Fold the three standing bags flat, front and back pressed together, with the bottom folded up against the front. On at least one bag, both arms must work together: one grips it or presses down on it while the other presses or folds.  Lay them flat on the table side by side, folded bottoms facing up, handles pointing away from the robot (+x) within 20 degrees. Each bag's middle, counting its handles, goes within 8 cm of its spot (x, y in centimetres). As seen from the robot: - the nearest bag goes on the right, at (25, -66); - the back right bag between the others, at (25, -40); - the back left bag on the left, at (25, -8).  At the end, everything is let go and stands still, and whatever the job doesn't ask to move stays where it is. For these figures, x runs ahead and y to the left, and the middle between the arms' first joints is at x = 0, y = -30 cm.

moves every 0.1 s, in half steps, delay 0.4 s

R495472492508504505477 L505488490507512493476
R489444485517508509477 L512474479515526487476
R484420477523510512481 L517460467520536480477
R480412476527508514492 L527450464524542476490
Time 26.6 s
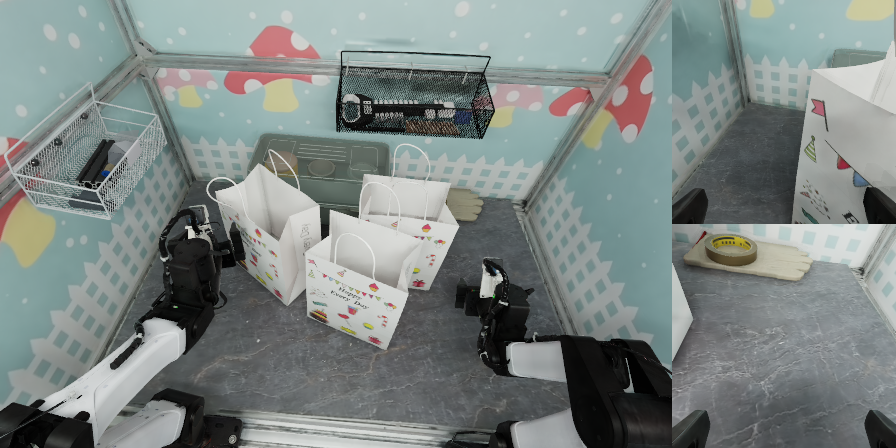C549 R594680361520539590597483486095 L432645370480519596598500521094

R479424470523508516488 L537452463524548474485
R481436463519506517492 L543462462522550474490
R477440462519504517488 L547462464522552474485
R477440462519502515492 L551456464524554474490
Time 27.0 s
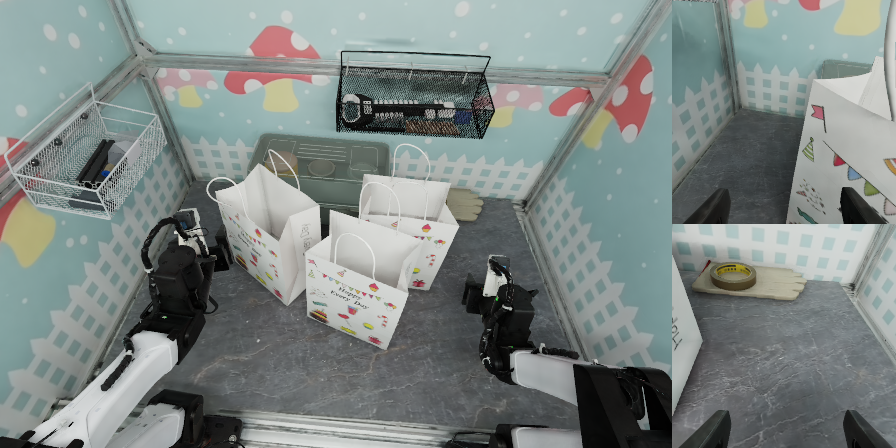C549 R593670359521531593598488482067 L432641366488513598599493513064

R473442460519500515488 L555446465526554474495
R473444460519498513492 L557440465526554474500
R471446458519496513495 L562436469526556476500
R469448458519496511500 L560434471524556476500
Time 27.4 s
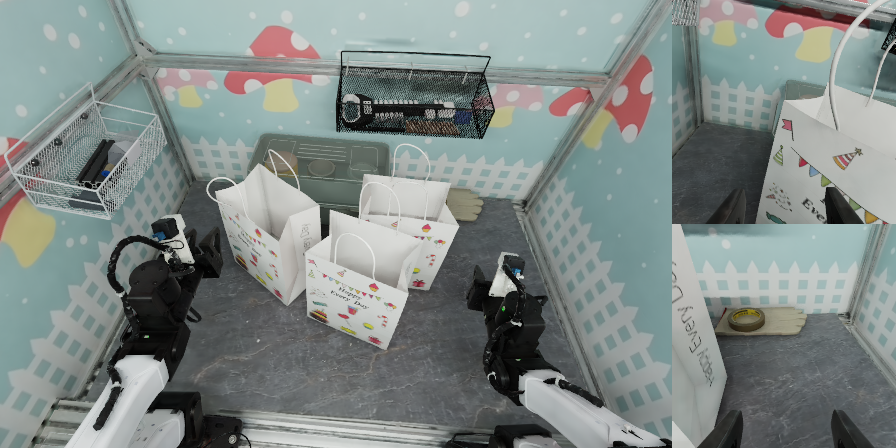C549 R588656354520517597598498480053 L434635361509502600598480492045

R467452459519494511500 L563434481522558478500
R465452459519492509500 L565438489518558480500
R465452459517492507500 L551448490517544489500
R463450459519490507500 L533446485520526494500
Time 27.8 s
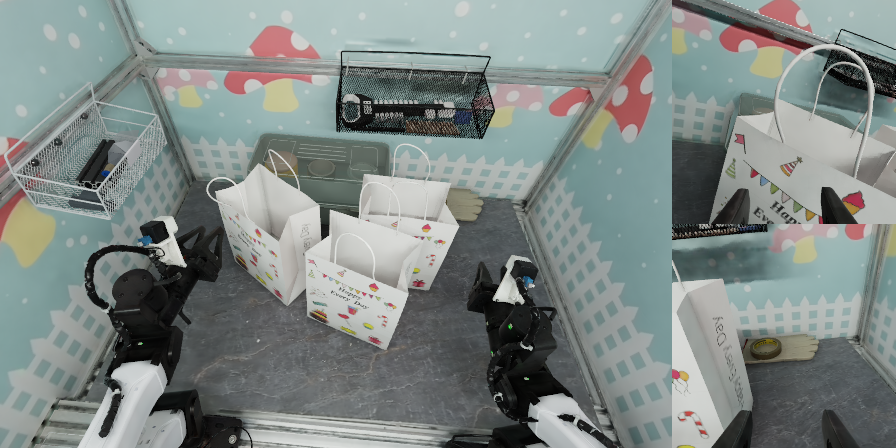C549 R583643348516503599598507484043 L441628357530489595589469468042

R461450459518490505500 L518444480520514498500
R459450459518490503500 L511450485518508501500
R456448457520490500500 L505460490514504501500
R456442455522490500500 L503464492512504501500
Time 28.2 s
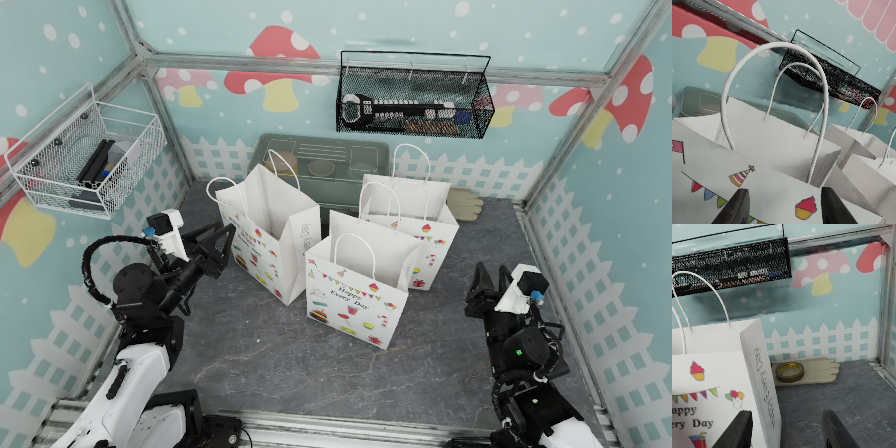C549 R576632340509489599599515493043 L448627358550484585576460448042

R456438455524492500500 L502472494510502501500
R454438454524492500500 L502482496506500502500
R452440456524492498500 L500494498
R448446458522492496500
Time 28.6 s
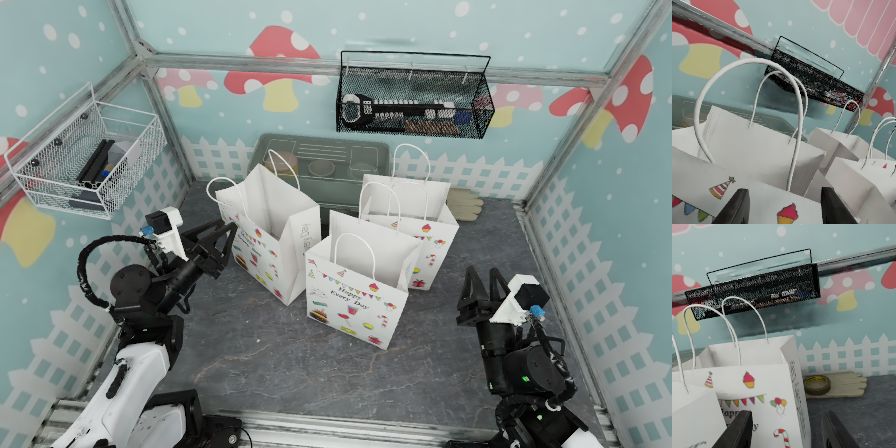C549 R567626334499480598598517504043 L450623356554480582573462443042

R445452462519494492500 L498504504
R443456462517494493500 L498504504
R441460467515498491500 L498504504
R439462471513498491500 L496504504
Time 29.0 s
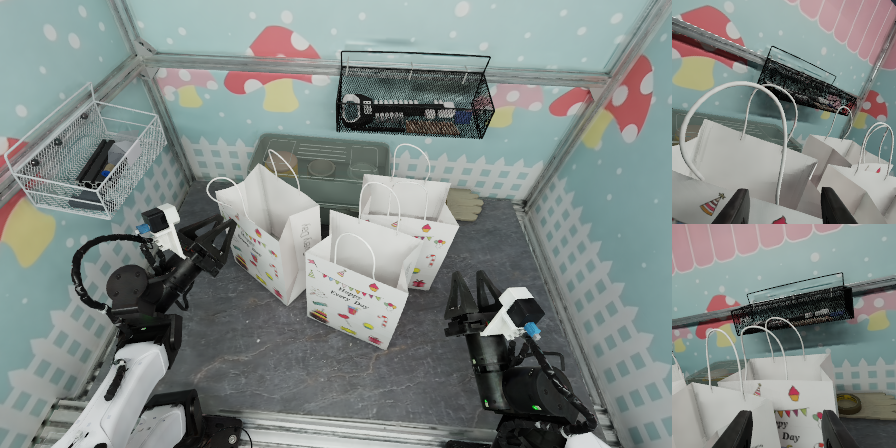C549 R556618327488470595597516517043 L450620355555477581573465441042

R438466477509502491500 L498506504
R438468481505504492500 L498506504
R443478489501506490500 L498506502
R454486496499508490500 L498504502
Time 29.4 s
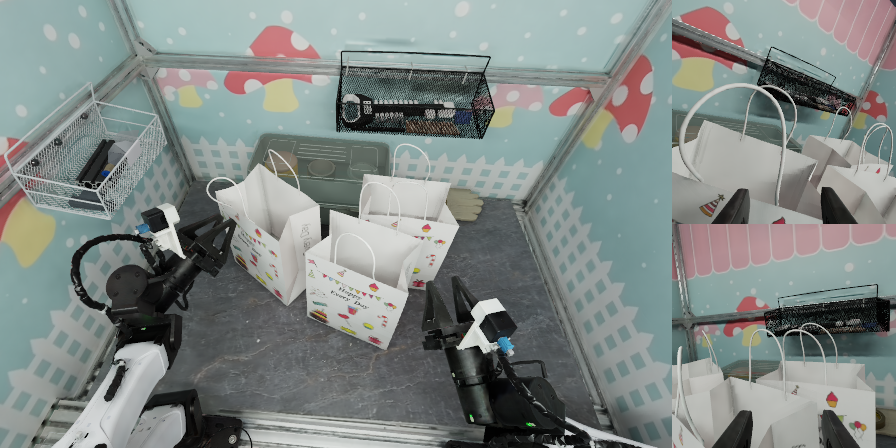C549 R543616321478467592596506526043 L450619355555477580573465441042

R462492501497510490500
R480486500500508498500
R480490502498506498500
R482494501498506498500
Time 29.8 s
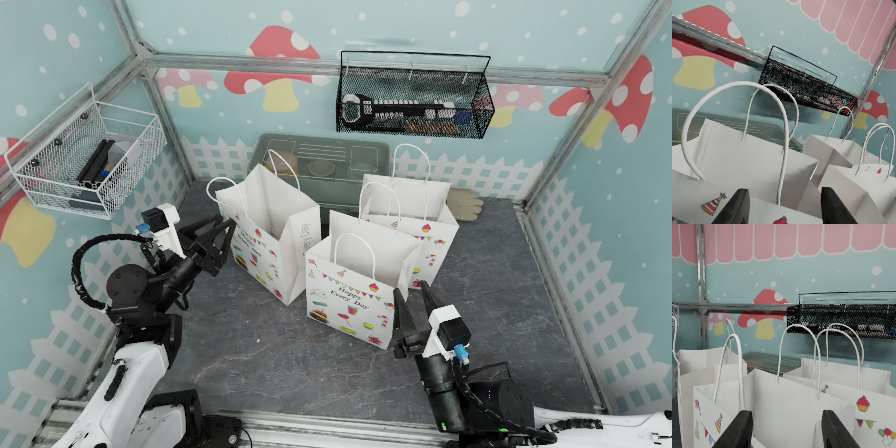C549 R530617319473469591596495527043 L450620355554477581573464441042

R478494502498506496500
R478496502498504496500
R482494501498504496500
R482492501
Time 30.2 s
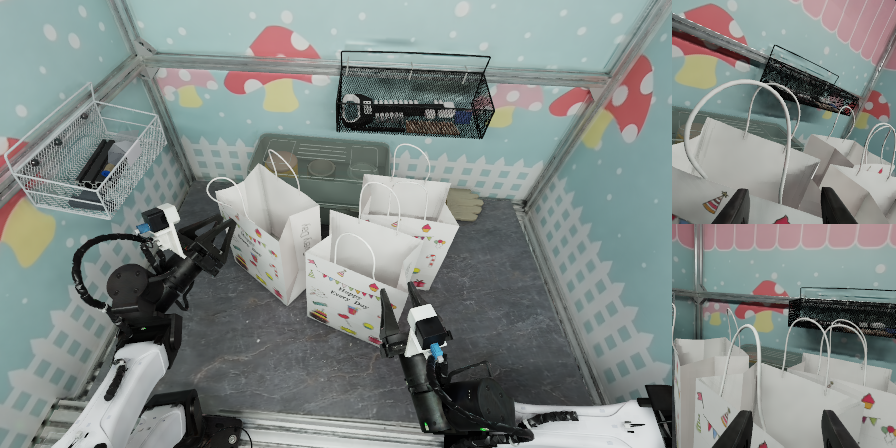C549 R525619319475472593597491523043 L450620355554478581573464442042

R480494500498502496500
R478496500498502496500
R484494499
R486494499
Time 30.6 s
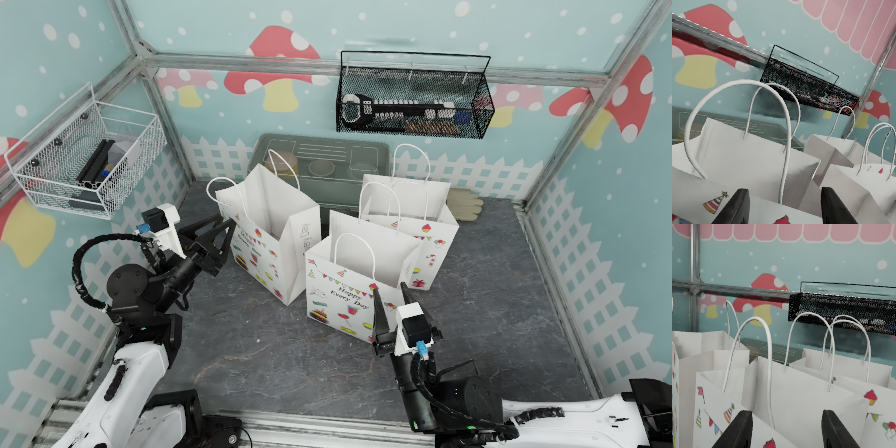C549 R523620320477475594597488521043 L450620355554478581573464442042

R490492499
R492490497
R492488497
R492488497
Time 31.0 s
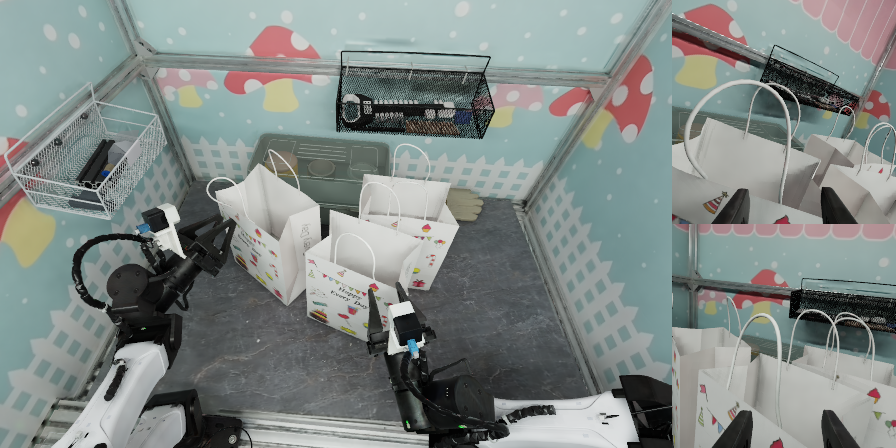C549 R521621321477476595597487520043 L450620355554478581573464442042

R492490499
R494496498
R496502500
R498504500
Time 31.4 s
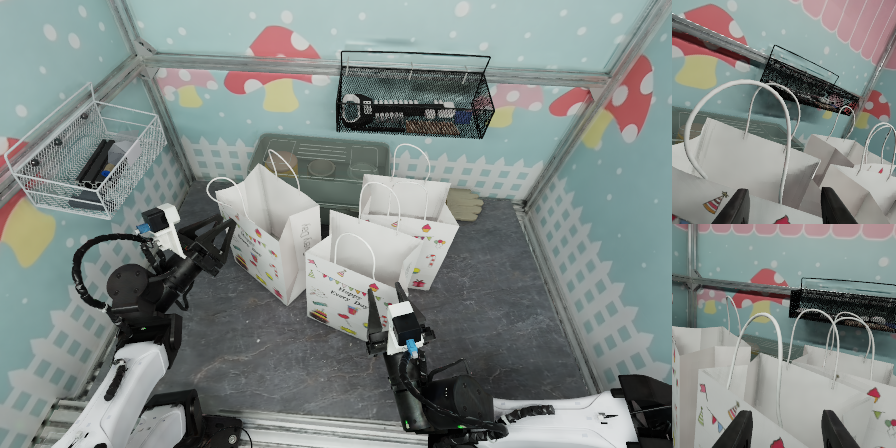C549 R521620320478476595597487520043 L450620355554478581573464442042

hold
hold
hold
R494496521500512500500 L509496511
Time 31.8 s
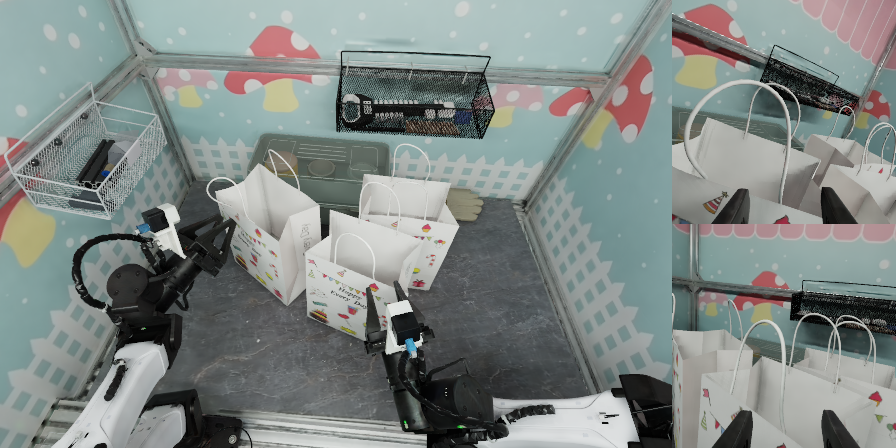C549 R520619320477476594597487520043 L450620355554478581573464442042

R485494543500524500500 L520492524
R487486559500522502500 L527488536
R499478566500516506500 L525486542
R510476549503506508483 L524486548
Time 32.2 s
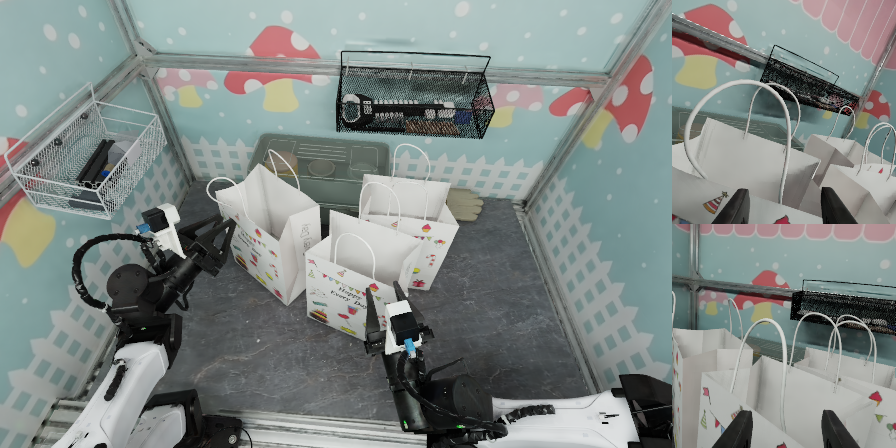C549 R520620320477477595597487520043 L450620355554478581573464442042

R501482534502498506483 L526482550504496500500
R491492517502494502465 L521480540506496500483
R489494507502492502473 L515482531506494500483
R492492503502494504491 L505484516506494500465
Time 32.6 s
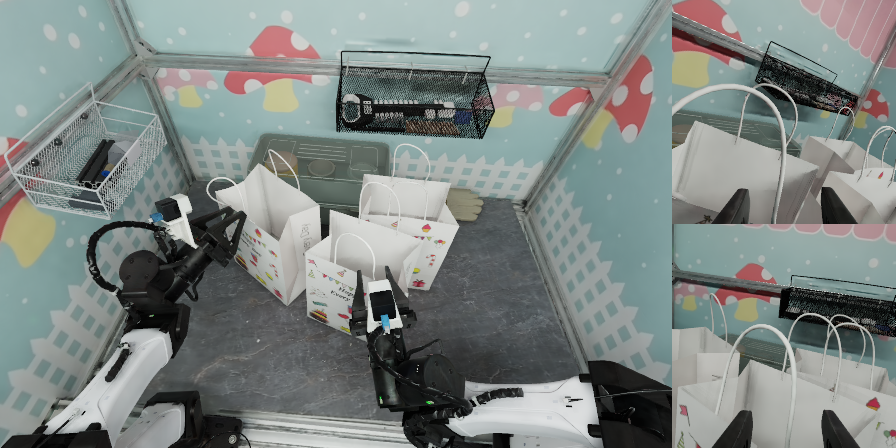C549 R517619329488477597598485509039 L454619360555479581572463441042

R494490500502494504500 L503484510506496500474
R494490500502494504500 L498488506506498500490
R494490500502494504500 L500494504
R496474496502496504498 L502494502
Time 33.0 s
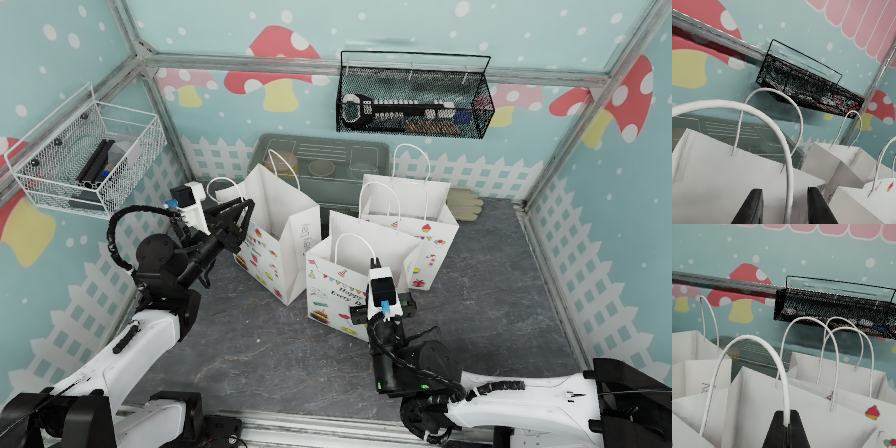C549 R517618332489478597598485508003 L458618367555479581572463442018

R497456492 L502494502
R497432486 L498476498
R501416482 L496460494
R501440482 L493454491
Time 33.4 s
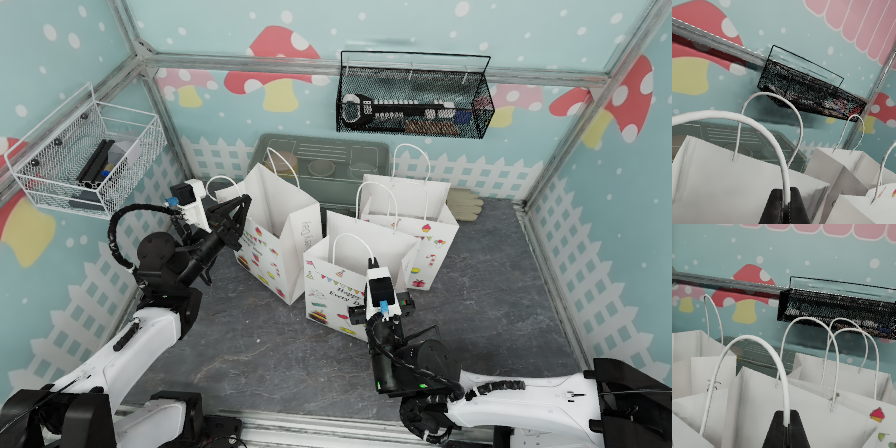C549 R516618332487478597598484510003 L458617367554478581573465442003

R505472490 L495460486
R508502497496506494498 L497474488
R508508497496506494498 L495486492492502501497
R510504497498506496498 L496490494492502501497
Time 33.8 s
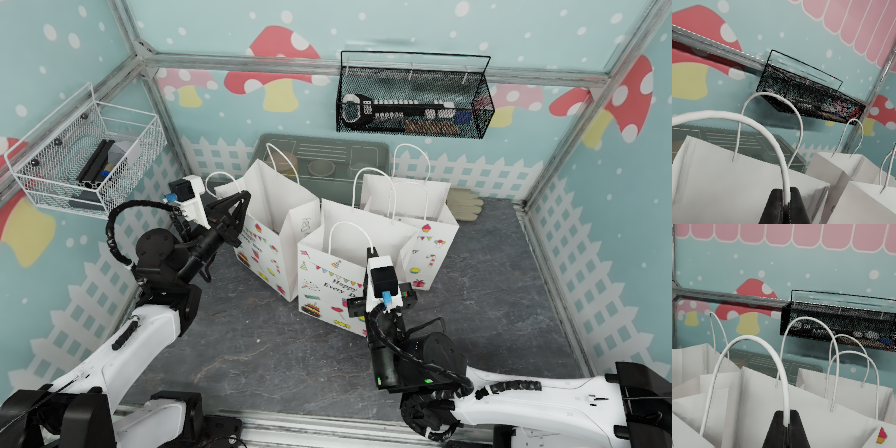C549 R515608331486475596599489512003 L458613368554477581573466441003

R510500497 L496490494494502500497
R508500497 L497488492
R508498497 L497488492
R506498498 L497490492
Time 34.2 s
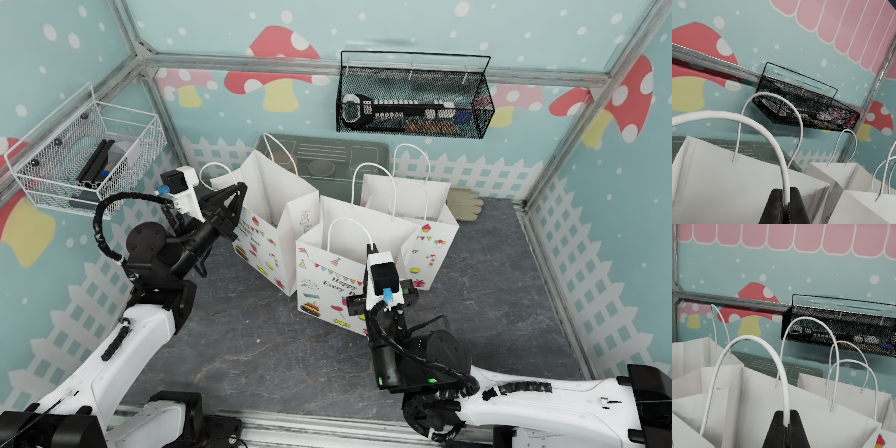C549 R515606331486476596598487511003 L458608366553475581574466441003

R504496498 L499492492
R502498500 L500498494
L500498494
L500498494
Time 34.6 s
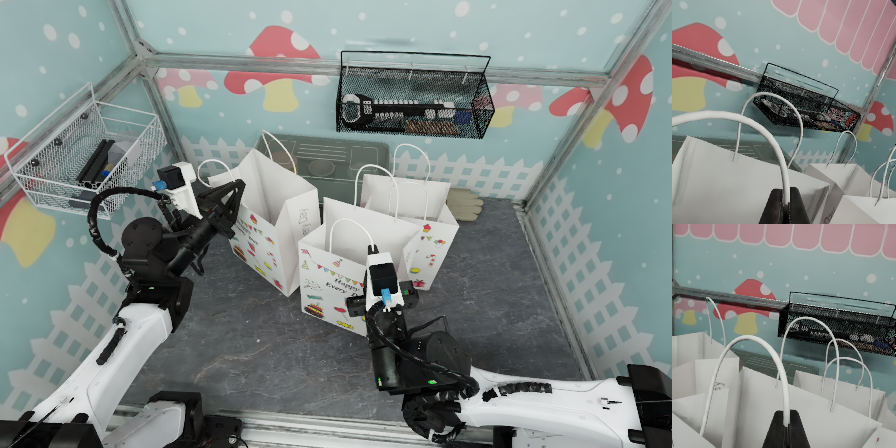C549 R515606330487477596598486510003 L457606366553477581574466442003

L499496492
L500496494
L500496496
hold
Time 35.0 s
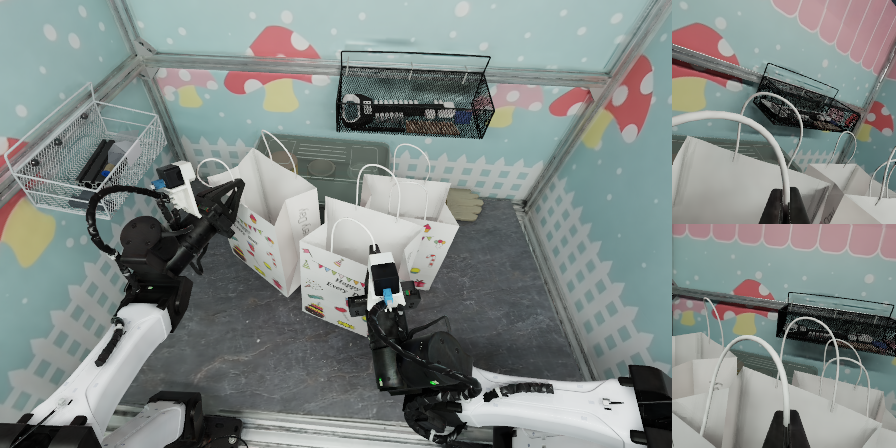C549 R516606330488477596599486509003 L457606366553477581574465442003

hold
hold
hold
hold
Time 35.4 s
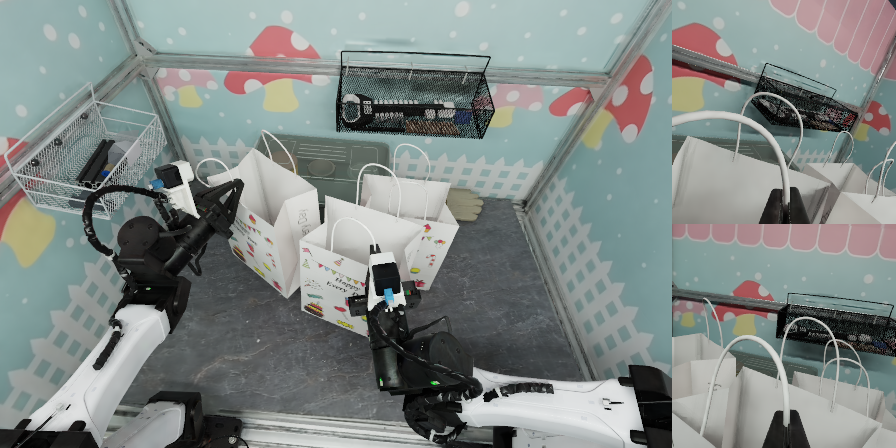C549 R516606330488476596599487509003 L457605365554477581573465441003

hold
R508494495496494496498 L505492510491494507497
R515486489492488495498 L510484519483490515497
R525478484487484491498 L512480527476484522497
R525478482485482489498 L513494531468482527497
R517484485481480483498 L509524537456478532497
R511486485480480482498 L506546544449476534497
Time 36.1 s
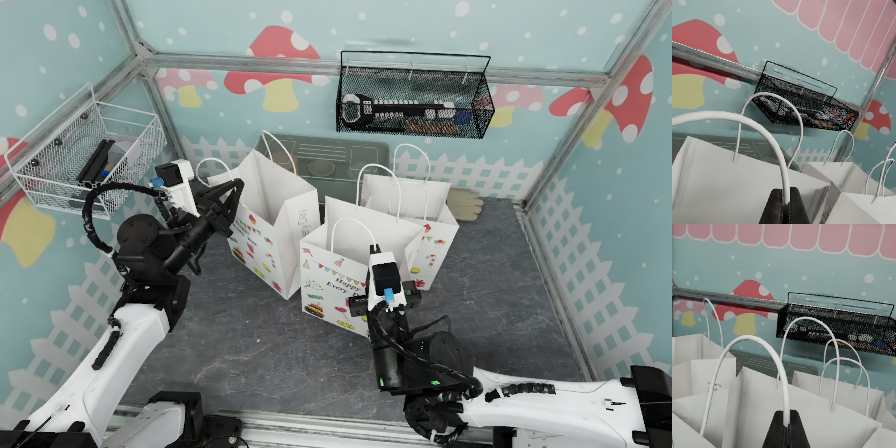C549 R516605330487477596599486510003 L457604366554479582574464442003

R515486485478480480498 L505564542443476537497
R523488484478480480498 L503572536441476537497
R531488485476480480498 L502578530441476537497
R539488485474480480498 L500580524441476537497
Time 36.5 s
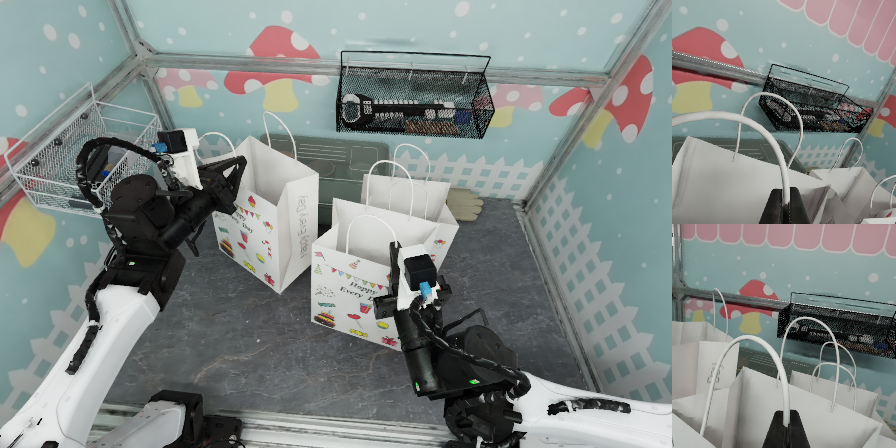C549 R523599327480482596597487518003 L460594369550492586580467450003

R547486486472482478498 L497588518441476537497
R553488484472482478498 L495590514441478535497
R559492485472484478498 L493596509440478533497
R565496485470486478498 L492598505440478533497
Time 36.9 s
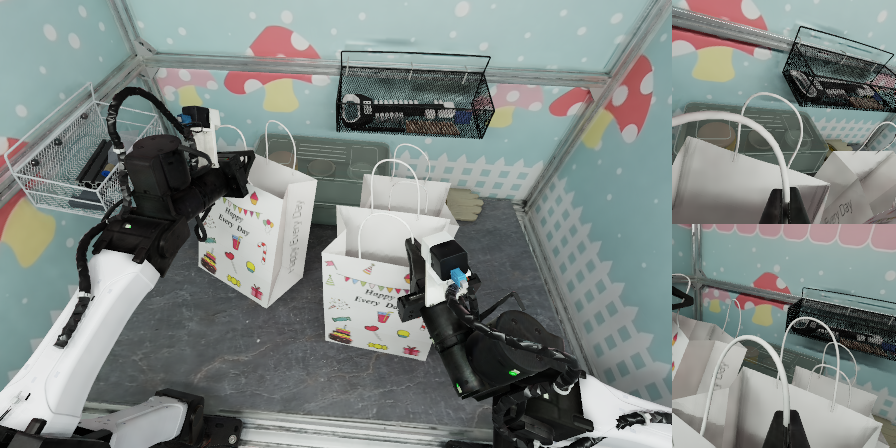C549 R528593324470491595595484528003 L462597375541519589589469466003

R567498487470488478498 L494604500440478529497
R571494486470490482498 L494608496440478527497
R565504489471490484498 L492616495442476525497
R557508491471490486498 L489620491442474523497
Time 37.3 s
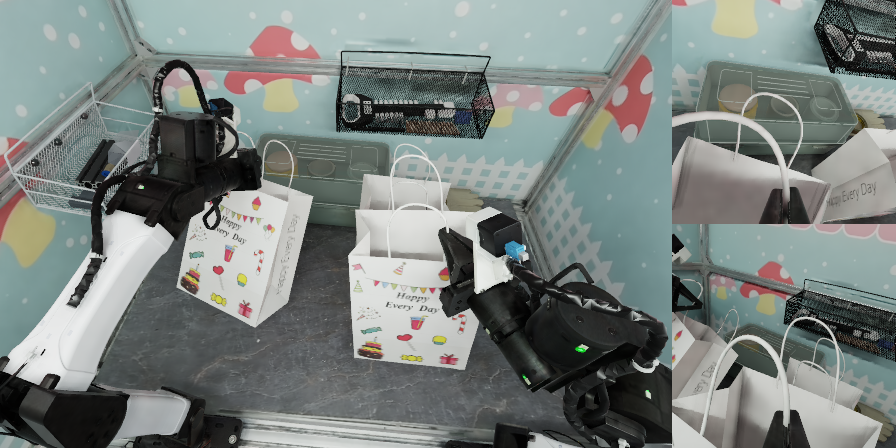C549 R539586323464502593592482536003 L464604378529546584595475481003

R546514492473488488498 L489622489443474521497
R534514493475486490498 L491620487447474518497
R526514496477484492498 L491618485451474516497
R522508496480484496498 L491616483455476514497
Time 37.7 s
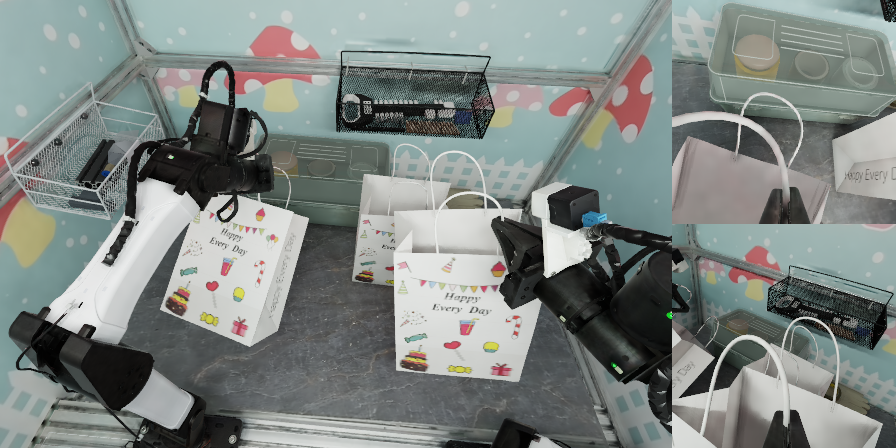C549 R554579322467512593592482535003 L464616380516568571598482495003

R522504498482484497498 L493612485459476511497
R522504500482484499498 L493610485463476511497
R532504503482486501498 L493610487469482511497
R539506507482488503498 L493610489473490510497
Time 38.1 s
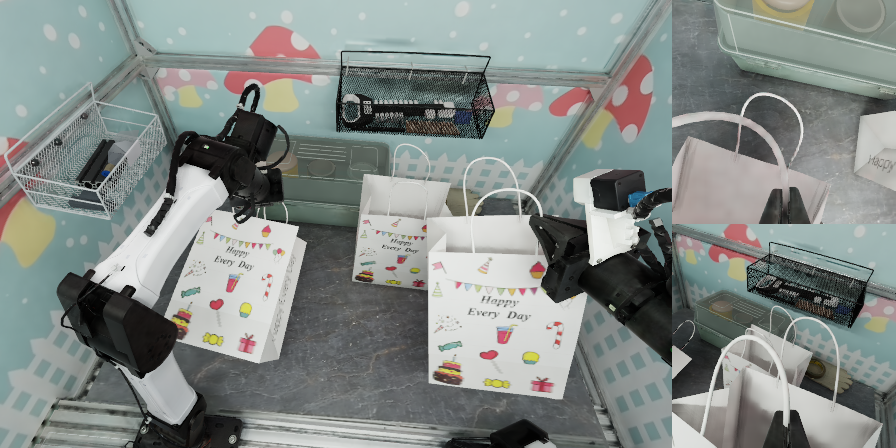C549 R566579323473523593593482532003 L464632380504584554599488510003

R543510513483490507498 L493612491477494512497
R541514517483492509498 L496608500481498510497
R542518521483494509498 L498608502483498507497
R548520522483500509498 L498606504483498507497
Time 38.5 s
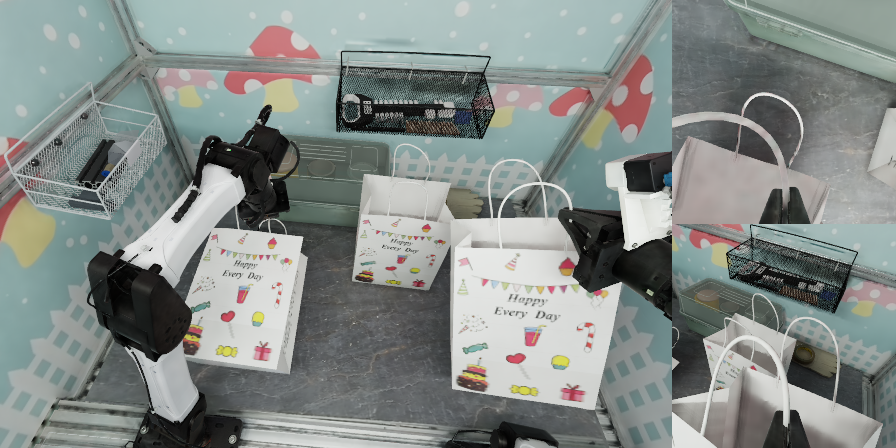C549 R576578325478530593595484528003 L464645380499591541597492521003

R552524526483504511498 L500606502482500505497
R556528528483508511498 L500608502482500505497
R555534532483510511498 L498610500482500505497
R555538536481510512498 L498610500482500505497
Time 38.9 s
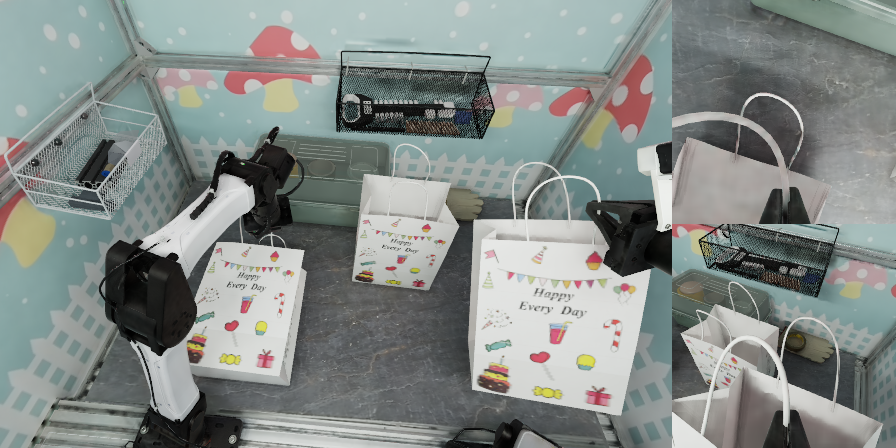C549 R587579330480537591596490525003 L464658380496594535597496522003

R553540536481512512498 L498608498482500503497
R555544538481516512498 L498604496484500503497
R555554540479516512498 L498600494488502503497
R556560542477516512498 L498598494490502503497
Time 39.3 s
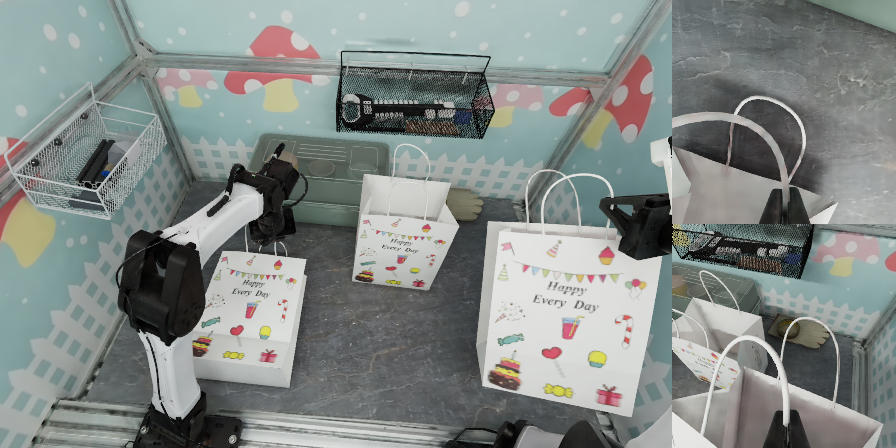C549 R598584336483544588598498520003 L464670381495595530597498523003

R552570546475516512498 L497576492492502503497
R548578548473514512498 L497556492492502503497
R540580547473512512498 L497538490492502503497
R532580548473508512498 L497532490492502503497
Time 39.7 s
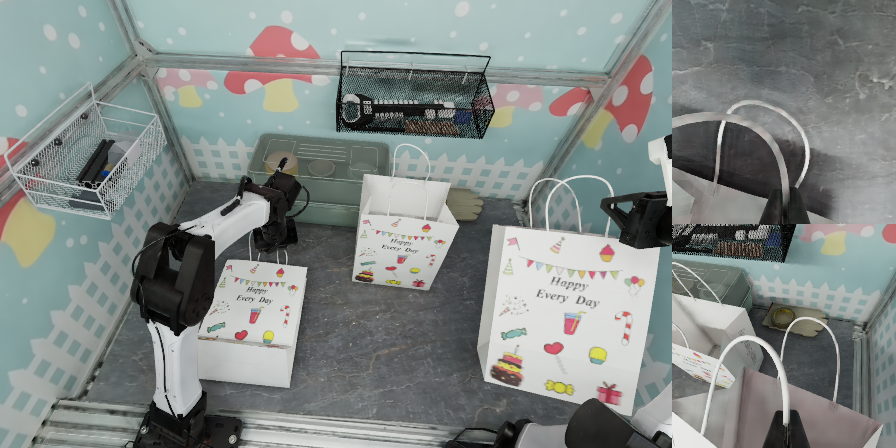C549 R606590342484551585599505515003 L464682383494596526597500523003

R526584546473506512498 L497532490492502503497
R520588545473504512498 L497532490492502503497
R513592541471500512498 L495530490494502502497
R509590539471498512498 L495522490494500502497
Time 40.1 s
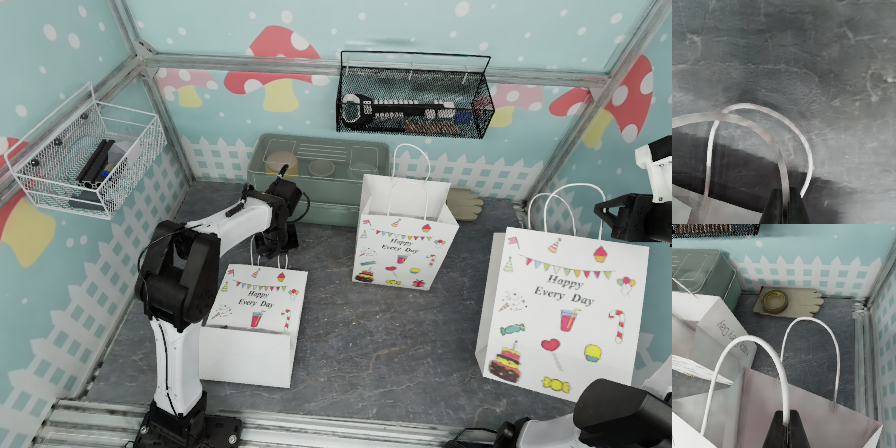C549 R612601349485560579599513509003 L464686383494596526597500523003

R503592538471496514498 L495512490
R499594534471494514498 L498504494
R492594531471492514498 L498502494
R488596529471490516498 L498502494
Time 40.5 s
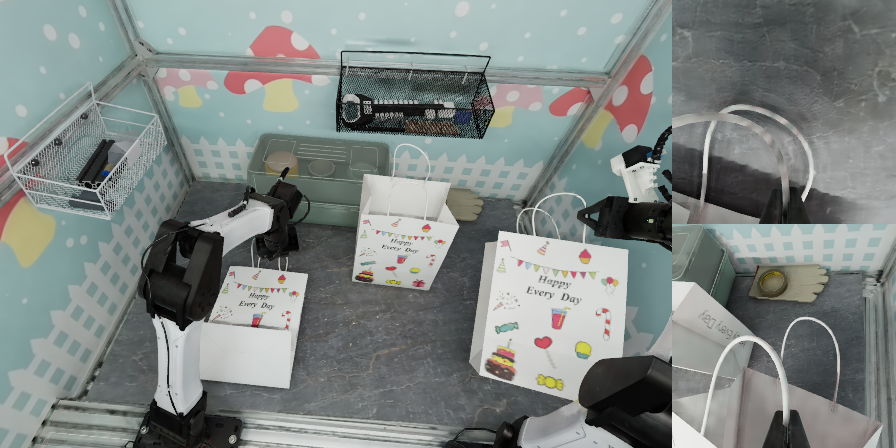C549 R615613356481568571598520507003 L465689383494597524597500523003

R482598528469488517498 L496502494
R478598524469486519498 L498502494
R472598520469482519498 L498500494
R467592517472480520498 L498500494
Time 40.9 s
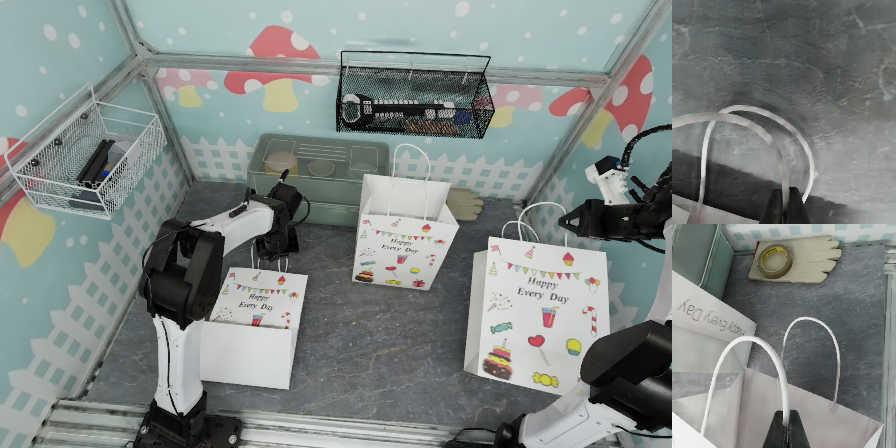C549 R615625363474574561596527508003 L464690382494597524597500523003

R473586510477486516498 L498500496
R478578506483490511498 L498500496
R484576501487494509498
R488584503487496507498
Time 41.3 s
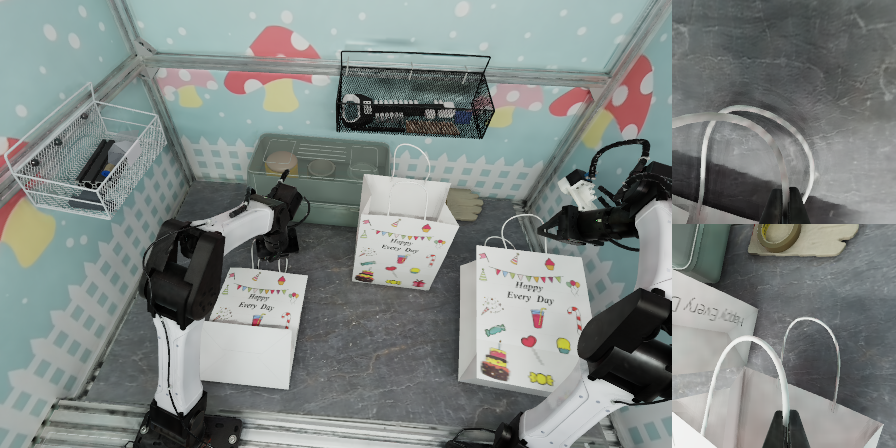C549 R613640368465580549593536509003 L464690382494597524597501523003

R491592507487496507498
R491598509486496505498
R493598511486496505498
R495598508486498503498 L500498502
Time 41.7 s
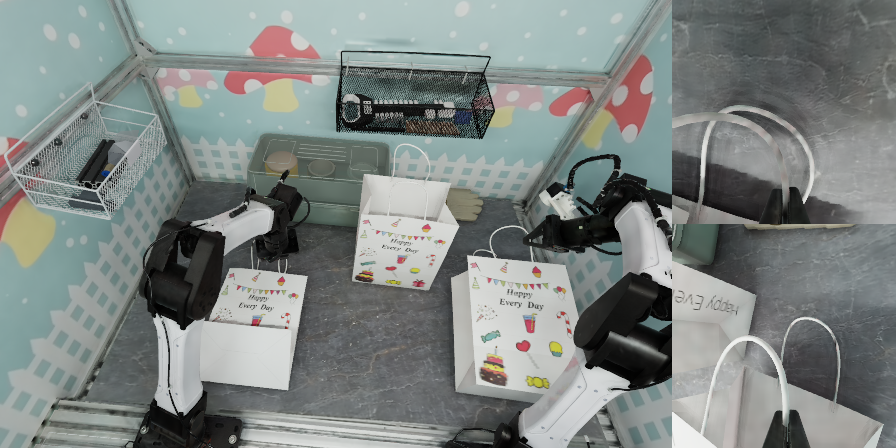C549 R611652370460581542591540510003 L464690382494597523597501523003

R497596508488498503498
R496594506488498501498 L500498502
R498574504488498501498
R498568504490498501498
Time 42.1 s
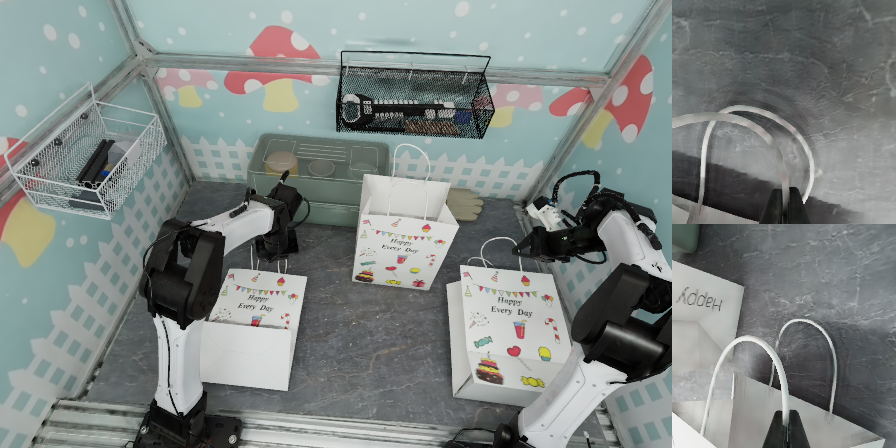C549 R611664371458582538590542509003 L464690382493597522597501523003

R498562502492498501498
R498560500492500501498
R496552500492500499498
R496548500492498499498
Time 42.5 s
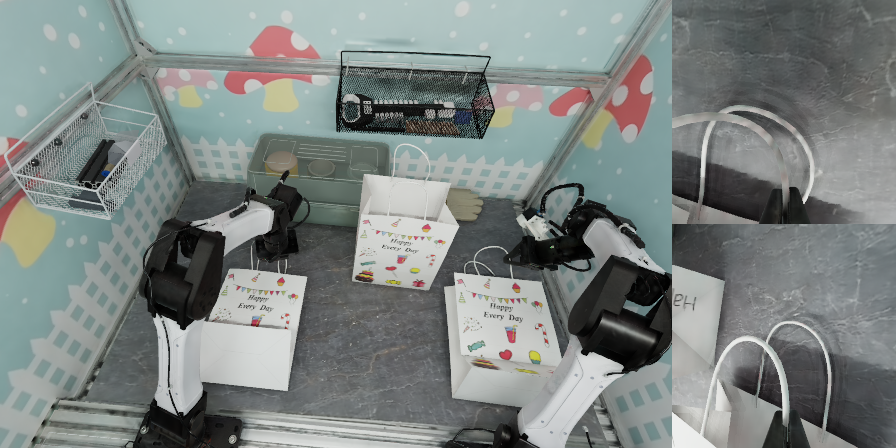C549 R611675373456583535590544508003 L464690382493597522597501523003

R496544500494498500498
R498546500494498500498
R498546498
R498544498
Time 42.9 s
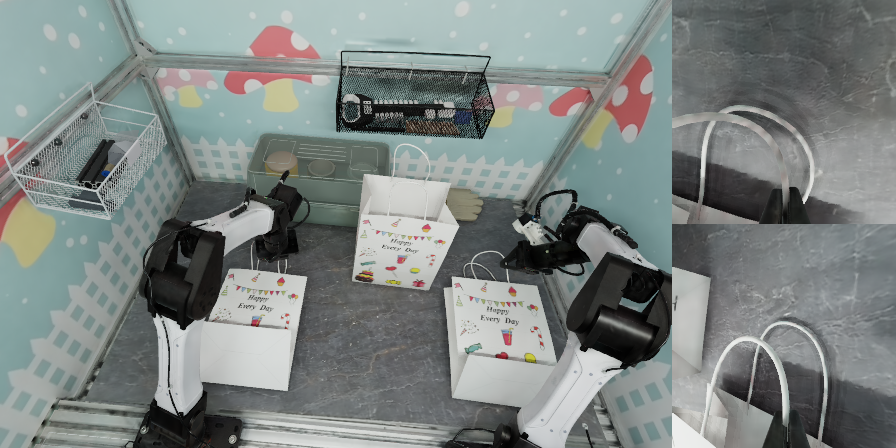C549 R611680373457583534590544507003 L464690382493597522597501523003

R498542498
R498540498494498500498
R496536498494498500498
R496532496494498500498
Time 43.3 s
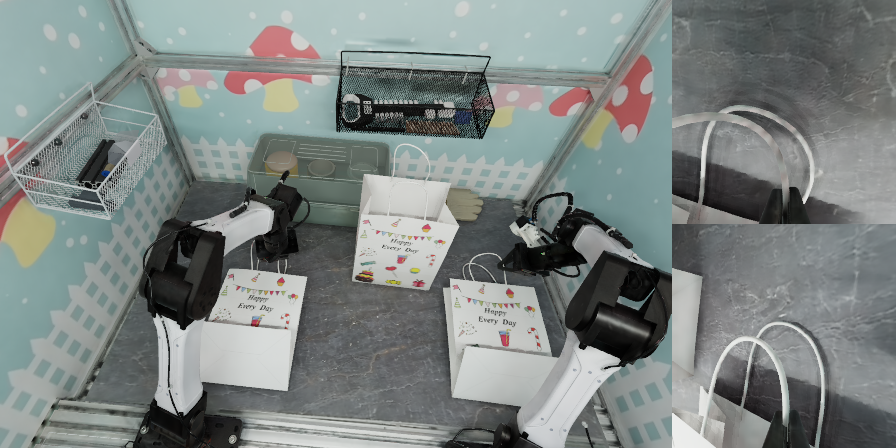C549 R611683374457583534590544507003 L464690382493597522597502523003

R496530494494498500498
R496528494494498500498
R496526494494498500498
R496526494492498501498
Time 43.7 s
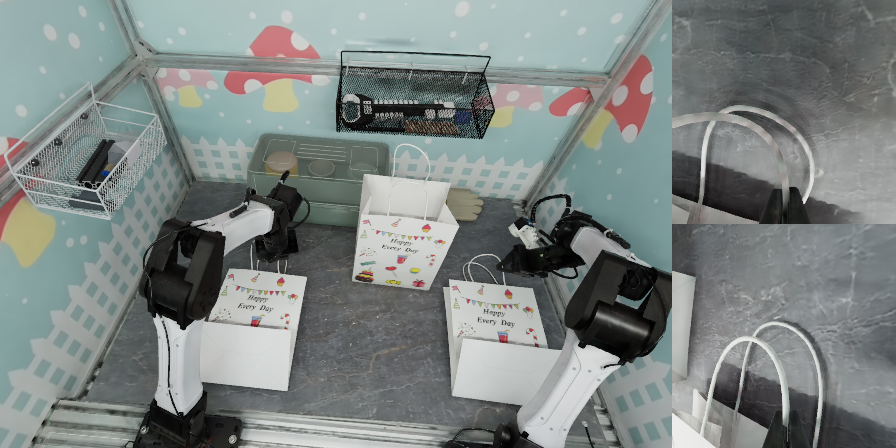C549 R611685374457583535590544507003 L464691381493597522597502523003

R496524494492498501498
R495518492492500501498
R495510490494500500498
R495504490
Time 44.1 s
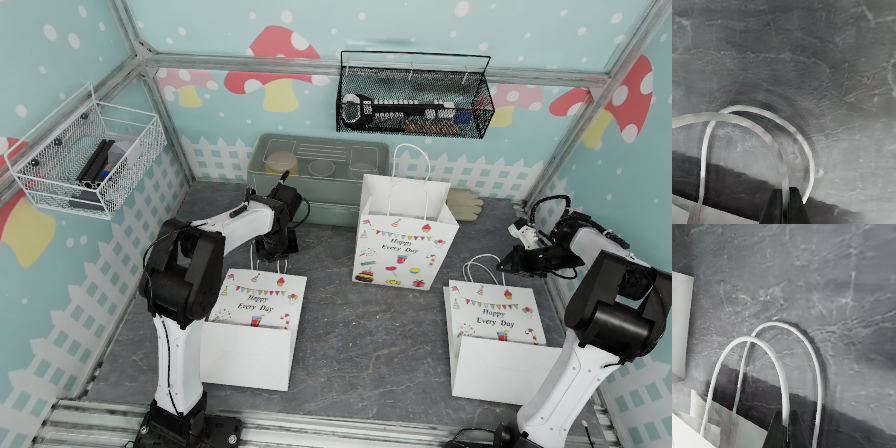C549 R611686375457583535590543508003 L464691381493597522597502523003

R495502490
R495500490
R495500490
R495500490
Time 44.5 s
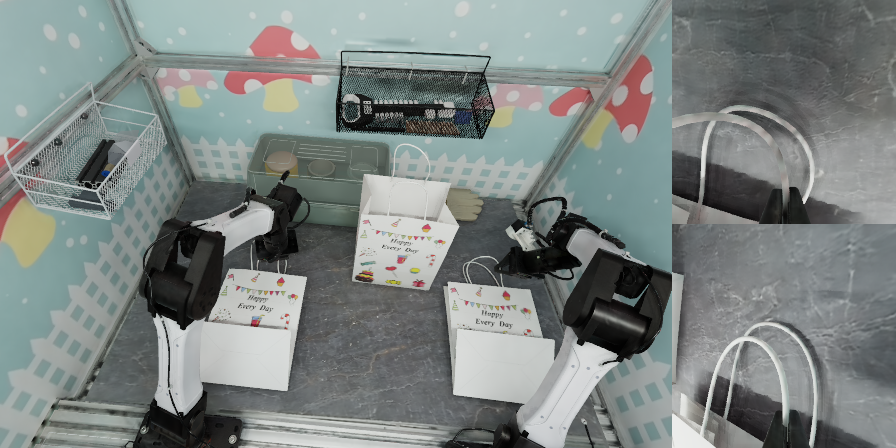C549 R611688375457584534590543508003 L464691381493597522597502523003

R495498492
R497496492
R498496494
R498496496
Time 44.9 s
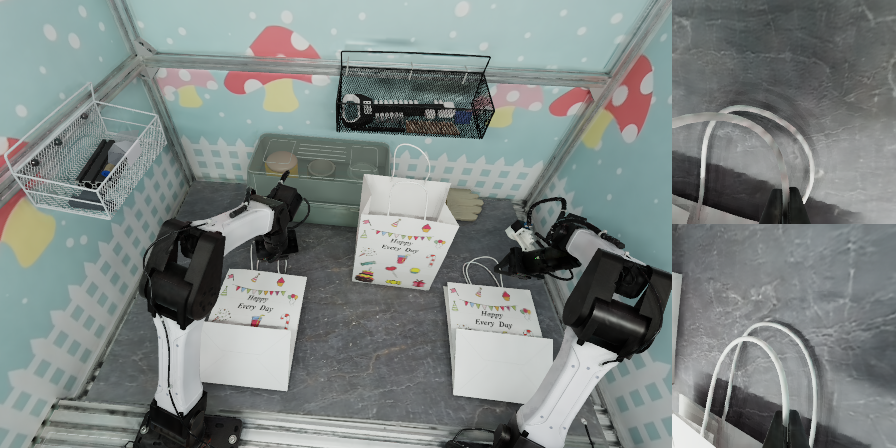C549 R611689375457584534590543508003 L464691381493597522597502523003

R498494496
R500494498
R500494498
R500494500
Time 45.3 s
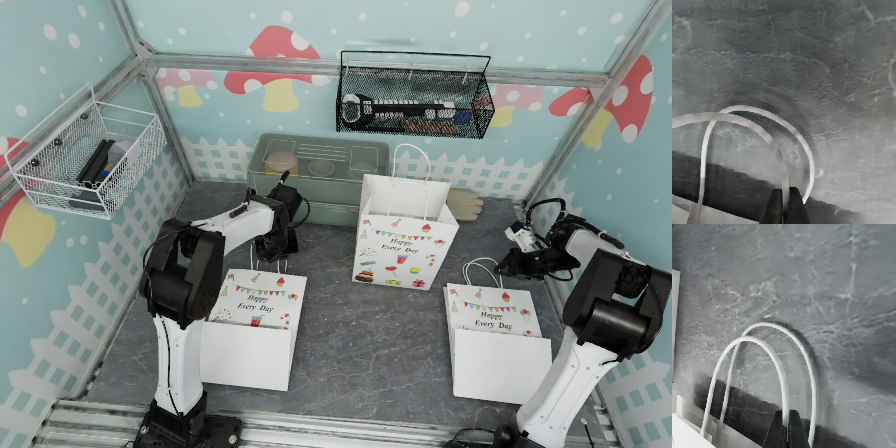C549 R611689374457584533590543507003 L464691381493597522597502523003

R502494502
R502494504
R502494504
R502494504502500500522 L500496500500500500521
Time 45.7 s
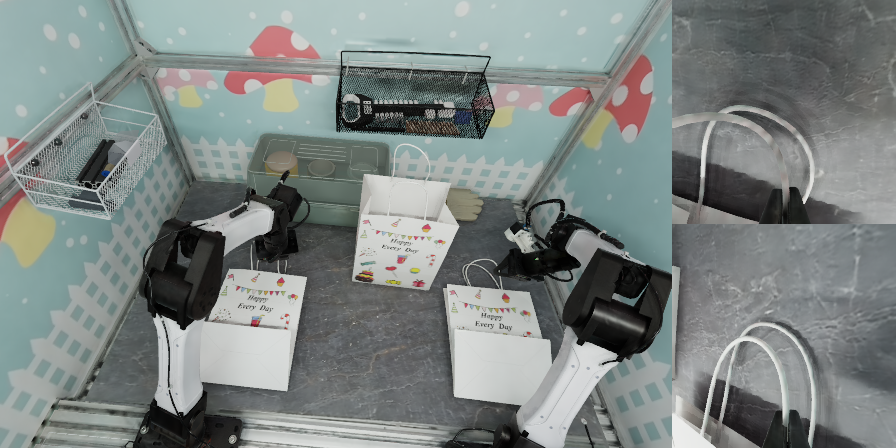C549 R610689374457584532590544507003 L464691381493597522597502523003

R502492504502500500522 L500496500500500500521
R506486504504500500525 L502490500500500500525
R512480505506500498510 L502482498500500500511
R522460494503500492513 L503460486500504500513
R529440486501502486508 L502438476498508498508
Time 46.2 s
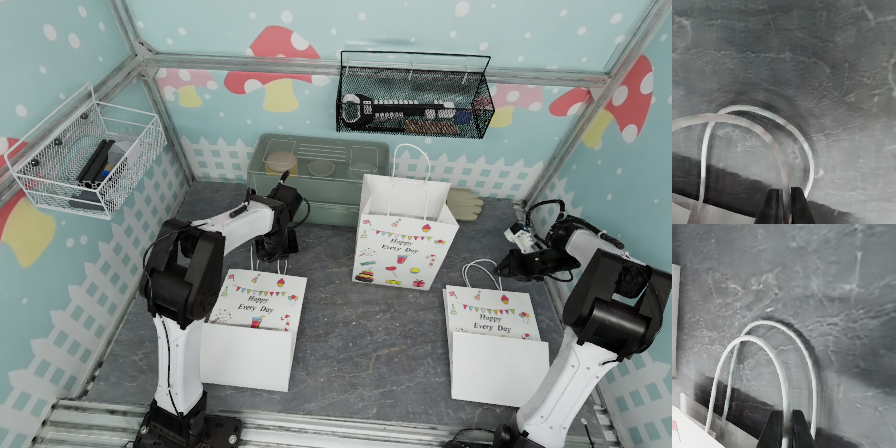C549 R610689373456585531589544506015 L464691381493597522597502523015

R522432474498502478507 L497434460496514498506
R513434467498504474500 L490444449494518498500
R491450457492504471500 L483468435488522499500
R475472444486506471500 L474490422484524499500
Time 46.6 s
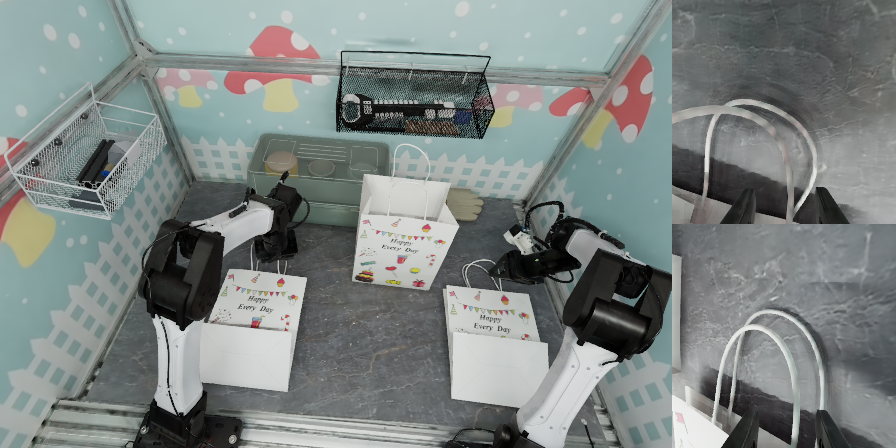C549 R609689371456585528589545504037 L463689380493597521597502523037

R461486441481506469500 L474504420482526499500
R463490443481508469500 L474506424484526499500
R474496448483512467500 L479514433486526497500
R484502453485512467500 L483524439488526497500
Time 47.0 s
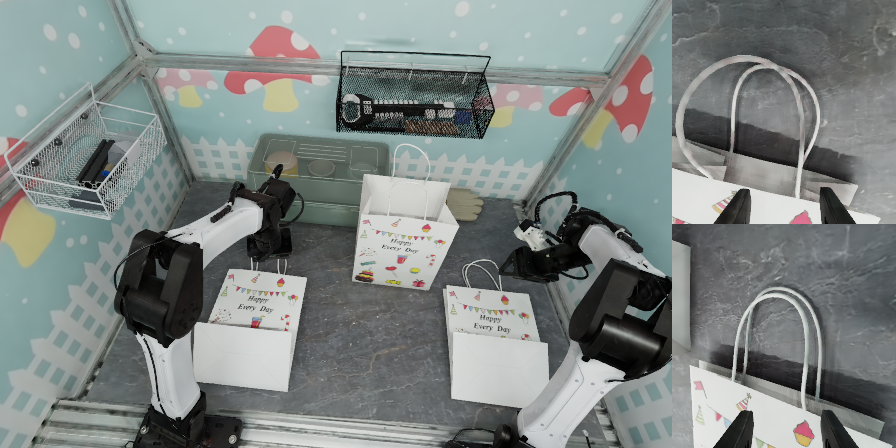C549 R610678364466590527594535501042 L462680372495598520599501516041

R495524458485512469500 L490542449488524497500
R501540464488512471500 L497554458490522497500
R510554473490512473500 L502552476494518496500
R515554485496510474500 L505544490500514496500
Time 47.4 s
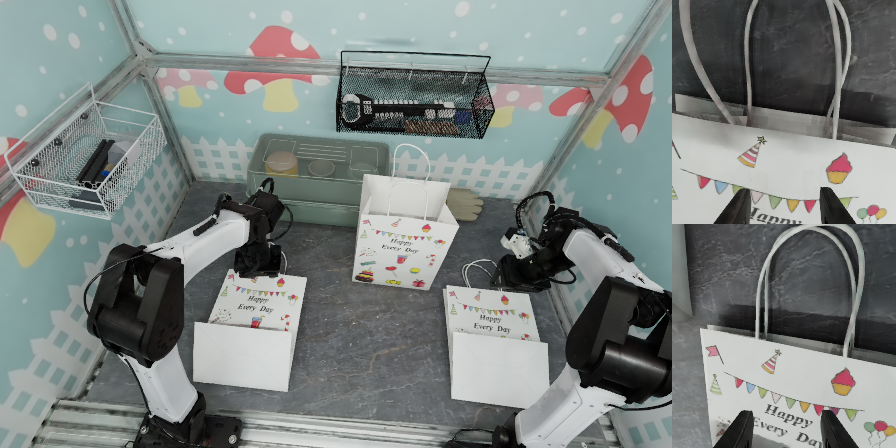C549 R601676354479596517597522497042 L457682360497599512600502505041

R518542501502508478500 L506534496500512496500
R519532511506506479500 L506530500500508496500
R515526517509504483500 L506528502500506496500
R514524519509502485500 L506528502
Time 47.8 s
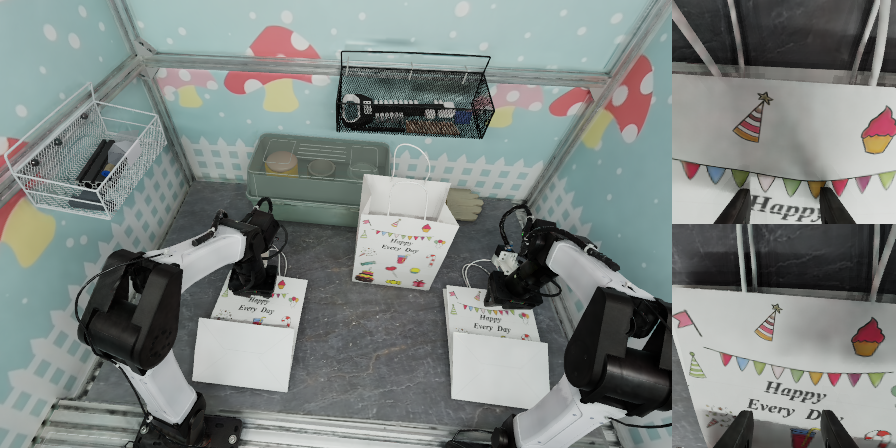C549 R598683344490599506599511492042 L455689351498600506600502496041

R511520517507502489500 L504528502
R512518519507502491500 L504522502
R512520519507500493500 L504518502
R509524517507500493500 L504518500
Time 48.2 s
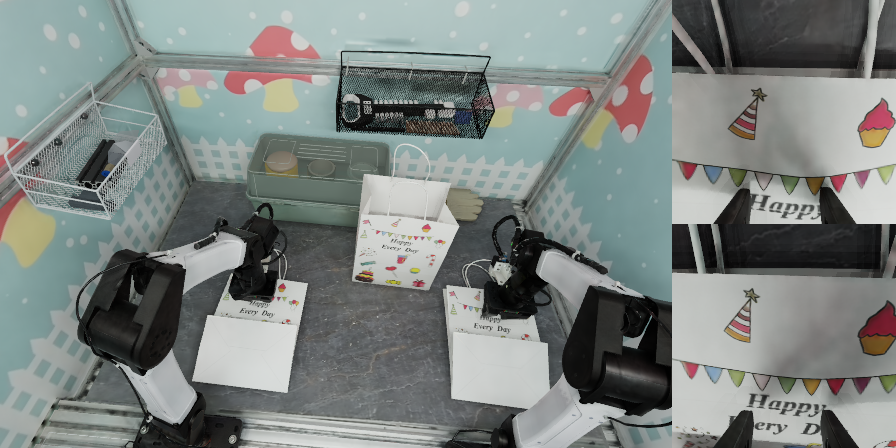C549 R599689342497600503599504489042 L456693351499600507600501493041

R507526517506500494500 L502518500
R507524515506500494500 L502518500
R507520515504500496500 L504518500
R507518515 L504514498
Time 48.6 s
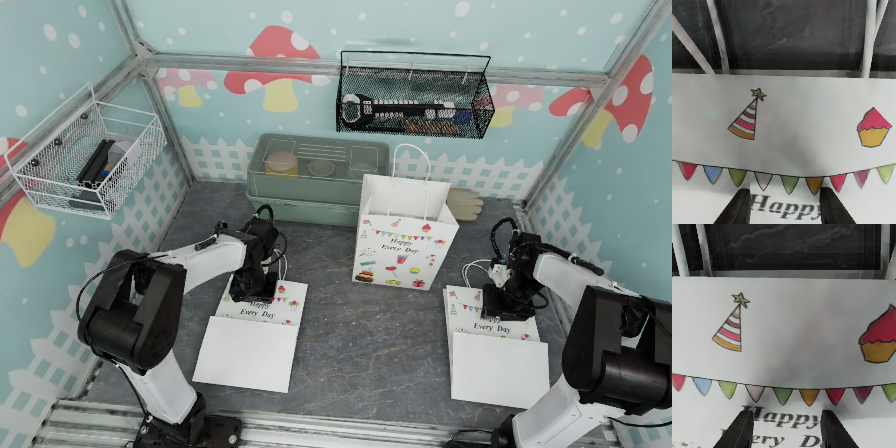C549 R599691342499600504599502488042 L456694351499600508600501493041

R507514515 L502510498
R507514513 L502504498
R507514513 L502504498
R507514511 L502504498
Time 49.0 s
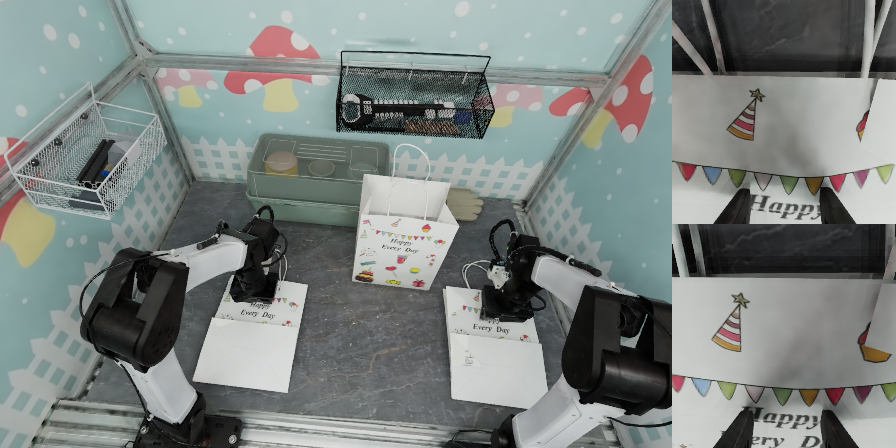C549 R599692342500600505599501488042 L456695351499600507600501492041

R505512512 L502504498
R505512512 L502504498
R501482514 L500474498
R497454514 L500446498
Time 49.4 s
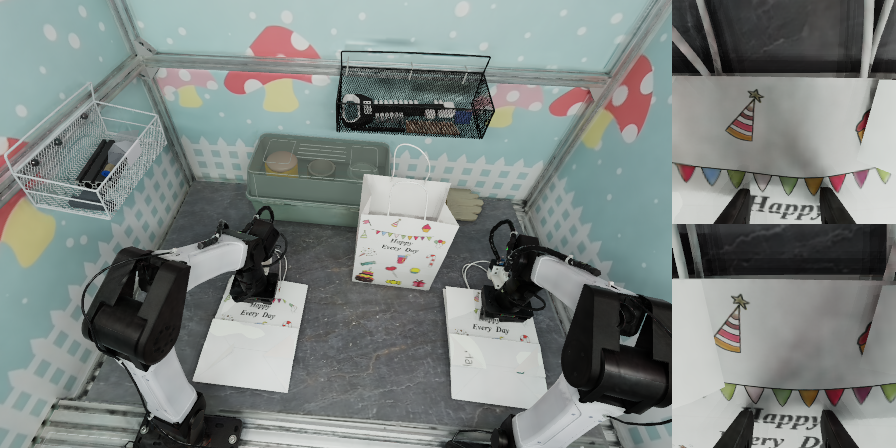C549 R599693342500600505599501488042 L456695351500600506600501492041

R485430511518500503500 L505426492500506500500
R472414502533500507500 L507412487504512500500
R459404491545500512500 L512420469508524497495
R449402492551500516500 L516430453510536497495
R444410502552500518500 L523444440512546497491
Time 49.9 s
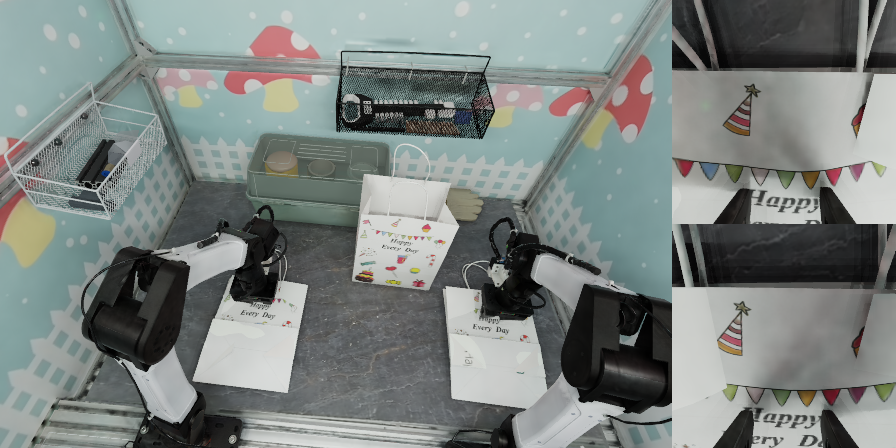C549 R599691344501600506599500488042 L456694351501600504600500491041

R441416509552500518500 L522460428510550497494
R439418515551500516500 L522466428510552497492
R437416517553500516500 L523466432510554495495
R437414521555500514500 L523464436512554495492
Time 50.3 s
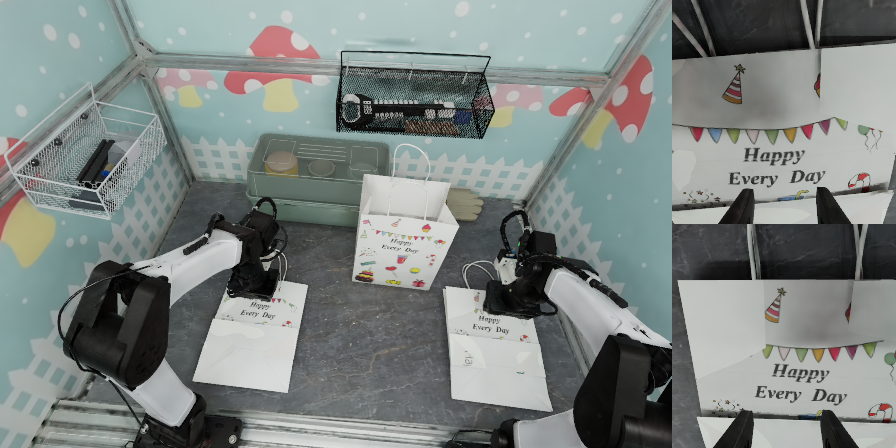C549 R595678341498597525599505488042 L459685347503600508598498480036

R437414521555500514500 L523464436512554495494
R438414523553502512500 L523466434512554495492
R438414525553502510500 L523468434511554493495
R442416529553504508500 L523470432511554493492
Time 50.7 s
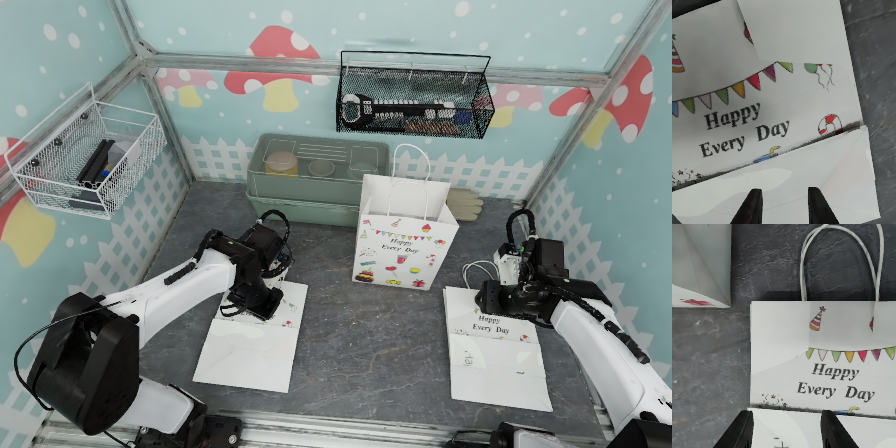C549 R586667341493588547599513491042 L463681336508599509589497454026

R446416528553506506500 L523470432511554493494
R448414532552508504500 L525468432511554493493
R451410534552510504500 L523470434511552493500
R451408536554510504500 L512476455508536495500
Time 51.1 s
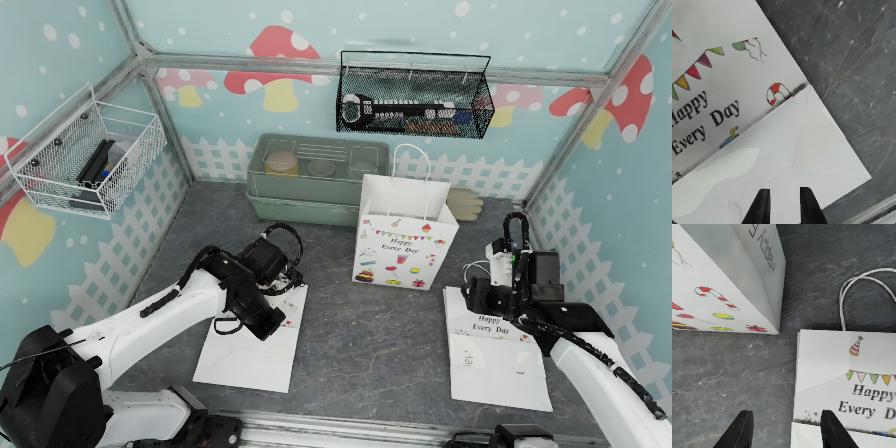C549 R574657342487574566598519498042 L467678325514598511573497431016

R453408536554512504500 L502484476506518498500
R453406534554512504500 L497488492504506500500
R455404534553512506500 L496490496
R455404536553512506500 L496490496
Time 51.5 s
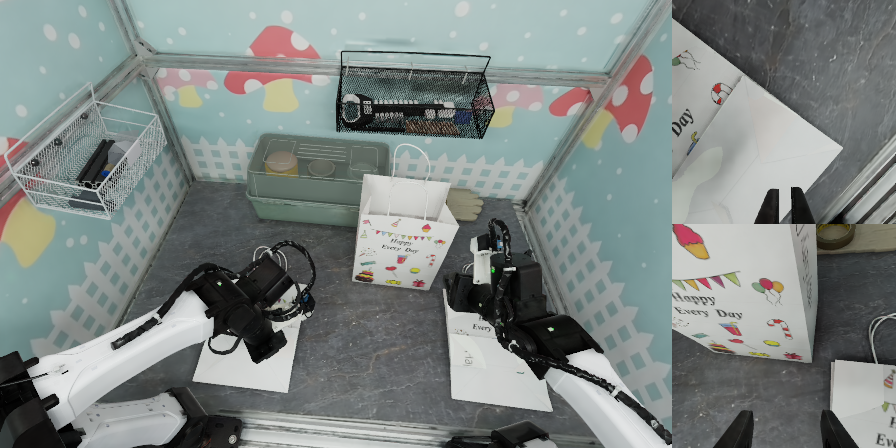C549 R563650344484560578598520504042 L472675315521597510550498414007

R455408536550510504500 L496490498
R451408540550510504500 L496490498
R451404542550508504500 L496492500
R454402548548508504500 L498496500
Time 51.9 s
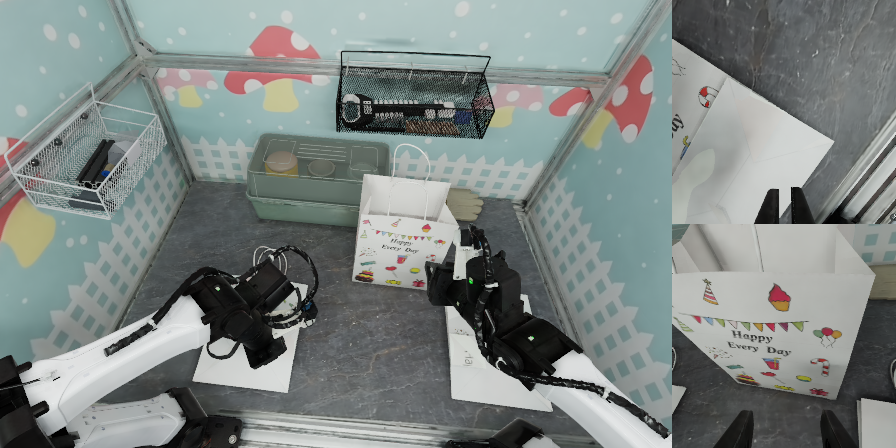C549 R552641347484544588598517509042 L472674313521597509546498411007

R460398549547506506500
R467394545545506508500
R473394540541504511500
R479400534537502511500
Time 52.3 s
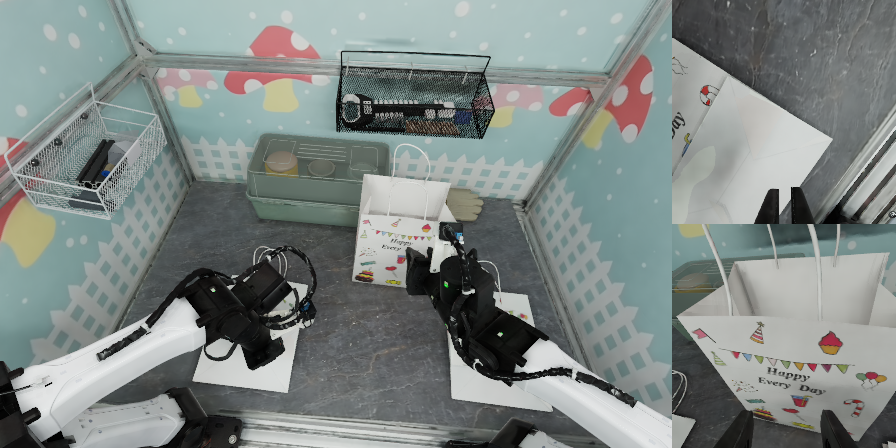C549 R543636353485530594598513512042 L472673312522597510546499411007

R482408528531502510500
R486418523529502508500
R489424519525502508500
R489430517523502508500
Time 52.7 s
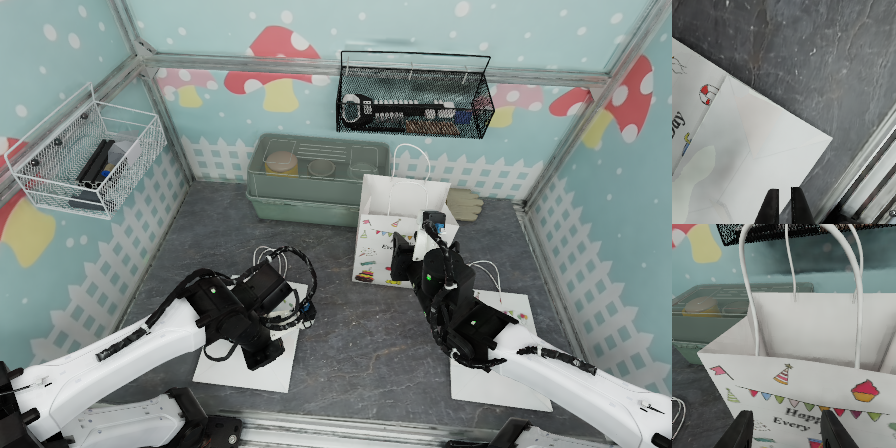C549 R537631359486518597599510512042 L472673312522597510545499411007

R491434515521502508500
R491434515521500508500
R491436513521500506500
R495438508519500507500
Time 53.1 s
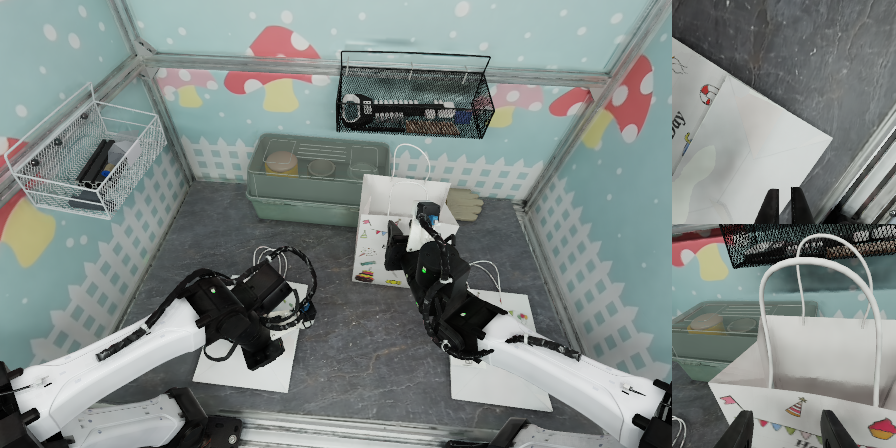C549 R534627363486512598599510513042 L472673312522597510545499411007

R496440506519500509500
R500444504517500509500
R500446502515500509500
R500448502515502507500
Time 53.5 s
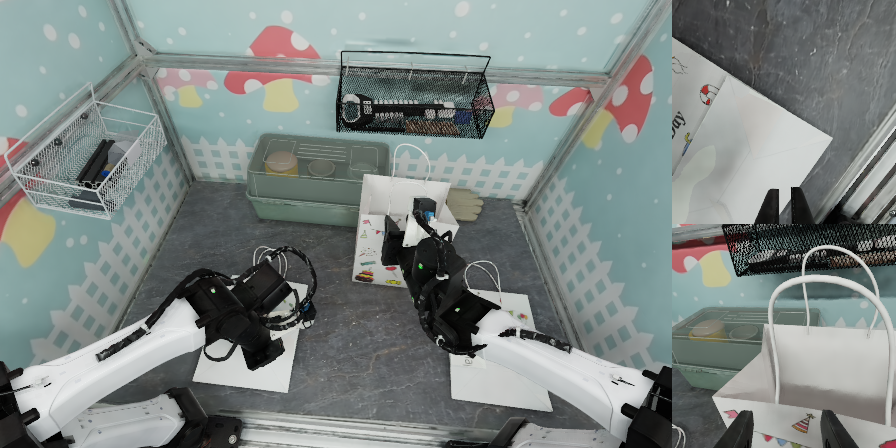C549 R532626365486509599599509513042 L472673312522597510545499411007

R500450502515502507500
R500456502513500507500
R502470500508500505500
R502486500
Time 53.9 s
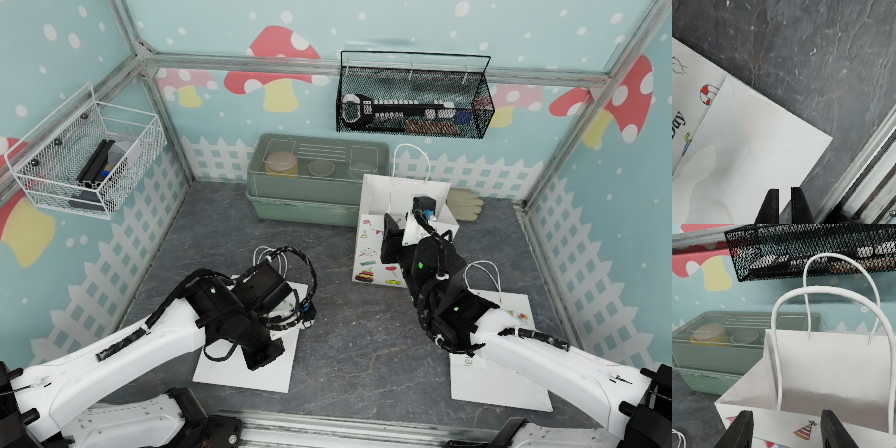C549 R532625365486507599599509514042 L472673312522597510545499411007

R502494500
R502496500
R502496500
hold
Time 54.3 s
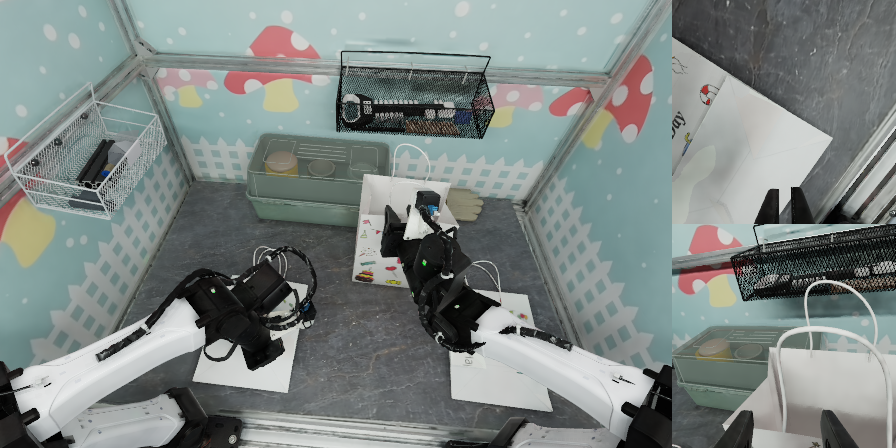C549 R532619365486502599598511514042 L472673312522597510545499411007

hold
hold
hold
R494502523
R488504549
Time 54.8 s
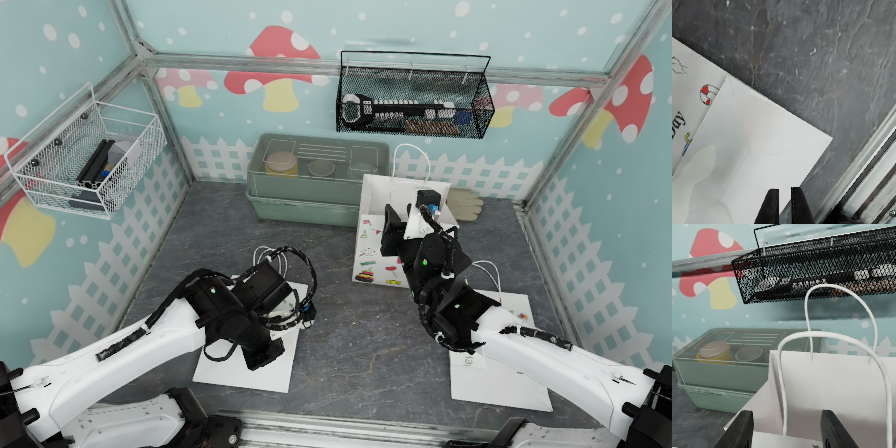C549 R532619365486501599598511514042 L472673312522597510545499411007

R481508568
R480520574
R480520554496494498484
R483512535498494498484
R485508519500494500465
R487512513498494500473
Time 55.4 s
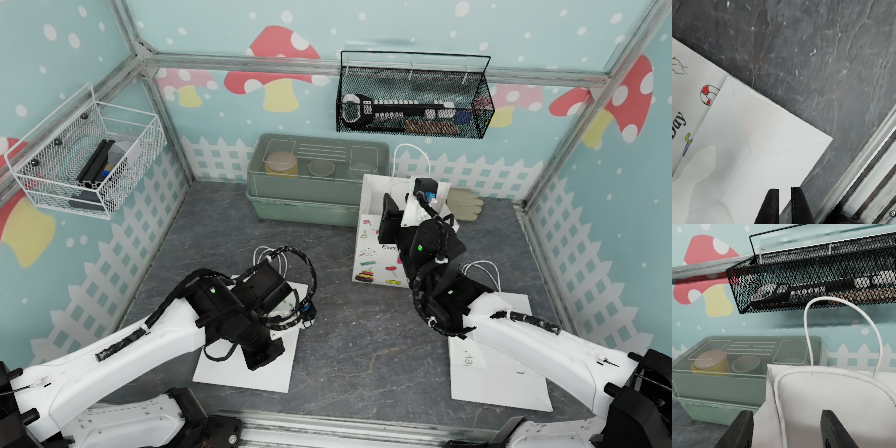C549 R531617372488500599599512512042 L472673312522597510545499411007

R491518509498496498490
R491518509
R491516509
R491516507
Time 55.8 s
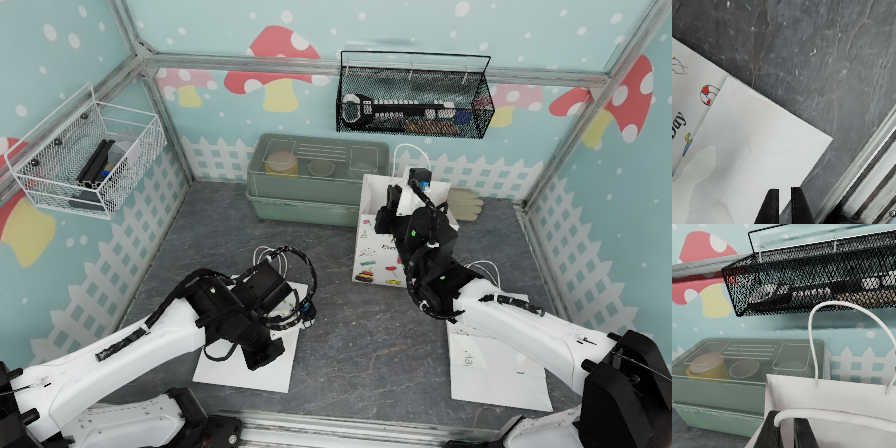C549 R530617378487500599598512513006 L472673312522597510545499411007

R492500503
R492484497
R491458489
R495436482
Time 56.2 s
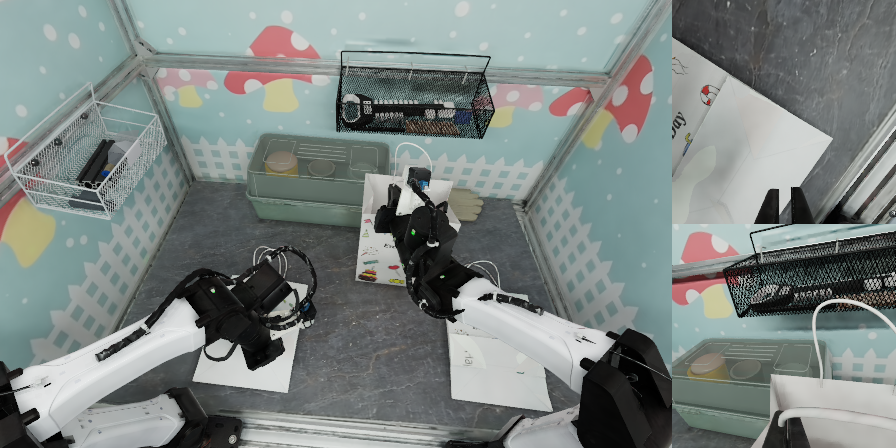C549 R530617378486500599598512514003 L472673312522597510545499411007

R499450482
R501470482
R501496486
R497512492494500496498
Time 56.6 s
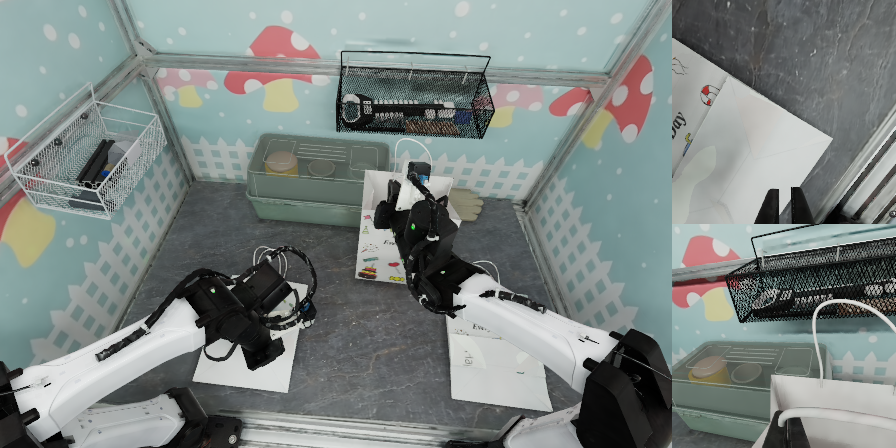C549 R529613379486500599598512514003 L472673312522597511545499411007

R497510492
R497506492
R500502494
R502498496
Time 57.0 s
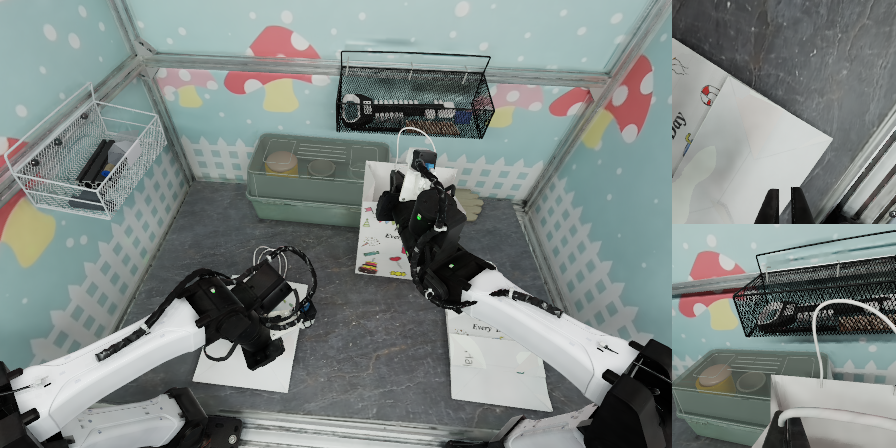C549 R529607377486499599598512514003 L472673312522597511545499411007

R504498496
R504496496
hold
hold
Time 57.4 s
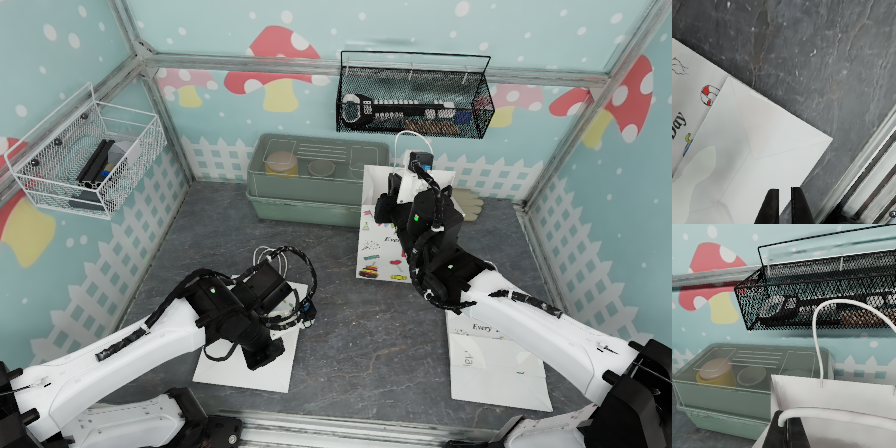C549 R528609377485502599598511515003 L472673312522597511545499411007

R500504502
R498506502
R498506502
R498506502
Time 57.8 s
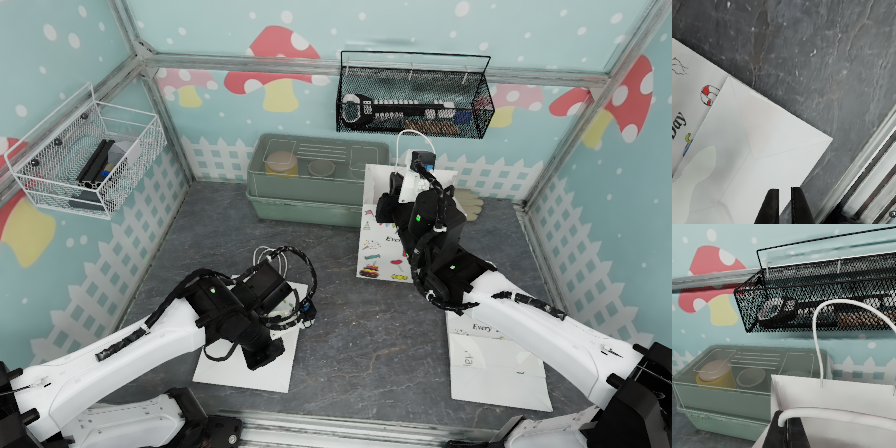C549 R529608376486501599598511514003 L472673312522597511545499411007

R498506502
R498506502
R498506502
R498506502
R498506500
R498506500
R498506502
R498504502
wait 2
R500492500488498503498
R500480498476496506498
R502470498466496507498
R502466496461496509498
R502492494452496506498
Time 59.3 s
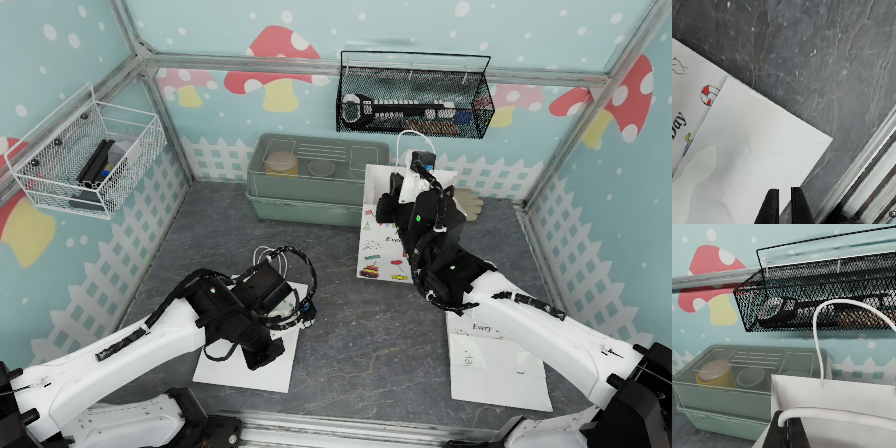C549 R529608376486502599598512514003 L472673312522597511545499411007

R499524492442494503498
R501550490436494501498
R503558488434494501498
R505564482434496501498
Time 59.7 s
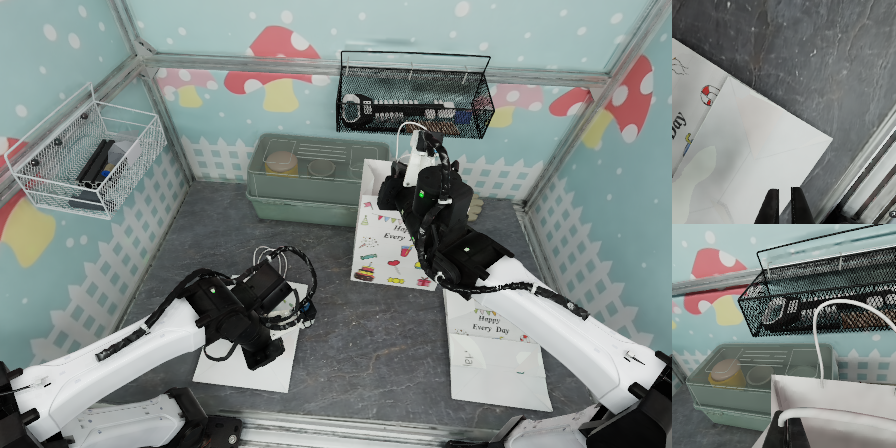C549 R528600376484511598597519514003 L472673312522597511545499411007

R504566478434496501498
R506574475434496501498
R506578473434498501498
R506586471434498501498
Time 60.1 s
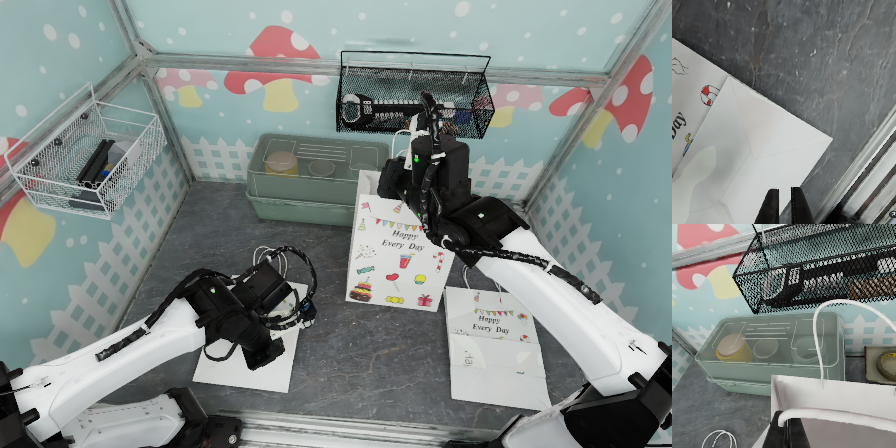C549 R527601376481534592596525510003 L472673312522597511545499411007

R503590468434498501498
R503596466436498501498
R503598466436500503498
R503600466438500503498
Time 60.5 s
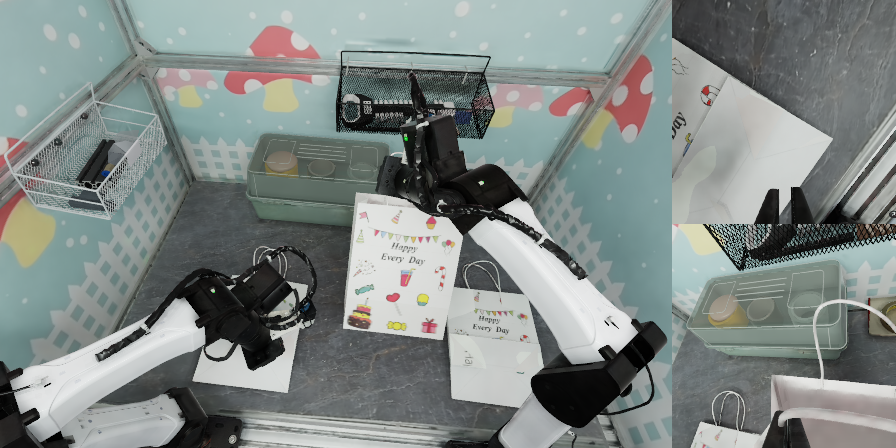C549 R526608376479557579596529504003 L472673312522597511545499411007

R502598470442500503498
R502596470446500502498 L514492477500512498500
R500592472450500504498 L528486454502522496500
R500588474456502506498 L541480435502530494500
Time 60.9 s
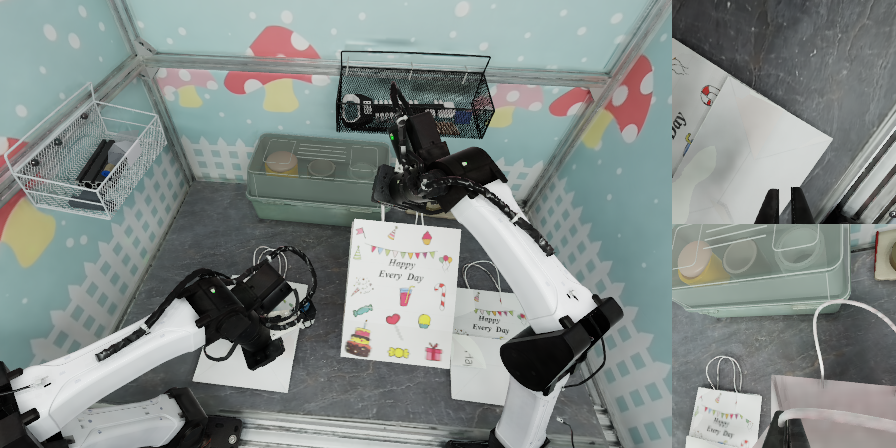C549 R525622375478577560595530496003 L472673312522597511545499411007

R498584476460502505498 L539478431500530494500
R498590476462502503498 L535480431498528496500
R496596480462502503498 L533482431498528496500
R499598490466502503498 L535484433498526498500
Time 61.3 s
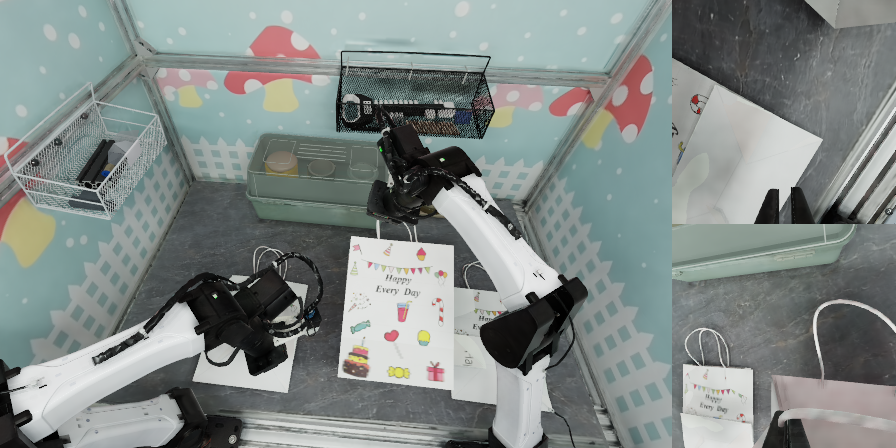C549 R524637373478589541595529488003 L475672308524596510537500407007

R502594500470502504498 L537484437500524498500
R504588506474502504498 L544490448500520498500
R505584508476500504498 L549496460500516500500
R504584506476500504498 L563504479500508500500
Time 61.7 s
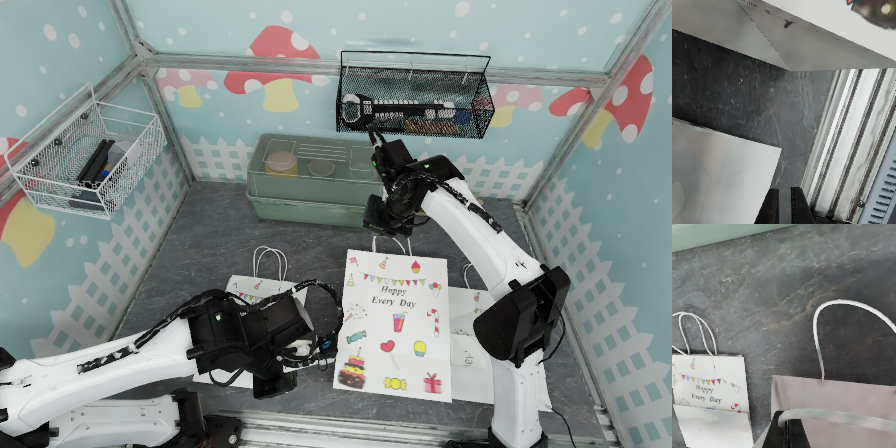C549 R523650372477594527594528483003 L483668297530595505518500402007

R504586504476500504498 L573504490
R504586504480498502498 L584508499
R504582504484498501498 L585508505
R506558500488498501498 L563506507
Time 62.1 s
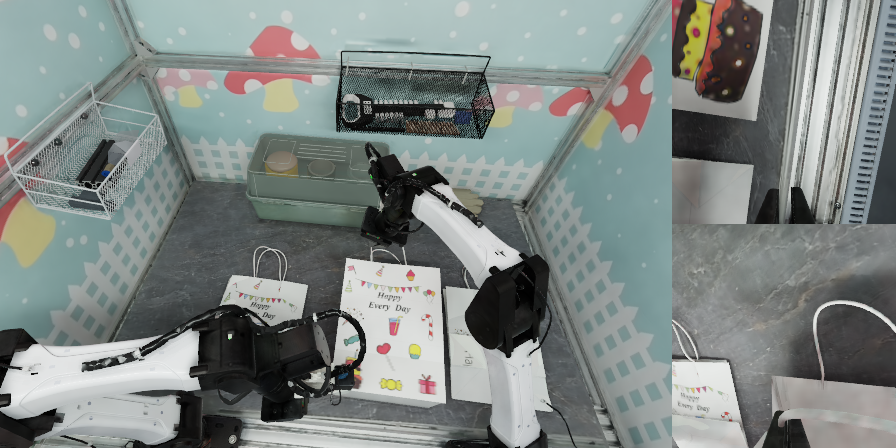C549 R523663374476596517594527479003 L490666287532595500504499400007

R506534496492498501498 L555504508
R506516496494498500498 L549504508
R507510493494498500498 L551504508
R507510493494498498498 L537506507
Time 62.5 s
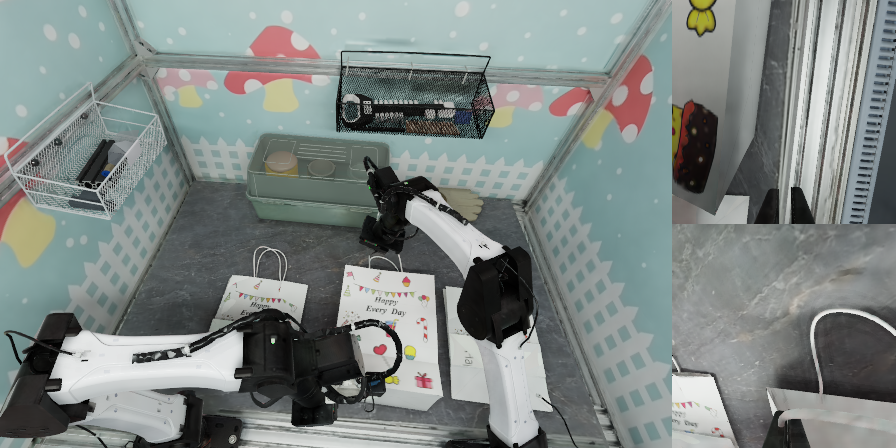C549 R523674376475596511593527476003 L502667286531595500503499400007

R507510493494498498498 L531506506
R507510491494498498498 L527504506
R507508491494498498498 L527506508
R507506491494498498498 L525508506
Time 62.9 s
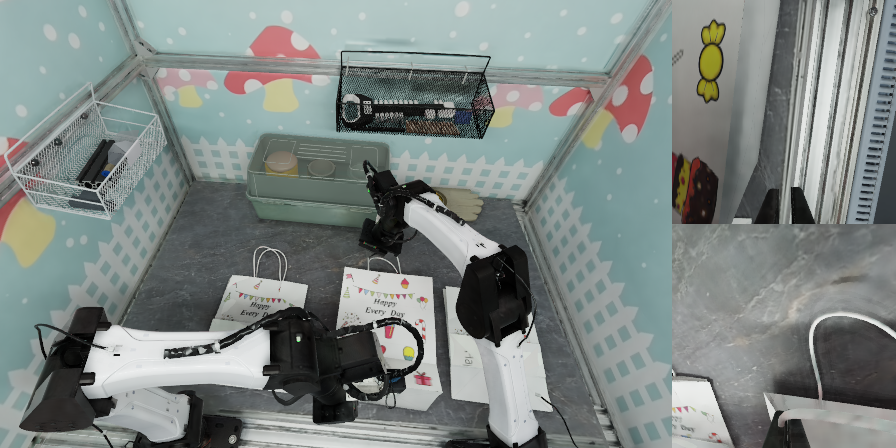C549 R523676376474596510593527476003 L510667288532595501504499400007

R505506492 L521508506
R504502494 L521506506
R500500494 L521506508
R498494498 L517506507
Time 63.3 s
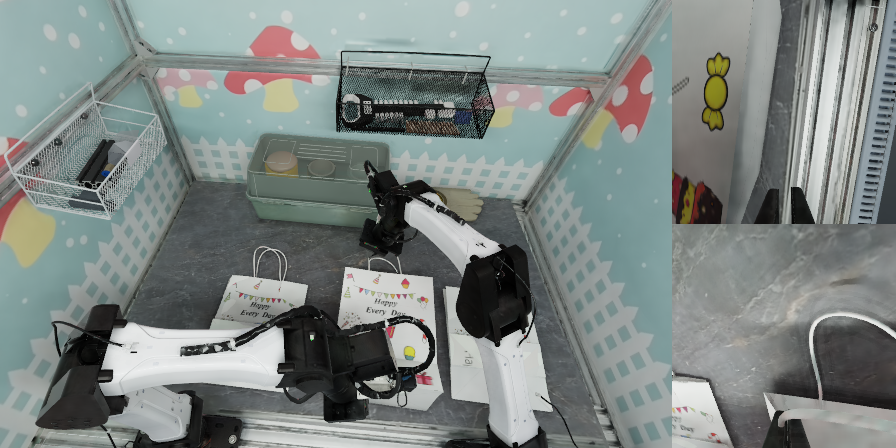C549 R524677376474596510593528476003 L514667288533594501504499400007

R498494500 L510508505
R498494502 L504508504
R498492502 L504508506
R496492502 L502508506
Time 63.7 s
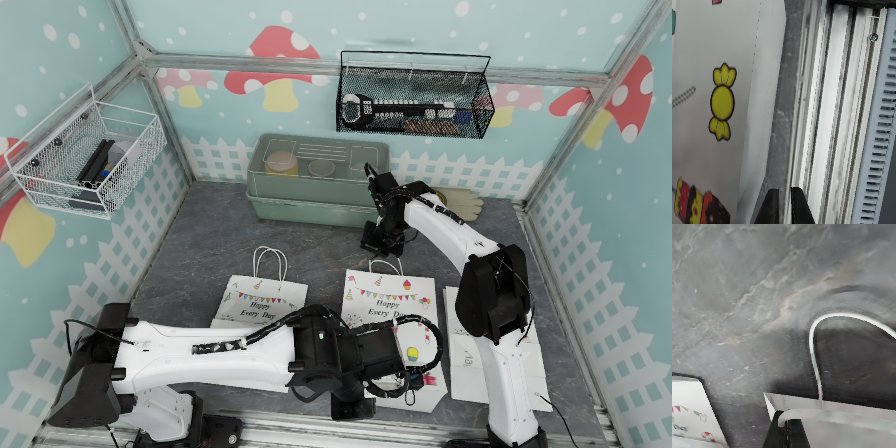C549 R524678375475597507594526476003 L517667289533594501504499400007

R496494502 L502508504
R498494502 L502504502
hold
hold
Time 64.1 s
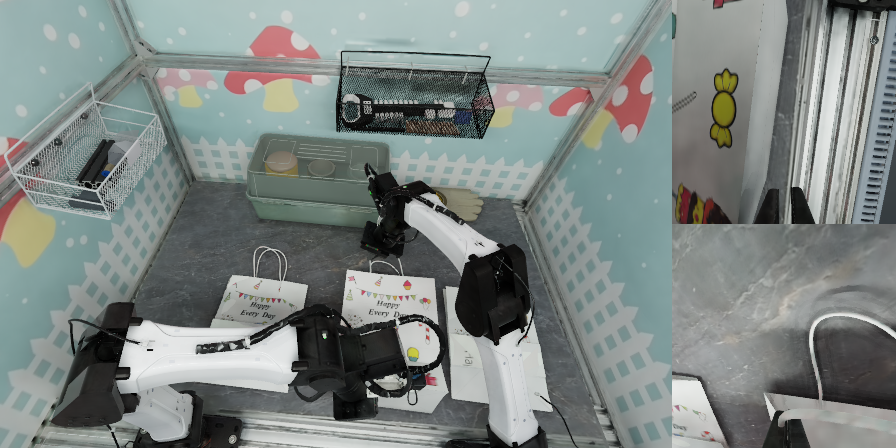C549 R524678375475597507594526476003 L517667289533594501504499400007

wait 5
R500500502 L502500520
R500504500 L503502540
R498514502 L504502548
R500524500 L504504544
R503540492 L503504540502506500500
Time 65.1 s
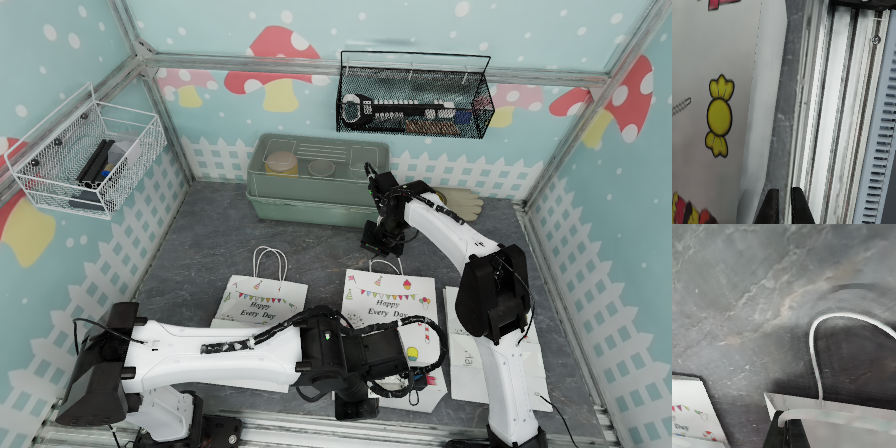C549 R524678375475597507594526476003 L518668289532595501504499400007

R503552486494500496498 L503504540
R503554484494498496498 L503508540
R501552484494498498498 L503512540
R501552484494498498498 L503516538
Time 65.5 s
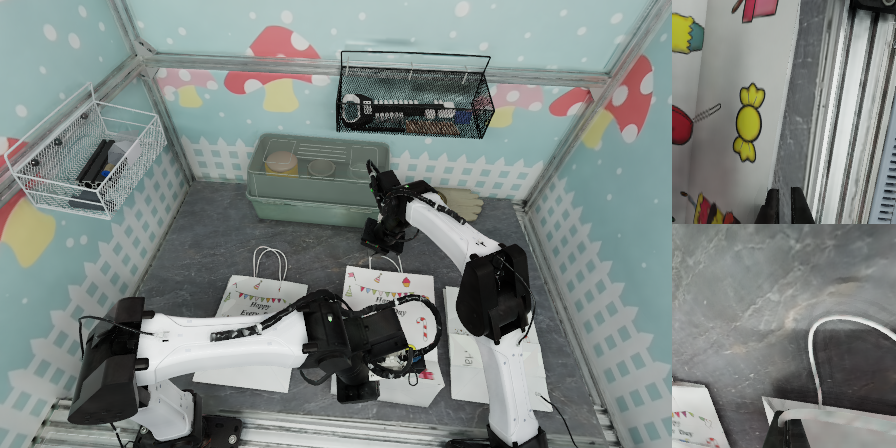C549 R524678378474596511593528476003 L518669296532595500505498400007

R501550486494498498498 L503516538
R501544486494500498498 L503516536
R501544486494500498498 L505516532
R503538484492498497522 L504514524
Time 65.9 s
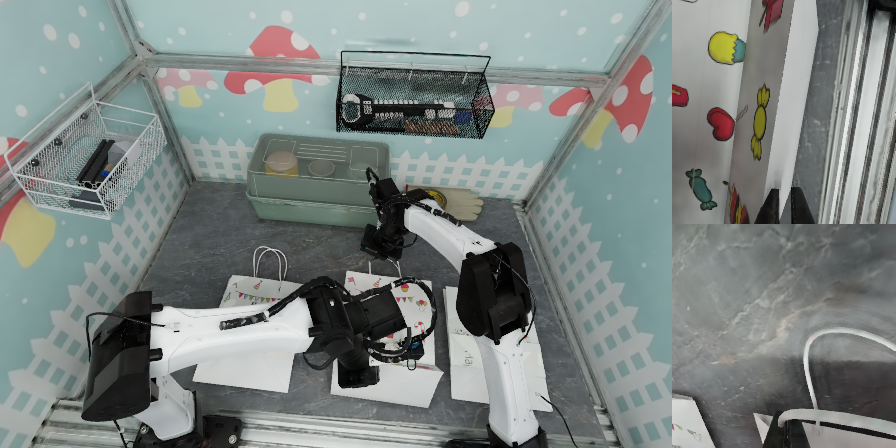C549 R525684378474596511593528476003 L519670302532595500504499400007

R503530484492498497522 L503512516
R503520484492498497525 L503508510
R505512486494498496510 L502508506
R511488481494498496506 L501510508
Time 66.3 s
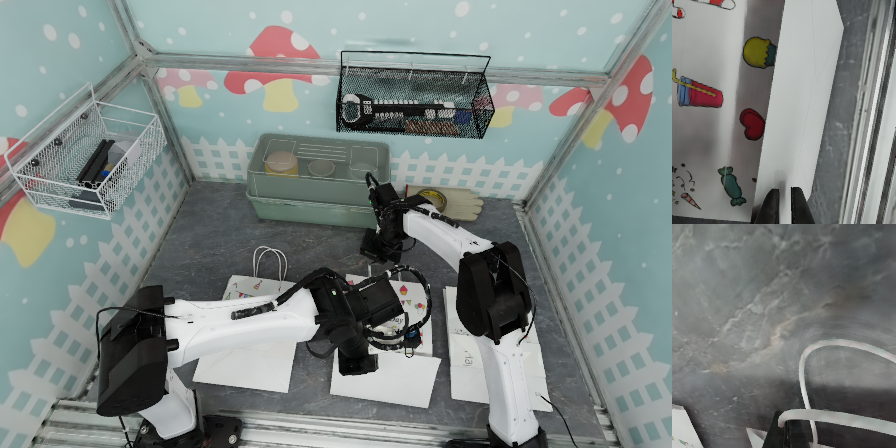C549 R525688378474596511593528476005 L519672308532595501504500400007

R516464477 L501514512
R522448468 L501518514
R525436464502494500500 L501520512
R530440449506490498500 L501522510
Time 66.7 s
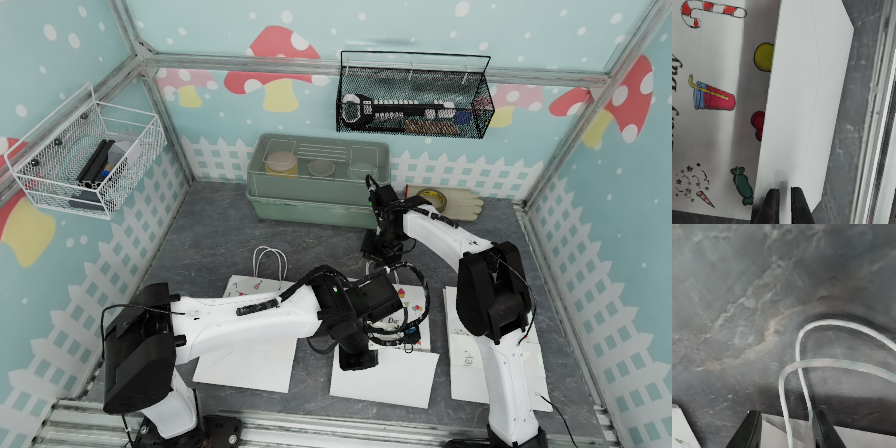C549 R525688377474596509593527475032 L519673310532595502504501400007

R539460437504488496500 L501522508
R546484426502486494500 L501524508
R549498430503484492500 L498528506
R549500434505484492500 L496530504
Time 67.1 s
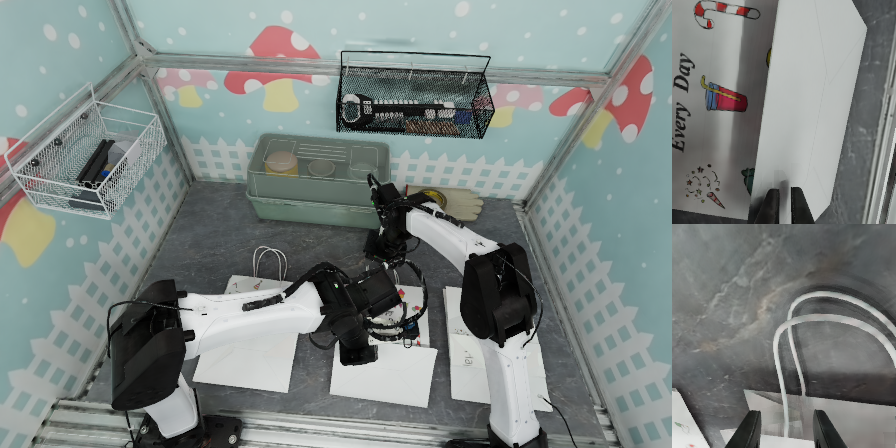C549 R527683373475597507593526475033 L520675313532595502504501400007

R545494440509484491500 L496530504
R542498448511484493500 L494534502494502502500
R540504453511484493500 L492536501494502502500
R532530469509488493500 L492538499494504502500
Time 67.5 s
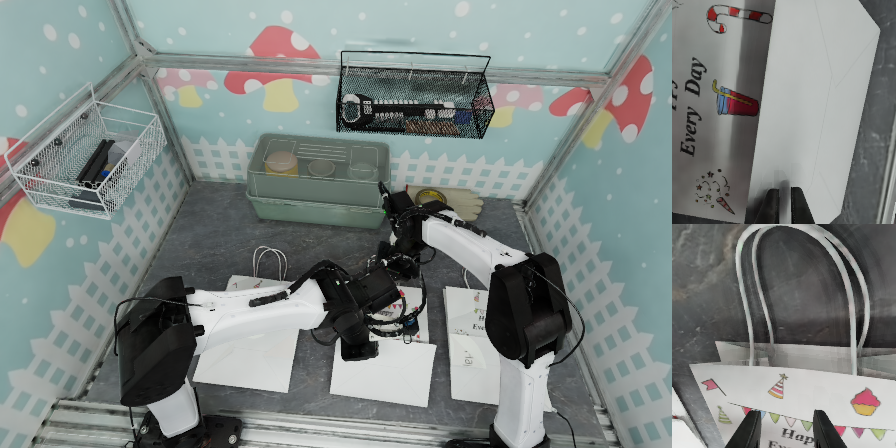C549 R533681360477597503595523480033 L521677316533594503504502400007

R521550486509490493500 L492536497494504502500
R512556501510494495500 L492550501494504502500
R509550507510494497500 L492558503494502502500
R507540511508496497500 L492560503494502502500
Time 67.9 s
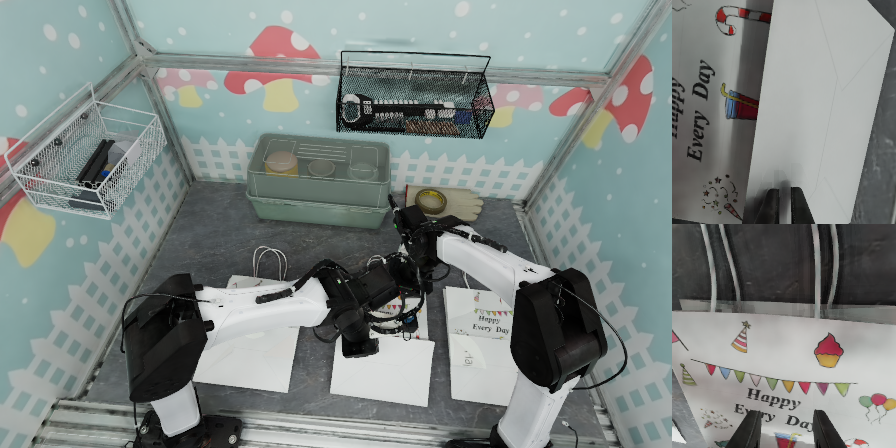C549 R539681350479598502597522486033 L521680318533594503504502400007

R507536509506496498500 L492554499
R508538505504496496500 L494544494
R510538499502496494500 L493540491
R510538495500498494500 L493538491
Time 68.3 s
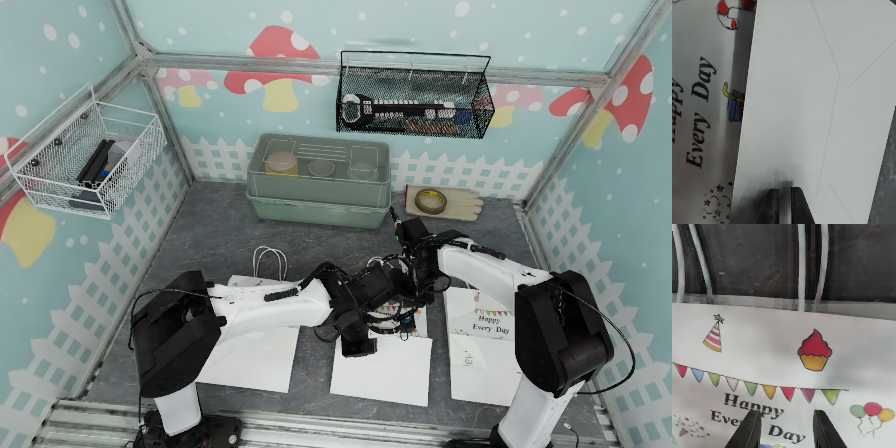C549 R540687348479598504597521488033 L521685320533594502504501400007

R510532497500498494500 L493534491496504502500
R512534495500498494500 L491532489494504502500
R512534495500498494500 L491532487494502502500
R511536493500498494500 L489536485494502502500
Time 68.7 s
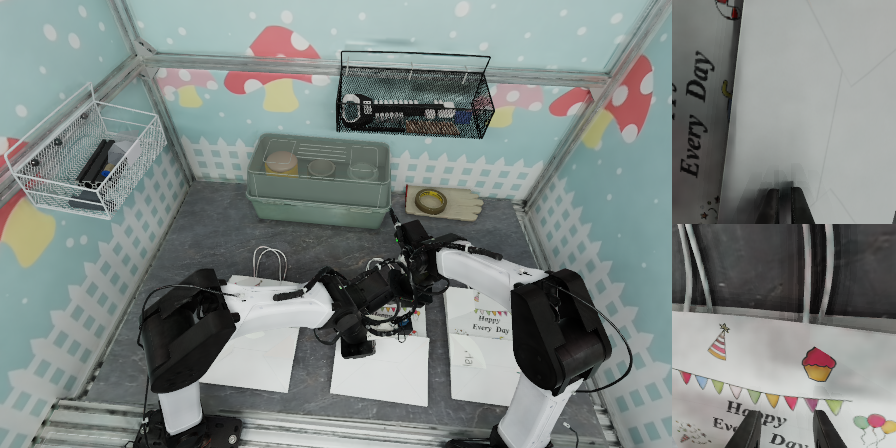C549 R540690349478597506597522489033 L521690321533594503504501400007

R512532495498498494500 L487532485494502504500
R512528495500498494500 L487526485494502504500
R512524495500498494500 L487520485494502504500
R512522495500498494500 L487518485494502504500
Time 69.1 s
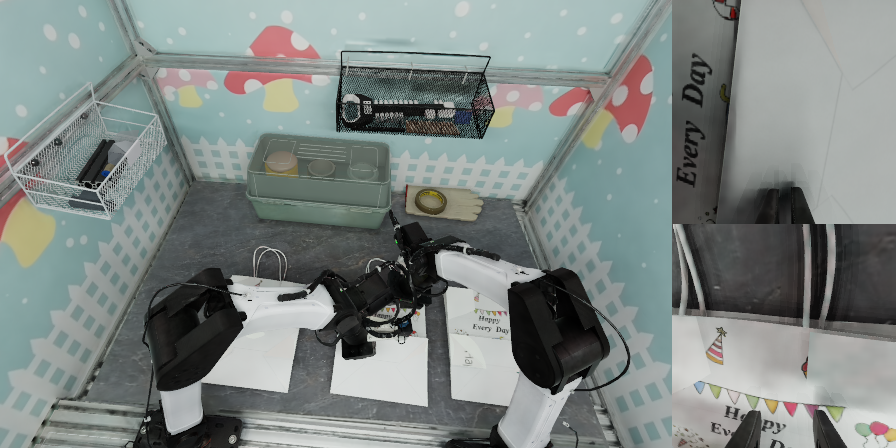C549 R540691349478597507597522489033 L522692321534594503504502400007

R511520493500498494500 L487518485494502504500
R511520493498498494500 L487518485494502504500
R509518493498498494500 L487516485494502504500
R508512497 L491512489
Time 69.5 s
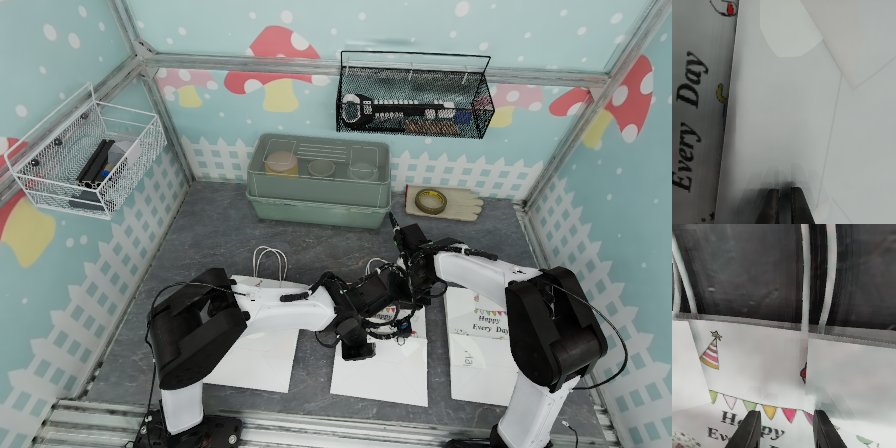C549 R540693350478597507597522489033 L522694321534594503504502400007

R506512498 L493508493
R506512498 L493508493
R506510498 L494508494
R506510498 L494506494
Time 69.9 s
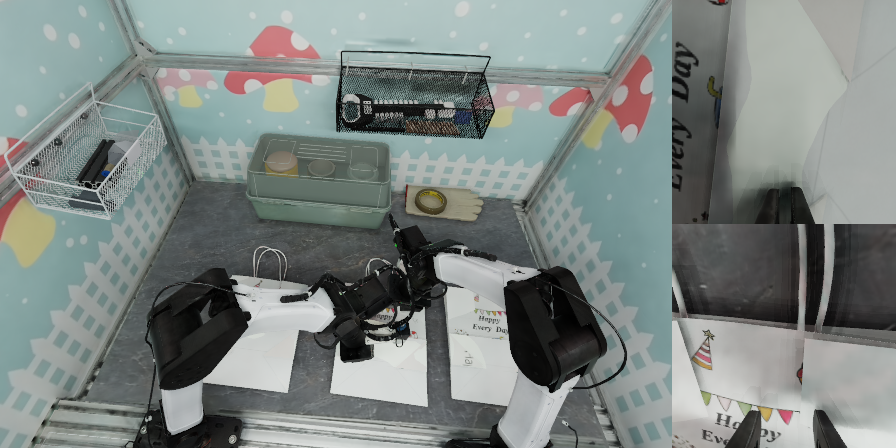C549 R540694349479598506597522490033 L521695320533594502504501400007

R506510498 L494506496
R506510498 L494506496
R506510498 L494506496
R506510498 L494506496
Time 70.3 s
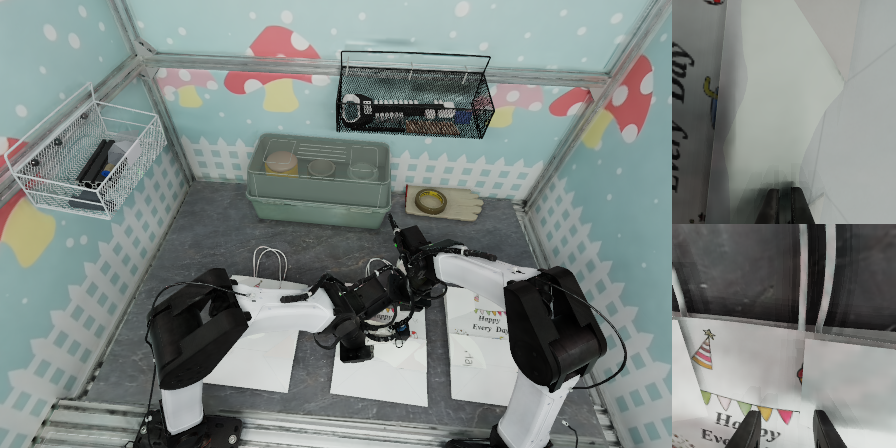C549 R540694349479598506597522490033 L521695320533594501503500400007

R506510498 L494506498
R506510498 L494504498
R508484497 L494476498
R510456497 L494450498
R520432496500500496517 L480428496500500502526
R528410500500500498517 L472406498502500498526
R532392501504500502527 L470384504507500489540
R534382499506500506519 L471374510509500485527
R534382495504498506529 L471378510509500485540
R533388489502498504519 L470386506507500487528
R525402488502496504518 L478398506507502487524
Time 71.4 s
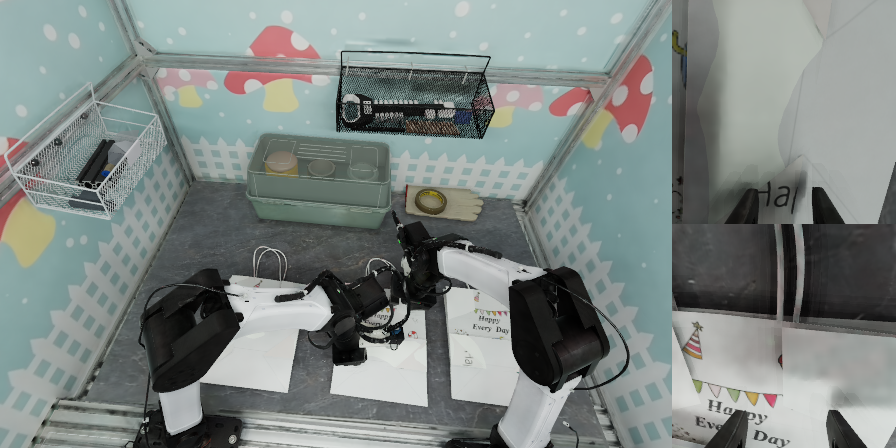C549 R544690349482598504598518489053 L514692317526597496503495400038

R519412484502496504508 L486404505507502485510
R509430485502496504505 L499422508509502485505
R501444488502498506500 L507436509509502485500
R497456490504498506500 L515446511509500485500
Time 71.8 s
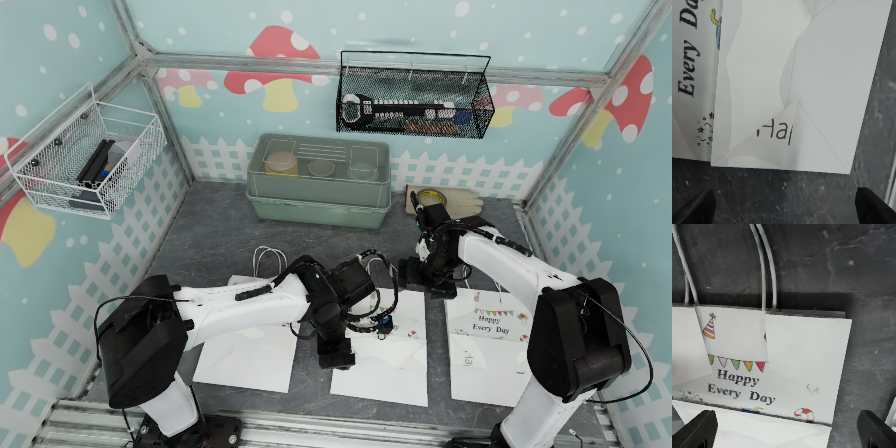C549 R550677350483598505598518488087 L507680317526596497504496400086

R496458494506500506500 L519448515511500483500
R494458496506500506500 L521448516511500481500
R494458498507500507500 L523448516513500481500
R494462500506500506500 L521452514511500483500
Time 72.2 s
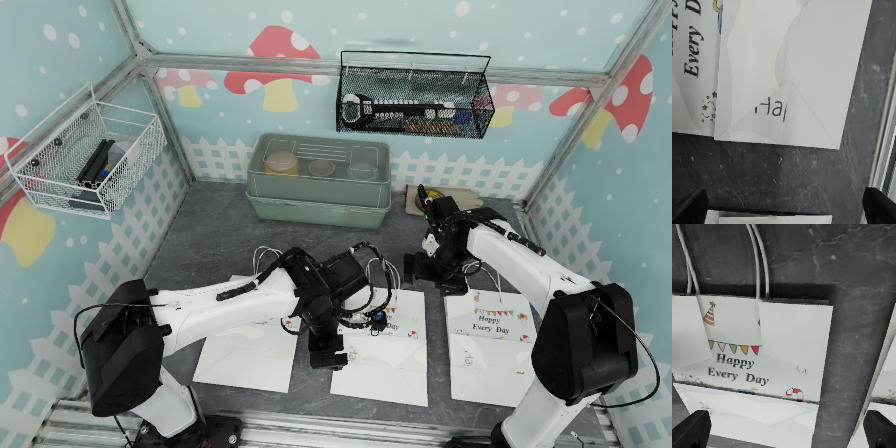C549 R553672349483599503598517489093 L504676316525597496503495400093

R492474501506500506500 L517468511507500487500
R494490498 L511488507504500494500
R494500498 L504502504
R496504498 L502504502
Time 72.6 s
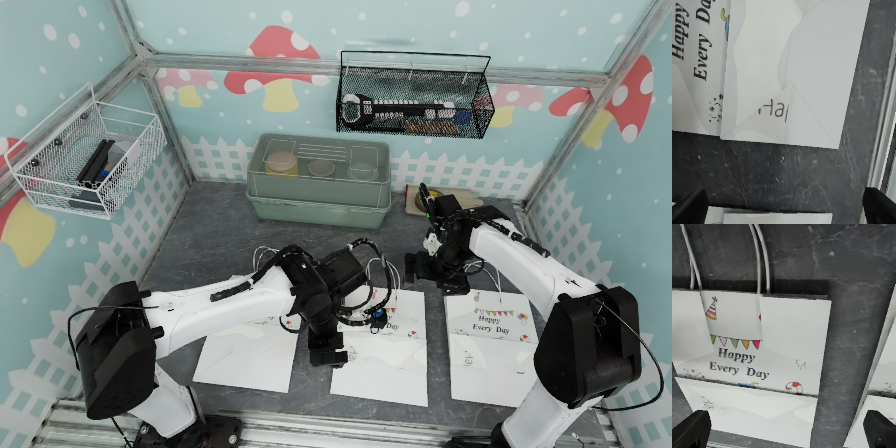C549 R553670349483598505598518490093 L505672317529596498503497400093

R498504498 L500504502
R498504500 L500504500
R500504500 L500504500
R500506500 L498504500
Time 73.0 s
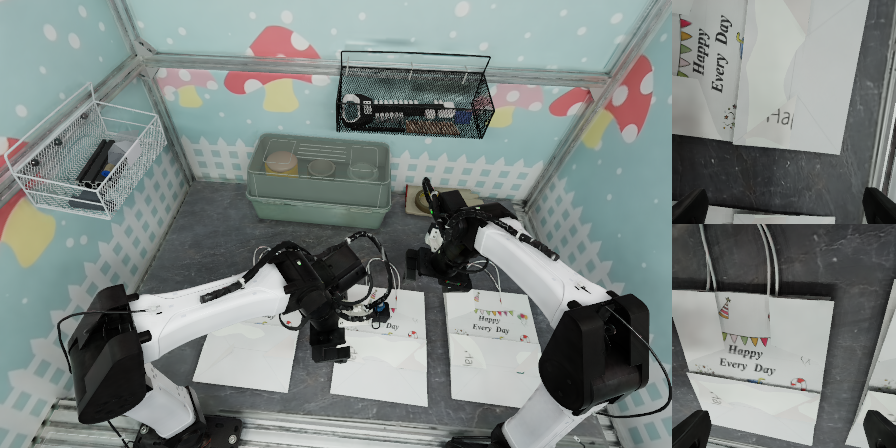C549 R552667349481598507598520490093 L506669317533595500503499400093

R500504500 L498504498
R500504500 L498504498
R500504500 L498504498
R502504500 L498504498
R502504500 L498504498
R502504500 L498504498
R500504498 L498504498
R500504498 L498504498
R500504498 L498504498
R502504498 L498504500
R502504498
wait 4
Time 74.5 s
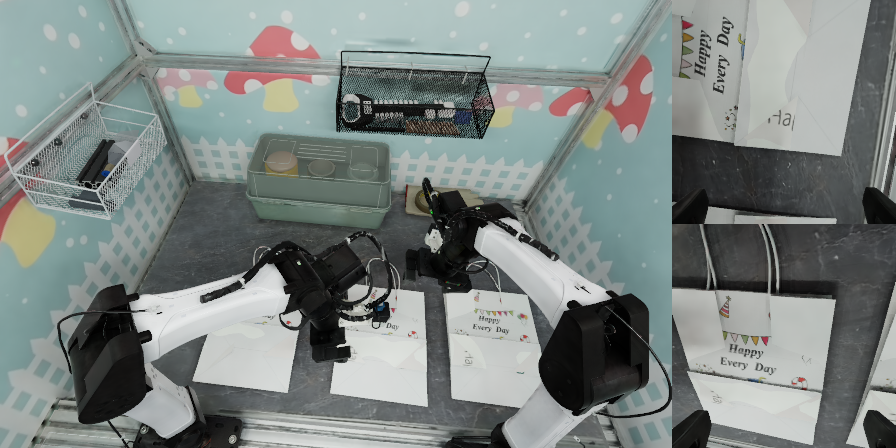C549 R552667348481598506598520490093 L506669318533594500503499400093

hold
hold
hold
hold
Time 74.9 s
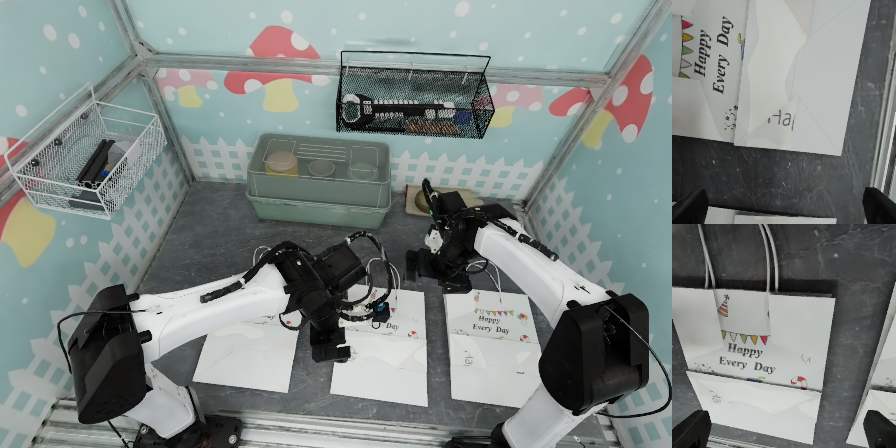C549 R552667348481598506598520490093 L506669318533594500503499400093

hold
hold
hold
hold
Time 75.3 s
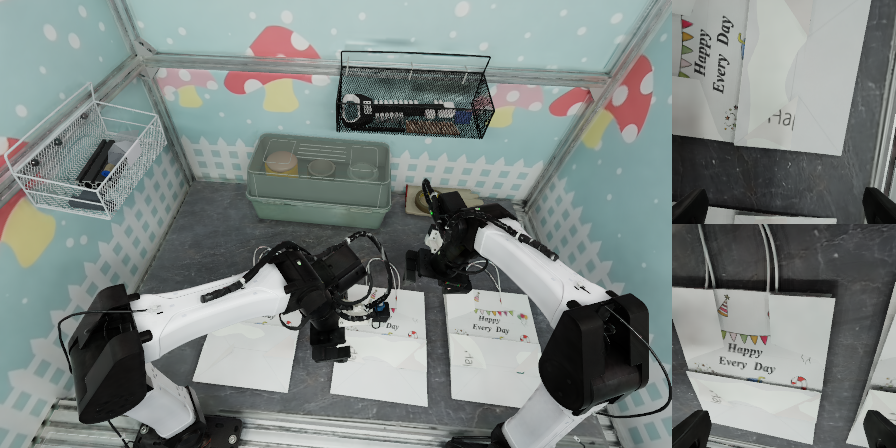C549 R552667348481598506598520490093 L506669318533595500503499400093

hold
hold
hold
hold
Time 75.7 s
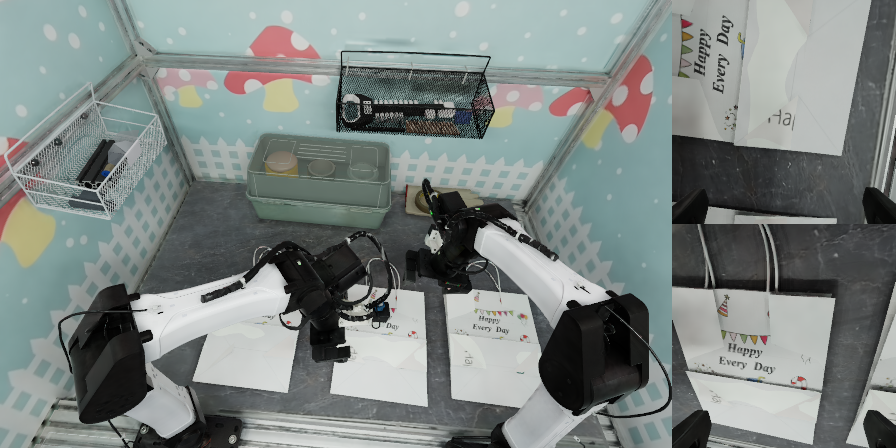C549 R552667348481598506598520490093 L506669318533595500503499400093

done
